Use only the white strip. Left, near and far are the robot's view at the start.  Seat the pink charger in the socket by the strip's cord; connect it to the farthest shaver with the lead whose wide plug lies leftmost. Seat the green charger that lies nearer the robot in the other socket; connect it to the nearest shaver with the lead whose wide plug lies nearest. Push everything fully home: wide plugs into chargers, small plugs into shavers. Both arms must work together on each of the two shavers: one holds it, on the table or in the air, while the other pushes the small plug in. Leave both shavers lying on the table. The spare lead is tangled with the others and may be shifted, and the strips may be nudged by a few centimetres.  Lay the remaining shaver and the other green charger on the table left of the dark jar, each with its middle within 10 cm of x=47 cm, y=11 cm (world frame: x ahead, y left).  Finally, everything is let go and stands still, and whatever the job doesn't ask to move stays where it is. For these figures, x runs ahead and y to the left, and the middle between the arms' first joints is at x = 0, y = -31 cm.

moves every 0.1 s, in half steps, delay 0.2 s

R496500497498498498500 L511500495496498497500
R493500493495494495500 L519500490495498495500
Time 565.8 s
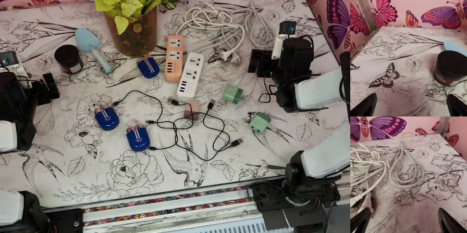C562 R564660387501544590600504497093 L400657364475539589596501526093

R486498486489486490500 L543500478485492490500
R476494481484478486500 L561498468480488485500
R478492485488480486500 L544502472483486488500
R474494486486478486492 L538508469478480485494
R470496484482474483492 L541514463472476484494
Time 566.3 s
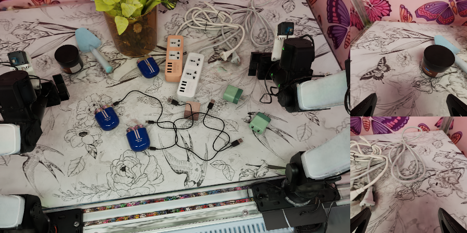C562 R563661385499549587600500501093 L409657361479545587597498525093

R466492481482472483495 L554508461472478482500
R464488479482470482495 L558502457472476482500
R465494477480468481495 L553510449468472482500
R467500475478470481500 L551512448468474484500
R467500473478468483495 L552510446470472484494
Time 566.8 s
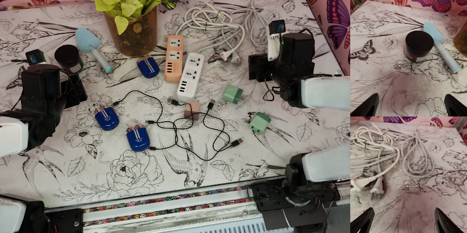C562 R559660381493557582599493514082 L423657356480559578595492531087

R465498471480466483495 L550512444468472486494
R465496473482466485500 L550512446469472488500
R464496471482464485495 L548516444467472488500
R462494469480460485495 L548520442467472488500
R465494471484464486500 L539516449471476490500
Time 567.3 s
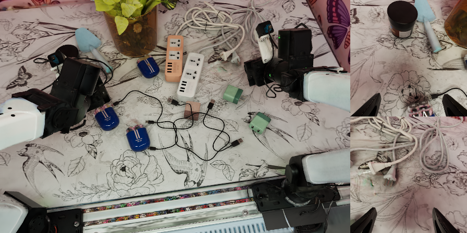C562 R554661377486568572594486532076 L439658349483574565591486540082

R462492469482460485495 L532522454473478492500
R459494462478456485495 L530528458475480493500
R455494460476452485494 L518530468480484495500
R453498455474450484500 L509528477486488498500
R453510447472448484495 L498516486492492499500
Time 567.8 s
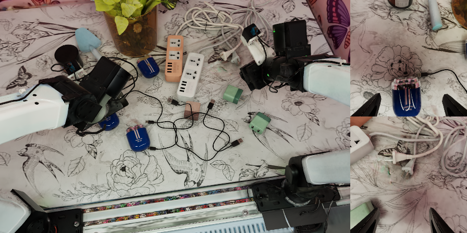C562 R549660372478577560584483552067 L449661342483584552585485551082

R453516443470446486500 L495508489496496501500
R457516444471448488500 L495504489
R460514450473452490500 L495504491
R469510458479460493500 L495504491
R474512464482468496500 L495504491
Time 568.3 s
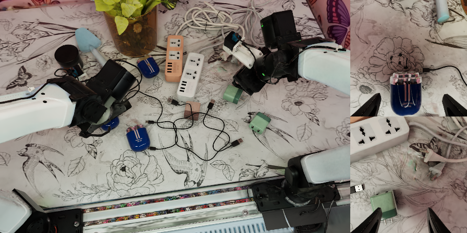C562 R541661365471587540564486576062 L450664341483586549583485554082

R480514471486474498500 L495504491
R481514477488478498500 L493504493496498503500
R480512481490480501500 L493504493
R482504485494484501500 L494502497
R483502490496488501500
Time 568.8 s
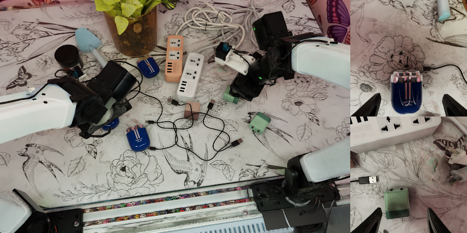C562 R538665361470591528552491585062 L450664340483586548583486555082

R485506490496490501500
R487508492496492501500
R489508492496492501500 L499496504
R491504493496492501500 L501496504
R491502491496492501500 L501496504
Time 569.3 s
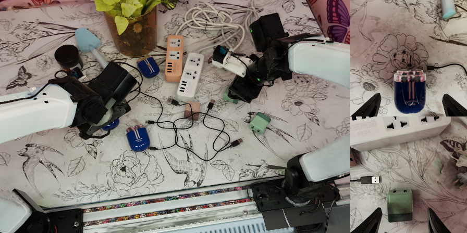C562 R537667360469591526549492587062 L450664339482587547583488555082

R491502491496494503500 L502496502
R491502491496494503500 L502496502
R491502491496494503500 L502498502
R493502491496494501500
R495500491
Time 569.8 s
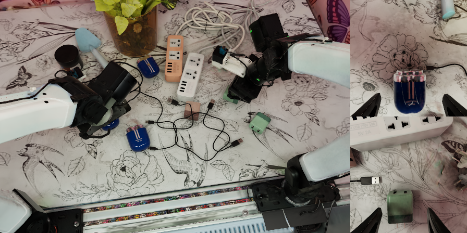C562 R537667360468591526548492588062 L450664340482587547583488555082

R497498494
R496498497
hold
R500496502
R499496504
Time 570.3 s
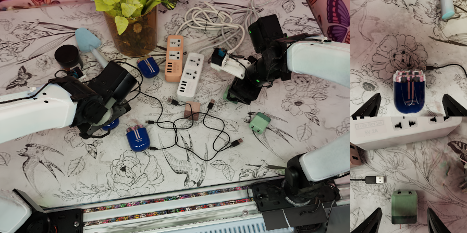C562 R536667359467592523546494589062 L450664340482587547583488555082

hold
hold
hold
hold
hold
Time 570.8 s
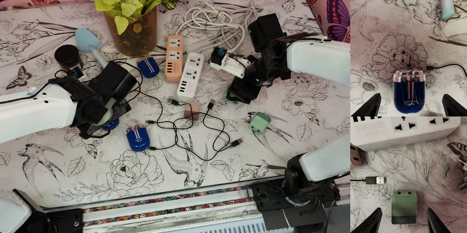C562 R536667359467592523545494589062 L450664340482586547583488555082

R504506501498502500500 L502502500
R506510499 L504508499498500502500
R508524499492504497500 L504524497493500505500
R508534499486504496500 L505538495487500508500
R508536501486504496500 L505542495487500510500
R506526503490502497500 L504538497487500508500
R505512505 L503528496491500507500
R503506504 L503520496493500505500
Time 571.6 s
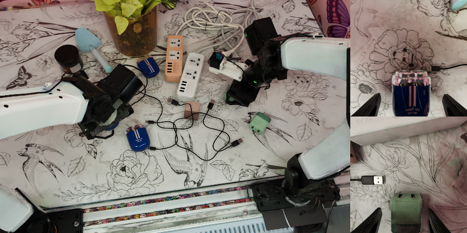C562 R536672358469594516545499589062 L450670340478588542582494556082

R506504503 L501512496
R506504503 L503508496
R506504503500502500460 L503504496
R506504503500502500460 L501504496
R506502503500502500460 L501504496
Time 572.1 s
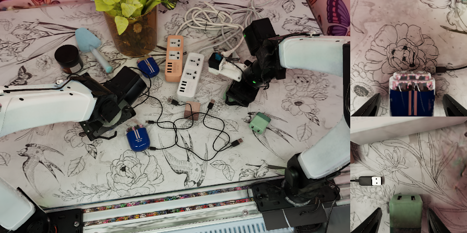C562 R536673358469594515545500589053 L450673340475589539582498557082

R504502503500502500462 L501504496
R504502503500502500462 L501504496
R504502501500502500462
R504502501 L500500498498502500460
L500500498498500500460
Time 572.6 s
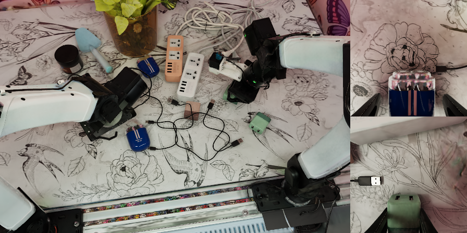C562 R536673359469594515546500589040 L450673339475589539582498557082

L500500500498500500460
L500500500498500500460
L502500500500500500460
L500500500500500500460
hold
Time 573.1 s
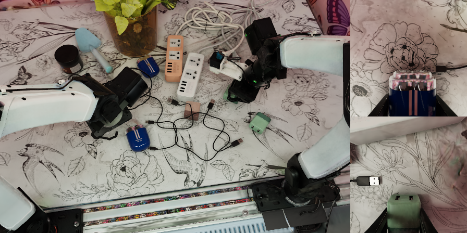C562 R537673359469594516546500589040 L451673340475589539583498556054

hold
R500492498
R500480498
R501450496 L500488500
R500420500 L500478500
R497424504 L500478500
R491420495504494501490 L494458501
R485426476498488498490 L488438502
R471434460496476497490 L467426518501496496490
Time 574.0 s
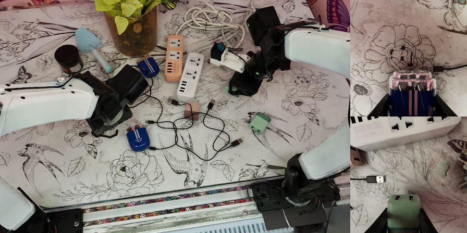C562 R536665360469594517546499589040 L451672340475589538583499556054

R454442452500466498490 L449426532501494496490
R461462457500470500490 L446452523496494499490
R466474455500470500490 L443474523494496501490
R463476459500468500490 L442486529492498499490
R453474457502464502490 L430488541494496497490
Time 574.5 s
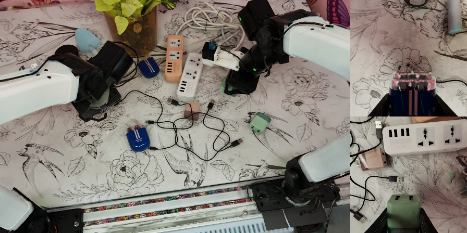C562 R531658354469594511534500594040 L445661345474589538579497561054

R445472458503462504490 L427488551496498497490
R442472464503462504490 L433494552496502497490
R438472466503462504490 L435498552494504497490
R453474476503472506490 L458496541
R448482479499472504490 L460494545500508498490
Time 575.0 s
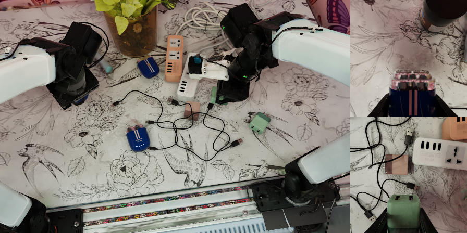C562 R523657347469595504513500599040 L429660353472590532574500567054

R442486480497470504490 L455494549502508498490
R426486478497464504490 L440496559502506498490
R444484480499472504490 L452496546504506499490
R442484482499472504490 L453494548504508499490
R436484481499470504490 L451494552504510499490
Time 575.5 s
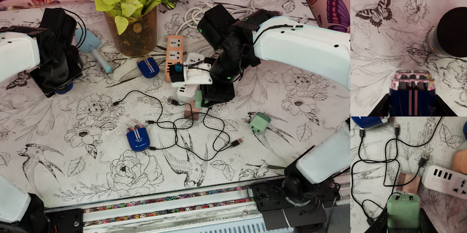C562 R512656344468595499495499600040 L418660361471591530573501568054

R420486481497466504490 L437494564506510497490
R440488482497474504490 L449494550506508497490
R442490482497474504490 L451496550506510499490
R438490482497472504490 L452498554506512499490
R420490481497466504490 L441500567506512499490
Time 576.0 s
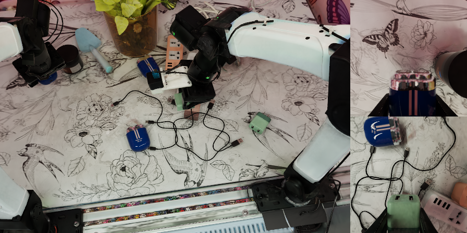C562 R501656342468595494479499598040 L406660368472591530574501567054

R438492482497474504490 L449498552506510499490
R440496482496476501490 L449500552508512501490
R436502483496476501490 L450502554508516501490
R415506487496474503490 L437506566510516501490
R438504484496478503490 L448502554510512501490
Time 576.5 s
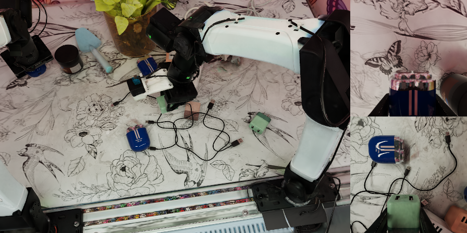C562 R489657341470595489464499593040 L396662376472591531576501565054

R438506484496480501490 L451504550510512501490
R433506485496480501490 L455504552510516501490
R413512488497478504490 L445508561512516504490
R438510484496482501490 L453506550510512503490
R440514482494480501490 L462508541510512501490
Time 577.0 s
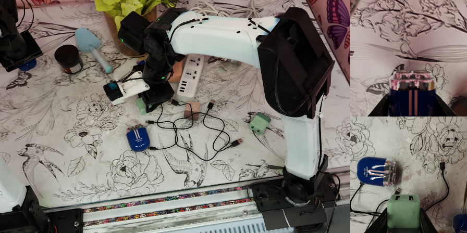C562 R475660342471595486454499589040 L386665384473591533579501561054

R440512484494480501490 L475508539510512501490
R431512487496480501490 L475510539510510501490
R450512479494484499490 L477506533510508501490
R465512475494486499490 L482506526510506501490
R475512478494488499490 L487504522510506501490
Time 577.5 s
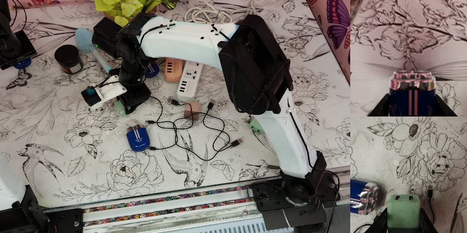C562 R461665343471594484445498584040 L380669388474590534582502558054

R472514482494488499490 L491504523512504500490
R474514482494488499490 L491508519510504499490
R483514480494490499490 L492510515508504499490
R491510477494492499490 L492512511506502499490
R493510479494494501490 L493514507
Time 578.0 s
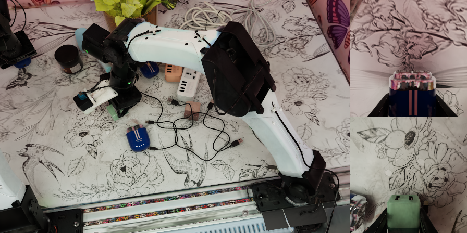C562 R456669343473595482441498581040 L379671390474589536582502557054

R493510479494494501490 L493512505
R493514479494494501490 L493512505504502499521
R497518479494494499490 L493512505504502499521
R499518478494494499517 L493510505504502499519
R499516478494494499517 L494512503
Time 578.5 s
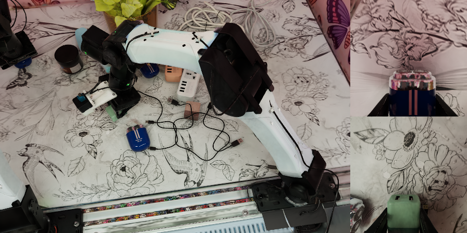C562 R455670343472594482441498581040 L379671391473589537582501557064

R497512477494496499516 L494514501
R497508479494496499500 L494514501
R497508477494496499500 L496514499
R499508478494496497500 L500510498
R499508478494496497500 L502504500
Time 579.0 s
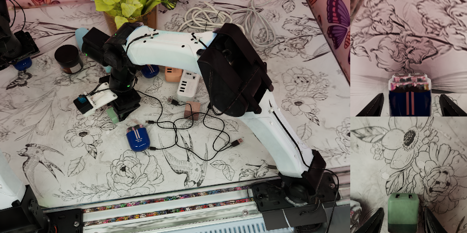C562 R455672343472594482441497580056 L378672392473589538582500557074

R501506480494496497500
R502506486494498497500
R505504493
R504502497
hold
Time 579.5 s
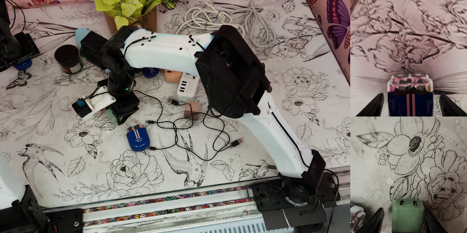C562 R455673340473594480439499579056 L378673392474589538583500556074

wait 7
R500488502
R500478502
R502456502
R501434504500504502500
R507426507500514500500 L500490500
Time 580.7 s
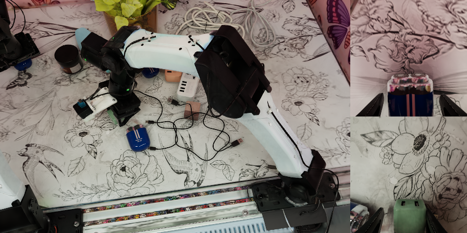C562 R456672339475594478439502579056 L378673392474589538583500556074

R515424506498524498500 L500480500
R529432508495538493495 L504460497500502500500
R533432510497546494495 L509438495502504500500
R536436515497552492494 L528424486502514502500
R544448518495556489500 L548412476504522503500
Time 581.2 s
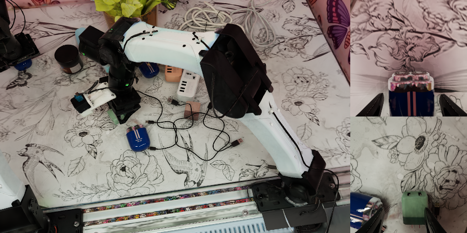C562 R458666338477594477447508584053 L378673391475590536583501556074

R544460520495556489495 L567418467504532503500
R544466520498552488500 L585442455502538502500
R534464519499544492500 L580470456498538500500
R530462518501542492500 L580482456498538500495
R532462518501544492500 L580478458500540500495
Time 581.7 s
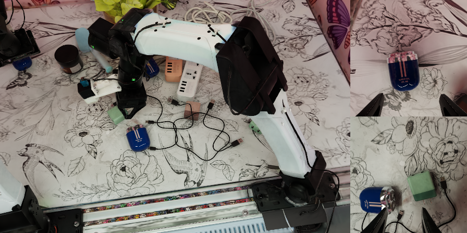C562 R465662339479595477474517595046 L386663384479590539590502544074

R532464516503540492500 L573474463502536500500
R534466519503542492493 L577468468506540501500
R536466519503544492493 L579470466506542501500
R532468518503540494500 L569476469506536501500
R534470521503542494500 L573476469506540501500
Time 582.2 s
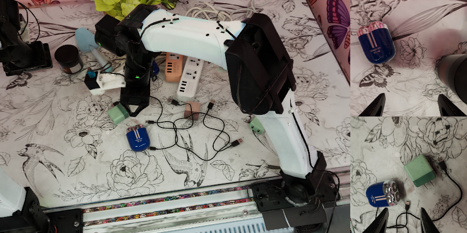C562 R470660339481596478497522598042 L400662375488592538597503524070

R534472521503546494500 L575478468506542501500
R528474520505540495500 L564478472506536501500
R527472522505542495494 L570478471508540499494
R527472522507544495494 L573480465506542499494
R528474520506538497500 L565484468506536499500
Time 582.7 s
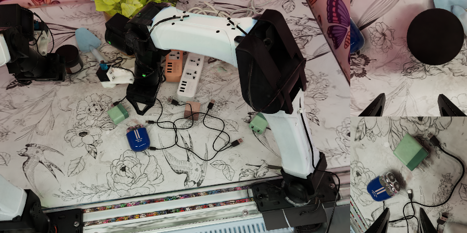C562 R475660340483596479521525595039 L412662368496592539600504501068

R529474522506540497500 L571482467506538499500
R527472526506544497500 L574484461506542499500
R523474525508538497500 L565484466504536499500
R525474525509542495494 L569484465504540499500
R529476524507546495494 L574486459504542499500
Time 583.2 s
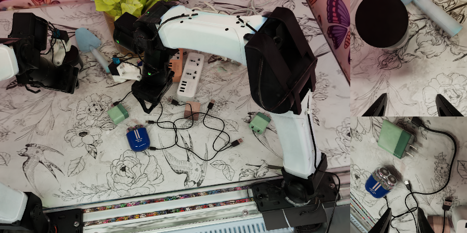C562 R481660340484597480543525587035 L424661360504592538598504479064

R525476522506538497500 L562492462502536498500
R529476524507542495500 L566492458504538497495
R531476524507546495500 L568494457504542497495
R537478523505552493494 L580496448504550497500
R541476524505556491494 L590494447504554497500
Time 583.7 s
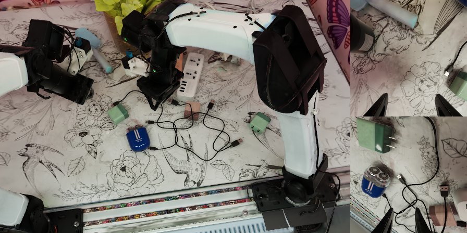C562 R485659341486597480563524574029 L435662354512592536590505458061

R539476525505558491494 L585498451507552495500
R541478524505558491500 L579502450505550495500
R544480520506558489500 L566510460505542495500
R544482520506558489500 L556512471507536495500
R543480522508558489500 L539514483507524495500
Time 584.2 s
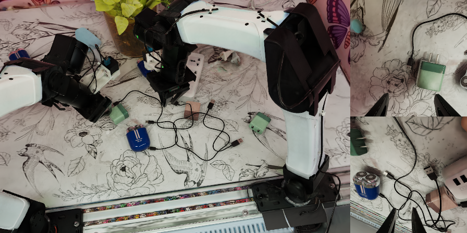C562 R492659343487597481584520550021 L449664344522593530573504432060

R543482522508558489500 L527514492507516495500
R543482522508558489500 L518508498505510495500
R543482522508558489500 L516502498505508495500
R543482522508558489495 L516500498503506494500
R545484522508558489495 L515498496503506494500
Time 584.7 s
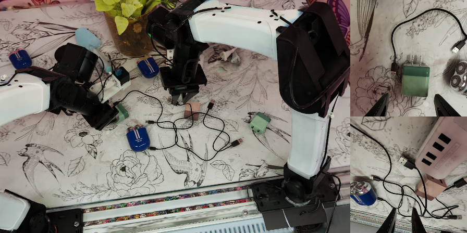C562 R499659344489598482597514519021 L454667342526592529565505425060

R542494520508552489500 L513498494501506494500
R538506519508548489500 L513500492501506496500
R526516520509534491500 L511498493
R517518520513524496500 L508496497
R511514524514516498500 L504496501
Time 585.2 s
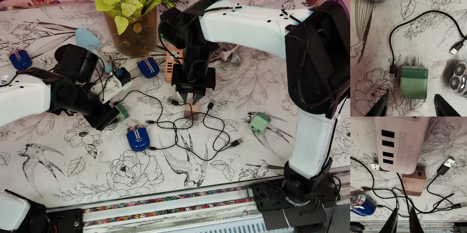C562 R506661344492598481599506489017 L455668341527592529564505423060

R509512523514512500500 L502496500
R507506525514510500500
R507506525514508500500
R507508523512506500500
R507510521512504500500
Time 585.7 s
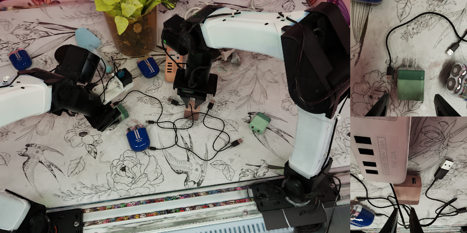C562 R507665344492598482598505482017 L456668341529591529563504423060

R507506521512504498500
R508502519510504497500
R507500521510504497500
R510500519510504497500
R510498517510504497500
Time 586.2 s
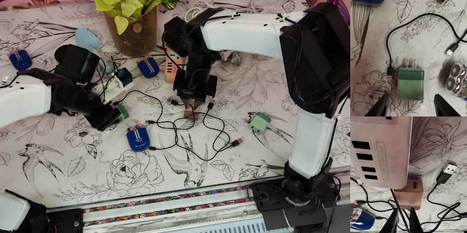C562 R507667345491598484598506481017 L456667341529591529563505423060

R510498517508504497500
R508496515508504497500
R506496513506502497500
R503496508
R501494504
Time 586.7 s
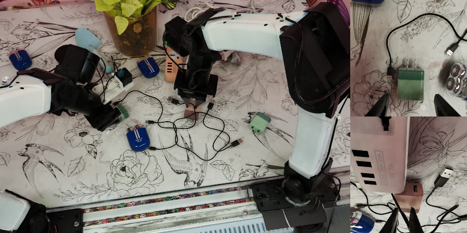C562 R508668346492599486598505480017 L456667341529591529563505423060

R500494502
R498494502
R498494500
R498494500
R498494500
R498496500
hold
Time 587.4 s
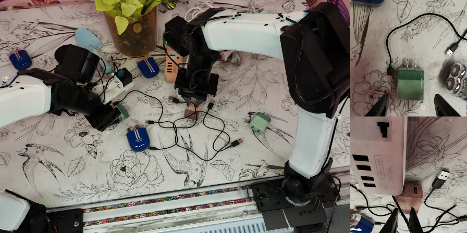C562 R508668347493599488598505480017 L456667341529591529563505423060

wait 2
R498492500502500502500 L501500504
R500484500503500504500 L505502507
R508484497503502504500 L510506513498502502500
R519490494502504502500 L516512518496502501500
R528502490496506499500 L513522520492502503500
R530512488494506497500 L510530517489500505500
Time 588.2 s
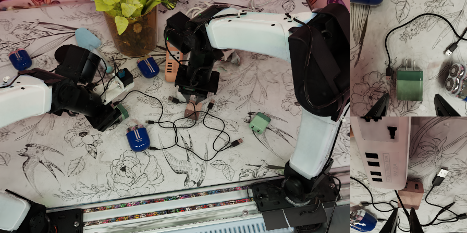C562 R508664348490599491598508480017 L456668341529591528563504422060

R522518489493504495500 L506526513492500503500
R511520489493502495500 L505522511494500503500
R505524491491500495500 L505512511
R505532491489500492500 L504506513
R505532491491500493500 L506502515
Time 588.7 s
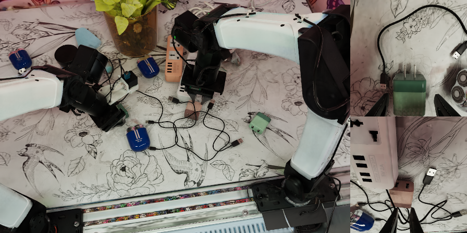C562 R511664347490599490597507477017 L457673342527594523562501422060

R503530492491500495500 L504502515
R497522494493498495512 L506502515500500500460
R493522495494498497512 L504502513500500500460
R488520498494496497520 L505502511500500500460
R486518502496496497514 L501502504500500500461
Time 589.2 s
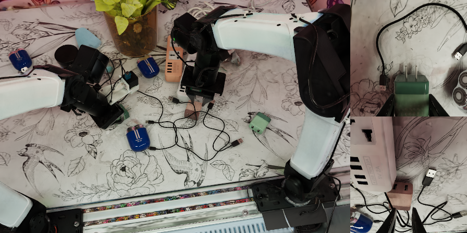C562 R512666347492599489597505477024 L457673342526594522562501422040

R482516502496496497520 L501502504500500500461
R484516500496496497513 L500500502500500500461
R486518496496496497506
R491518495494496497500
R493518493494496497500
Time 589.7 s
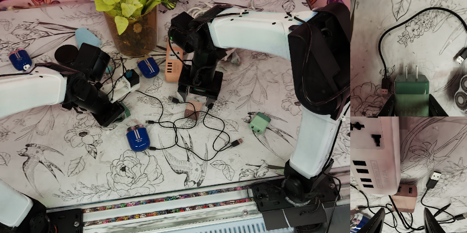C562 R510666348492599489597506477053 L458673343526594522562501422040

R493518493494496497500
R495516493494496497500
R495516493494496497500
R495514493
R497508494
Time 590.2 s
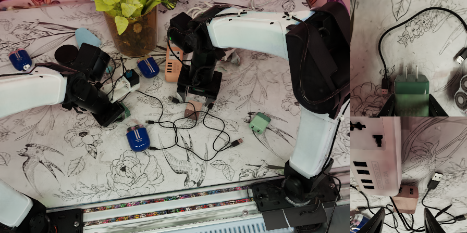C562 R510667348492599488597505477053 L458673343526594522562501422040

R497502496
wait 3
R500484500504502503500 L500490500
R500468500507506507500 L500480500
R505456495511508510500 L496456501500498500490
R509444491513510512500 L492434503500496500490
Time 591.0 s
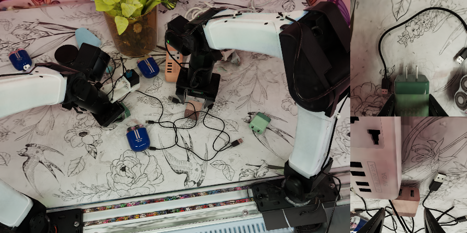C562 R509668348493599487598504478053 L458673343526594522562501422040

R519456480509512507484 L471424508502486500490
R526476471504512503484 L450424510502476500490
R531496468498514498473 L423448514498464500490
R528502469496514497481 L409470514496458501490
R521500481498512500490 L426484510496464501490
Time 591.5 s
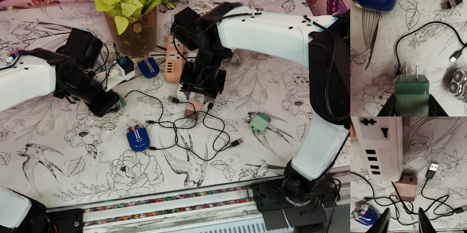C562 R511661346488599493596510475034 L455663346525593525566502425040

R516504486498510498495 L428484513498464500490
R513510490496508497495 L427482517500462498490
R513510492496506497500 L431480517502464498490
R511520491495506495500 L427480521504464501490
R511530493491506493500 L424480524504462501490
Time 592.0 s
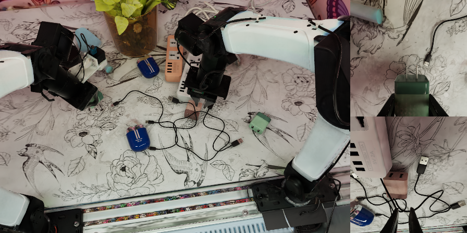C562 R513662343489599491596508472015 L439662350518595527582500443040

R511534493489506490500 L430480523504464501490
R509534495489506490500 L424482524504462501490
R506528497493506493500 L422488524502462500490
R506520499495506495500 L426492522500464500490
R500512502498504498500 L422494524500462500490
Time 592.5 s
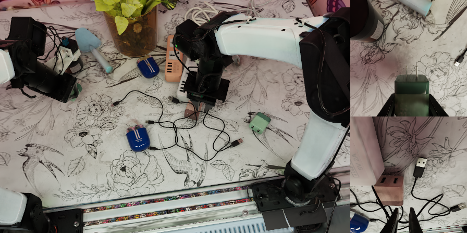C562 R514667342494599486596502471015 L425660354512594532593501463040

R497508504 L420494524500460498490
R495504505 L427494521500464498490
R487502508502502500510 L424496522500464500490
R481500510502502500510 L422500524500462500490
R481502508502500500506 L424500522500464500490
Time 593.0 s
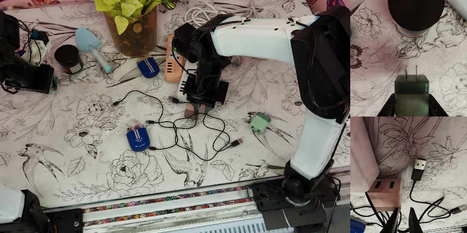C562 R514669342496599484596500471017 L410660358505594534599500485040

R483502506502500500514 L418504523500462500490
R485502506502502500514 L414506525502462500490
R483500508502502500508 L412508527502462500490
R485500508502502502516 L410512526504462501490
R489502509502502502515 L411514529504464503490
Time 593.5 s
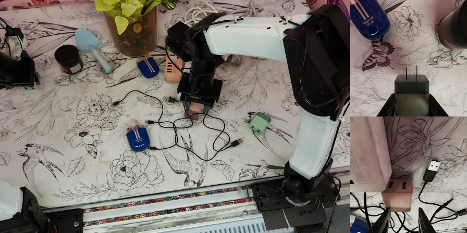C562 R510669343495599485596501474038 L395662363498595532600499507040

R493502507500504500508 L422512526504468503490
R496504512 L434518526504472503490
R498506514500506500500 L443524521506476503490
R504508513498508498500 L460526515504482503490
R508510515498508498500 L470526510504488503490
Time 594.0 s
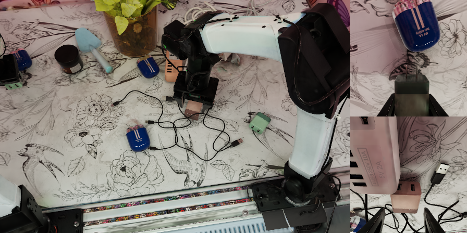C562 R508669345495599486597502474053 L381667367492595531597499526040

R506508513500508498500 L481516508504492503490
R509504511500508498500 L485512506506494503490
R507502509500506500500 L488510500504494503519
R505502507500506500500 L490512497502494500519
R505502507500506500500 L491512493500494500517
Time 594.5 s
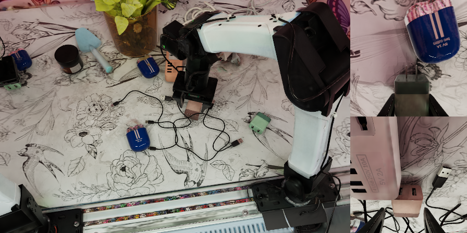C562 R508670345495599485596501474053 L378671369490594533595500530040

R505502507500506500500 L491512491498494500500
R505502507 L493512489496494499500
R503502504 L494514487496494499500
L496500487
L497486492
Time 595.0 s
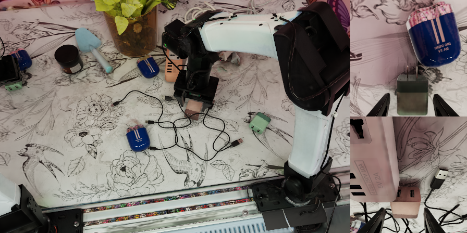C562 R509670346495599485596501472053 L377671370490594534595500531057

L499468496
L498458498
L498448502
L497442506
L497442504
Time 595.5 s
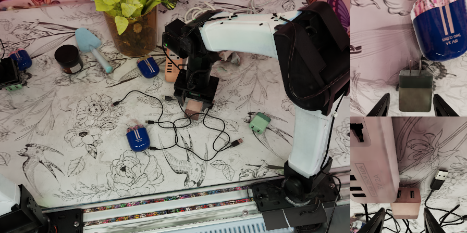C562 R509670347495599485596501471053 L377672368490595531595499532057

L498448502
L497446504506500503500
L497446504506500503500
L497442506506500503500
L497442506508500503500
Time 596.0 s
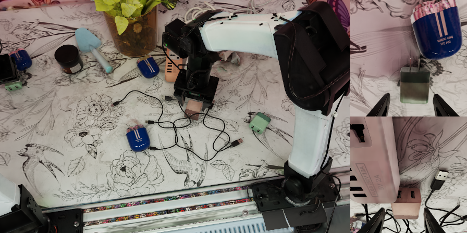C562 R509670347495599485596501471053 L377669368491595529595499532057

L497448506508500503500
L497456506508500503500
L497460506506500503500
L497460506506500503500
L497460508508500503500
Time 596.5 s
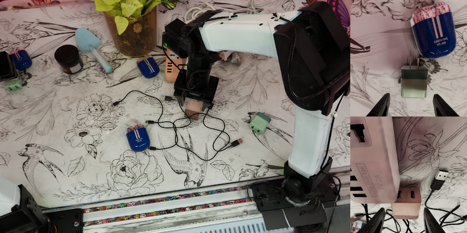C562 R509670347495599485596501471053 L377666368491595530595499532057

L497466506508500503500
L497478504
L498492502
hold
L500504500
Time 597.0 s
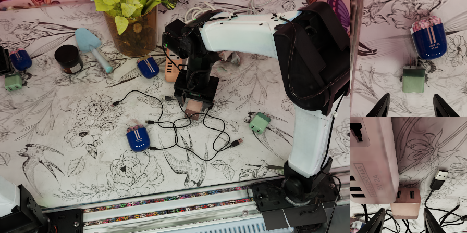C562 R509670347495599485596501471053 L377661369489594533595500532057

L500504500
L500504500
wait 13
R502502502
R503504504498502500500
R501510504
R502514502496502497500
R498512502
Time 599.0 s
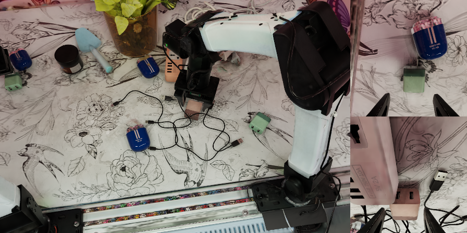C562 R509671347495599485596500470053 L377661369489594533595500533057

R498508502
R496502503
R496498503
R496498503500500500460
R496498503500500500460
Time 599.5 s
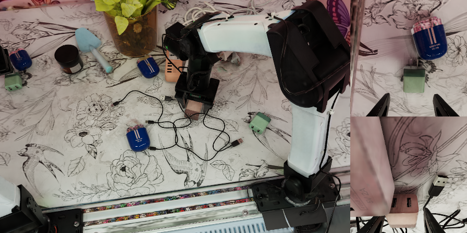C562 R510673347497598483595498470053 L377661369489594533595500533057

R496498503500500500462
R496498503500500500462
R497498504500500500462
R496498503
R497498504
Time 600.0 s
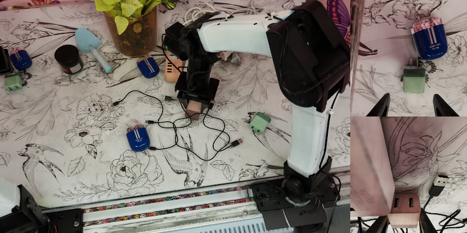C562 R510673347497598483595498470040 L377661369489594533595500533057

hold
hold
R498492502
R498484502
R498468500508500499490
R501456496512500498490
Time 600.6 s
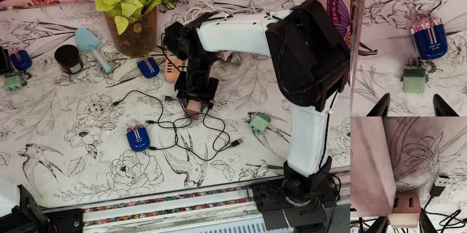C562 R509673347497598483595498470040 L377661369489594533595500533057

R503446494523500495490
R501434494535498493490
R502434500539496497490
R509446505538494501490
R517460520532490514490
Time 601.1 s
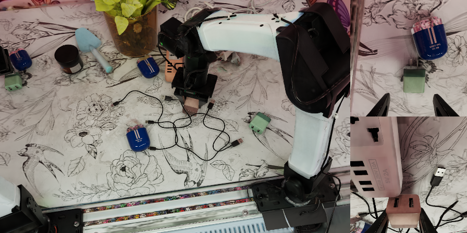C562 R507666347497600492596500471040 L377661369489594533595500533057

R516466530529486524490
R509464541526478536490 L513502496
R502460549522474543490 L525502491500500502500
R494460546522470547490 L553502483499498504500
R487462537520468547490 L574494478501496506500
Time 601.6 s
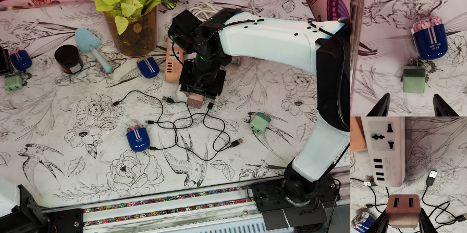C562 R511660350487599507596514476040 L377662368489594532595500533057

R485468524519470537490 L568478487507496509500
R481470522522470533490 L566468491511494511505
R483472522524472531490 L564472488511492511505
R487472522526472532490 L574480478509490511500
R489472521523478525490 L554480485507492509500
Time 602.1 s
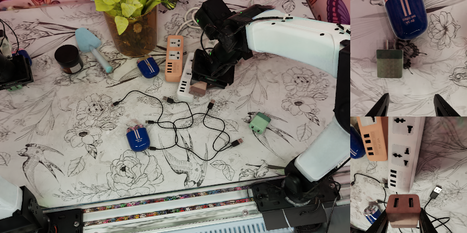C562 R512657356467594510593534489040 L390665363488595530595502532060

R487472520527478524490 L554478489509490509500
R487474520531476524490 L558480490511488510500
R491476523533476525490 L573484479511488511500
R492472529537474525490 L587482485513490512505
R488470531541472526490 L582480493517488510505
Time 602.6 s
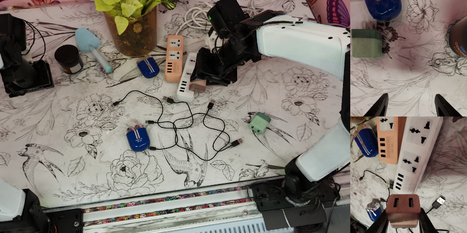C562 R512657359455588514589545502040 L404665359483594530594506533061

R486470530541472526490 L577480498519486511500
R486468528543472526490 L576480502521484511500
R486466530543472528490 L576478506523484511500
R488464531543472528490 L576480508523484509500
R486462530545472528490 L573484510523484509506
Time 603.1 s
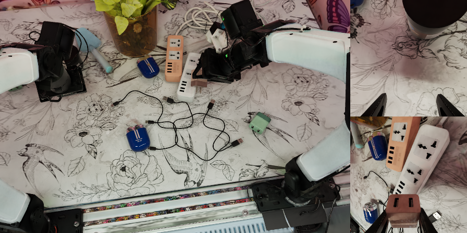C562 R513658363444581520583553519040 L423665358478591536594510533066

R486462530545472528490 L575488512521484509506
R484466526545472526490 L577488516523484509500
R486466526545472526490 L580482523525484507500
R486470526545470526490 L577482526525484507500
R489474525543470524490 L575482528526484505500
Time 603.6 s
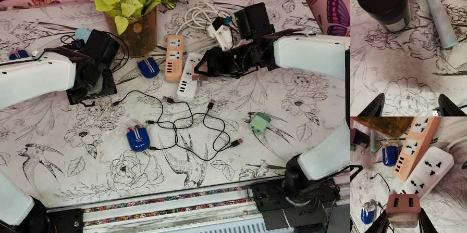C562 R513656367432569526573558537040 L441666358473586543592510537071

R489476523543472522490 L575484530526486505500
R489474521543472522490 L573486530526486503500
R489472521546472520490 L574488532526486503500
R489472519546474518490 L574488532526488501500
R492472517548474517490 L576488534526488501500
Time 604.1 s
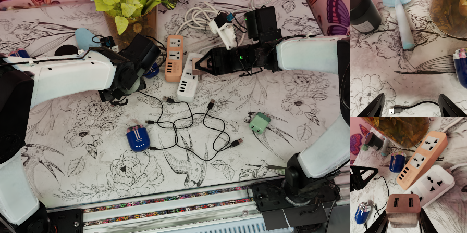C562 R513656372422557528561557555040 L459666364471580553591506541071

R492470515549476515490 L574486532526488501500
R493470519554474515490 L569488543526488501500
R495470520558474516490 L560490546524490503500
R494472513549478513490 L534490535518492504500
R496470512553478513490 L511490538513492506500
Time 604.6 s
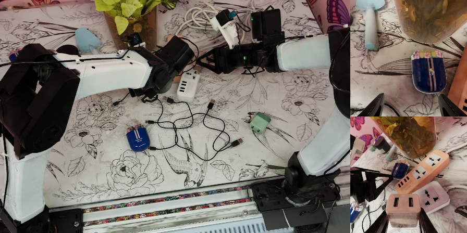C562 R513655376416545530551547572040 L475667372470573562589498545071

R494468513555476513490 L497490540511494506500
R497472510547480510490 L497488536511496506500
R498474512551478511490 L488490531509496505500
R498468514557476512490 L482490528505498507500
R498472516561474512490 L487488522505498507500
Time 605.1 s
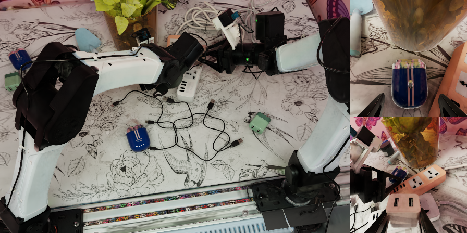C562 R514654380411534530542532585040 L479669379469570565588494547071

R498474516563474512490 L492488517505500507500
R496470514557478512490 L499488510505500507500
R497470510551482511490 L499488506503500506500
R497472506543486508490 L499488506503500506500
R496474503535490507490 L499488504503500506500
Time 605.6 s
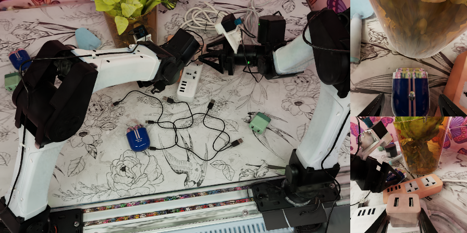C562 R514657383407524527531514594040 L477669381469569565587494548071

R498478502529492506490 L496490501503500506500
R498484500524492505490 L496496499501500506500
R498486498520494505490
R499484496518494504490
R499480496518496502490
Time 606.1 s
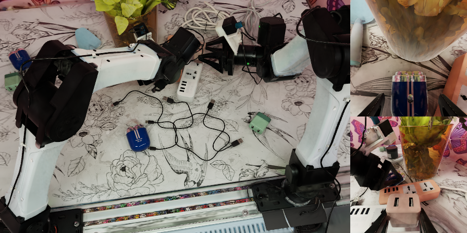C562 R514657384405519527528505596040 L477667382467567566587495548071

R499480496514496502490
R499482494514496502490
R499482494512496504490
R499484494512496504490
R501488494508496501490
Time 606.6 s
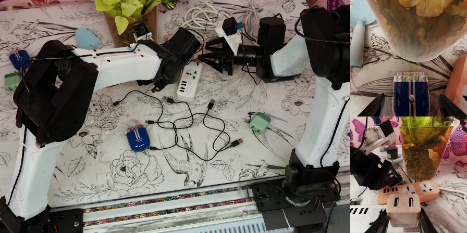C562 R514657384405517527527501596040 L477667382466567566587496548071

R501494496
R502496498
R502496498
R502496498
hold
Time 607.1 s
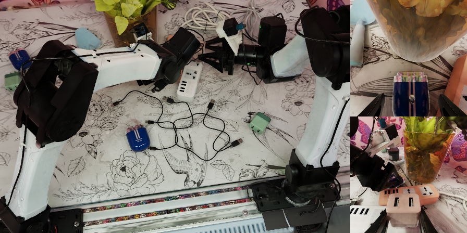C562 R514655384405515525525497597040 L477667382466567566587496548071

hold
hold
hold
hold
hold
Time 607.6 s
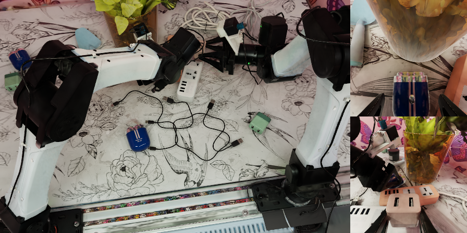C562 R514655383405515525525497597040 L477667382466567566587496548071

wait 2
R498502502
R497506504
R497510506
R497516508498500500490
R495522507
R495526507496500499490
R495530509
R497528510496500499490
R496524512
R496520512498500500490
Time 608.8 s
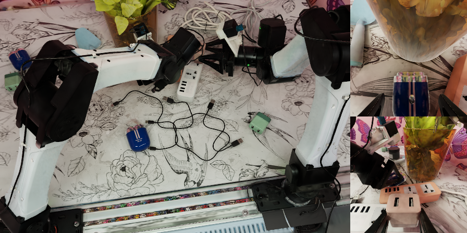C562 R514657383405516525525500597040 L477667382466567566587496548071

R496516512
R497516510
R497516508
R497516508
R497516508
R497516506
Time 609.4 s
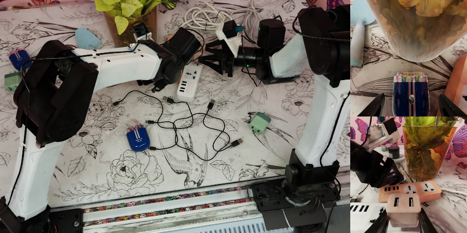C562 R514658384405516525525500597040 L477667382466567566587496548071

R497508504
R497500504
R499498504
R499498504
R499498504
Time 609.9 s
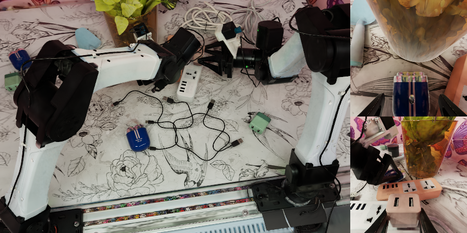C562 R514660384405517525525501597040 L477667382466567566587496548071

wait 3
R502518498492502497490
R505540493482506496490
R508558487473508492490
R511578481465510489490
R513594476457512488490
R514608470451514485490
R517618466446516483490
R517620460442516482490
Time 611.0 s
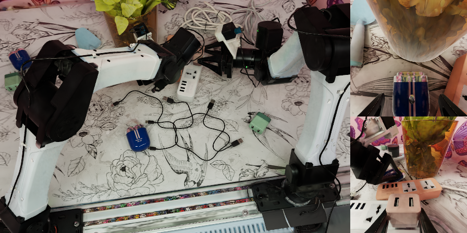C562 R514661385404516524525501597040 L477667382466567566587496548071

R520628458436518479490
R522636455432518479490
R522636455432518479490
R522636455432518479490
R520636452432518477490
R520636452432520477490
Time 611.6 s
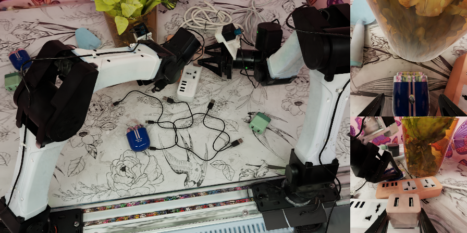C562 R514662385404516524524501597040 L477667382466567566587496548071

R520636452432520477490
R522636455432520477490
R522636455432520477490
R522636455432520477490
R522636455432520477490
R522636455432520477490
R522636455432520477490
R522636455432520477490
R522636455432520477490
R500500500500500500490
hold
R500504500
R502508500
R502508500
R502508500496502499518 L502504498
R500508500496502499518 L504508497
R500508500496502499516 L503516496498498500500
R500506498 L503520496
R501506496 L503522494496498501500
R501506496 L503518494
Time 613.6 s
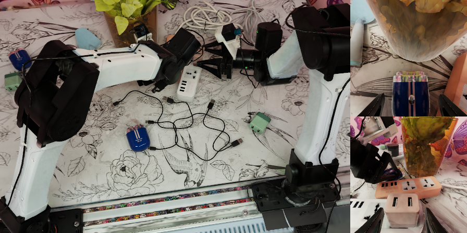C562 R514662385404516524525501597056 L477669382466567566587496548071

R501506496 L505516495
R501506496 L501522492
R501506496 L501522492
R501506496 L501522492496502503500
R501506496 L501522490494502503500
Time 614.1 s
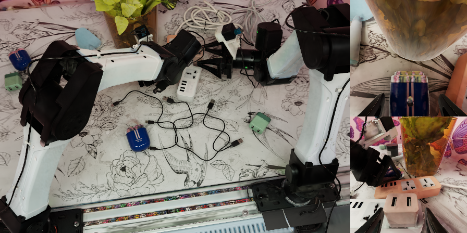C562 R514662385404516525525501597056 L477670383466567566587496549071

R501504496 L499522490494502503500
R501504496 L499522490494502503500
R501504496 L499522490494502503500
R501504496 L499522490494502503500
R501504496 L499522490494502503500
R501504496 L499520490494502503500
R501504496 L500520488494502503500
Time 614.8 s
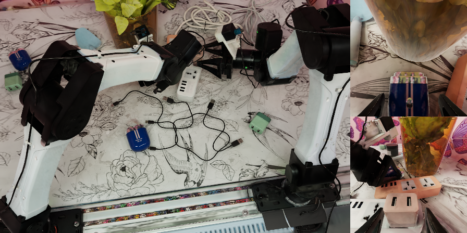C562 R514662385405516525525501597056 L477670383465566566587495550071

R501504496 L500520488492502503500
R501502496 L500520488492502503500
L500520488492502503500
L501518490494502503500
L499518490494502503460
L499518490494502503460
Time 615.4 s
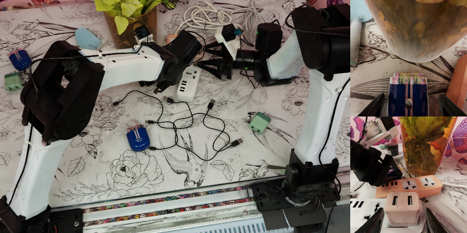C562 R514663385405516525526502597056 L477670384465566567586495550071

L499514490494502501460
L499510490494502501460
L499510490494502501460
L499510490494502501460
L499510490494502501490
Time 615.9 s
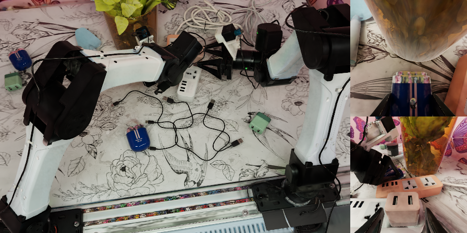C562 R514663385405516525526502597056 L478671384465566567586496550051

L499510490494502501490
L499510490494502501490
L499512490494502501490
L498502488494502501490
L498494484494502501490
L492482471494500501490
L483472457494496501490
L460468440494486501490
L437464431494476501490
L411464438496464499490
L396464450500456500490
L406464463502458500490
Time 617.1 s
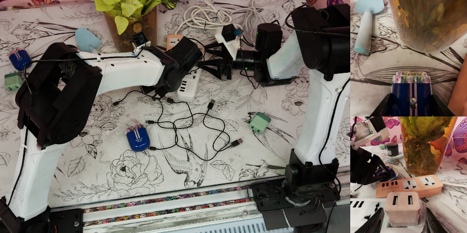C562 R514663385405516525526502597056 L475671376462568562584498554051

L397464470504454501490
L389464469504452501490
L397464470504458501490
L393462468504456503490
L394462466506454503490
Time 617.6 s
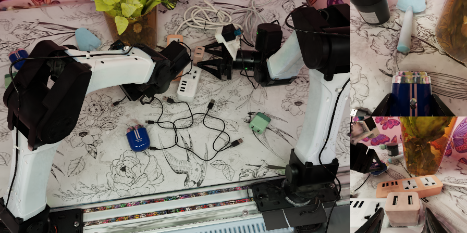C562 R514663385405516525525502597056 L461670369449570551570499572051

L405462469506458501490
L402460467506456501490
L398460466506454501490
L409460470506460501490
L404462467506458501490
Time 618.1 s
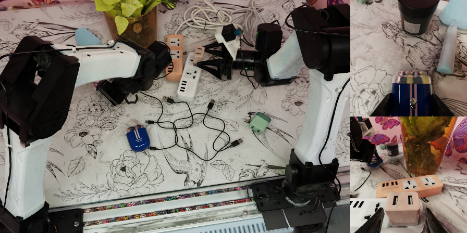C562 R514663385405516525525502597056 L446670364438569537551500586051

L402462465508456501490
L423462472508466501490
R504498501 L435472475508472501490
R508498499 L448482481508476501490
R521494495 L458492484506482501490
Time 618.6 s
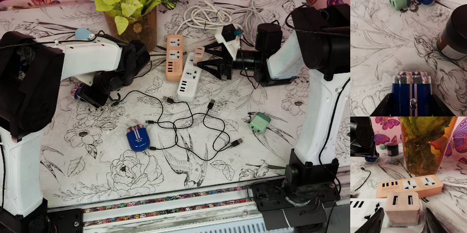C562 R514663385405516525525502597056 L432670360431569521530500595051

R534490490 L463500487504486501490
R546474490 L471504488502490502490
R549460492506500499500 L475508489502492500490
R526434489513494496500 L477508489500492500525
R502422484515488494500 L477510489500492500526
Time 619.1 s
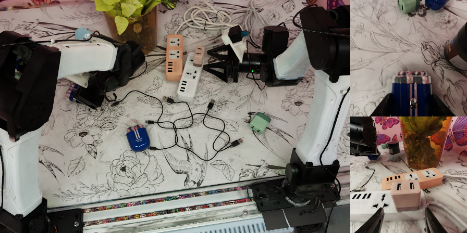C562 R519663382405518524526510596056 L429671359430568519524497597051

R467428477513484492494 L479508489498492500522
R441438476511480489494 L482492500504494501500
R430450479510480489500 L483480506508496501500
R427458484512484487494 L483476508510496501500
R427460490512486485494 L483476506508496503500
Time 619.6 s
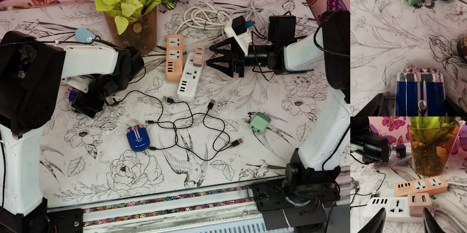C562 R517653377404522517520510598051 L428675356430570515523501597075

R420460491514486484500 L489476507508498503500
R416460493517486482494 L493474505508500501500
R416466493518488482494 L497474506506500499500
R416470491518488484500 L497480504
R414474493520490485494 L496486503499502494500
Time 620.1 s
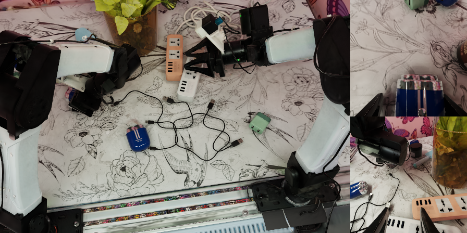C562 R502649369405531503507512599042 L426673357430570516521499598075

R412476494520490485494 L496488501496502487500
R412478496520490485500 L498488502494502481500
R413492499518490486500 L504492503494504473500
R413510499516490486500 L506500501490504466500
R420522497516492486500 L508506499489506464500
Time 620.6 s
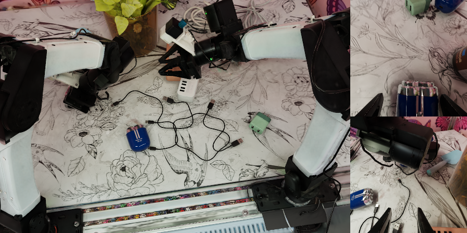C562 R485647362409541494497509600035 L424670357434573516519496598075

R422530498518492486494 L510508501489506462500
R423532500520494488494 L514508502489508460500
R421536504521494491500 L516508504489508458500
R421542504521492493500 L518508504491510459500
R423540506523492495500 L518506504491510459500
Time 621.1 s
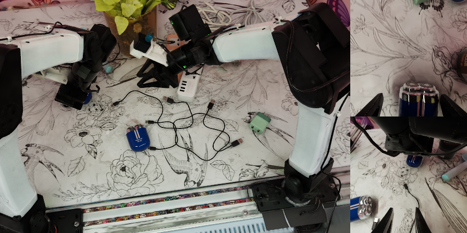C562 R471655356415552487490510599029 L423669357449585511517497599075

R428532511522492499500 L520506505493510461500
R443514517524494503500 L520504505494510469500
R447508519524490505500 L519504507494510467500
R451504520523486507500 L519502507494510467500
R451506518521482507500 L517500506497508465500
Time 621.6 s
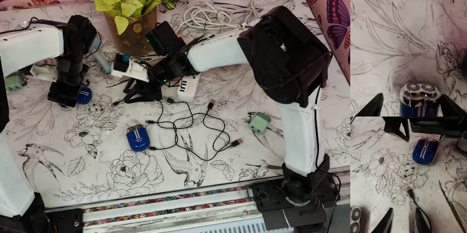C562 R462666352421559483486510598029 L422670357467594507517498599075

R458508511519482507500 L517496508498508469500
R466502510515486506500 L521494509501508476500
R471500508515480508500 L519494511498508469500
R471498508515472510500 L517494510497508463500
R473498508513472512500 L515492512497508463500
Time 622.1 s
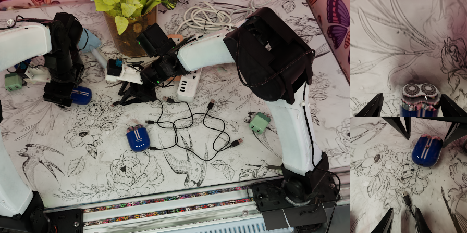C562 R458670353424561480479507598029 L422671356482598504517499599075

R479498505511474511500 L515490512496508455500
R483496504509476509500 L521492511495510449500
R483492506511482511500 L519494511494510443500
R483488508511486511500 L521498507490510440500
R485488510509490511500 L526506503489512444500
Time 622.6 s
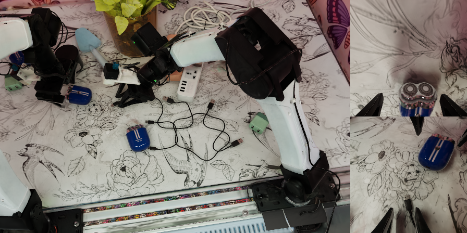C562 R456672352427562471467506594029 L421669357504600502515498599075

R482488512509492511500 L528506502489512446500
R480488515511494511500 L528504502494510457500
R484490514509496511500 L526502503497510465500
R489492511507498507500 L524502503497508475500
R493494509503500504500 L522502505498508484500
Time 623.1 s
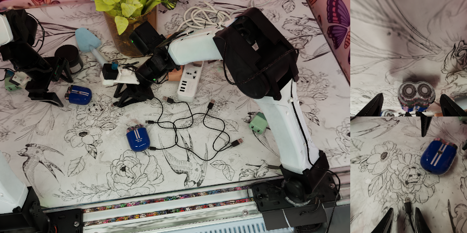C562 R455672352427561469463503593029 L420670357530595496516499599075

R495496507 L517504506500506488500
R497498504 L515504506499504490500
L513504508499504490500
L511504506499502492500
L508502503
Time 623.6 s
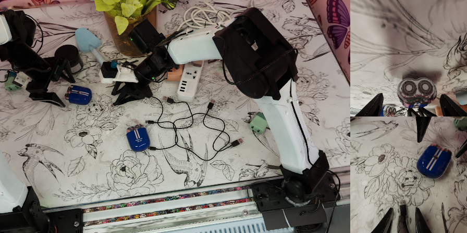C562 R454671353425559470462500593029 L422670357536593495518498598075

L504500501
hold
hold
hold
hold
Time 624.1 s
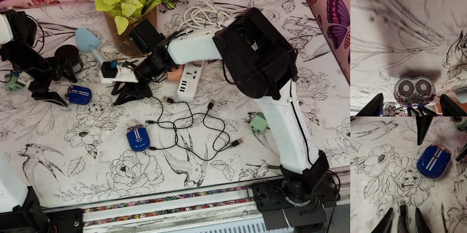C562 R454671353425559470462500593029 L423670358539592495519498598075

R500508498 L504502501
R501514496498500498500 L508502501
R499520494496498497500 L516504502496498501500
R499524494 L520506503
R499518494 L520506503494496501500
R497508496498498500500 L518510500494496501500
R498504498 L512512502494496501500
R498504498 L510512499494496499500
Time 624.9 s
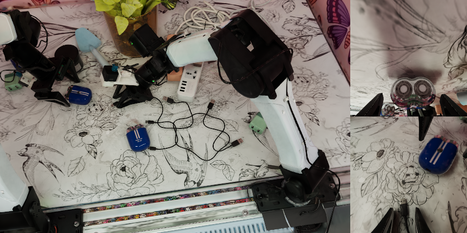C562 R454675353426560468462502593029 L425671358538592493519499598075

R499504496 L508510499
R499504496 L508510501496498499500
R499504496 L508508501
R501504496 L506508501
R503504496 L506504501
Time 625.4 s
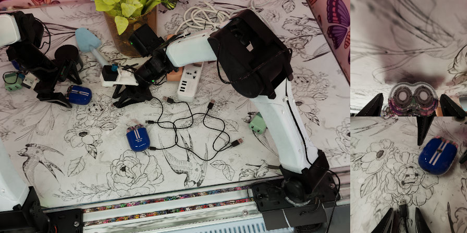C562 R454675353426559468462502592029 L425673358539592491518502598075

R502504498 L506502501
R502504498 L506502501498498502460
R502504498 L506502501498498502460
R502504498 L506502501498498502460
R502504498 L504502499498498502460
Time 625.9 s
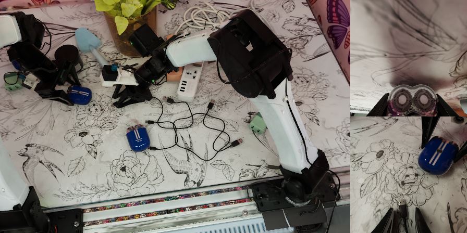C562 R454675353426559468462502592029 L426673358539592490518503598056

R502504498 L502500500500498500460
R502504498 L500502500500500500460
R502504498
R502504498
hold
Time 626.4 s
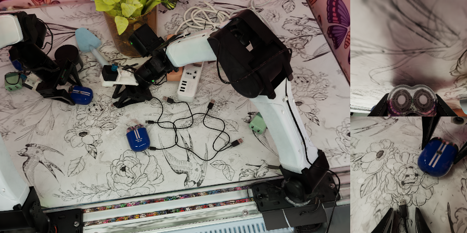C562 R454675353426559468462502592029 L426673358539592490517503598055

hold
R502504498
hold
R502504498
R502504498
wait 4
R506514497499502494500
R513528496497504490500
R513526496497504490472
R512526498497504490472
R512526498497504490490
R512526498497504490492
R512526498497504490492
R512526498497504490492
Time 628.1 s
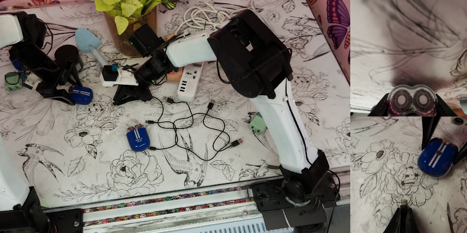C562 R454675353426559468462502592010 L426673358539592490517503598055

R506512499499502494492
R500500500500502498492
R500496500
R502490500
R498484502500508500492
R496478501500514500492
R490476503498528500492
R483476506500540500492
R477474507500548500492
R472474510500552500492
R468472514500554502492
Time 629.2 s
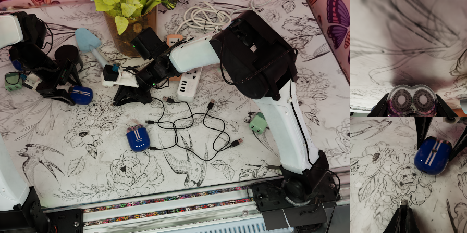C562 R454675353422558476472503596010 L426673358539592490517503598055

R466472516502556502492
R467472518501558504492
R471472518501560504492
R473470519501558504492
R475470519501556504492
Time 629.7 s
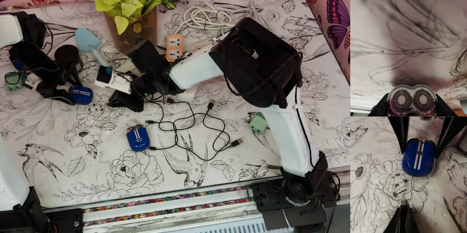C562 R450675352419559497500505600010 L426673358539592490517503598055

R481470520501544504492
R485472518501534506492
R486472516501526506492
R484472514503520506492
R480472512503514506492
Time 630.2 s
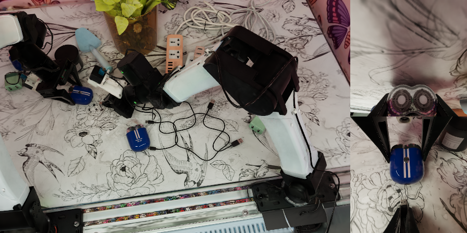C562 R446675353422560516524505597010 L426673358539592490517503598055

R478472511503510508492
R481472510503506508492
R481472510505506509492
R481472510505504507492
R481472510505504507492
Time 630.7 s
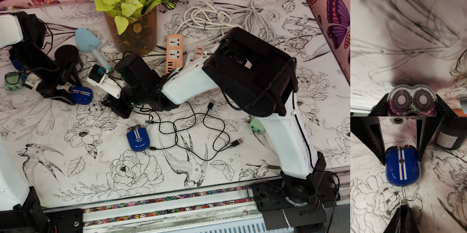C562 R445675354423560520530506595010 L426673358539592490517503598055

R481472508505504509492
R483472506503502508492
R485472504503502508492
R487472506503500508492
R489474507505500507492
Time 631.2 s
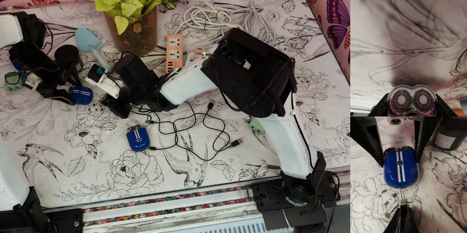C562 R445675354423560523532505595010 L426673358539592490517503598055

R491478505503500506492
R494480503503500504492
R494482503503500504492
R494484501
R496486501
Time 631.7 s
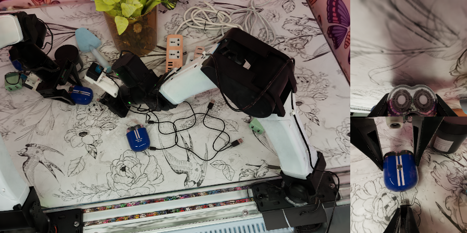C562 R444673355423559523532505595010 L426673358539592490517503598055

R498488502
R500490502
R500490502
R500492502
R500492502
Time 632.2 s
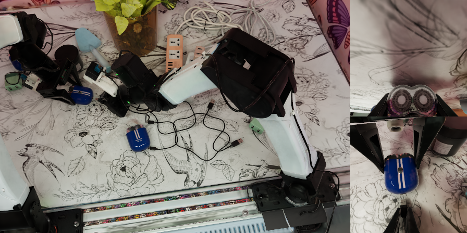C562 R443673355422558524532504595010 L426673358539592490517503598055

R500492502
R500492500
R500494500
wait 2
R502504500
R502504500
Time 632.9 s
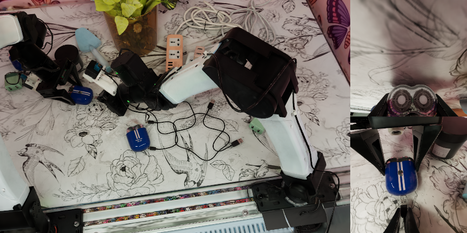C562 R443671355422557524532504595009 L426673358539592490517503598055

R500504500500498500492
R498502500502498500492
R492502501
R488502502
R484502502504496501492
R484508500
R484514500
R482516498
R482518498
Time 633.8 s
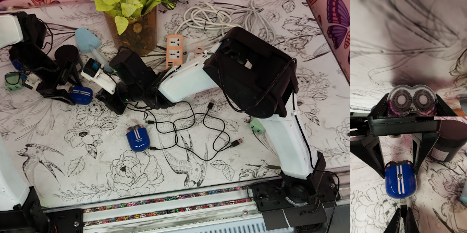C562 R442670356422557525532504595009 L426673358539591490517503598055

R482520498
R482516496
R482514496502494502492
R482512496502494502493
R482512496502494502493
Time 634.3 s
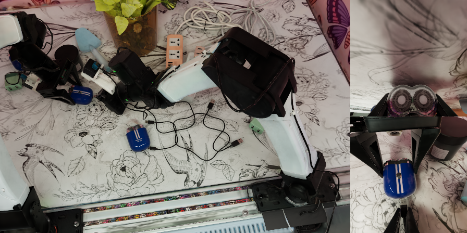C562 R442671356422558525533503595009 L426673358539591490517503598055

R484508496501496504493
R486496496501496506493
R488488496503496506493
R488486498503496506493
R488486498503498506493
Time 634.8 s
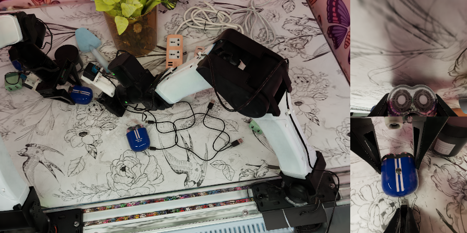C562 R442674356423559524532503595009 L426673359539591491517503598055

R494488497501498506493
R502492498
R516496500500500502493 L503500496
R526502499 L503500496
R528504500 L503500496
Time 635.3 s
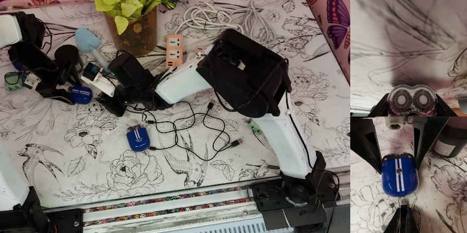C562 R441674356423559524531502595009 L426673359539591491517502599055

R532502500498502498493 L503500496
R538502505497502494493 L503500496
R534498504497502494493 L503500496
R531492506495502493493 L503500496
R527486506495500493493 L503500496
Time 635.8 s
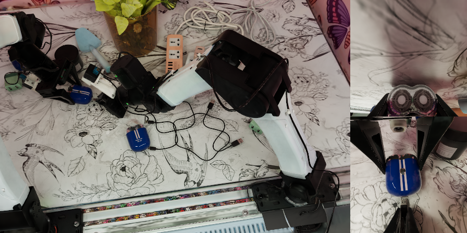C562 R441674355420556523529502596009 L426673359539591491517502599055

R527480508495500495493 L503500496
R525480509497502496493 L503500496
R523480509497502494493 L503500496
R523484511497504494493 L503500496
R523486511497504494493 L504500497
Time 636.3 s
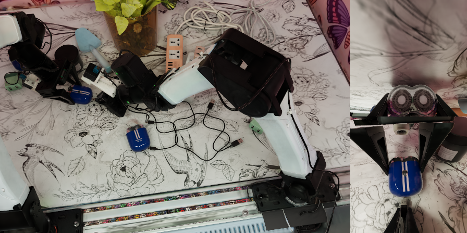C562 R441672354419555521527503596009 L426673359539591491517502599055

R523486511497504494493 L503500496
R525486511497504494493 L503500496
R525486511497504494493 L503500496
R524486513497504496493 L503500496
R521492509497504494493 L503500496
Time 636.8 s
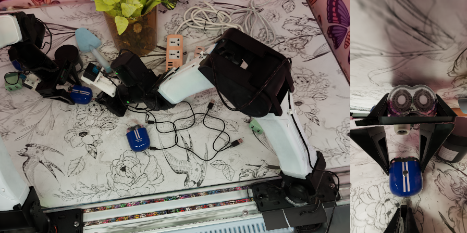C562 R441672354419556520526503596009 L426674359539591491517502599055

R519506507497504494493 L503500496
R518520500495504491493 L503500496
R516528498495502489493 L503500496
R514526498495502491493 L503500496
R512520500497502494493 L501500496
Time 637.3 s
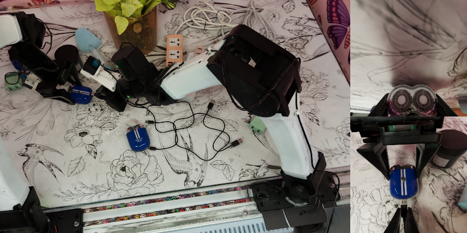C562 R442667355419555521527503596009 L426673359539591491517502598055

R508516499
R506514499
R504512499
R504510499
R502508500
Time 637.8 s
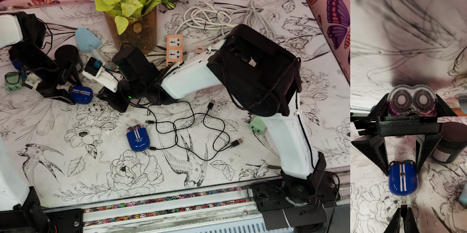C562 R443669355420557520527504596009 L426673359539591491517502598055

R502506500
R500506500
R500504500
R500504500
R500504500
R500504500
R498504500
R500504500
R496504497
R495506495
R489506494500498500493
R485506494
R482504498500496502493
R476496501
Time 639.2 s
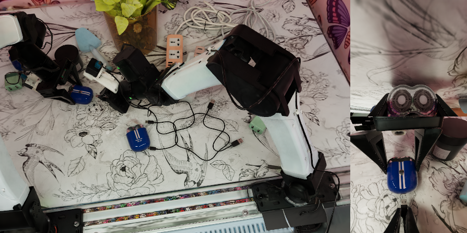C562 R444670355421558521528504596009 L426674359539591491517502598055

R471488502501496506493
R469484502503496506493
R474490499501496504493
R476494497
R478494495
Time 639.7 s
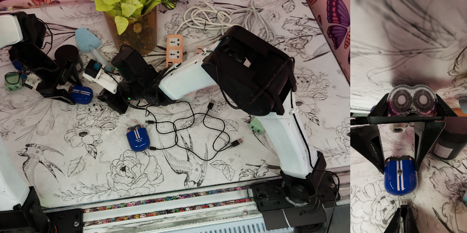C562 R443672356421558520528504596009 L426674359539591491517502598055

R481494493
R481492493
R481490493
R481488493501496504493
R481486493501496504493
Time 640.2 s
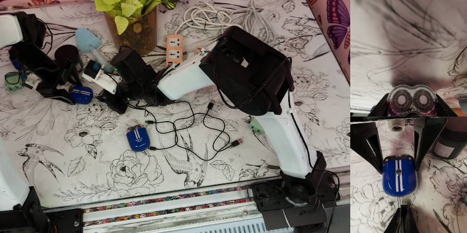C562 R442673356422559520528504596009 L426674359539591491517502598055

R481486493501496504493
R483488494
R483486494501496504493
R484484496503496506493
R486482498503498506493
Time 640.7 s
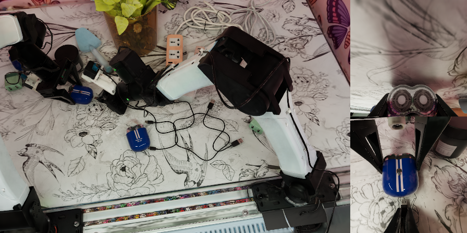C562 R442674356422560520527504596009 L426674359539591491517502598055

R486480500503498508493
R486480500503498508493
R494484501503498506493
R500488500503498506493
R510492499501500504493
R518496500
R524500499500500502493
R528500500
R534502501
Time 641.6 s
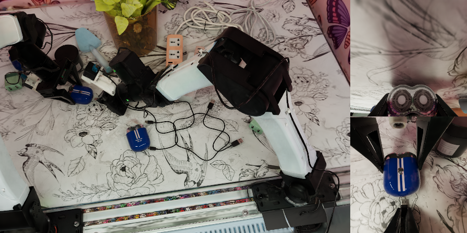C562 R442674355422559519527504596009 L426674359539591491517502598055

R530496504500498498493
R524490505500498498493
R519486507500498500493
R519484507
R519484509
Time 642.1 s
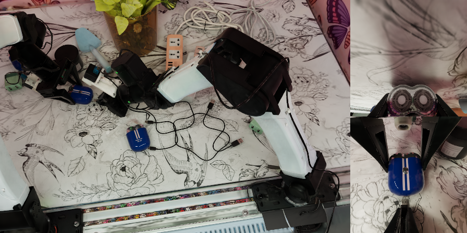C562 R442674354420557517524504597009 L426674359539591491517502598055

R519486509
R519486509
R521486511
R521486511
R519488509
R518496504
R514510498
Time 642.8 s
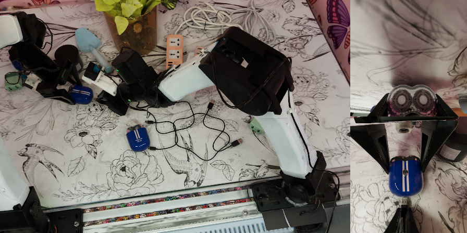C562 R442672355419556517523504597009 L426674359539591491517502598055

R513522494497500494493
R511522495497500494493
R506516499
R504510501
R502508500
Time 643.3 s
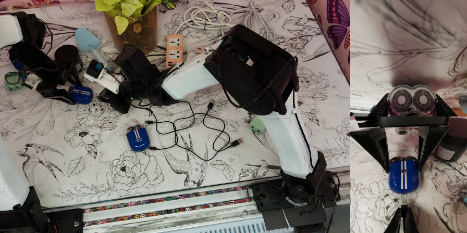C562 R444671355419557517524504597009 L426674359539591491517502598055

R500506502
R500506502
R500504502
R500504500
R500504500
R500504500
hold
R500504500
R500504500
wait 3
R496504499
R494504497
R489504494500498500493
R483502494
R480498499502498502493
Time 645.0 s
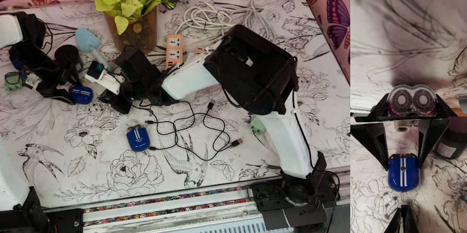C562 R444672355420558517524504597009 L426674359539591491517502598055

R476492501
R474490501501496504493
R474490499501496504493
R478496495
R483498494
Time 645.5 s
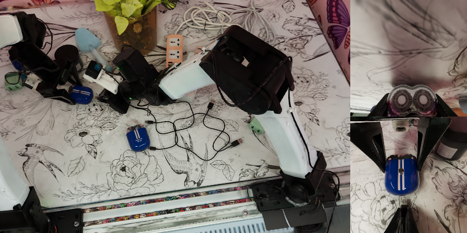C562 R442673356420557517524504597009 L426674359539591491517502598055

R483494494
R483492494
R483490494
R483490494
R483490494
R483490494
R483490494
R483490494
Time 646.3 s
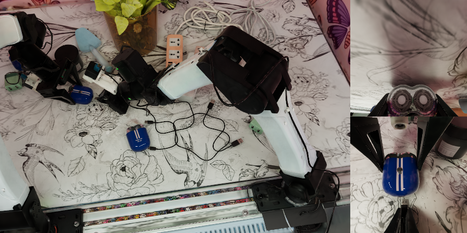C562 R442675356420558517524505597009 L426674359539591491517502598055

R483490494501496504493
R483490494501496504493
R491492495
R499494496501498504493
R511498495
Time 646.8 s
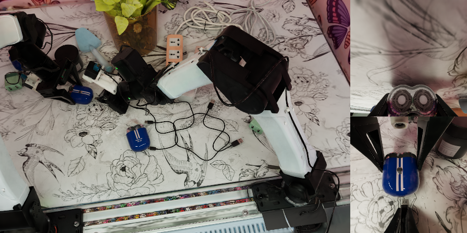C562 R442675356421559516524505597009 L426674359539591491517502598055

R519500496500500502493
R525502497
R525504497
R525502493
R527502494
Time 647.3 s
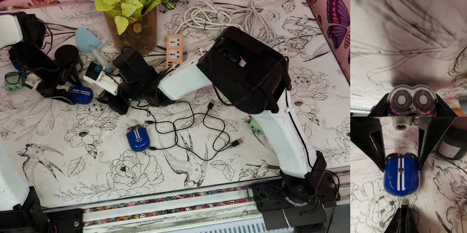C562 R442675356419557517523504597009 L426674359539591491517502598055

R521498491499498496493
R516494488
R512492487
R510488487499498496493
R511488491
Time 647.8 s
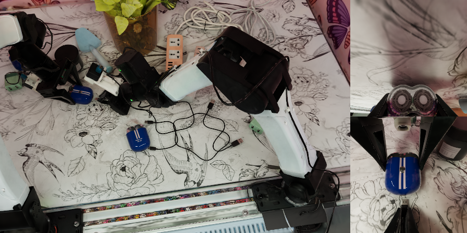C562 R442675356419556516522503598009 L426674359539591491517502598055

R511490491
R511490491
R511490491
R511490491
R511488491
R509490493
R507490495
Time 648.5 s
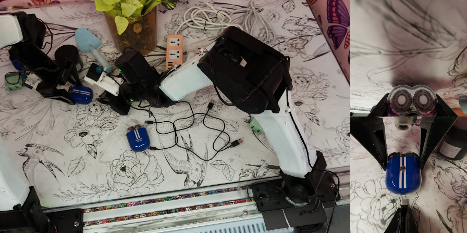C562 R443675355419557516521503598009 L426674359539591491517502598055

R502492498
R498492500
R498494502
R498494502
R498494502
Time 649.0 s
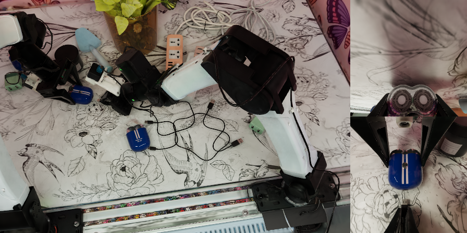C562 R444674354420558515521504598009 L426674359539591491517502598055

R496494501
R496494501
R496496501
R496496501
R498496502
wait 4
R496500501
R492498501
R488498502502498502493
R481498506
R477498507
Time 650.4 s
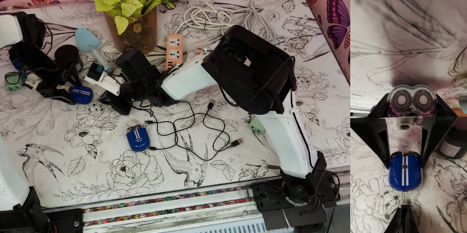C562 R444673354420558515521504598009 L426674359539591491517502598055

R475500509501498504493
R481514504
R481520504
R483522504
R483520504
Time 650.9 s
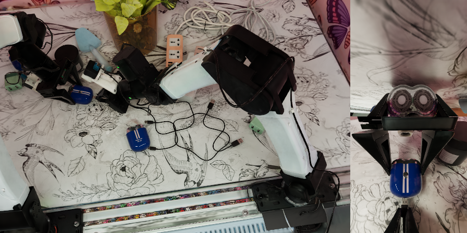C562 R442671355419556516521503598009 L426674359539591491517502598055

R486518500
R486518500
R486518500
R486518500
R486518500
R490516499
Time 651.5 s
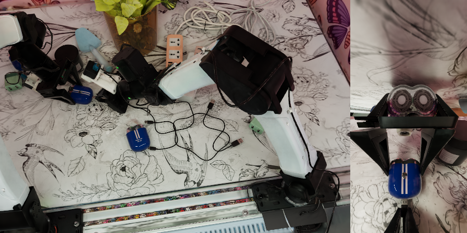C562 R441672355419556516521502598009 L426674359539591491517502598055

R492516499
R500518498
R503518496497500496493
R504518497497500494493
R504516497497500494493
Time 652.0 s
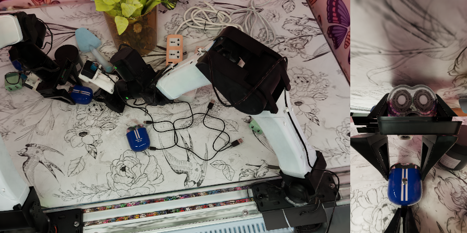C562 R439672356417554516520502598009 L426674359540591491517502598055

R506516497497500494493
R509518495497500494493
R509516495497500494493
R496498497500500502493 L504498497498500498490
R486480500505498509493 L511498495499500496490
R478468499506496513493 L517496494497502494490
R472456500508496517493 L519496490497502492490
R464446501512496520493 L524496489495502489490
R458436500513494524493 L528494488493502489490
R460436501513494524493 L528494488493502489490
R460438501513494524493 L528494488493502489490
R460436501513494524493 L528494488493502489490
R460438501513494524493 L528494488493502489490
R466450501510496519493 L521496491495502491490
R472460500508496515493 L517496492497500494490
R476468501506498513493 L513498494497500494490
R478470501507498511493 L513498494497500494490
R482476502505498511493 L511498495499500496490
R486480500503498508493 L509498495
R490484501503498506493 L506498497
R492490499501500504493 L504500497498500498490
R496494499 L502500498
R498496500 L502500498500500500490
hold
R498496500
hold
R498496500
R498496500
R498496498
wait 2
R500500500500500502516 L502500500
R502504500500500500516 L500500500
R502504498500500500513
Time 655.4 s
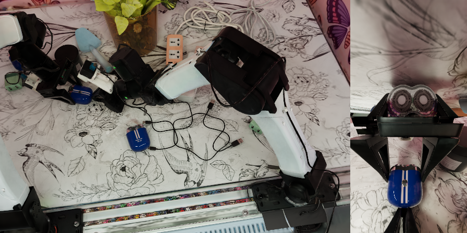C562 R438672356417553515519502598010 L426674359539591491518502598055

R500492502
R501476506
R505472507
R515454506
R526436505
R544414502504500501500 L508500499
R556394503508500501500 L518498498
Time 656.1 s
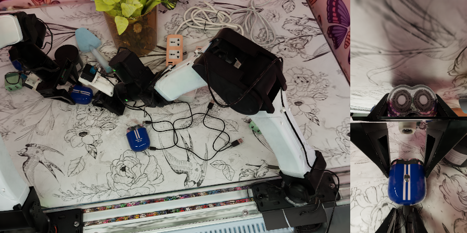C562 R439675355418556514519503598023 L426674359539591491518502598055

R540398505511498506500 L516498498
R550410503516494500500 L527498497
R568436501521492493500 L535496495
R569454499517494490500 L533496496
R575456500522492487507 L531498498
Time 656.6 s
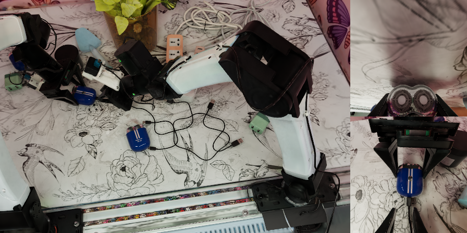C562 R447665352421559513516500599023 L430674358540591490519502598055

R500500500500500500507 L500500500500500500490
R500500500500500500500 L500500500
R493496507 L494500501
R497476510503502506500 L494500501
R494464511505502511500 L494500501
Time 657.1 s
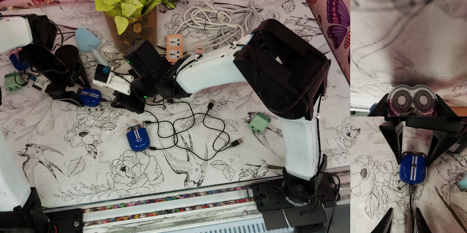C562 R454667350426567511512497599030 L433674357540591489520503598055

R494464511505502511500 L494500503
R492460515504504513500 L494496501
R491458519506504515500 L494492503
R488454531505506523500 L502488502
R485450538504508529500 L506482503
R484452542504508531496 L515482506500496500490
R489460541502510529500 L523480509500494500490
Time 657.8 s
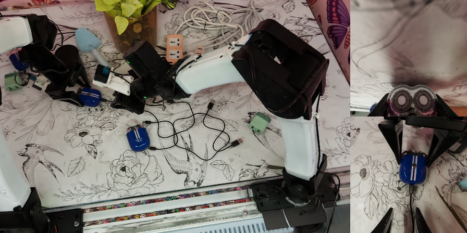C562 R453667350425565511512496599030 L433674357540591489520503598055

R493472535501508524500 L527480510500492500490
R497482526500506518500 L524484513502492500490
R499488520500506514500 L520488515504490499490
R502488516500504512500 L516490518504490499490
R504490515501504510500 L514494518506492499490
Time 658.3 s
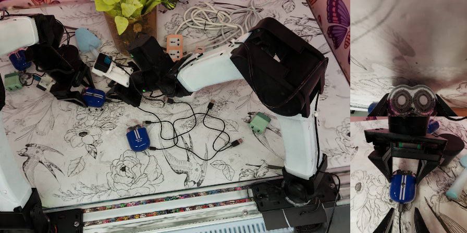C562 R451662355418555515515497599027 L436673356539591488519505598055

R504490515501504510500 L514500518506494499490
R506492515501504508500 L512502518506496499490
R506492513499504506500 L510504515506496499490
R505492511499504506500 L508504515506496499490
R501492506 L508504515506496499490
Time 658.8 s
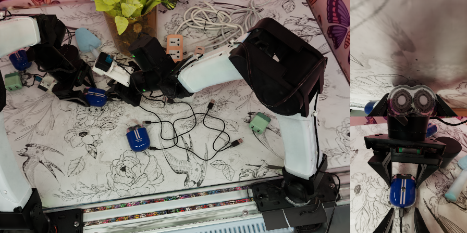C562 R451662356416553515516497599027 L437673357540591488517505598055

R500494502 L508504515506498499490
R500496500 L508504515506498499490
L506504515506498499490
L506504515506498499490
L506504515506498499490
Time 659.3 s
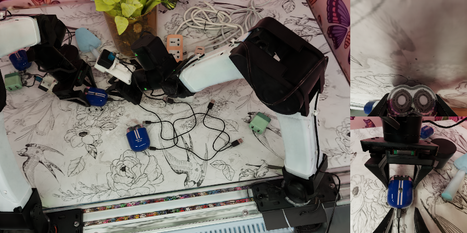C562 R451661357415551516518498598027 L437673357540591489516505599055

L506504515506498499490
R498504498500500498500 L506504515506498499490
R499512494499498496500 L506504515506498499490
R496524487497496494500 L506504515506498499490
R494536481497496494500 L506504515506498499490
R494540481495496491500 L506504515506498499490
R496540483495496491500 L506504515506498499490
R494532483497496494500 L506504515506498499490
R492530483497496494500 L506504515506498499490
R492526483497496494500 L506504515506498499490
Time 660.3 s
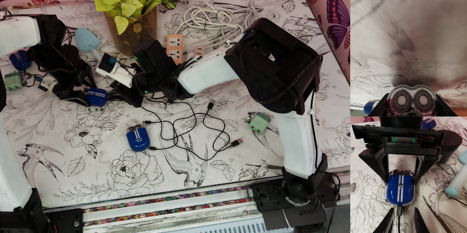C562 R451665356417553515518500598027 L437673357540591489516505599055

R492526485497496494500 L506504513506498499490
R494524487499496496500 L506504515506498499490
R493522489499496496500 L506504513506498499490
R491518489 L506504513506498499490
R491514491 L506504513506498499490
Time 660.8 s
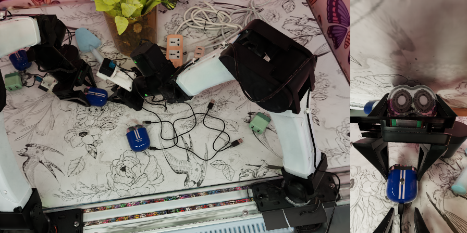C562 R452669355418555514517501599027 L437673357540591489516505599055

R491510491 L506504513506498499490
R491508491 L506504513506498499490
R491506491 L504502513506498501490
R491504491 L504502513506498501490
R491506491 L504502513506498501490
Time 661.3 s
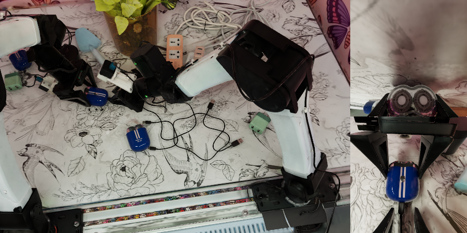C562 R452671355418556513517501599027 L438673357541591489516505599055

R491506491 L504502513506498501490
R491504491 L504502513506498501490
R493500495 L504502513506498501490
R494496499 L504502513506498501490
R496496501 L504502513506498501490
R496494503 L504502513506498501490
R497496504 L504502513506498501490
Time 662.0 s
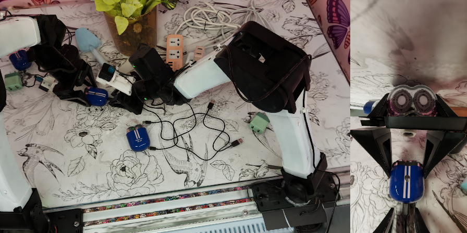C562 R451672354419557512516502599027 L438673357541591489516505599055

R498496502 L504502513506498501490
L504502513506498501490
L504502513506498501490
L504502513506498501490
R502502500498500498500 L504502513506498501490
R504506499 L504502513506498501490
R504506499498502498474 L504502513506498501490
R504506499498502498474 L504502513506498501490
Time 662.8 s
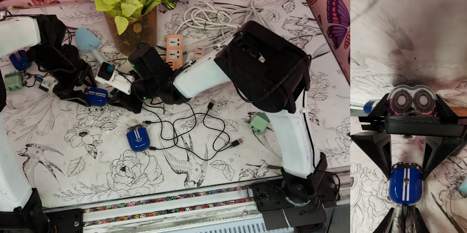C562 R451671354418556512516501599027 L438674357541591489516505599055

R504506499498502498491 L504502513506498501490
R504506499498500498493 L504502513506498501490
R504506499498500498493 L504502513506498501490
R504506499498500498493 L504502513506498501490
R504506499 L504502513506498501490
R504506499 L504502513506498501490
R504506499 L504502513506498501490
R504506499 L504502513506498501490
R504506499 L504502513506498501490
R504506499 L504502513506498501490
R504506499 L504502513506498501490
R504506499 L504502513506498501490
R504506499 L504502513506498501490
R504506499 L504502513506498501490
R502504498 L504502513506498501490
R502504498 L504502513506498501490
R502504498 L504502513506498501490
R502504498 L504502513506498501490
R502504498 L504502513506498501490
R502504498 L504502513506498501490
R502504498 L504502513506498501490
R502504498 L504502513506498501490
R502504498 L504502513506498501490
R502504498 L504502513506498501490
R502504498 L504502513506498501490
R502504498 L504502513506498501490
L504502513506498501490
L504502513506498501490
R492490501502500502493 L505500507502500498490
R481478504505498507493 L504498499499500496490
R473466505507496511493 L508496497497500494490
R465458505510496515493 L515494494497502492490
R455448506512494520493 L517494492497502492490
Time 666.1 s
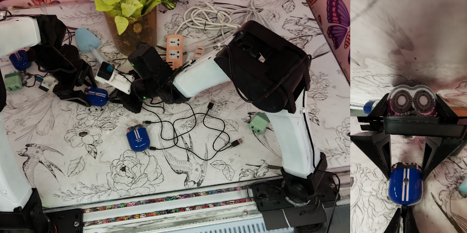C562 R451671354419557512516501599009 L438674357541591489516505599055

R449438507515494522493 L521494491495502489490
R451438506515496522493 L521494491495502489490
R455440506515496522493 L521494493495500489490
R457440506515496522493 L521494493495500489490
R457440506515496522493 L521494493495500489490
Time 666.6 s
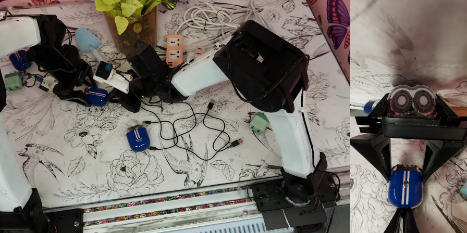C562 R449671354419557511515502599009 L438674357541591489516505599055

R463452505512496518493 L515494494497500492490
R469462504510498513493 L511496495497500494490
R475470505509498511493 L508496497
R475472505509500511493 L506498497499500496490
R479476503507500509493 L504498499
R483482504507500509493 L502498498
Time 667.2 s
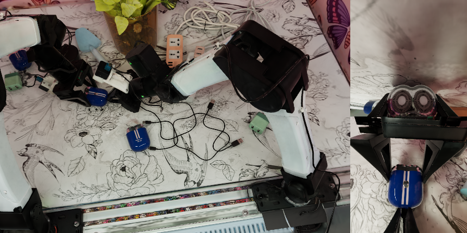C562 R449671354419557511515502599009 L438674357541591489517505599055

R488486502505500507493 L500498500498500498490
R492490503505500505493 L498498500
R496494501504502503493 L496500501500500500490
R498496502 L496500501
R498496502
R498496502
R498496502
R498496502
R498496502
R498496502
R498496502
R498496502
R498496502
R498496502
R498496502
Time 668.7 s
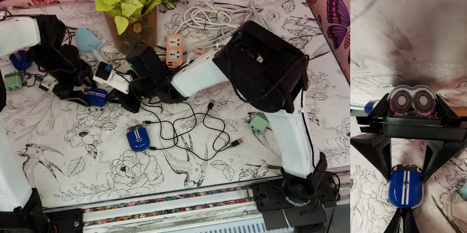C562 R449671354419557512515501599009 L437674357541591489517504598055

R500498502500500500516
R502500500498500498516
R502500500498500498512
R503498504
R505492507
R507484509
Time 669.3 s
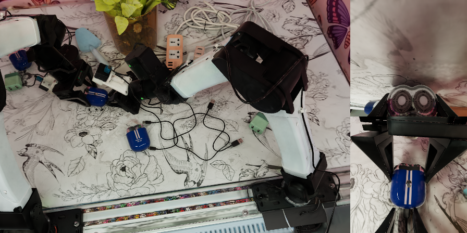C562 R449672353419558511515501599023 L437674357541591489517504598055

R515466510
R523448511
R529422510
R531398508503500506500
R527402510505500509500
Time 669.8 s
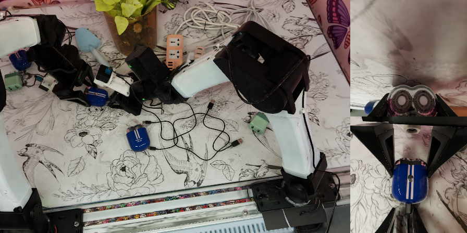C562 R451672352421560510515503599023 L437674357541591489518504598055

R525420507503500506500
R520454503
R516474502
R512480504
R509474505
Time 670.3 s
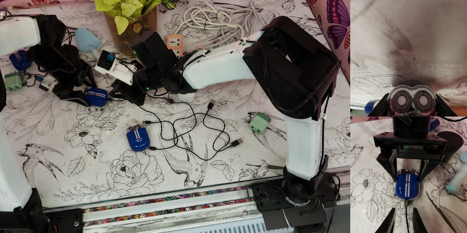C562 R454660353420558512516501599023 L437674357541591489518504598055

R507472507
R505472509
R503472508
R501478504
R500484502
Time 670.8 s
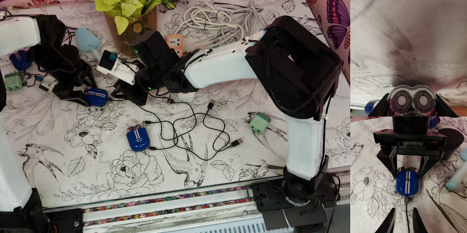C562 R456660353420559512516501599023 L437674357541591489518504598055

R500486502
R500486502
R500490502
R500494502
hold
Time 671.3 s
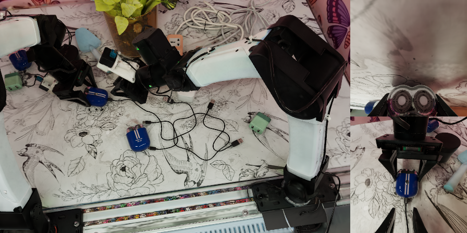C562 R456658353419558512515501599023 L437674357541591489518504598055

hold
hold
R508500499503498496500 L498500502500498500522
R519502496505496493500 L494500501500500500522
R544504490512494485500 L494500501500500500519
R567508483517490478500 L495490505
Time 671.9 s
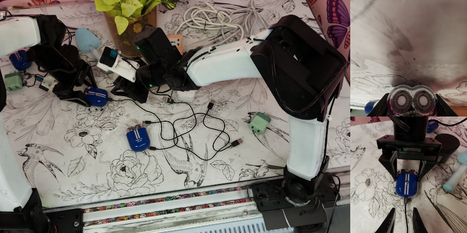C562 R456657353419558512515501599023 L437674357541590488518505598065

R586514477522488471508 L495488505
R594520478527486465508 L495488505
R581524483522488469500 L495488505
R583530483523488467500 L495488505
R587532483523488463500 L495488505
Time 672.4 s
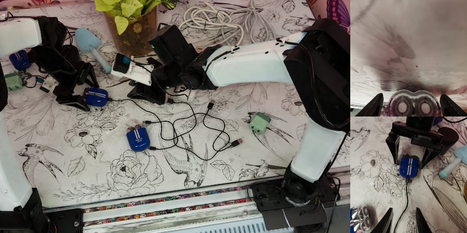C562 R469655350425565513507488599031 L437675356541590487518506598075

R581530483521490466500 L497488506
R585524483521488464507 L495482507
R591524482519486462507 L495474509
R585526483517486466500 L493474509
R589528480513484463500 L491460507504502501500
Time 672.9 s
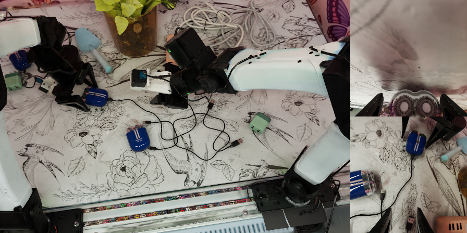C562 R483656346435574517496474596035 L437675356541590487518506598075

R594528476511482459500 L490448503506506501500
R586528477509482461500 L490446503506508501500
R590526474510482459508 L494438497510514501500
R597528470510480457508 L499432492512520504500
R591530472507482461500 L501436490514522504500
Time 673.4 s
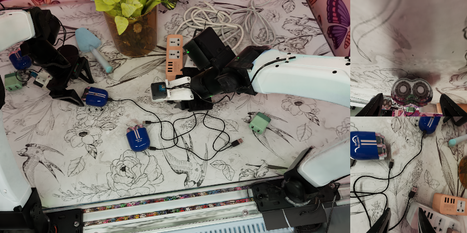C562 R497656343447582520481465592039 L435670358540591486520506598075

R594526472508480459500 L510436487516528504495
R599526471506480456500 L516440484518534504495
R593526472506482458500 L520448485518534504500
R597526470504482458507 L524446485520536505500
R601528469502480456507 L522444485522538505500
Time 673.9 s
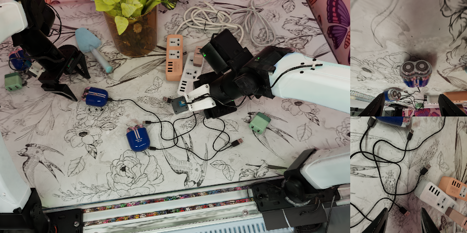C562 R512657340460589522464463586044 L434661356537592487532501595071

R597528470502482458500 L520446487520534505500
R599530469498482457500 L520446487522536505495
R603532465494480457500 L520446487522536505495
R601532465492482457500 L520448487520536505500
R604532463488482456505 L520446488522536505500
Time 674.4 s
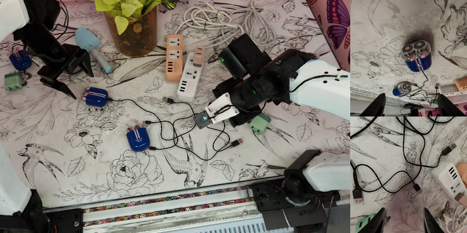C562 R527658337475594523449467580051 L438653352532594487551494586068

R606532460486480456505 L520446488522536505500
R608532460484482455500 L520446487522536505500
R609532456484480455500 L522442485524540505494
R609530456482480453500 L524438483526544505494
R588526461483482461500 L520448487522536505500
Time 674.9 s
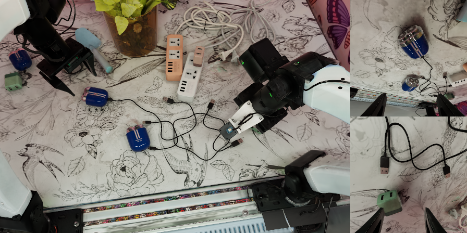C562 R544661333492598520438479576055 L441646349527596489568489573065

R571520465484484468500 L520444487522538505500
R557518469486486472500 L520442485524542505500
R544514472487490478500 L524442485526548505494
R532514474486494482500 L528442484527552506494
R523510477488496484500 L530456490525554507494
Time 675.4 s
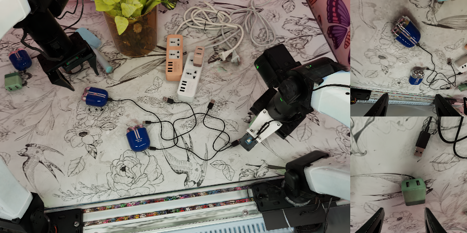C562 R556664330505598517430491571055 L444638346522597493583486553060

R521510479488498486500 L529468494523554509500
R521512479487498488500 L531478498523556509495
R519510478487498488500 L530482502523556509500
R515510480489498490500 L532484504523556509495
R512506485493500493500 L533484508523556507500
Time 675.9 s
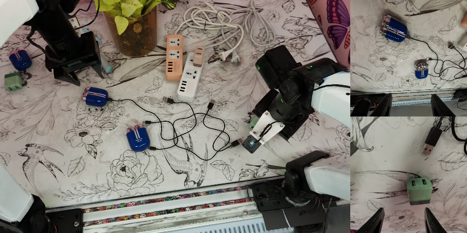C562 R558664329508598516429494570055 L450633343515599496596486523051

R507504491 L535484509523556507495
R503502496 L535486511523556507500
L537488513525556507495
L536490515525556507500
L538488517525556507495
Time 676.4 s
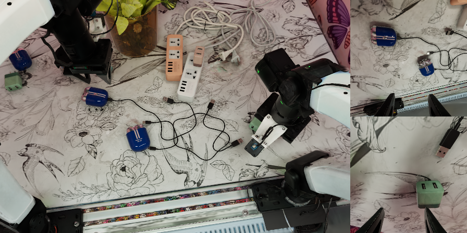C562 R560665327512599512429500570055 L455632342508600499599492488043

L540488517525556507500
L540488519526556505495
L542490520526556505500
L542490520526556505495
L544490520526556505500
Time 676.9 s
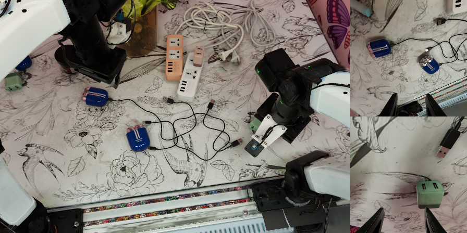C562 R560665327512599512429500570055 L461632341503600505590500456036

L546496520521556507495
L547500522519554507500
L551514525515554510500
L555526527513554512500
L559538530508554513500
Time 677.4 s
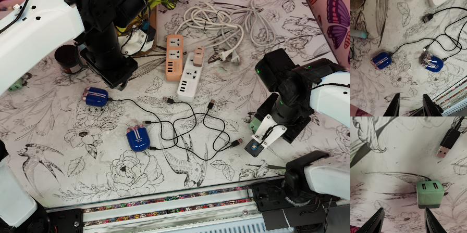C562 R560665327512599512429500570055 L466633341498599511570509429029

L561546530506554515500
L562548532504554515500
L562548532502552514500
L563548531502552516494
L561548528502552516494
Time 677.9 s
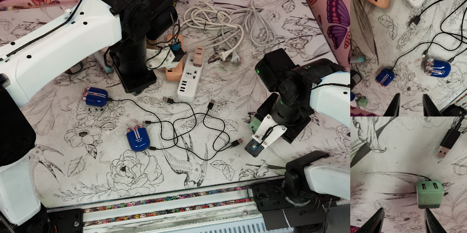C562 R560665327512599512429500570055 L475642344490599510543513410029

L559548524500554518500
L556550520500554518500
L552546519498550518500
L545542514498544516500
L539534513498538514500
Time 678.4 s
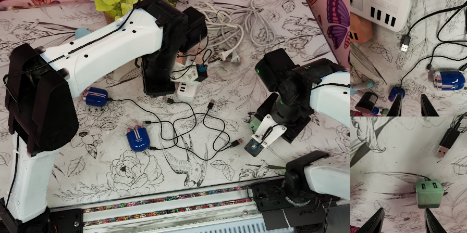C562 R560665327512599512429500570055 L484653348480598511511513401024

L525520507501526508500
L524516505501522508500
L522514505501518506500
L524518505501518506500
L522522501499516506500
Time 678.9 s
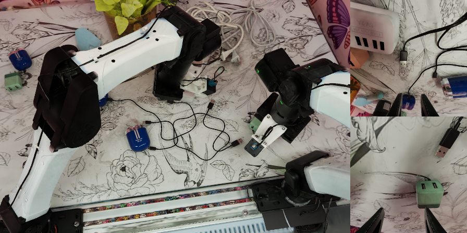C562 R560665327512599512429500570055 L489659350475596512492511401024

L522520501499516506500
L524518503499514504500
L522518501499514504500
L518514498500512502500
L516510498502510502500
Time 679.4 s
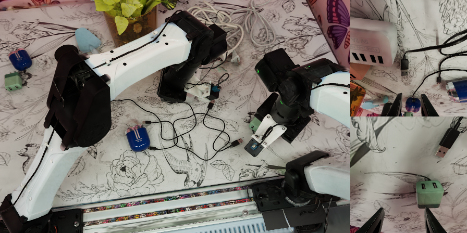C562 R560665327512599512429500570055 L491663351472595513485509402024

L514506498502506500500
L514506498
L514506498
L514506498
L514504500
L510502501
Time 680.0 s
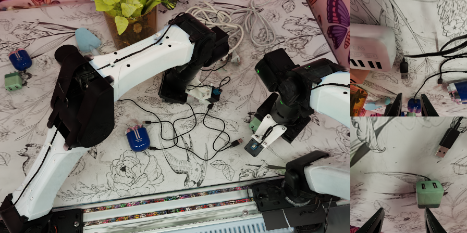C562 R560665327512599512429500570055 L491664351471595513481508402024

L506500503
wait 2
L504512503500504502500
L506520503497506504500
L508526503497506506500
L508526503497506506500
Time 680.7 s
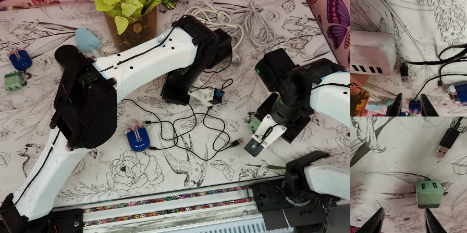C562 R560665327512599512429500570055 L493665350471595514479508402024

L506520501497506506500
L504510501497506504500
L500510498
L498512498496502503500
L499516496495502505500
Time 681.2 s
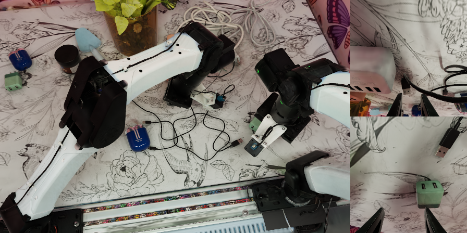C562 R560665327512599512429500570055 L494669351469594514476506403024

L499516496495500505500
L495510493
L495502493
L495498493
L495496493
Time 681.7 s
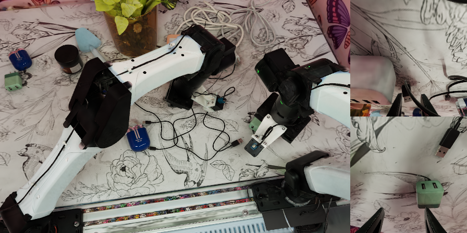C562 R560665327512599512429500570055 L495672352468594513475505403024

L493498493
L495500493
L497500496
L499500496
hold
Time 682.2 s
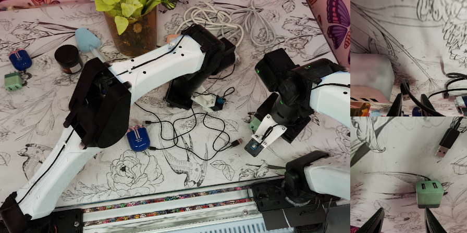C562 R560665327512599512429500570055 L494671351467594512475504403024

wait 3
L500500502503498496500
L502498502505496495500
L502496502508490489500
L507488505515486482500
L511478508518482474500
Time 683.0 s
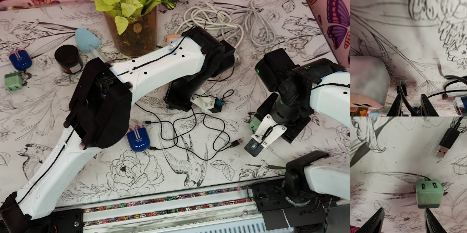C562 R560665327512599512429500570055 L493673350465593511475502403024

L517474512520480470500
L520476515518484472500
L522480515515486476500
L519480513513490481500
L515478510510494485500
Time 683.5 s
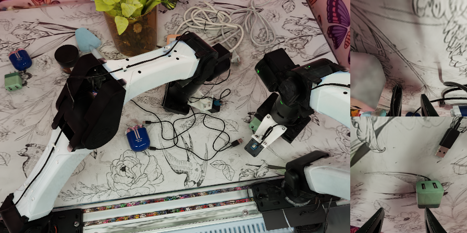C562 R560665327512599512429500570055 L493674349470594514482509402024

L513474510508496487500
L511474508506496487500
L509474507506496489500
L509476505505496491500
L505484505503498492500
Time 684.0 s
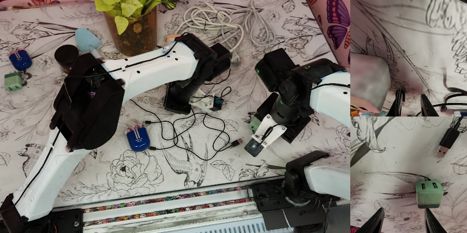C562 R560665327512599512429500570055 L494674350473595516485513402024

L502496502
hold
L498504502
L496502501
L496502501
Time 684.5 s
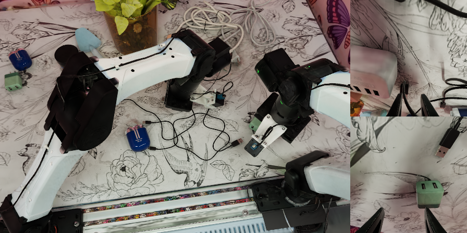C562 R560665327512599512429500570055 L495671351477596518486515402024

L496502501
L498502502
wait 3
L500502502499502504500
L501502506
L503504510497506508500
L502508512493508509500
L496518512490510515500
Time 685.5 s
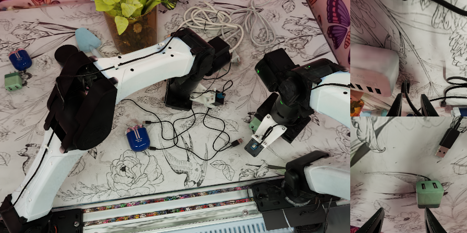C562 R560665327512599512429500570055 L496670351478596518487516402024

L489526509487510519500
L488530502487510519500
L488534498490508517500
L487540494490506515500
L489544492490504515500
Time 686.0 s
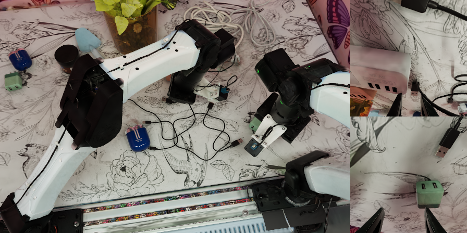C562 R560665327512599512429500570055 L498669355476596518483514402024

L489550490490504515500
L489552490490504515500
L489554490492504513500
L489554490492504513500
L489554490492504513500
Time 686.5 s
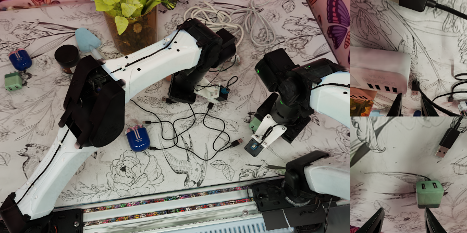C562 R560665327512599512429500570055 L498669355475595517481512403024

L489554490492504513500
L489554490492504513500
L489554490492504513500
L489554490492504513500
L489554490492504513500
L489554490492504513500
L495520495495502507500
L498486500500500500500
L498486502
L498488500
L494490501
L488494500498500502500
L474494501494500503500
L464494499492500503500
L468492498492502503500
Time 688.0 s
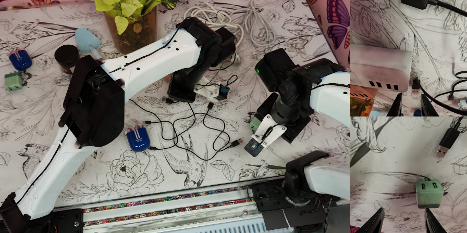C562 R560665327512599512429500570055 L497668355475595517482512402024

L472490496492502501500
L478490497494504501500
L481494493492504501500
L485500494494504501500
L491504495494504501500
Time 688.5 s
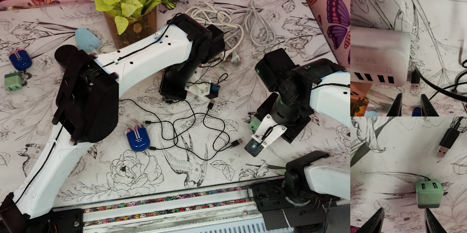C562 R560665327512599512429500570055 L491669356473595512483508402024

L495508495496504501500
hold
L498506498498502502500
L498510498
L498508498
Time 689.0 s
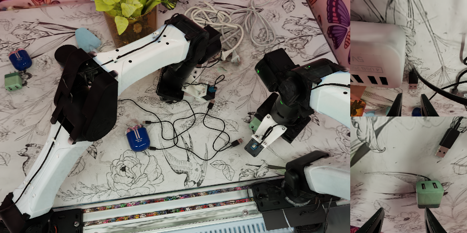C562 R560665327512599512429500570055 L490670355472595510482505402024

L498508498
L498508498
L498508498
L498508498
L498508498
L498508498
L498508498
L498508498
L498508498
L498508498
L498506498
L500506500
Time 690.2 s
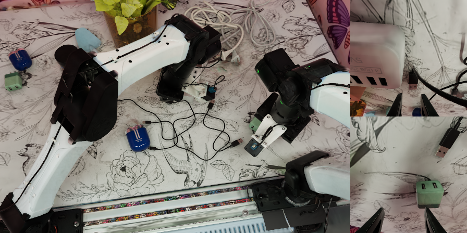C562 R560665327512599512429500570055 L489670355472595510481505402024

L500504500
hold
hold
hold
hold
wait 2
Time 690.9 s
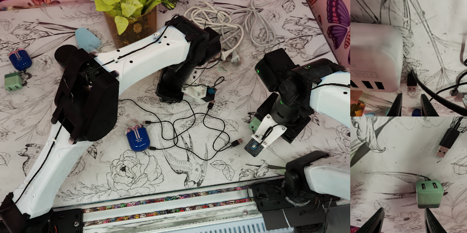C562 R560665327512599512429500570055 L489671355471595509481504402024

hold
L502502500498500500500
L504506499
L506512497498502502500
L507514495
L508514497500502502500
L508512497500502502500
L510508499
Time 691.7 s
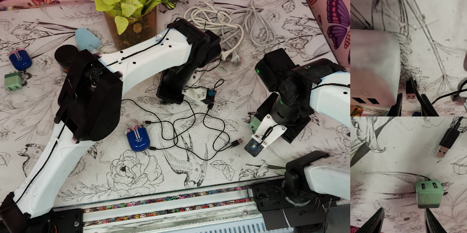C562 R560665327512599512429500570055 L489674355470595508481502402024

L510506499
L508500499
L508496499
L508496499502502500476
L506496499502502500476
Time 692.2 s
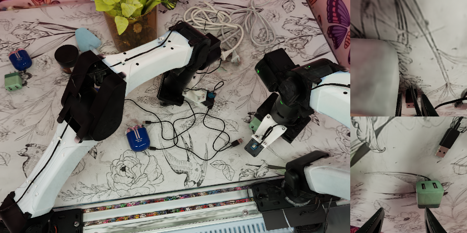C562 R560665327512599512429500570055 L489676355469595507481501402024

L506496499500502500488
L504496499500502500488
L504498497500502500488
L501498494
L501500494
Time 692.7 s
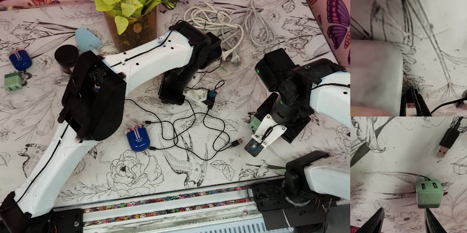C562 R560665327512599512429500570055 L490676355470595508481502402012

L497498496
L492496497
L486496496498498502490
L479494493
L473492490496496503490
L472492486495496505490
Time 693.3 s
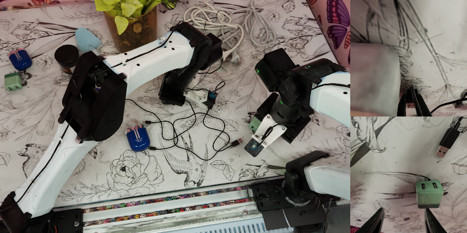C562 R560665327512599512429500570055 L490676355470595507480501402012

L469492488495496505490
L466494485495496507490
L469496488495496505490
L475496493495496505490
L478496497496496503490
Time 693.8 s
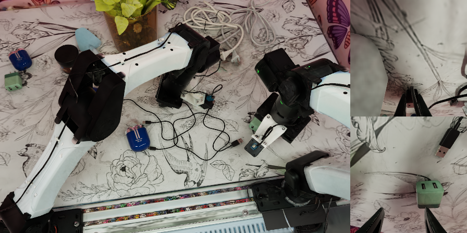C562 R560665327512599512429500570055 L488676353468594506480499402012

L480496497497496504490
L480496499498496502514
L482496500498496502511
L484496500498496502509
L489498505
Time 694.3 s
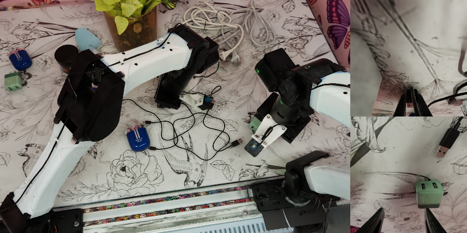C562 R560665327512599512429500570055 L486676352466594504481498402018

L494498501
hold
hold
hold
L504496501
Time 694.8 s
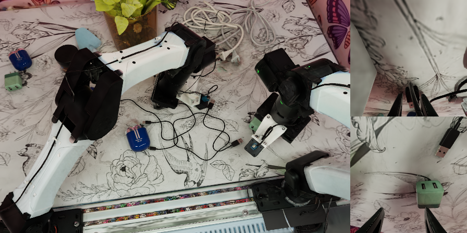C562 R560665327512599512429500570055 L485676352465594503482497402023

L508496499502502498500
L516496498
L523496495503504496500
L523496495503506496500
L525496495503506496500
L531494494504506497500
L531494494504506497500
L531498496504506497500
L530500500504506497500
L528500502503504496500
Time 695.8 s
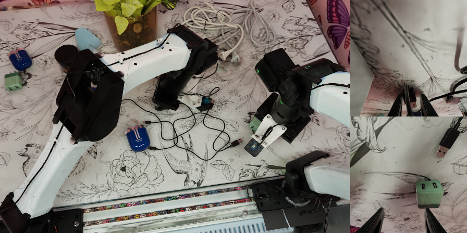C562 R560665327512599512429500570055 L486676351465594504480497402023

L526502501503504496500
L522506499
L517510494
L517510494
L517510494
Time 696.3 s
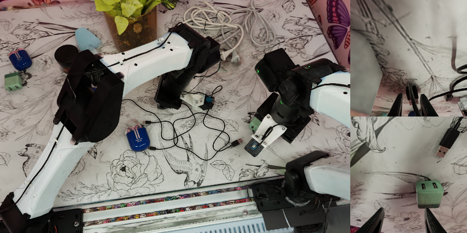C562 R560665327512599512429500570055 L487675352467594505480499402023

L515510496
L508506499
hold
hold
hold
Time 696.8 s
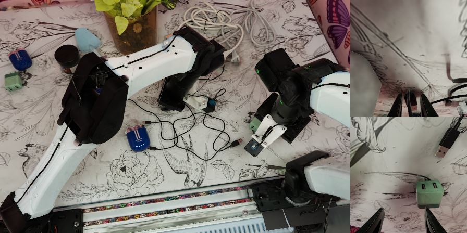C562 R560665327512599512429500570055 L490676351467594506478498402023

hold
L500498500
L502494498502500498500
L504494497
L509496495502502498500
L509498495
L507500495
L504500499
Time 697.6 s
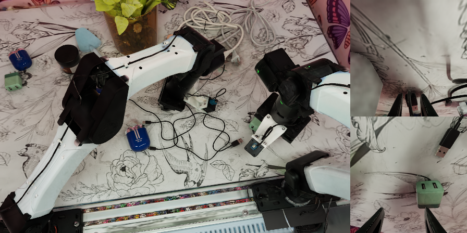C562 R560665327512599512429500570055 L490676351467594506478498403023

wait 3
L508500499
L512498500502502498500
L510498499
L508500501
L506500503
L506500503
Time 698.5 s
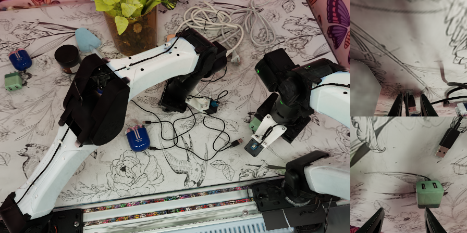C562 R560665327512599512429500570055 L491676350467594507476499403023

L506500503
L506500503
L505500505
L505500505
L504500503
L504500503
L504500503
L504500503
L504500503
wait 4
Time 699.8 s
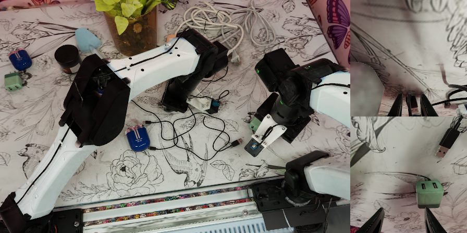C562 R560665327512599512429500570055 L492676350468595508476500403023

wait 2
L497506496
L499512494496500501500
L499512494496500501477
L497512494496500501477
L497510496496500501487
L497510496496500501487
L499510496496500501487
L496504497
L496498499500500502490
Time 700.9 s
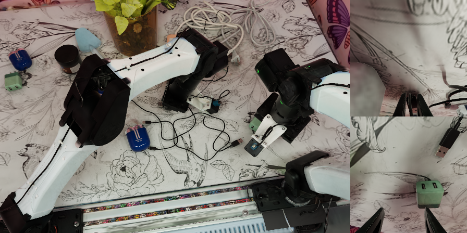C562 R560665327512599512429500570055 L492676350469595508476500403014

L496494497
L495492495
L493478493
L491464491
L490444487502500500490
L488424484
L493412491509494493490
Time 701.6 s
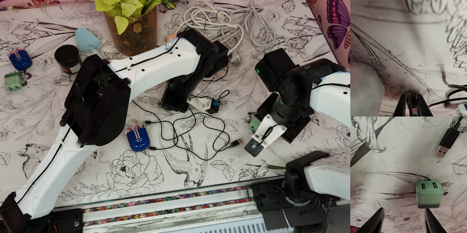C562 R560665327512599512429500570055 L492676350468594507476499403014

L498400498518488486490
L507406509527480479490
L509418511531476476490
L514436518536472472490
L517446522538470471490
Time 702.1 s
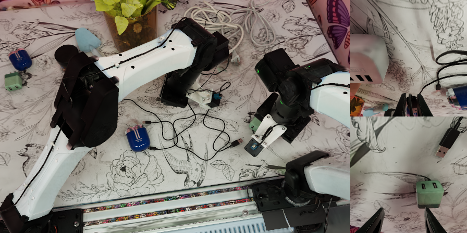C562 R560665327512599512429500570055 L492666349472595510481505402014

L522444531542470469490
L526440536547468468490
L527438540547468466490
L525440540547466464490
L525444542546466460490
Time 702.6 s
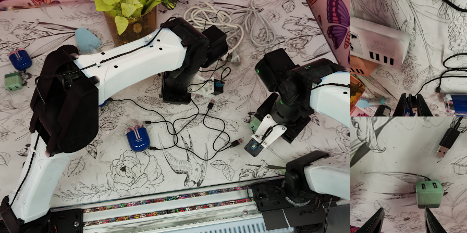C562 R560665327512599512429500570055 L494661351482596523500523403014

L525446542544466459490
L527448542544466455490
L531448542545466453490
L531448542543466451490
L534444545543466449490
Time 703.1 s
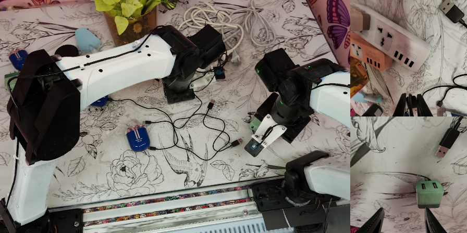C562 R560665327512599512429500570055 L497659354492592538522539411014

L534444547543464449490
L532442547543464449490
L532440545543464447490
L530436544543464447490
L530432544544464445490
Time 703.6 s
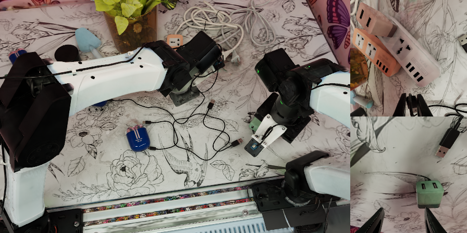C562 R560665327512599512429500570055 L500660358503585552547545424014

L530428546544466445490
L528426546544466443490
L526422544542466441490
L526418544540468439490
L527412542539470437490
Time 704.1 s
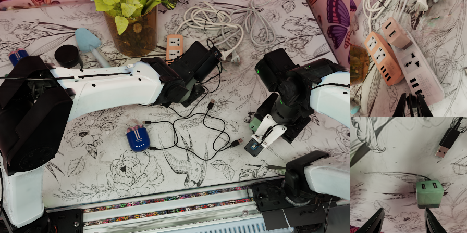C562 R560665327512599512429500570055 L504660362511575566569542441014

L527410542537470436490
L525408540537470436490
L518414533531476448490
L514420528529478451490
L513426526528480453490
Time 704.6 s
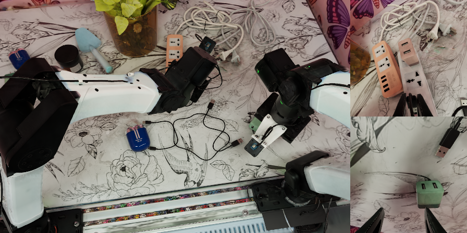C562 R560665327512599512429500570055 L508657367519561577586528457014

L511430524526480455490
L511432524526480455490
L511436526526478455490
L505444521523482463490
L502454516520484470490
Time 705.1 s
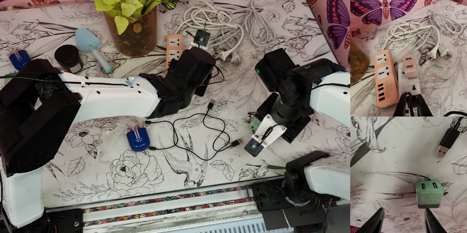C562 R560665327512599512429500570055 L510652370523550584594512467014

L500464514515486476490
L498470512515488482490
L497472510512490485490
L497472508512492487490
L495472505511492489490
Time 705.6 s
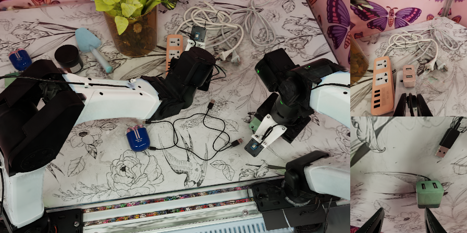C562 R560665327512599512429500570055 L512649372524543587596503473014

L495472505510492489490
L495476505509494491490
L497480504507496493490
L498484502504498497490
L500486500
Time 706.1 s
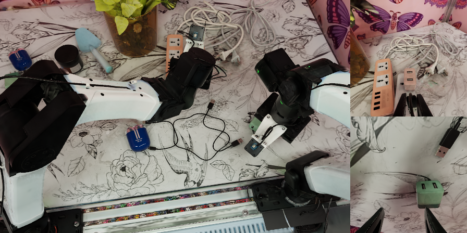C562 R560665327512599512429500570055 L511648373522539589597500475014

L500490500
L500490498
L500492498
L502490500
L500490500
L500492500
L500492500
L500492500
L500492500
L500496500
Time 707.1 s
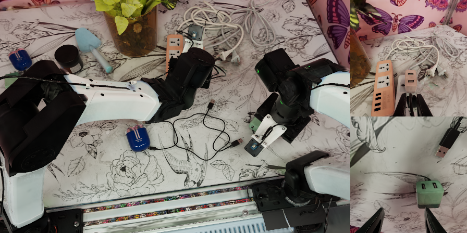C562 R560665327512599512429500570055 L511647373522537590597500476014

hold
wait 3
L502502502504502501490
L503502506508502501490
L504502515520504503490
L507504523528506504490
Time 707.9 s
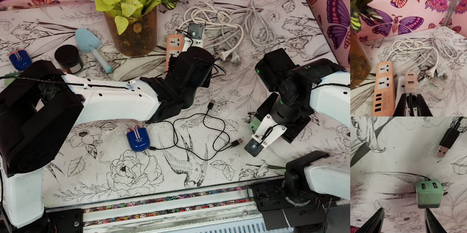C562 R560665327512599512429500570055 L511646373522536590597499476014

L508510529538506505490
L509518536541506508490
L502518529531504506490
L498510530532502504490
L498500528530502502490
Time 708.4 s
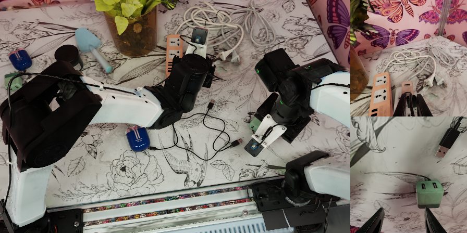C562 R560665327512599512429500570055 L514646376526521594596506472014

L500504528530504502490
L499512522522504503490
L499512520522504501490
L502512518522504501490
L502516516518502500490
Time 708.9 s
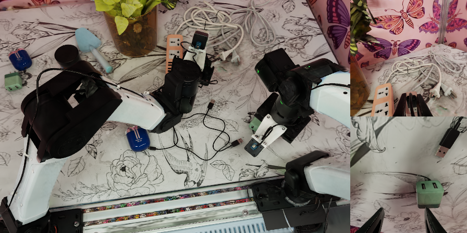C562 R560665327512599512429500570055 L514645380527507596595511472014

L500518512514502500490
L500512512510502497490
L501506510508502497490
L499512510
L499516510
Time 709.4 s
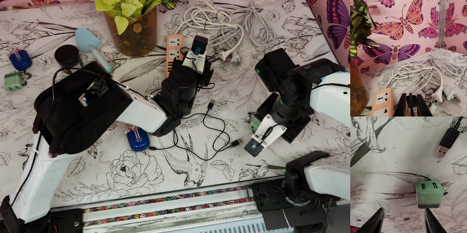C562 R560665327512599512429500570055 L514646380528499596595513472014

L499518510
L499520510
L499522510
L499520508
L501510504
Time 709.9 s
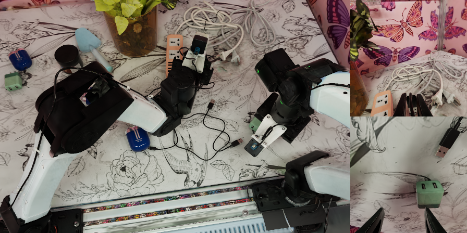C562 R560665327512599512429500570055 L514646381529497596595513472014

L502500502
L502494500
hold
hold
hold
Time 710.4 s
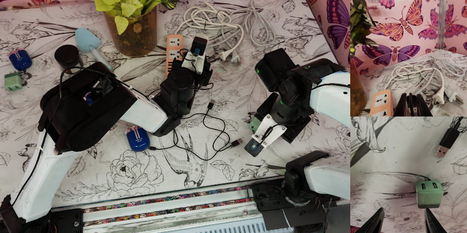C562 R560665327512599512429500570055 L514647382529497596595513472013

hold
L498504502498500498490
L497506504
L497510504497500496490
L497514504497500496490
L497516504495500495490
L500518502
L500514502
L500514502
L500510500
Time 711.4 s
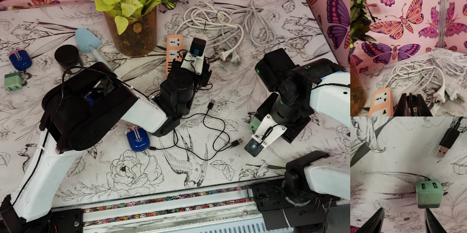C562 R560665327512599512429500570055 L514649382529498596595513472013

L500506500
L500506500
L500506500
L500506500
L500506500
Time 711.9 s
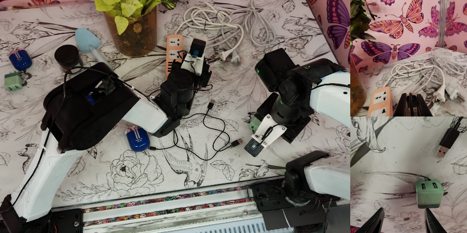C562 R560665327512599512429500570055 L514650382529498596595512471013

L500506500
L500506500
L500504500
hold
hold
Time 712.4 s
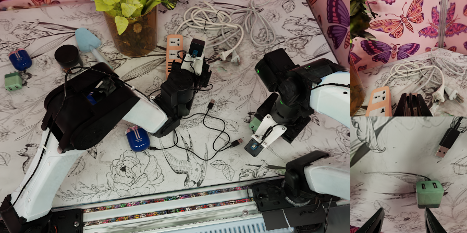C562 R560665327512599512429500570055 L514650382529498596595510471013

hold
hold
hold
hold
hold
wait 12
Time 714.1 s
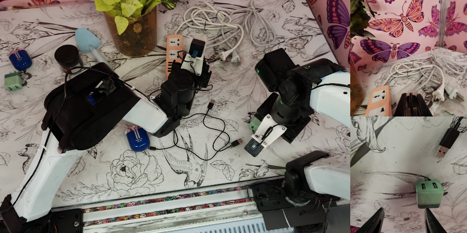C562 R560665327512599512429500570055 L514651382529499596595511471013

L498526500492500511490
L496548497486500516490
L496562497481500522490
L495572495476500525490
L493582495474500529490
L491588493474500531490
L487594490471500533490
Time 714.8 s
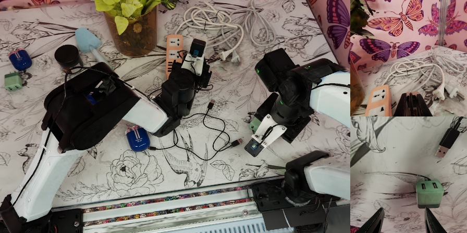C562 R560665327512599512429500570055 L514651383529500596595512471013

L487598490471500535490
L485604490469500536490
L485610488467500536490
L483616488467500538490
L483620488466500540490
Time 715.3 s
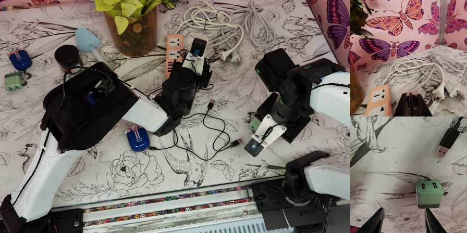C562 R560665327512599512429500570055 L514651383529501596595512471013

L483618488467500538490
L484618486467500538490
L482618485467500538490
L482618485467500538490
L482618485467500538490
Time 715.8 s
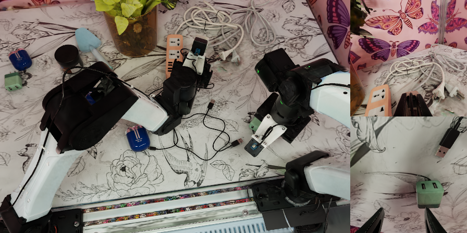C562 R560665327512599512429500570055 L514652383529502596595513471013

L482618485467500538490
L482618485467500538490
L482618485467500536490
L482618485469500536490
L482618485469500536490
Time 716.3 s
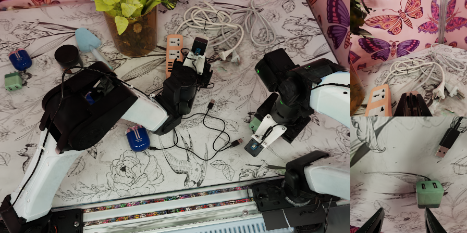C562 R560665327512599512429500570055 L514652383529503596595513471013

L487592490474500531490
L495564493479500523490
L491578493474500529490
L487592490471500533490
L485600488469500536490
L486600486469500534490
L484608486467500536490
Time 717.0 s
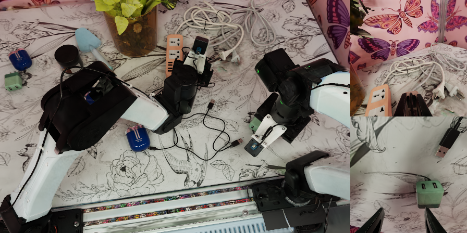C562 R560665327512599512429500570055 L515651383529504596595514471013

L482614483467500538490
L482618483464500540490
L480624481464500542490
L478630481462500543490
L479634479462500543490
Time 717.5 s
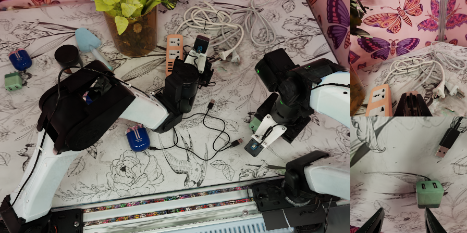C562 R560665327512599512429500570055 L515651383529506596594515471013

L479634479462500541490
L477634479464500542490
L477634479464500542490
L477634479464500542490
L477634479464500542490
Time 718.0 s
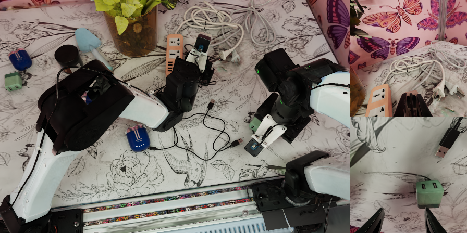C562 R560665327512599512429500570055 L515651384529507595594516470013

L477632479464500542490
L477632479464500542490
L475634478464500542490
L475634478464500542490
L475632478464500540490
L465662471456500543490
L465662471456500543490
L465660471456500543490
L465660471458500545490
L465660471458500545490
L465660471458500545490
L465660471458500545490
L465660471458500545490
L465660471458500545490
L465660471458500545490
L465660471458500545490
L465660471458500545490
L465660471458500545490
L465660471457500547490
L500500500500500500490
hold
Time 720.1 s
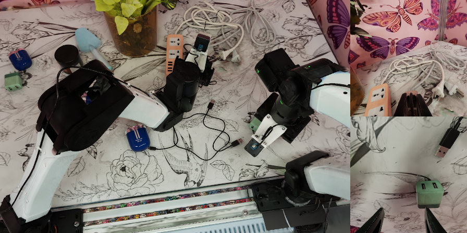C562 R560665327512599512429500570055 L515651384529507595594514470013

L500506500
L498510500
L498512500
L498514498500500500490
L496516497503500494490
L496518497507500491490
L495518495508500489490
L493520495508500489490
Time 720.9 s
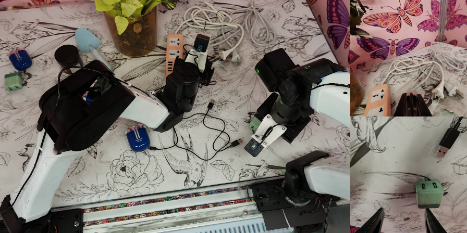C562 R560665327512599512429500570055 L515651384529505596595513471013

L493522493507500491490
L493522495503500494490
L493522495
L495522495
L494522497
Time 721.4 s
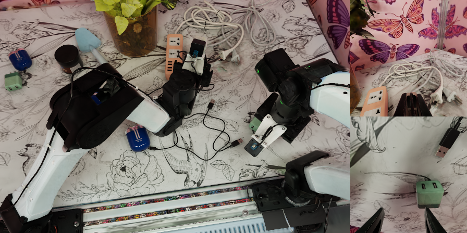C562 R560665327512599512429500570055 L515651383529496596595508471013

L494522497
L494522497
L494522497
L496522497
L496520499
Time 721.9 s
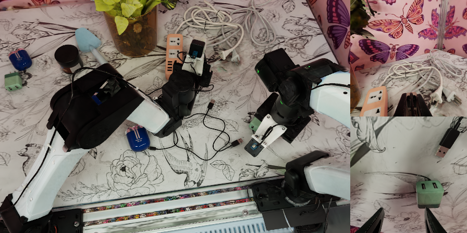C562 R560665327512599512429500570055 L515651383529496595595507471013

L496520499
L498520500495500505490
L498520500495500505490
L498520500495500505490
L498518500495500505490
L494544497490500513490
L493560495486500516490
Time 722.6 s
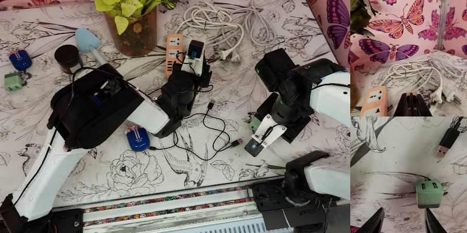C562 R560665327512599512429500570055 L515651383530495595595506471013

L491576493481498522490
L493576493481498522490
L491588493478498525490
L489598490476498529490
L487604490474498531490
L487610490473498533490
L487616488471498535490
L485620488469498534490
L485626488469498536490
L483632488467498538490
L483630488467498538490
L483628488469498538490
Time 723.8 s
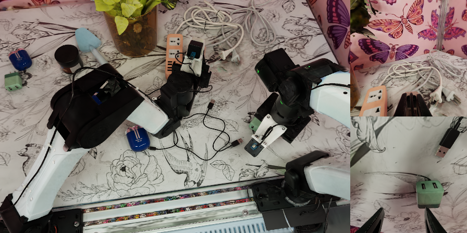C562 R560665327512599512429500570055 L514652383530495595595505470013

L485614488473498537490
L485612488474498541490
L485614488476498547490
L485614488471498536490
L483614488469496524490
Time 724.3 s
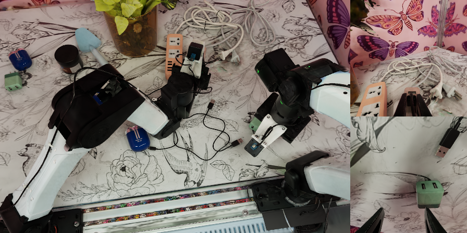C562 R560665327512599512429500570055 L514654383530498595595506470013

L483614488470496528490
L485614488473498537490
L485614488472498541490
L485614488473498539490
L485614488473498539490
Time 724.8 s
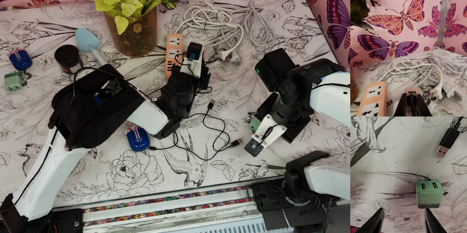C562 R560665327512599512429500570055 L514654383530498595595504470013

L485614488473498539490
L485614488473498539490
L485614488473498539490
L485614488473498539490
L485614488473498539490
L489586490478498529490
L493556493485500522490
L495530495490500513490
L498502500496500503490
L498504500495500505490
L498504500495500505490
L498504498495500507490
L498506498495500507490
L498504500495500507490
L498504500495500507490
L500504498495500507490
L498506498495500507490
L498504500495498507490
L498504500495498507490
R495492505500498500500 L500500498495500505516
R491484509500496500500 L498496500497500504516
R479480521500490500500 L498490500497500504513
R467478532500486500500 L500478502
R463492535500486500500 L501478496
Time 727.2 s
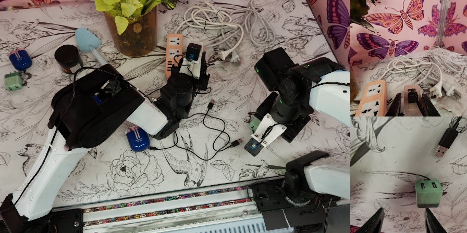C562 R559664328512599512428500570055 L514655383531498595595504470027

R463506535500486500500 L499476492
R472516529502490502500 L497472477
R481516524506492503500 L495468465
R485508520505494505500 L489456444
R490506511504494503500 L493408430511500489500
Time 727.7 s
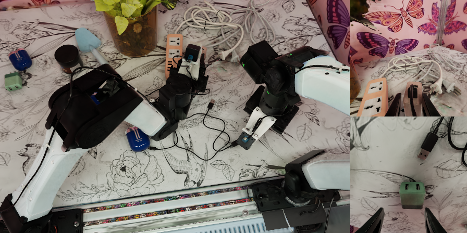C562 R554665333512599510424503565055 L512658381530503595595507469027

R495506505 L500406441514502488500
R496504501 L497396443510500483500
R498504500 L491384444509496479500
R498504500 L483378445499492476505
R498504500 L488378452492488469505
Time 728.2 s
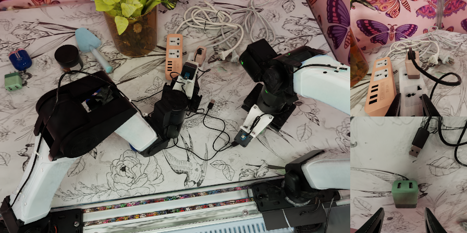C562 R553665335511599513423500564055 L507663368530515594594513468027

R498504498 L486394466482484467506
R498504498 L481418473474482470500
L479438473467482473505
L480446471463482475500
L486446472463484475506
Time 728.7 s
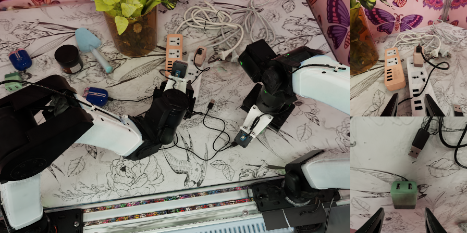C562 R553666335511599513422500563055 L501657359524531592596505473035

L491438475463484473500
L497436475463486473506
L497438475461486473500
L495440475461484473505
L491440477461484473500
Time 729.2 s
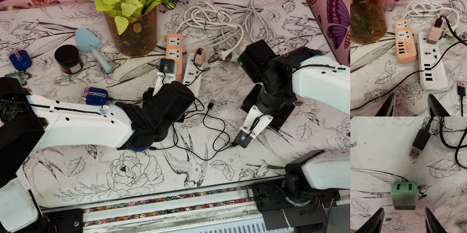C562 R553666335511599513422500563055 L494660351514559580599499484044

L491440479463484473505
L495438477463484473500
L499438480464484471506
L501438480464484471500
L501440480464486471506
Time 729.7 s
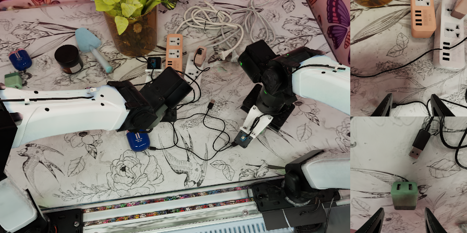C562 R553666335511599513422500563055 L486663344506582557600495497051

L503440478465486473500
L505442478465486473505
L507446481465488475500
L505454480463488477506
L503460480463488477500
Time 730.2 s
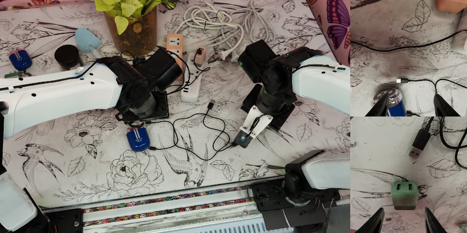C562 R553666335511599513422500563055 L480662338504595530599492512060

L503464480462488479505
L503464480462488479500
L504464482462488479505
L504466482462488479500
L502468482464490479506
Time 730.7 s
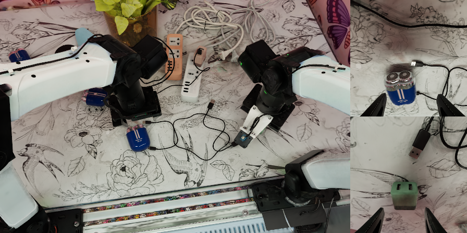C562 R553666335511599513422500563055 L474663331506600498597495525067

L506470487470492480500
L511468493482496482500
L518472502492500481500
L521476511500502482500
L520480517504502482500
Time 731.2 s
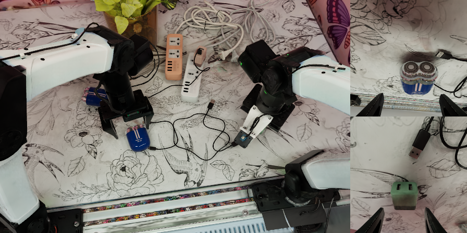C562 R553666335511599513422500563056 L470665325509595471594502535074

L518484518504502484500
L518486518506502485500
L520488519510502485500
L519488521512504485500
L521484523514504486500
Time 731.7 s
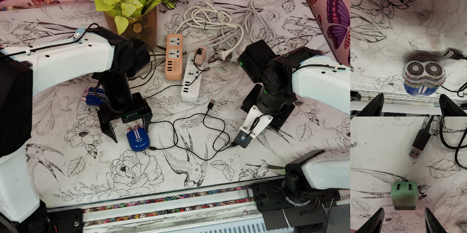C562 R553666335511599513422500563056 L469666323511593464593503537074

L523482527516504486500
L524480529516504486500
L522480529516504486500
L522478529516504486500
L524476529518502484500
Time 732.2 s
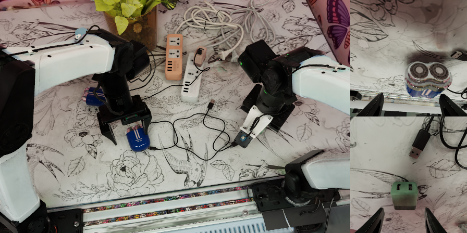C562 R553666335511599513422500563056 L469667322511592462593504536074

L522478529516502486500
L519476525516502488500
L513478520511502491500
L509482511509500495500
L503492504
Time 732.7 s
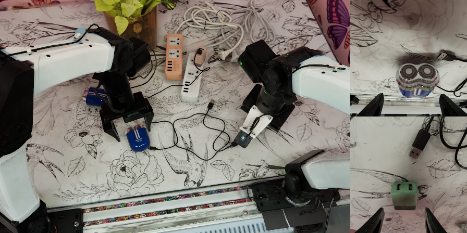C562 R553666335511599513422500563056 L471666325515593467594498535074

hold
L498502498
L498502498
L498502498
L498502498
L498502498
L498502498
L498502498
L498502498
L498502498
L498502498
L498502498
hold
L498502498
R502508500504500503500 L499506496498502502500
R502518500506500503500 L501510492496502501500
R502526502506502503500 L501524492491502505500
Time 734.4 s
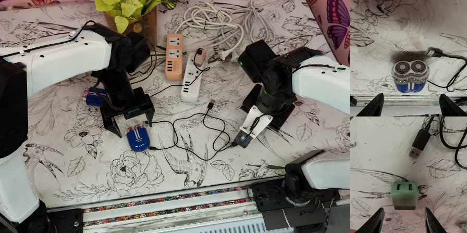C562 R553666334511599513422500563056 L472664326517594470593495535074

R499526510508502503500 L501540490487502508500
R496520514506502503500 L499548492485502510500
R496516514500502500500 L501548494485502510500
R496508514 L502534498489502507500
R498504512 L504524501494502503500
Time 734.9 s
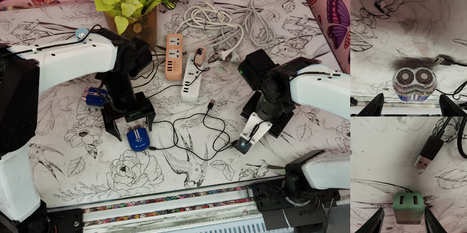C562 R553672333511599512422501563056 L471669325513593464594500535074

R498496514 L504516501
R498496512 L504512501
R499496510502500500460 L504512501
R499496510502500500460 L504512501
R499496510502502500462 L504512501
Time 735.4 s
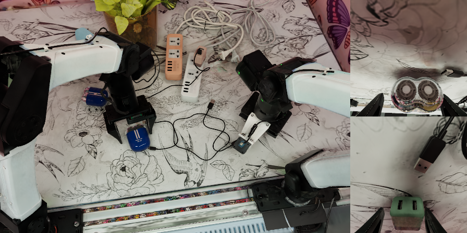C562 R553673333511599511422502563048 L471672325512592462594503535074

R499496510502502500462 L506510501
R499496510502502500462 L506504503
R499496510 L506500503500502500460
R499496508 L502498502500502500460
R499496508 L500500498498500500460
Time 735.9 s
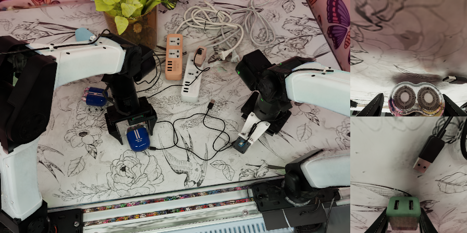C562 R553673333512599511422503563040 L472673325511591461594504535065

R499496506 L499500496498500502460
R499496506 L499500496498500502460
R499496504 L499500496498500500460
R499496504 L499500496
L499500496
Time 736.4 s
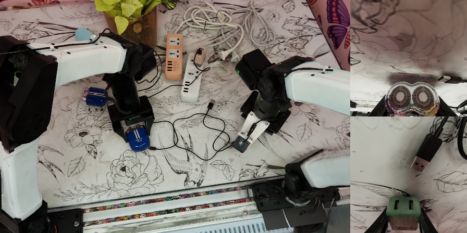C562 R553673334511599511422502563040 L472673326511592461594504535055

R502490500 L499500496
R502484500 L499500496
R502466498 L499494496
R503452494502500500490 L499488496
R503444492499504504490 L496480497498488500490
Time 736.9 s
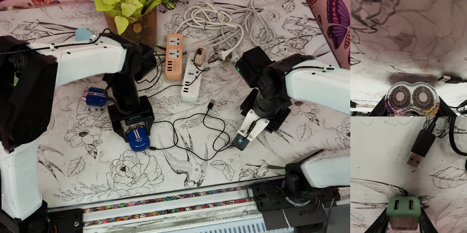C562 R552671335511599512422501563040 L472673326511592461594504535055

R503444490497508508490 L496474497500480500490
R501460494492516513490 L496476499500464500490
R495474495489522521490 L494476499502454500490
R488488498486528528490 L493478505504444499490
R482494502487532535490 L496480514506440497490
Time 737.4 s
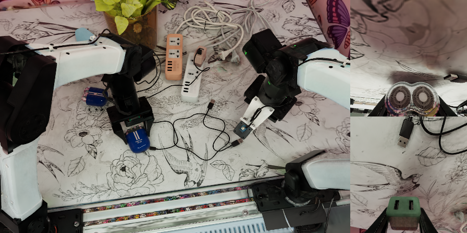C562 R552661338506599515426494567040 L471673324512591460591506541055

R477498507489532537490 L500482518508438497490
R472498510491534539490 L502484518509438495490
R467496518492534541490 L503484521509438495490
R465492524494534544490 L503484521509438495490
R464492526494534546490 L503484523509438495490
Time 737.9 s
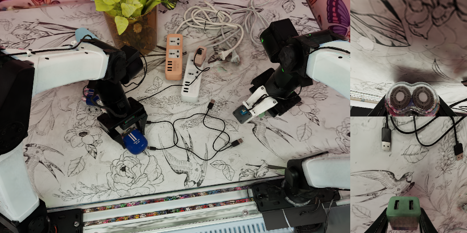C562 R551660340491599510444487582040 L469672323522591465573508568055

R462490527494532546490 L503484523509438495490
R462488529494530548490 L503484525509436495490
R460488531495528550490 L503484525509436495490
R459486533495524554490 L503490525509442495490
R457484535497522556490 L503494527509448495490
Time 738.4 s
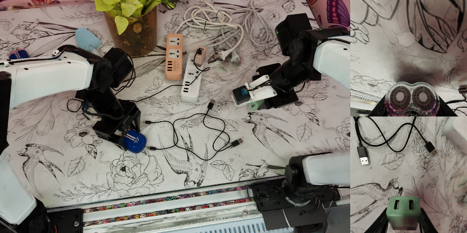C562 R548659345470595510468480593040 L468672323530592475547508588055

R455484532495520556490 L505500527509460495490
R455482532496520558490 L505504527509472493490
R455482532496520558490 L505502527511482493490
R458484531494520558490 L503504525511486495490
R456486526492518559490 L501502522510490497490
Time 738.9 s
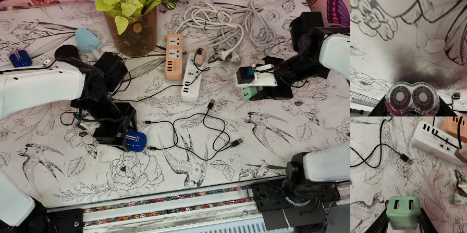C562 R544658352447584515490476597040 L468673323535592482526508596055

R458486525492518559490 L499502520510490499490
R458484527492514561490 L497502520510492499490
R460482527492512561490 L497502520510492499490
R460480529492506561490 L497502520510494499490
R462478529492502563490 L498502518508494499490
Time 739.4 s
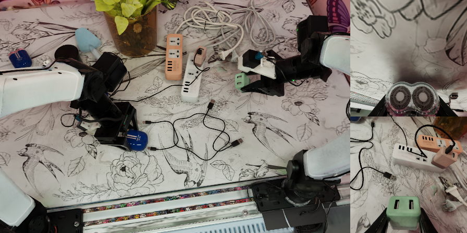C562 R540657359427565520509480598040 L469673323537591484524508597055

R462474529492500563490 L498502516508496499490
R464470531493498566490 L496502516508496501490
R464466531496498560490 L496502516506496501490
R466468530499496554490 L496502516506496501490
R471470520500496544490 L496502514506496501490
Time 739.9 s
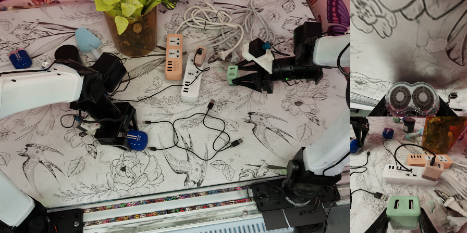C562 R535657365411541519518492598040 L469673323538591485523507597055

R473478508499494534490 L496502514506496501490
R470484498499494526490 L496502514506498501490
R469490494499492522490 L494502511506498501490
R471494492497492520490 L494502511
R473498492498492516490 L495502509
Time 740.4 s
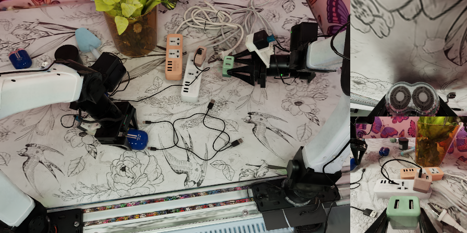C562 R532655370405524521521496598040 L469673324538591485522506597055

R473500490498494514490 L495502505
R476498487498492512490 L496502503
R482498483499492510490 L496502501
R486496486499492508490
R488496482499492508490
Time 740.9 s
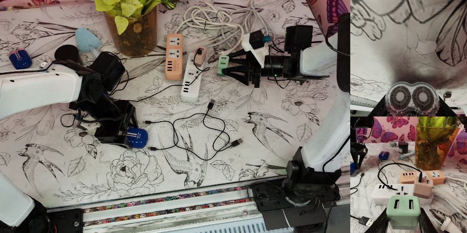C562 R529655372404520521521498598040 L469673325539591487521504598055

R488496482499492508490
R488496482499492508490
R488498482499494506490
R492502487497496504490
R497502494
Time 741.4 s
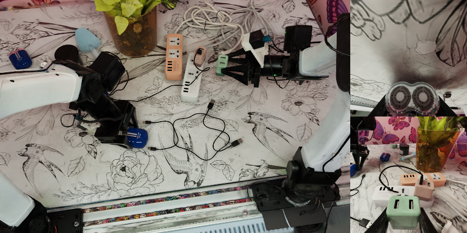C562 R528655371404518519519497598040 L469673325539591487521504598055

hold
hold
hold
hold
R496500503
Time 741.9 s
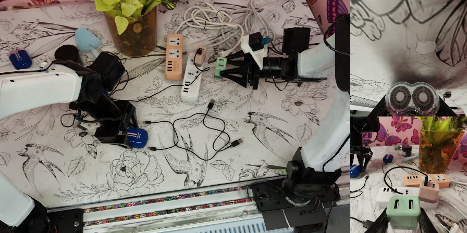C562 R527655369403517517517499598040 L469673325539591488521504598055

R489500505
R473500506502500500490
R461502507
R456504512
R461500521
R473498525504508499490
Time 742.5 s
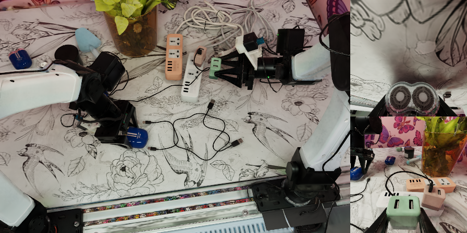C562 R522655369402515514514499599040 L469673325539591488521504598055

R477498523504508499490
R481500522504508499490
R481500520504508499490
R483500518504508497490
R485500518504508497490
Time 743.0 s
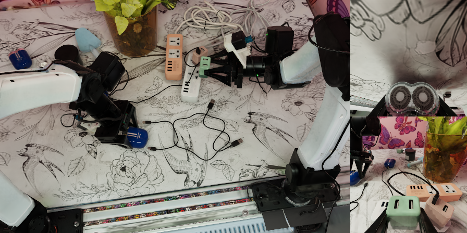C562 R516655370402514513513499599040 L469673325539591488521504598055

R485500518503508496490
R485502518503508496490
R491500519504508497490
R495498520504508499490
R499498520506508499490
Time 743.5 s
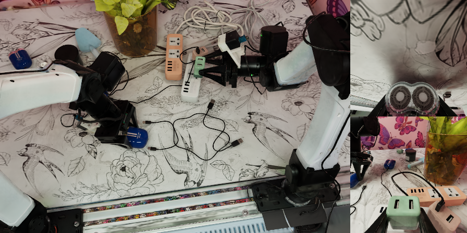C562 R513655370402514513513500599040 L469673325539591488521504598055

R500498518506508497490
R500498518506508497490
R500498516504508497490
R500496514504506499490
R501496510504504499490
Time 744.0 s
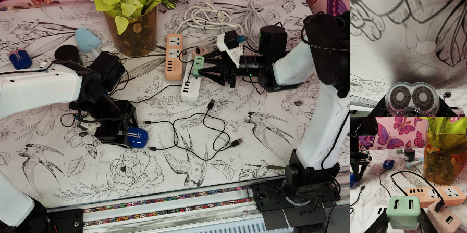C562 R512655371402514514514499599040 L469673325539591488521504598055

R501496508
R499496504
R499496504
hold
hold
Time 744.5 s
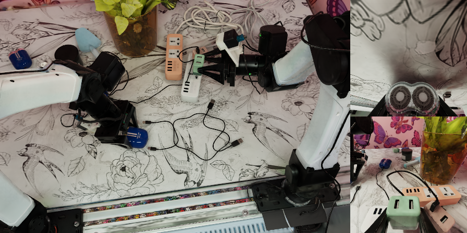C562 R513655372403515517517498599040 L469673325539591488521504598055

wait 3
R498502498498500500490
R498504498496500499490
R498510498494500499490
R498516498492500499490
R498522500490500499490
R500526500488500498490
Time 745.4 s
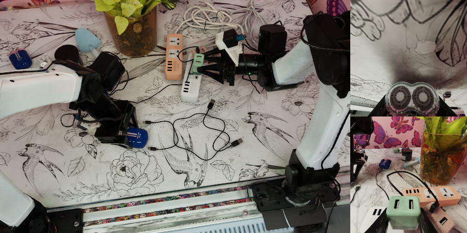C562 R512655373403515517516498599040 L469673325539591488521504598055

R500526500488500498490
R500522500490500499490
R500518498492500499490
R500514498492500499490
R502514498492502499490
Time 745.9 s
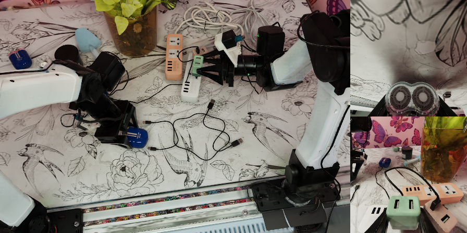C562 R512657373403516516516500599040 L469673325539591488521504598055

R502514498492502499490
R500514498492502499490
R500514498494502499490
R502514498
R502506498
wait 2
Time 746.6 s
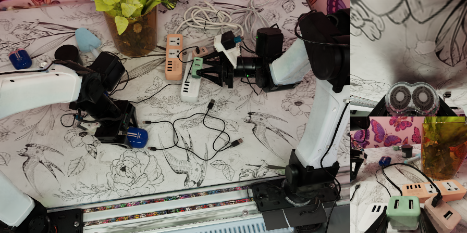C562 R512659373403517516517503599040 L469673325539591488521504598055

hold
hold
hold
hold
hold
hold
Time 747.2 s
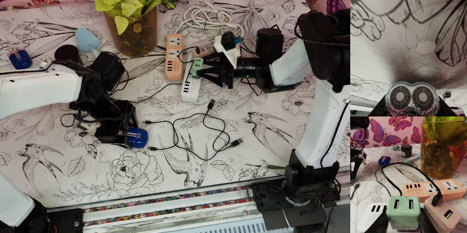C562 R512659373403517516517503598040 L469673325539591488521504598055

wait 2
R502516498492502497490
R505534495485506494490
R507552491477508491490
R510568487469510488490
R512582483464512485490
R515596480458514484490
R517604476452516482490
R518614472448516479490
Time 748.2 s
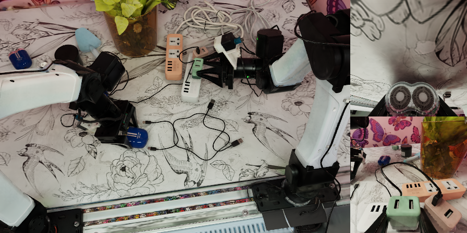C562 R512660373403517517518503598040 L469673325539591488521504598055

R520618468444518478490
R521618466440518478490
R521618466440518478490
R520616470440518478490
R515600476448514481490
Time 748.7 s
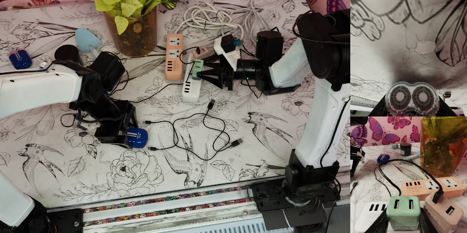C562 R512661373403518518518502598040 L469673325539591488521504598055

R513584481456512484490
R510570483463510487490
R508556489471506492490
R503530494482502496490
R498504500496498501490
R498504500
R500508500
R500508500494500499490
R500508500494500499490
R500508500494500499490
R500508500494500499490
R500508500494500499490
R500508500
R500508500
R500508500
R500508500
R500508500
R500506500
R500506500
R500506500
R500506500
R500506500
R500506500
R500506500
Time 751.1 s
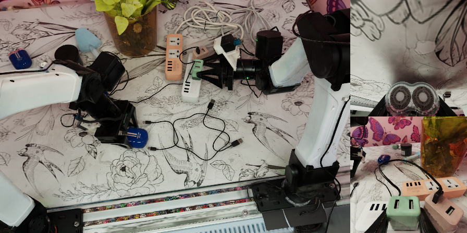C562 R512661373403517517518503598040 L469673325539591488521504598055

R500504500
R500504500
hold
R500504500
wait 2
R500502500498500500514
R500498500500500500509
R500498500500500500507
R498482502512496502500
R497470504520494505500
R496468503524494505500
R501466504524494505500
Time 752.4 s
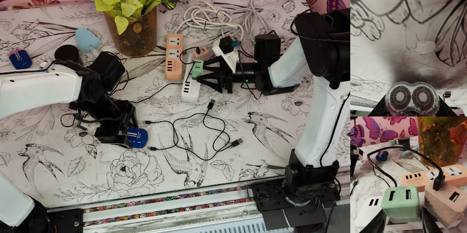C562 R513665372404522518521513597048 L469673325539591488521504598055

R506466501522494505500
R518466498518494504500
R531464496516496504500
R543456492512496504500
R550452487510496503500
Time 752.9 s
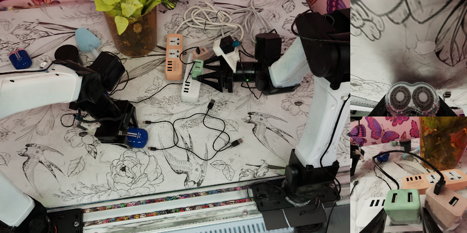C562 R513664372404520517519508598048 L469673325539591488521504598055

R538446473506494499500
R523446461503492496500
R494458439496492487495
R474472424492494483495
R471490434490496483500
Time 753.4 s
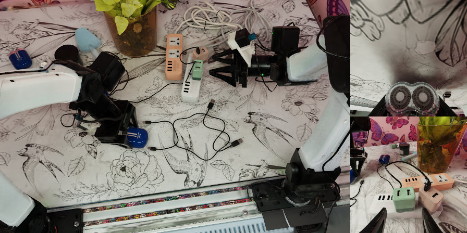C562 R521655371404521519520504598047 L469673325539591488521504598055

R464506435488498480495
R464512441489502478495
R456512434491502477500
R452504435495504477495
R453502441497506477495
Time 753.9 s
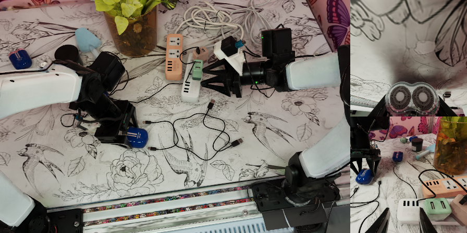C562 R513652357406532513515506599039 L469673325539591488521504598055

R457504444497508479500
R459508446497510479495
R459510446496510481495
R458510448498510482500
R458516452502512486500
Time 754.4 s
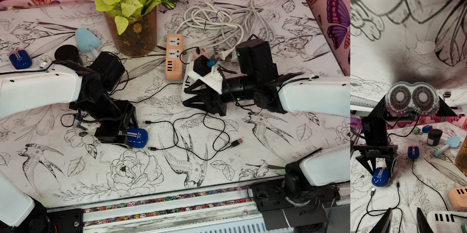C562 R501652341411544509512505599032 L469673325539591488521504598055

R458520454504514488500
R459522458505514491500
R456522466509514495495
R457522476510514499495
R462526481510514501500
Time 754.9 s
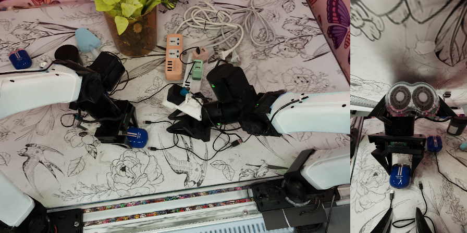C562 R492658326417555506511505599029 L469673325539591488521504598055

R469514494509514505500
R471502502511514510500
R473498506511512510500
R477500503509508509500
R479500503507506509500
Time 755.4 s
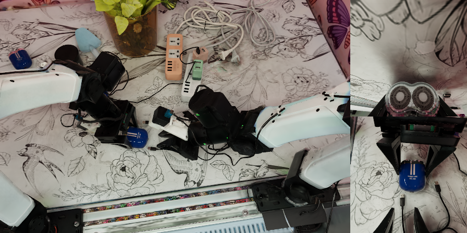C562 R486666319420559510514503599026 L469673325539591488521504598055

R483498504507506509500
R484494502507506509500
R485494504507504511500
R487498506505504509500
R489500507505504509500
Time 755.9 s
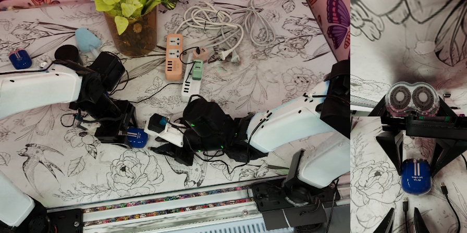C562 R484669317420559512516501599026 L469673325539591488521504598055

R491492507505504509500
R491486505505502511500
R491484507505502509500
R491484507505502509500
R493486507503502506500
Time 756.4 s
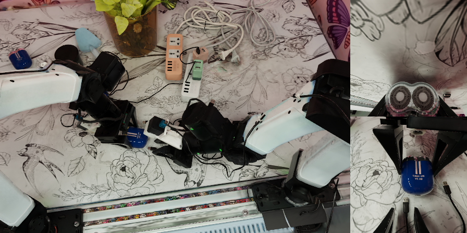C562 R483671317420558513517500599026 L469673325539591488521504598055

R493486505503502506500
R495490505503502506500
R496492503
R498496502
hold
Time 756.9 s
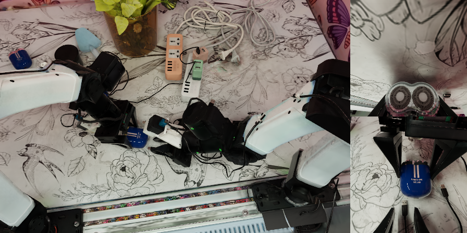C562 R482670318418556515517499598026 L469673325539591488521504598055

hold
hold
R502504498
hold
hold
hold
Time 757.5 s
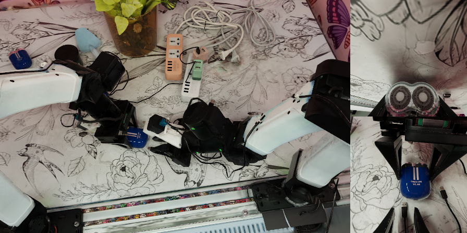C562 R482669318418555515517499598026 L469673325539591488521504598055

hold
R500508500501498496500
R500516498503496494500
R500514498503496494500
R498512500503496494500
R496510501505496495500
R496514499505494495500
R494514501505494495500
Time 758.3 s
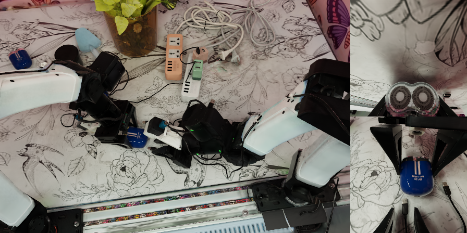C562 R483672317419558514517500599026 L469673325539591488521504598055

R492506503506496497500
R492502503504496499500
R494502501504496497500
R494502501
R496502501
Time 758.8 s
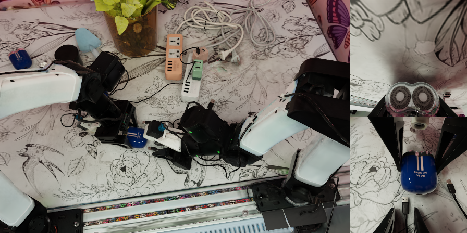C562 R483674317420559514516499599026 L469673325539591488521504598055

R496502501
R496502501
R498504502
hold
hold
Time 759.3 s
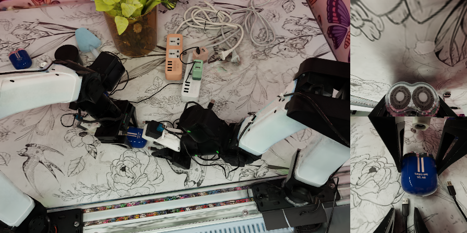C562 R482674317421559513515497599026 L469673325539591488521504598055

hold
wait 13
R511516495497500494500
R519528492494502487500
R519528492494502487475
R519526492495502489475
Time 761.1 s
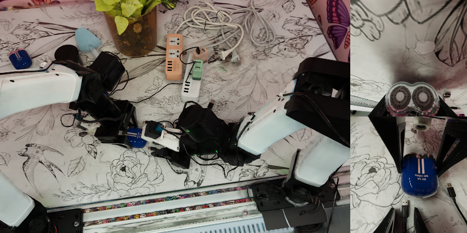C562 R482674317421560513514496599026 L469673325539591488521504598055

R519524496495502489491
R519524496495502489493
R519524496497502490493
R519524494497502490493
R508510497499502496493
R500498502500502500493
R502494502
R504490503
R513482512497504494493
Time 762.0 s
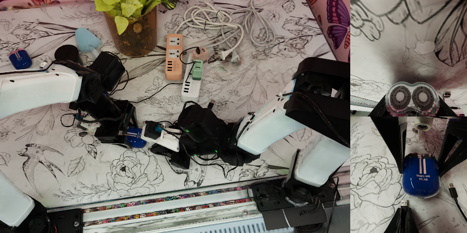C562 R482674317421560512513497599009 L469673325539591488521504598055

R524474519493508491493
R519474523491508491493
R509472523493508495493
R496472518494504499493
R487472510
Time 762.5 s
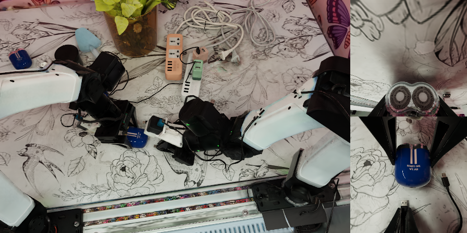C562 R486674319427567513517500598009 L469673325539591488521504598055

R481470506499500508493
R479470503501498510493
R481470506502498512493
R481468506502498512493
R481470504502498514493
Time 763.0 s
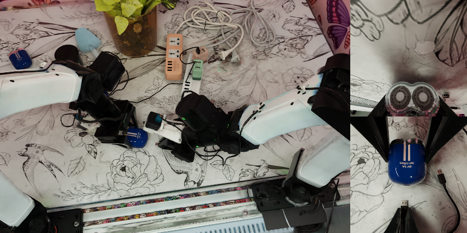C562 R487675321431571512519502598009 L469673325539591488521504598055

R481470504502498514493
R481470506502500512493
R481470506504500513493
R485474506505500511493
R487482504503500508493
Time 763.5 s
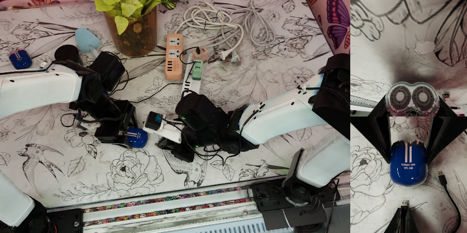C562 R486674320430570511518502598009 L469673325539591488521504598055

R494492503
R498498502
hold
hold
hold
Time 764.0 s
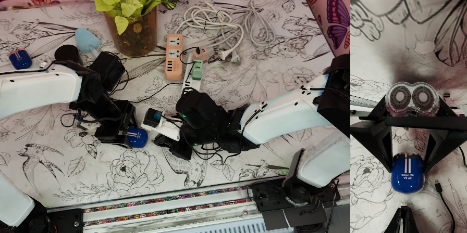C562 R484671321426566512518501598009 L469673325539591488521504598055

R500502502
R499502504
R497502506
R497502506
R500506502
R502510500
R504512499
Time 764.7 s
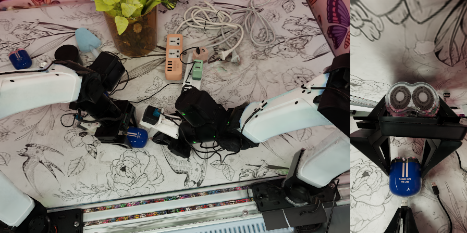C562 R483669322425565513518501598009 L469673325539591488521504598055

R504512499
R504512497
R504512497
R504510497
R504508497
R502504498
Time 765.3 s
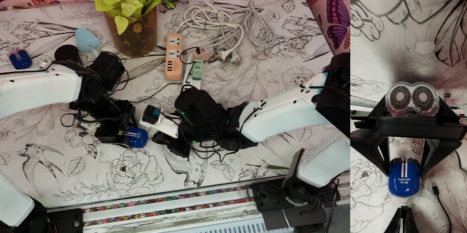C562 R483670322426566513518501598009 L469673325539591488521504598055

hold
hold
hold
hold
R498502498
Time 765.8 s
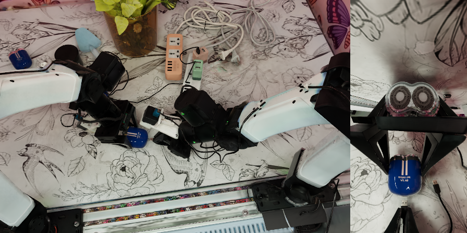C562 R483671322427567512518502598009 L469673325539591488521504598055

R496502497
R490502499
R486498500500498500493
R482496502
R482496502
R486500498502496500493
R488502498
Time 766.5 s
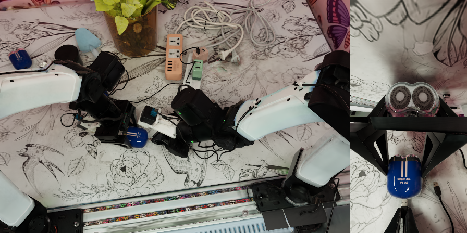C562 R482672323427568512518502598009 L469673325539591488521504598055

R490504497
R492504497502496498493
R495504495 L503500496
R495504495 L503500496
R497504496 L504500497
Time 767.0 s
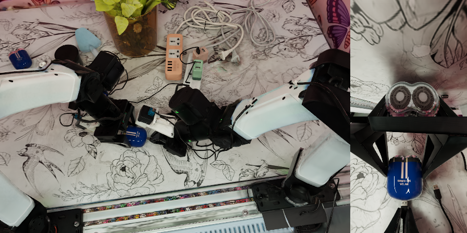C562 R481672323427568512517502598009 L468673326538592489520503598055

R497504496 L504500497
R497504496 L504500497
R497504496 L504500497
R497504494 L504500497
R497504494 L504500497
R486490500503498504493 L506500497
R473476506505498511493 L508498497499502496490
R460464509506498515493 L512496498499502494490
R448454511509496521493 L519494496499502492490
R440442512511496526493 L523492493497504490490
R430432511512496530493 L529492494498506488490
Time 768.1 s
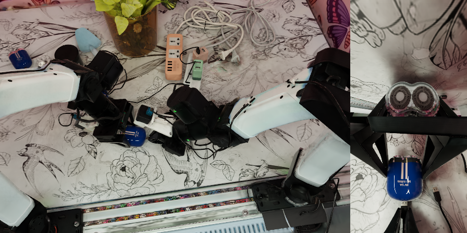C562 R480672324428568512517501599009 L467673326538592489519503598055

R438432510512496530493 L527492494498506488490
R446434509510496530493 L527492494498506488490
R448434509510496530493 L527492494498506488490
R448434509510496530493 L527492494498506488490
R457448506509498523493 L521494495497504490490
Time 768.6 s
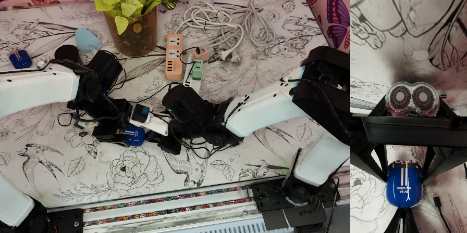C562 R478672324428568512517501599009 L467673326537592490519503598055

R465458503508498519493 L517496494499504492490
R471466502506498515493 L515498494499504494490
R471468502504498515493 L515498494499504494490
R478474501504498513493 L513498492497504496490
R482478500503500510493 L511498493497504496490
R486482500503500508493 L509500491
R490486499501500506493 L509500493498504498490
R494490497501500504493 L509502491
R499494496500500502493 L505502491496504499490
R499494496 L505502491
R499494496 L507502491
R499494496 L507502493
R499494496 L507502495
R499494496 L507502495
R499494496 L506502497
R498494498 L504502497
R498494498 L506500497
R498494498 L506500497
R498496498 L504500497
R498496498 L504500497
R498496498 L504502497
R498496498 L504502497
R498496498 L504502497
R498496498 L504502497
R498496498 L504500497
R498496500 L504500497
R498496500 L504500499
R496496499 L502502498
R496496499
R496496499
R496496499
R498496500
R498496500
R498496500
R498496500
R488484502503498508493 L508498497499500496490
R477474505504498513493 L512496498499500494490
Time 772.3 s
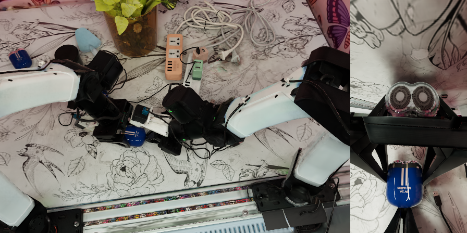C562 R478672324428568512517501599009 L467673326538592489520503598055

R471466508506498515493 L516496498499500492490
R466460510508498517493 L518494498499500492490
R462454511508496519493 L520494499499502492490
R458450511509496521493 L521494497499502490490
R456444512511496524493 L523492497499502490490
R452440514511496526493 L523492497497502490490
R448436513512496528493 L525490495498502488490
R446432515512496530493 L527490495498502488490
R446432515512496530493 L527490495498502488490
R446432515512496530493 L527490495498502488490
R446432515512496530493 L527490497500502488490
R446432515512496530493 L527490497500502488490
R448434515512496528493 L527490495498502488490
R448434515512496528493 L527490497498502488490
R448434515512496528493 L527490497500502488490
R448434515512496528493 L527490497500502488490
R448434515512496530493 L527490497498502488490
R448434515512496528493 L527490497498502488490
R458448513509496521493 L521494497499502490490
R468460510508498517493 L514496498499502494490
R475470507506498513493 L510498497
R481476506505498511493 L508500497499500496490
R485482504503498508493 L506500497
R490488503503500506493 L504502497498500498490
R494492501501500504493 L503502496
R498496502502500502493 L501504496498500500490
R500498500500500500493 L501504496
R498498500500500500514 L500504498
R498498500500500500509 L502504498
R498498500500500500506 L502504498
R501502508 L502504498
R501504508 L502504498
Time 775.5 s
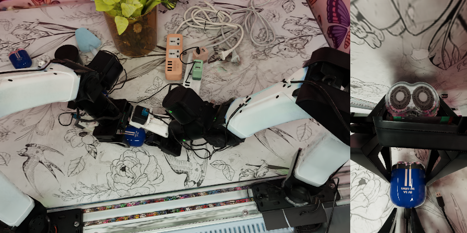C562 R478671323427567510516502599018 L467673326538592489520503598055

R501504508 L502504498
R501504506 L502504498
R501504506 L502504498
R501504506 L502504498
R505504507 L502504498
R509504505 L502504498
R509504505 L502504498
R509504505 L502504498
R509504505 L502504498
R509504505 L502504498
R510504503 L502504498
R508504501 L502504498
R508504501 L502504498
R510510499 L502504498
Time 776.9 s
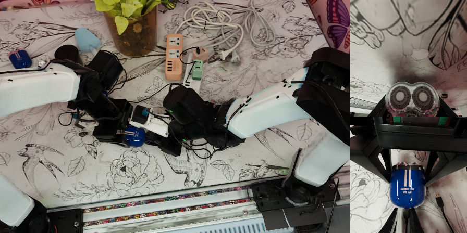C562 R478671323426566511516501599017 L467673326538592489520503598055

R517520496497502490500 L502504498
R519524494495502489500 L502504498
R517524494495502489500 L502504498
R517522496497502490500 L502504498
R510516497499502494500 L502504498
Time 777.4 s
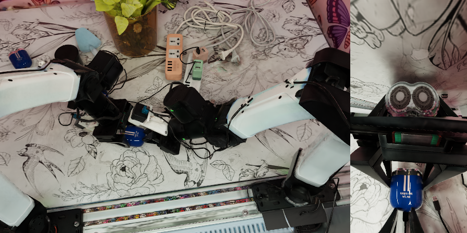C562 R477669323424564512516500599017 L467673326538592489520503598055

R508510499 L502504498
R504506501 L502504498
L502504498
L502504498
L502504498
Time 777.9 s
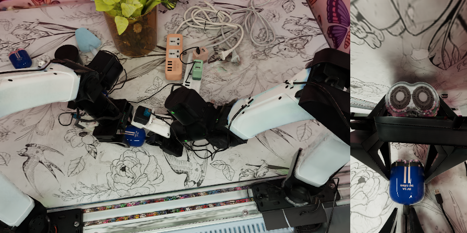C562 R479671323427567512517501599017 L467673326538592489520503598055

R497500504 L502504498
R499500506 L502504498
R499500506 L502504498
R497500504 L502504498
R498500502500500500484 L502504498
R496500499500500500484 L502504498
R496500501500500500493 L502504498
R498500502500500500493 L502504498
R498500502500500500493 L502504498
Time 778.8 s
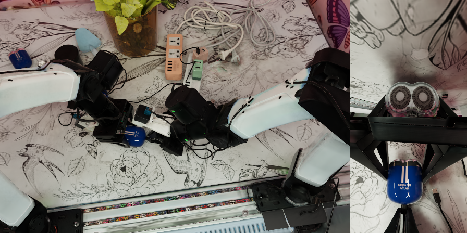C562 R479671324427567512517501599009 L467673326538592489520503598055

R488490502501500504493 L506502499
R479480505503498508493 L510500497499500496490
R479478505505498509493 L512500500
R475470509506498513493 L514498498499502494490
R468466510506498515493 L516498498499502492490
R466462512508498517493 L516496498499502492490
R462456513508498519493 L519496496499502492490
R460452515509498521493 L519496496499502490490
R455448516509498523493 L521496497499502490490
R453444516511498524493 L523494497499502490490
R453444516511498524493 L523494497497502490490
R453444516511498524493 L523494497499502490490
R453444516511498524493 L523494497499502490490
R453444516511498524493 L523494497497502490490
R453444516511498524493 L523494497497502490490
R453444516511498524493 L523494497499502490490
R453444516511498524493 L523494497499502490490
R453444516511498524493 L523494497497502490490
R453444516511498524493 L523494497497502490490
R453444516511498524493 L523494497499502490490
R473468508506498513516 L512498498499502494522
R494490503501500504516 L503502496498500500522
R500500500500500500513 L498502498498500502520
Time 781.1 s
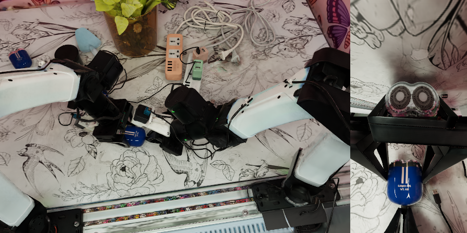C562 R479671324427567512517501599009 L467673326537592489520503598055

R508508497 L497496494
R507508495 L499492494
R509502495 L501492492
R511496495 L503492492
R519476494 L503492492
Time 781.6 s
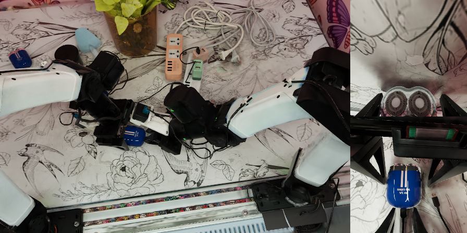C562 R478670324426566513517500599023 L467675327536593490520503598075

R523454493 L503490492
R535430495502498498500 L499482494
R543424494503498492500 L495472495
R556442491505494480500 L488446500
R564460488508492471500 L483418508503502494500
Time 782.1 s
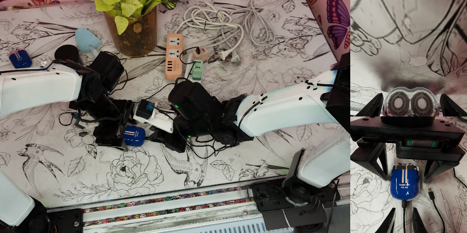C562 R481664324427567513518500598023 L467675326535593489520504598075

R574492490509490463500 L478396513505502495500
R580512488510490457500 L475392507503502494500
R570516491509490461500 L478408495
R570512493511488461500 L462420479494502497500
R569504497515486462500 L449426471494502497500
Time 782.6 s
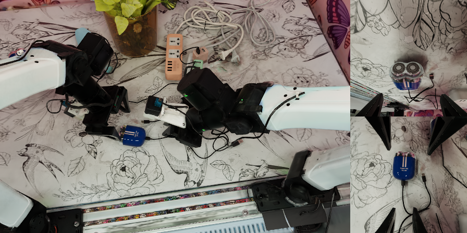C562 R491658323437577514513493599023 L463661329536593491520501598075

R557498499512488469500 L453438472
R557498497512486467505 L446450467
R559498498510484467505 L439462462
R555496497510486469500 L439470462
R563496496511484465500 L447480461
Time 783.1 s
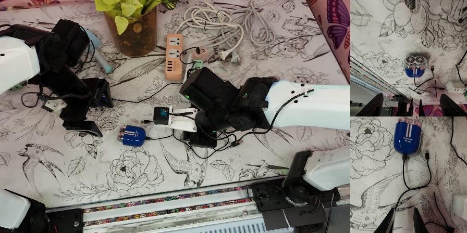C562 R502661322454588515503485599026 L454651326536593490520503598075

R571496495511480461500 L459486462496506497500
R577498494512478457500 L473490472496506497500
R583500495510476455500 L487492480
R586502493508474453500 L496492485
R586502493506472452500 L499492490
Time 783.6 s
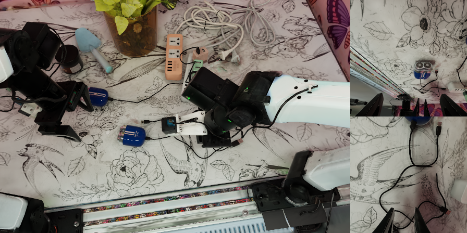C562 R512662322473595516489480597027 L445648322536593489520504598075

R584504493504472452500 L499492490
R583506495502470452500 L499494492
R579514494500472454500 L499494494
R571516493500474458500 L501496496
R559514494501480466500
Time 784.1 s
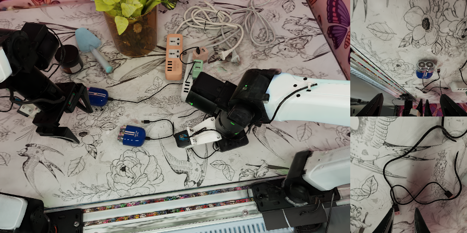C562 R524664321495598517469482593027 L444648321536593488522504598075

R551518493500484472500
R546522490499488478500
R542524487497490479500
R536522489496492483500
R527518492498494488500
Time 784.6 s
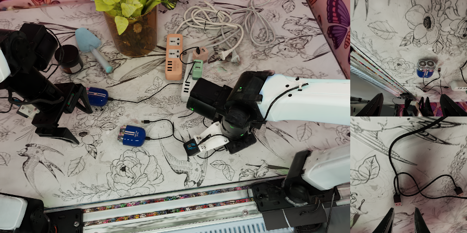C562 R531667322508598519458486590027 L445647320537592488522504598075

R523518493497496490500
R521520493499496492500
R519520492499496492500
R519514492499498492500
R517508492497498492500
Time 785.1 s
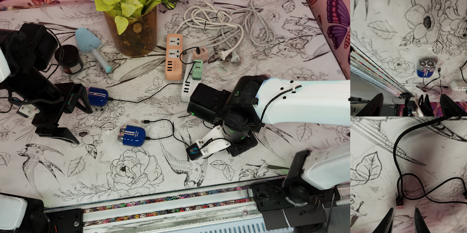C562 R532670321511598519455488589027 L445647320537592488522504598075

R519506492497498494500
R519504492497498494500
R519504490497498494500
R519504490497498494500
R517502490497498494500
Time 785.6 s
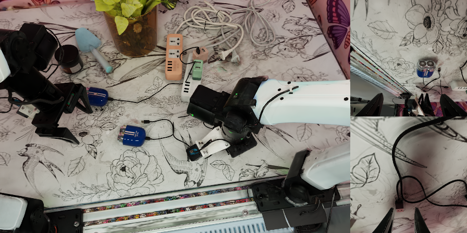C562 R532671322511598519455488588027 L445647320537592488522504598075

R515500492499498494500
R511498495
R508498497
R504498499
hold
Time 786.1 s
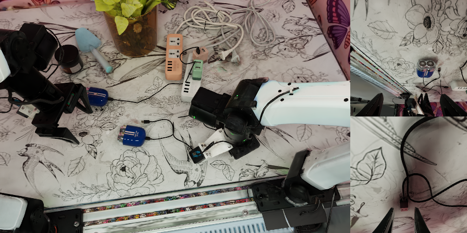C562 R535672321514597518454490588027 L445647320537592488522504598075

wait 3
R498506500498502498500
R498510502495502493500
R498516502493502489500
R496518501492502487500
R489512505493502489500
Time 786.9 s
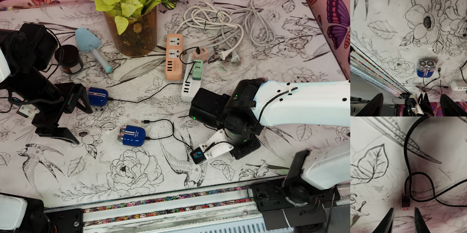C562 R536673320517597517454493588027 L445647320537592488522504598075

R487506508497502494500
R487508506497502496500
R487510506
R487508506
R487508506
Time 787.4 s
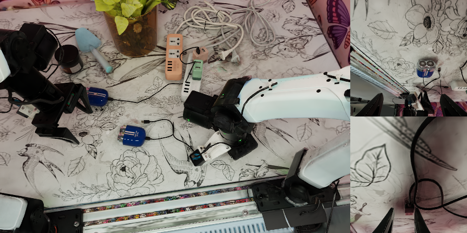C562 R536674320525596513453500588027 L445647320537592488522504598075

R487510506
R487510504
R487510504
R487508506
R487508506
R489506505
R492504503
R494500501
R498494502500500500500
R496494503500502502500
R493494505
R489496507499504504500
R483498508499506506500
R483500510499506506500
R483502510499506506500
R483504508499504506500
R483506508499504506500
R483506508499504506500
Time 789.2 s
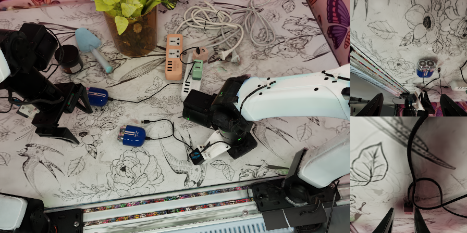C562 R536674320525596512454501589027 L445647320537592488522504598075

R485506506
R485506504
R487504504
R488504502
R488504502
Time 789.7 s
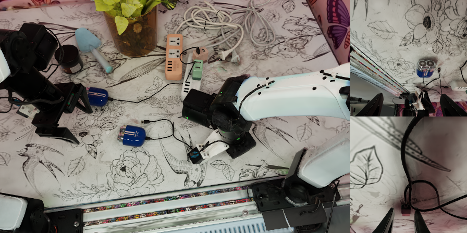C562 R536675321524596513454500589027 L445647320537592488522504598075

R490504503
R490502503
R490498503
R492498503
R494498503
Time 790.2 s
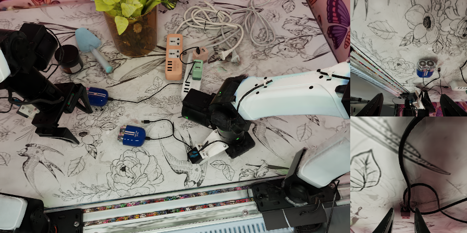C562 R535675321524596512455500589027 L445647320537592488522504598075

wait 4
R500494500
R500488500
R508482501
R518480500
R530484504
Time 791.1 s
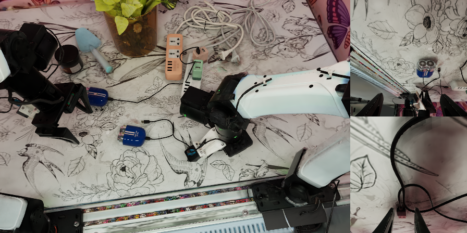C562 R533675322522597512455499590027 L445647320537592488522504598075

R536490505
R530502502499496496500
R527512495497494494500
R519518490497492494500
R513518492499492496500
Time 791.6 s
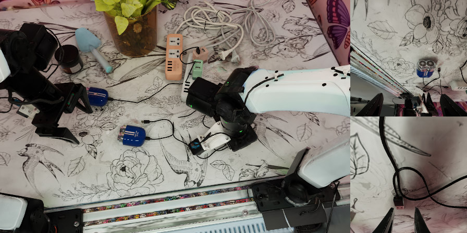C562 R536673324521597512458498591027 L445647320537592488522504598075

R505516491499494496500
R500512488499494496500
R496510487499496496500
R490506485
R490504487
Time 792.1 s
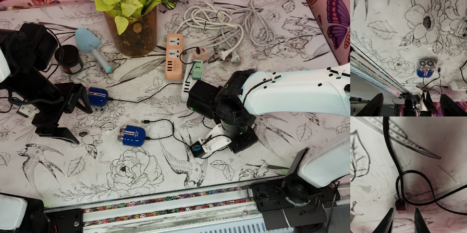C562 R537674323522597511457500590027 L445647320537592488522504598075

R489502490
R489500492
R491500493
R495500493
R499500496
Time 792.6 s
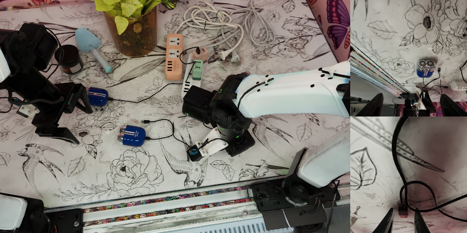C562 R535675322523597511456500590027 L445647320537592488522504598075

R499500496
R499500496
R499500496
hold
hold
hold
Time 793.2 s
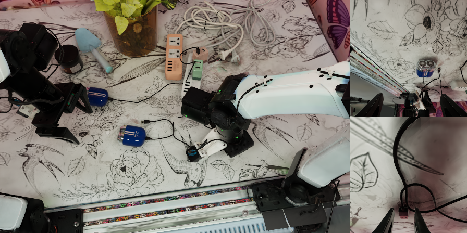C562 R534675321523597511456500590027 L445647320537592488522504598075

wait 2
R500502498
R501504496
R503504496498500500473
R502504498498500500473
R502504498500500500489
R502502498500500500489
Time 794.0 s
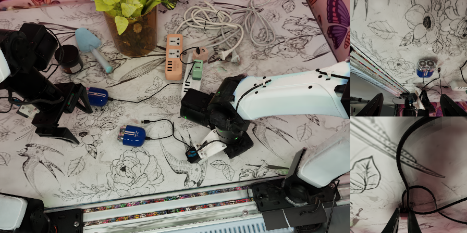C562 R534675321523597511456500590013 L445647320537592488522504598075

R502502498500500500489
R502502500
R502498502
R502494502
R502490502
R502476502
R502462502
R501444504
R504436503
R508444499
R512456498
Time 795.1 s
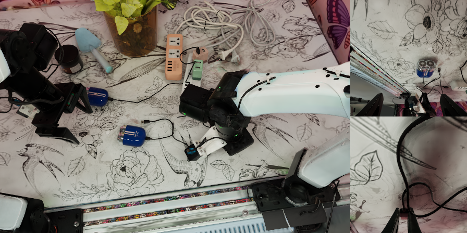C562 R533671321522597512456499590013 L445647320537592488522504598076

R515472496
R512482498
R508486499
R504488501
R502488502
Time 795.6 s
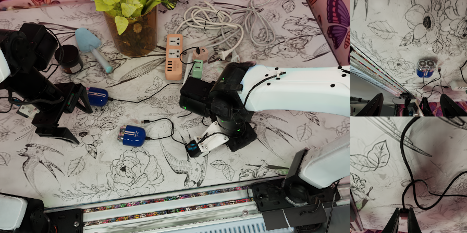C562 R534665321524597511456501590013 L445647320537592488522504598076

R501488504
R500490502
R500494502
hold
hold
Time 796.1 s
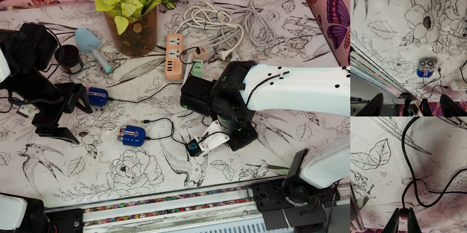C562 R534664321523597511456500590013 L445647320537592488522504598076

hold
R499496504504504503490
R497492506506506503490
R492482513515514508490
R489474521521520511490
R486464528528528516490
R483458534534532519490
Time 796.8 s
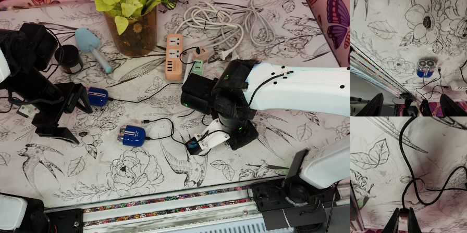C562 R534662322521597513458497591013 L445647320537592488522504598076

R483456538538536519490
R483454540540538519490
R481454540542538520490
R480454542542538522490
R478456542541540524490
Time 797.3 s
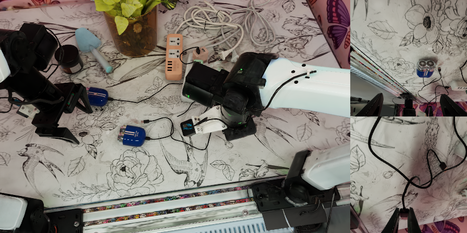C562 R531654327513595527476476594013 L445647320537592488522504598076

R476458543543540526490
R472466545542540530490
R472472547542540534490
R470480546539540538490
R470486546539538540490
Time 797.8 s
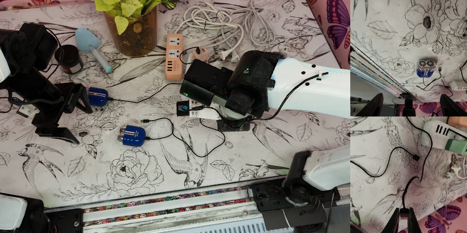C562 R528648333510589544500456590013 L445647320537592488522504598076

R472494543539538540490
R472498543537538541490
R470496544539538541490
R470494544539538543490
R470492544541538544490
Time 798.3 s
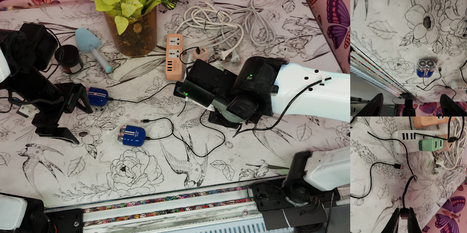C562 R525647339505582558527443578013 L445647320537592488522504598076

R470490544540538546490
R468488544540540546490
R468488544540540546490
R470490544540540546490
R474492543540540546490
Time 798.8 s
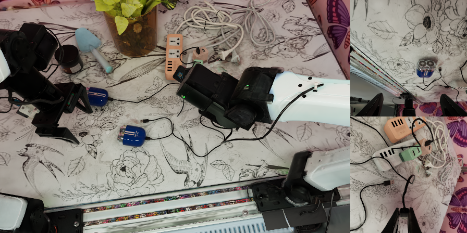C562 R522646345502571571554440559013 L445647320537592488522504598076

R474488543538538547490
R474482541538536549490
R476478541538536551490
R479476540538534551490
R481476540537534553490
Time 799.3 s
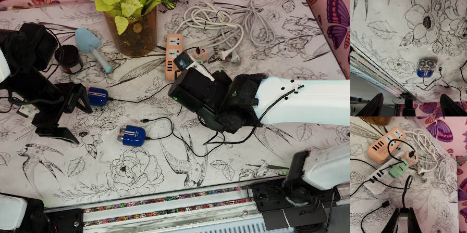C562 R518646351503558581576446537013 L445647320537592488522504598076

R485476540535534553490
R485474540535534553490
R485472540535536553490
R489472539535536553490
R491472537535536555490
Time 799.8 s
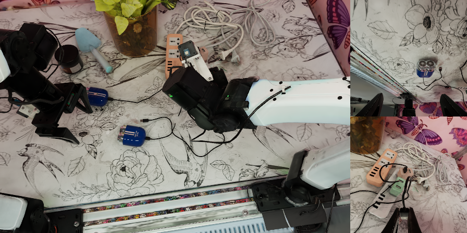C562 R514643357502546589592464517013 L445647320537592488522504598076

R492472541535534553490
R492476543534532551490
R496488546529528542490
R500494548525522538490
R501492534520516529490
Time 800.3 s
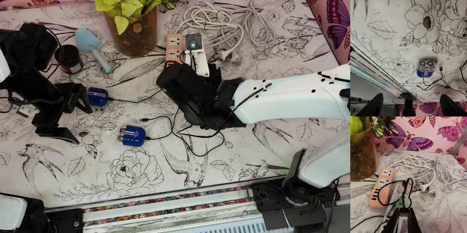C562 R511641363507535593599485498013 L445647320537592488522504598076

R503500527517512522490
R502510518514508516490
R504522517513506512490
R506518513509506509490
R505512509509504511490
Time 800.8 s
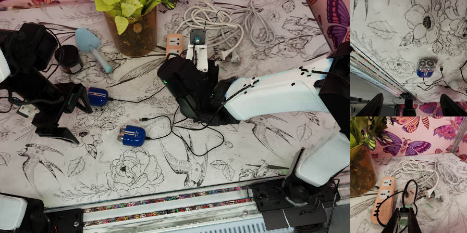C562 R511642369509530595600497491013 L445647320537592488522504598076

R501508504511504511490
R502516502509504509490
R502522502507504509490
R504518501507504509490
R504514501507504509490
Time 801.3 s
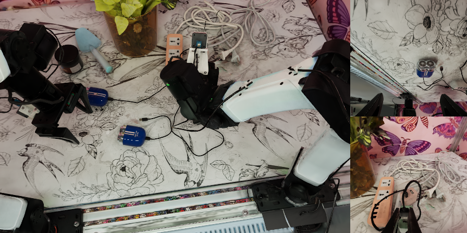C562 R511645370510528595600499490013 L445647320537592488522504598076

R504510501507504509490
R504506501507504507490
R504504501507504507490
R506504499505504507490
R506506499505504505490
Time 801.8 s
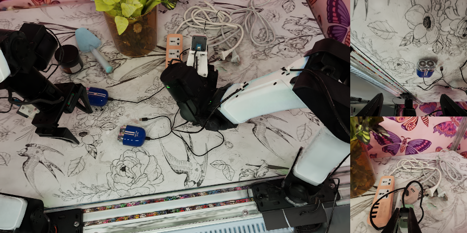C562 R511647371509527596600500490013 L445647320537592488522504598076

R506504499505504505490
R504498501505504505490
R502494500503502504490
R502494500
hold
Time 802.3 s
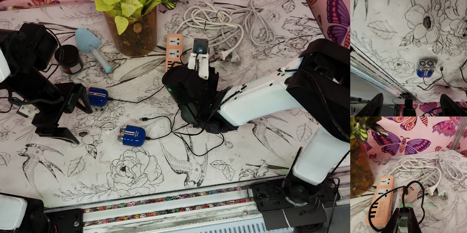C562 R511648370510526596599502489013 L445647320537592488522504598076

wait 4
R500500500
R502502498500500498490
R502508498498500498490
R502512500497500496490
R500514500
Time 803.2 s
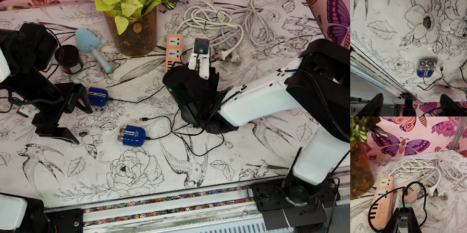C562 R512648370510526596599503489013 L445647320537592488522504598076

R498518502497500494490
R498520502497500494490
R498522502497500494490
R498514502
R498510502
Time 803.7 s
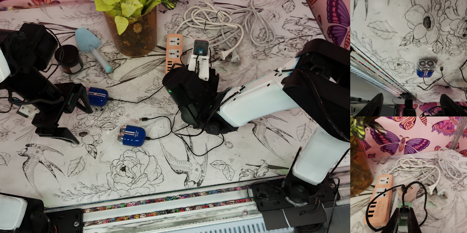C562 R512650370510526596599501489013 L445647320537592488522504598076

R498508502
R498508502
R498508502
R498508502
R498506502
hold
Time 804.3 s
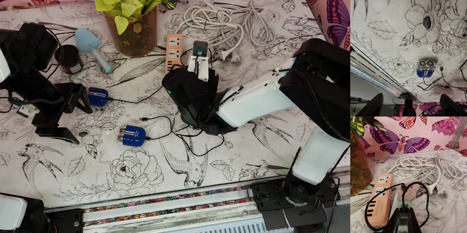C562 R512651370511527596599500489013 L445647320537592488522504598076

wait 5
R501524494493496493490
R506544489488494486490
R508564483480490481490
R511584477475488475490
R516600470469486472490
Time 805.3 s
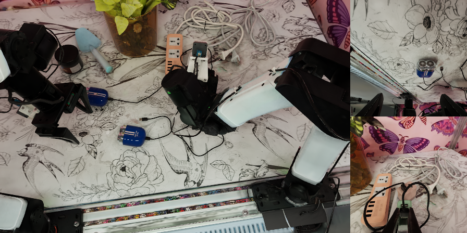C562 R512651371512526596599500488013 L445647320537592488522504598076

R521618464464482467490
R521600466467484471490
R521598466466484469490
R520598468466484467490
R518598468466484467490
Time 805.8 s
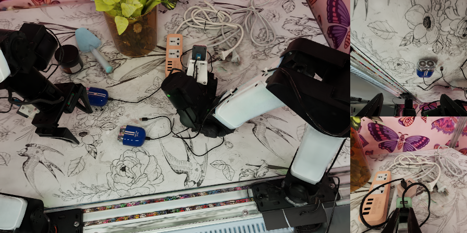C562 R512654370512526596599499488013 L445647320537592488522504598076

R513572476475488476490
R508548485484490486490
R503528490491494493490
R501508496498498500490
R501508496
R501512494496496497490
R501512494496496497490
R501512494496496497490
R501512494496496497490
R501512494496496497490
R501512496496496497490
R501512496496496497490
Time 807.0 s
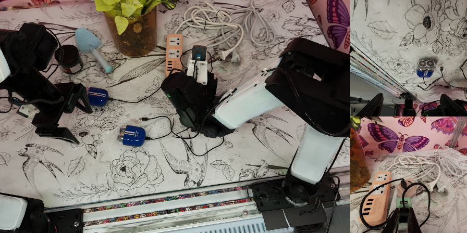C562 R512654370512526596599500488013 L445647320537592488522504598076

R501512496497496496490
R501510496497498496490
R501510496497498496490
R503510496495498495490
R502510498
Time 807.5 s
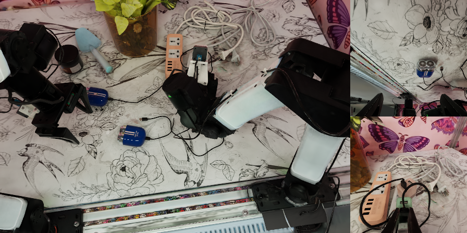C562 R512654370511525596599500488013 L445647320537592488522504598076

R502508498
R500504498498500498515 L498504512502498500500
R500500500500500500515 L495508522
R500500500500500500512 L491518549504496499500
R502488502503502504500 L488526575506494499500
R500488502505502505500 L490522573508496499500
R500486500505502505500 L491520582512498498500
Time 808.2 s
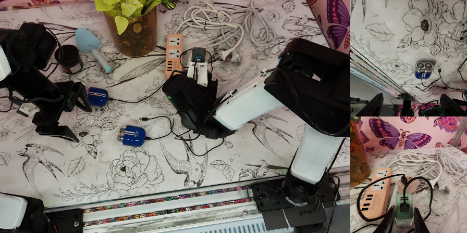C562 R512656370510528596599498490026 L444649323537592488520505598076

R499484496505504505500 L491520586514498498500
R499482494503504504500 L489526597514496498500
R501482496503504504500 L492520572512498500500
R500470486505504505500 L492522572512498500500
R497458475505504505500 L492524578512496500500
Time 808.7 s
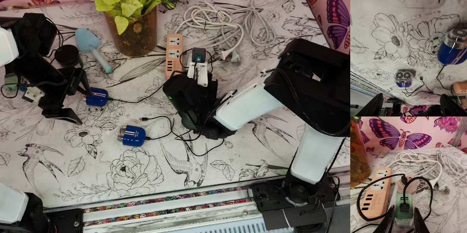C562 R512656370510528596600498490026 L441654337538592493516500599076

R496450467505504505500 L488530589512496498500
R491424460509506511500 L489540585510496499500
R492402457510508513500 L489544579510496499500
R479400463506502513500 L494538558510498499500
R469408472502496512500 L496532542508498499500
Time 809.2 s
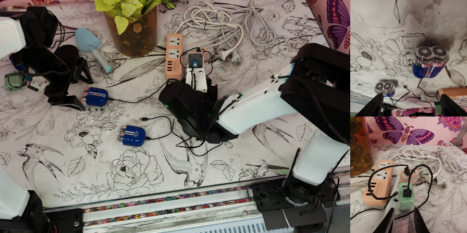C562 R511655363508533594599491495026 L439660350538592498513496599076

R461438487495486507500 L499518526506500499500
R450462493489478505500 L500514518
R436472499485470504500 L498512512
R425470504483466506500 L499510510
R418466507485462508500 L499508508
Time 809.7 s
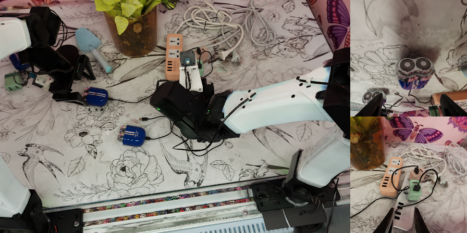C562 R506650357499541591599487507026 L439664355538592502512493599076

R416468507485460508500 L499508508
R418472509487458506500 L499506508
R414470509491456509500 L499502506
R410466510494454511500 L501498506
R406462510496452514500 L501496504
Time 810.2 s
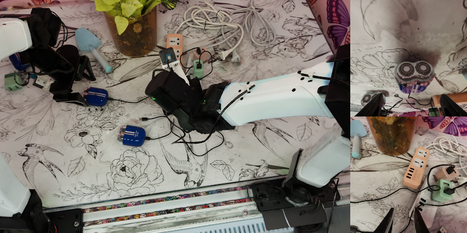C562 R494654355479557579593486534026 L438665355538592501512494599076

R399454513500450518500 L502498502
R397448515501450520500
R397446517501450520500
R395444516501450522500
R397446515505448523500
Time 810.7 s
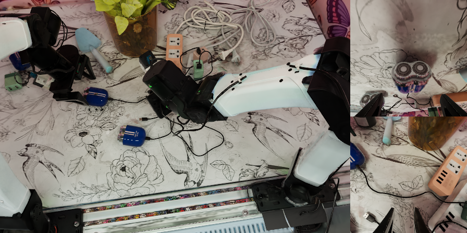C562 R483659353460568561577489562026 L438665356538592502512493599076

R399448513507448525500
R399452513510448528500
R399452517512448530500
R397448519516448534500
R396446521517448537500
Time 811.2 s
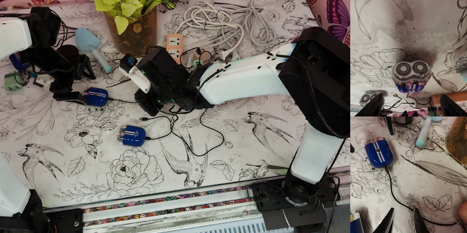C562 R471664352443572539554498584026 L439665356539592502512492599076

R401446519519450537500
R409444520519456537500
R420442522520464535500
R432442523520474531500
R442444525520482529500
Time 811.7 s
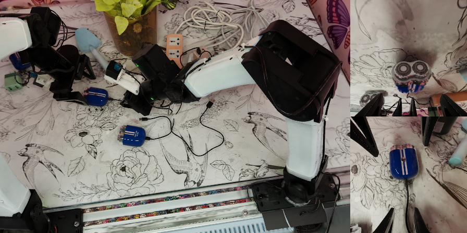C562 R460669351428568517527504596026 L439665356539592502512492599076

R448444527519486527500
R452446530517490524500
R455444532517494524500
R460446531517496524500
R462450531517498522500
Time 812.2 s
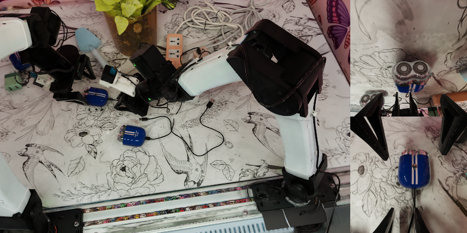C562 R456671350424564508515505599026 L439665356539592502512492599076

R464452531517500522500
R466450532517502520500
R466444532515502520500
R467442532515502520500
R468444530515502520500
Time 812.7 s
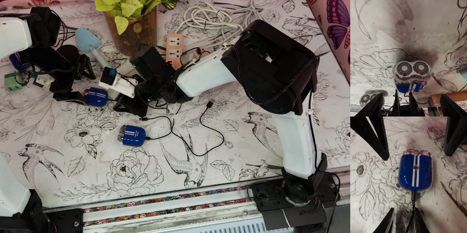C562 R455673350422563507512505599026 L439665356539592502512492599076

R467444532515502520500
R469444532516504518500
R472448529514504518500
R481460522510502513500
R490476515507502507500
R497486510
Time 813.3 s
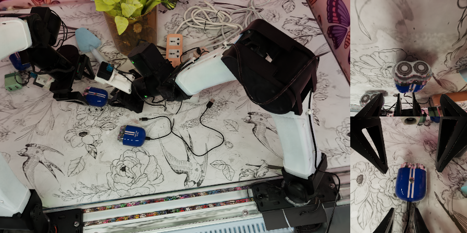C562 R451668352419557509512501599026 L439665356539592502512492599076

R497490504
R500496502
R502496500
hold
hold
hold
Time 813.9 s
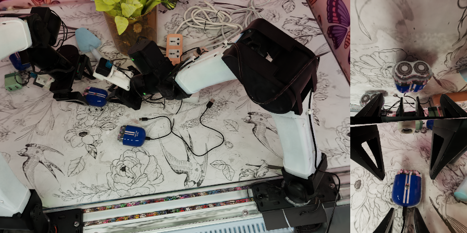C562 R450666354417555511512499599026 L439665356539592502512493599076

hold
R500496498
R500496498
R500496498
R500496498
R500496500
hold
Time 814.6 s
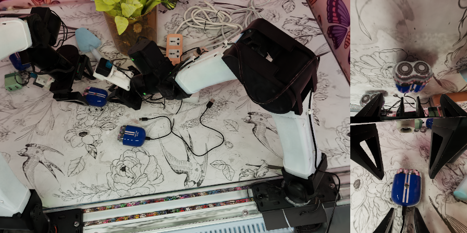C562 R451666354418556511513499599026 L439665356539592502512493599076

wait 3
R500508498496502499500 L500508502500504500500
R498518498494502497500 L500514502500508500500
R501524496492504497500 L500526502496508501500
R500530498490504497500 L499530504494508501500
R500532498491504495500 L499528506494506501500
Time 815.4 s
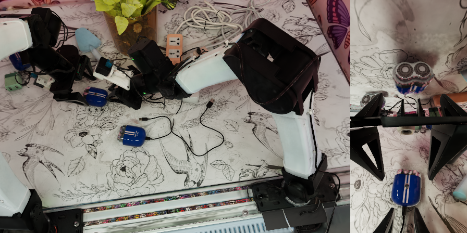C562 R451666354418556511513499599026 L439666356539592501514493599076

R502536498489504494500 L499520510
R500538498489504494500 L500510512500504500500
R502544498489504494500 L500508514500504500500
R503546496489504492500 L500512514500502500500
R503546496491502493500 L500510512
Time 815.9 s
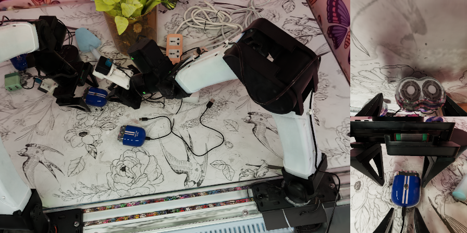C562 R450666354418555511514500599026 L439672355538592495516499599076

R502542498491502495500 L501506510500502500500
R502538498493502495500 L500502512
R502538498493502495500 L501500510
R503536496493502495500 L501498510
R503536496493502495500 L501496510502502500460
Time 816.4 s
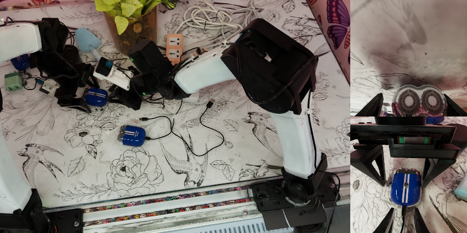C562 R450667354418556511514501599026 L438674355538592493516501599076

R503530496493502495500 L501496510502502500460
R500516500 L499496508502502500460
L499498504500500500460
L500498502500500500460
L500498500500500500460
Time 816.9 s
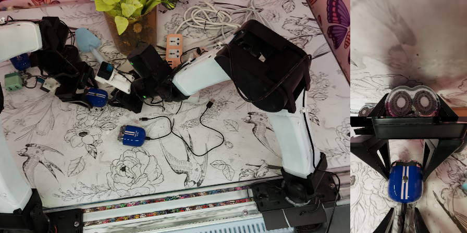C562 R451672354420559510515504599026 L439674356538592494517500599055

hold
hold
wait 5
R502502498500500500474
R502502498500500500474 L500502500
R494492501503498504491 L504500497498500498490
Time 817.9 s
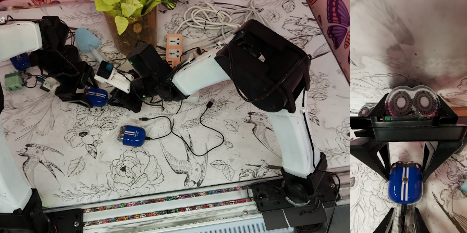C562 R451671354420559510515504599018 L439674357538592494517500599055

R490486503505498507495 L509500495
R488486502505498507495 L509500495
R485480504507498509495 L511500493497502496490
R481476504507498511495 L513500494497502494490
R479470505509498511495 L515498492497502494490
R475466505510496513495 L517498492497502492490
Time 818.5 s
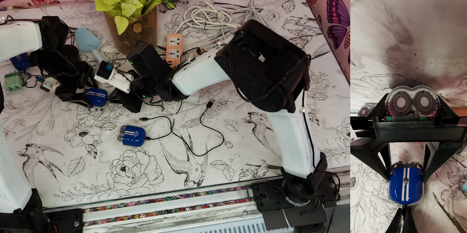C562 R450671354419558510515504599007 L439674357538592494517500599055

R473462505510496515495 L517498490495502491490
R473462505510496515495 L517498490495502491490
R473462505510496515495 L517498490495502491490
R473462505510496513495 L517498490495502491490
R473462505510496513495 L517498490495502491490
R473462505510498513495 L517498490495502491490
R475464505510498513495 L519498490495502491490
R477464505508498513495 L519498490495502491490
R477464505508498513495 L519498490497500492490
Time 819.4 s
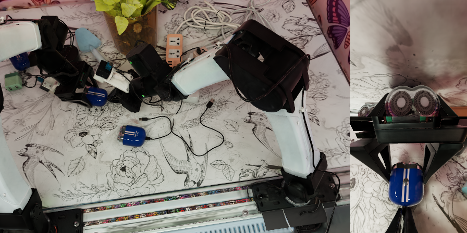C562 R450671354419558510515504599007 L438674357539592494517500599055

R477464505508498513495 L519498490497500492490
R477464505510498513495 L519498490497502492490
R477464505510498513495 L519498490497500492490
R490482503505498507518 L509500495499500496522
R500500500500500500518 L498502498500500502522
R502502500500500498514 L498502498500500502519
R515520492495500491500 L490504503501500506500
R522524489493500489500 L487506504503500506500
R525520491493500489500 L487506506503500508500
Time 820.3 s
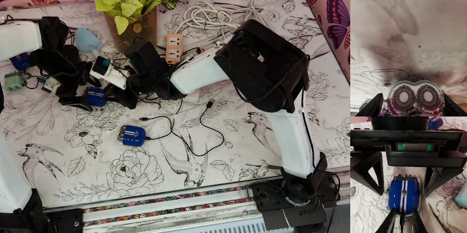C562 R447667355416553511514501599023 L440673356542591492517501599075

R534504488493502489500 L487506508503500508500
R542488487493502489500 L487506508503500508500
R552464475491502489500 L483500508503500508500
R559442465493500489500 L481492508503500508500
R555454465491500489500 L485490508503500506500
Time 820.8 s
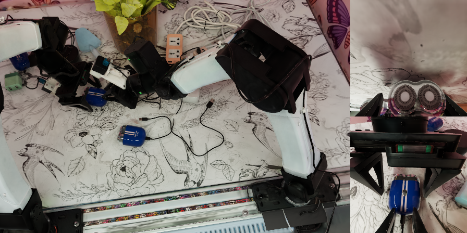C562 R448666355416553511514502599023 L440673356541591492517501598075

R558456457490500487500 L479470503
R564464446488500484500 L471452502
R564478446486500482500 L459430490
R553484453488500482500 L452418480
R543506463488502482500 L457424472
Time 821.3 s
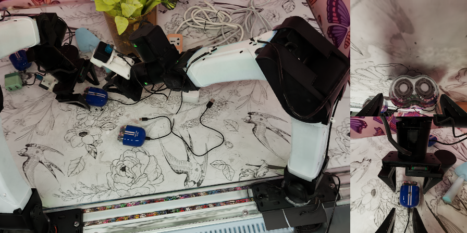C562 R453649351415551512514500599023 L438670356540591491518501598075

R540530471486502482500 L464430469
R537536479486504482500 L468442467
R535534482488504484500 L470450468
R534530484490504485500 L471454472
R532528484490504487500 L475460476
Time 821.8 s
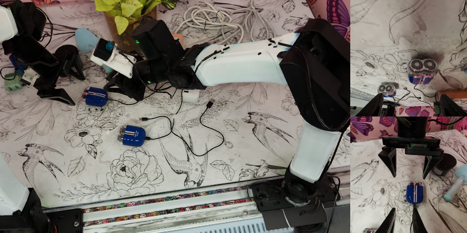C562 R455644348415552511513500599023 L432659352540591492518501598075

R532528484490504487500 L478466481
R528524488491504489500 L480470485
R519516494495502491500 L481472487
R510508497 L481472487505500505500
R504504501 L481470489505500505500
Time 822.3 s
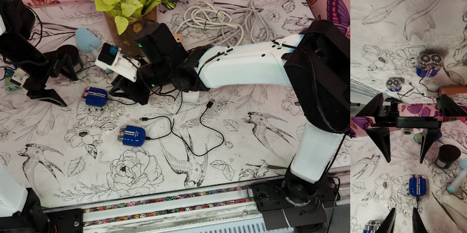C562 R458647346418556509514504599023 L430654348540591491518502598075

L481470489505500505500
L483476494506498503500
L484480496506498503500
L486482498506498503500
L488484498505498505500
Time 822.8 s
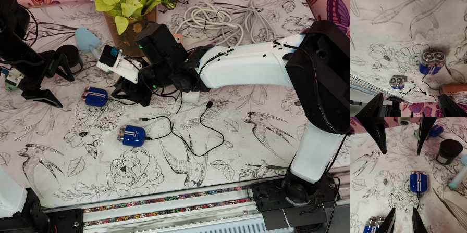C562 R459648345419558509514505599023 L428652347540591491519502598075

L488484498505498505500
L488484500505498505500
L490486501506498503500
L494492501
hold
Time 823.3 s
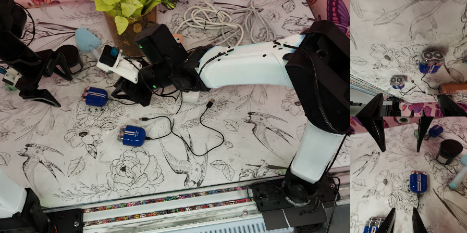C562 R459648345419558509514505599023 L427651346540591492518500598075

hold
hold
R500498502502500502540 L500500500500500500517
R500498502502500502540 L500502500500500500517
R500498500500500500540 L500500500500500500509
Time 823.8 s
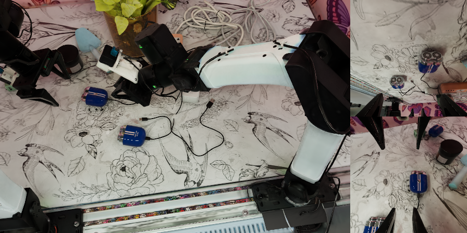C562 R459648345419558509514505599033 L427650346539592493518500598079

R500500498500500500531
R500502498500500500521 L500500500
R502502500500500500506
hold
hold
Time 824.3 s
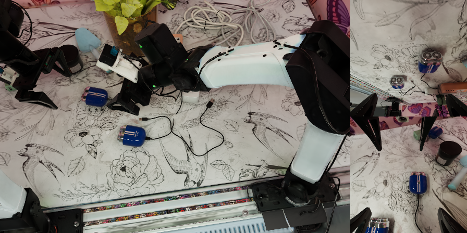C562 R459648345419557509514504599092 L427650346539592493518500598092

hold
hold
hold
hold
hold
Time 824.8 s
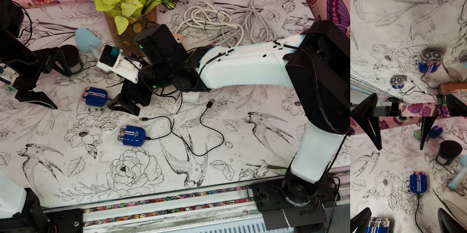C562 R459648345419558509514504599092 L427650346539592493518500598092

hold
hold
hold
hold
hold
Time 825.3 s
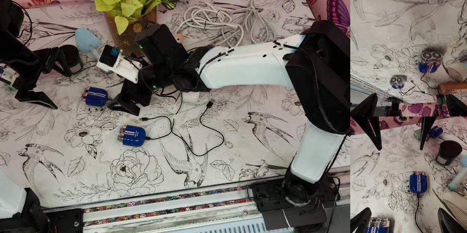C562 R459648345419558509514504599092 L427650346539592493518500598092

hold
hold
hold
hold
hold
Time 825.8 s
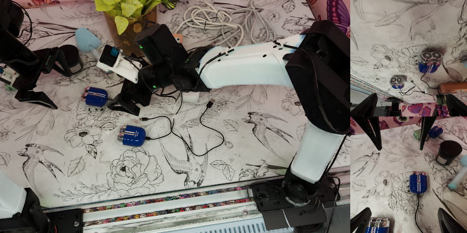C562 R459648345419558509514504599092 L427650346539592493518500598092

done
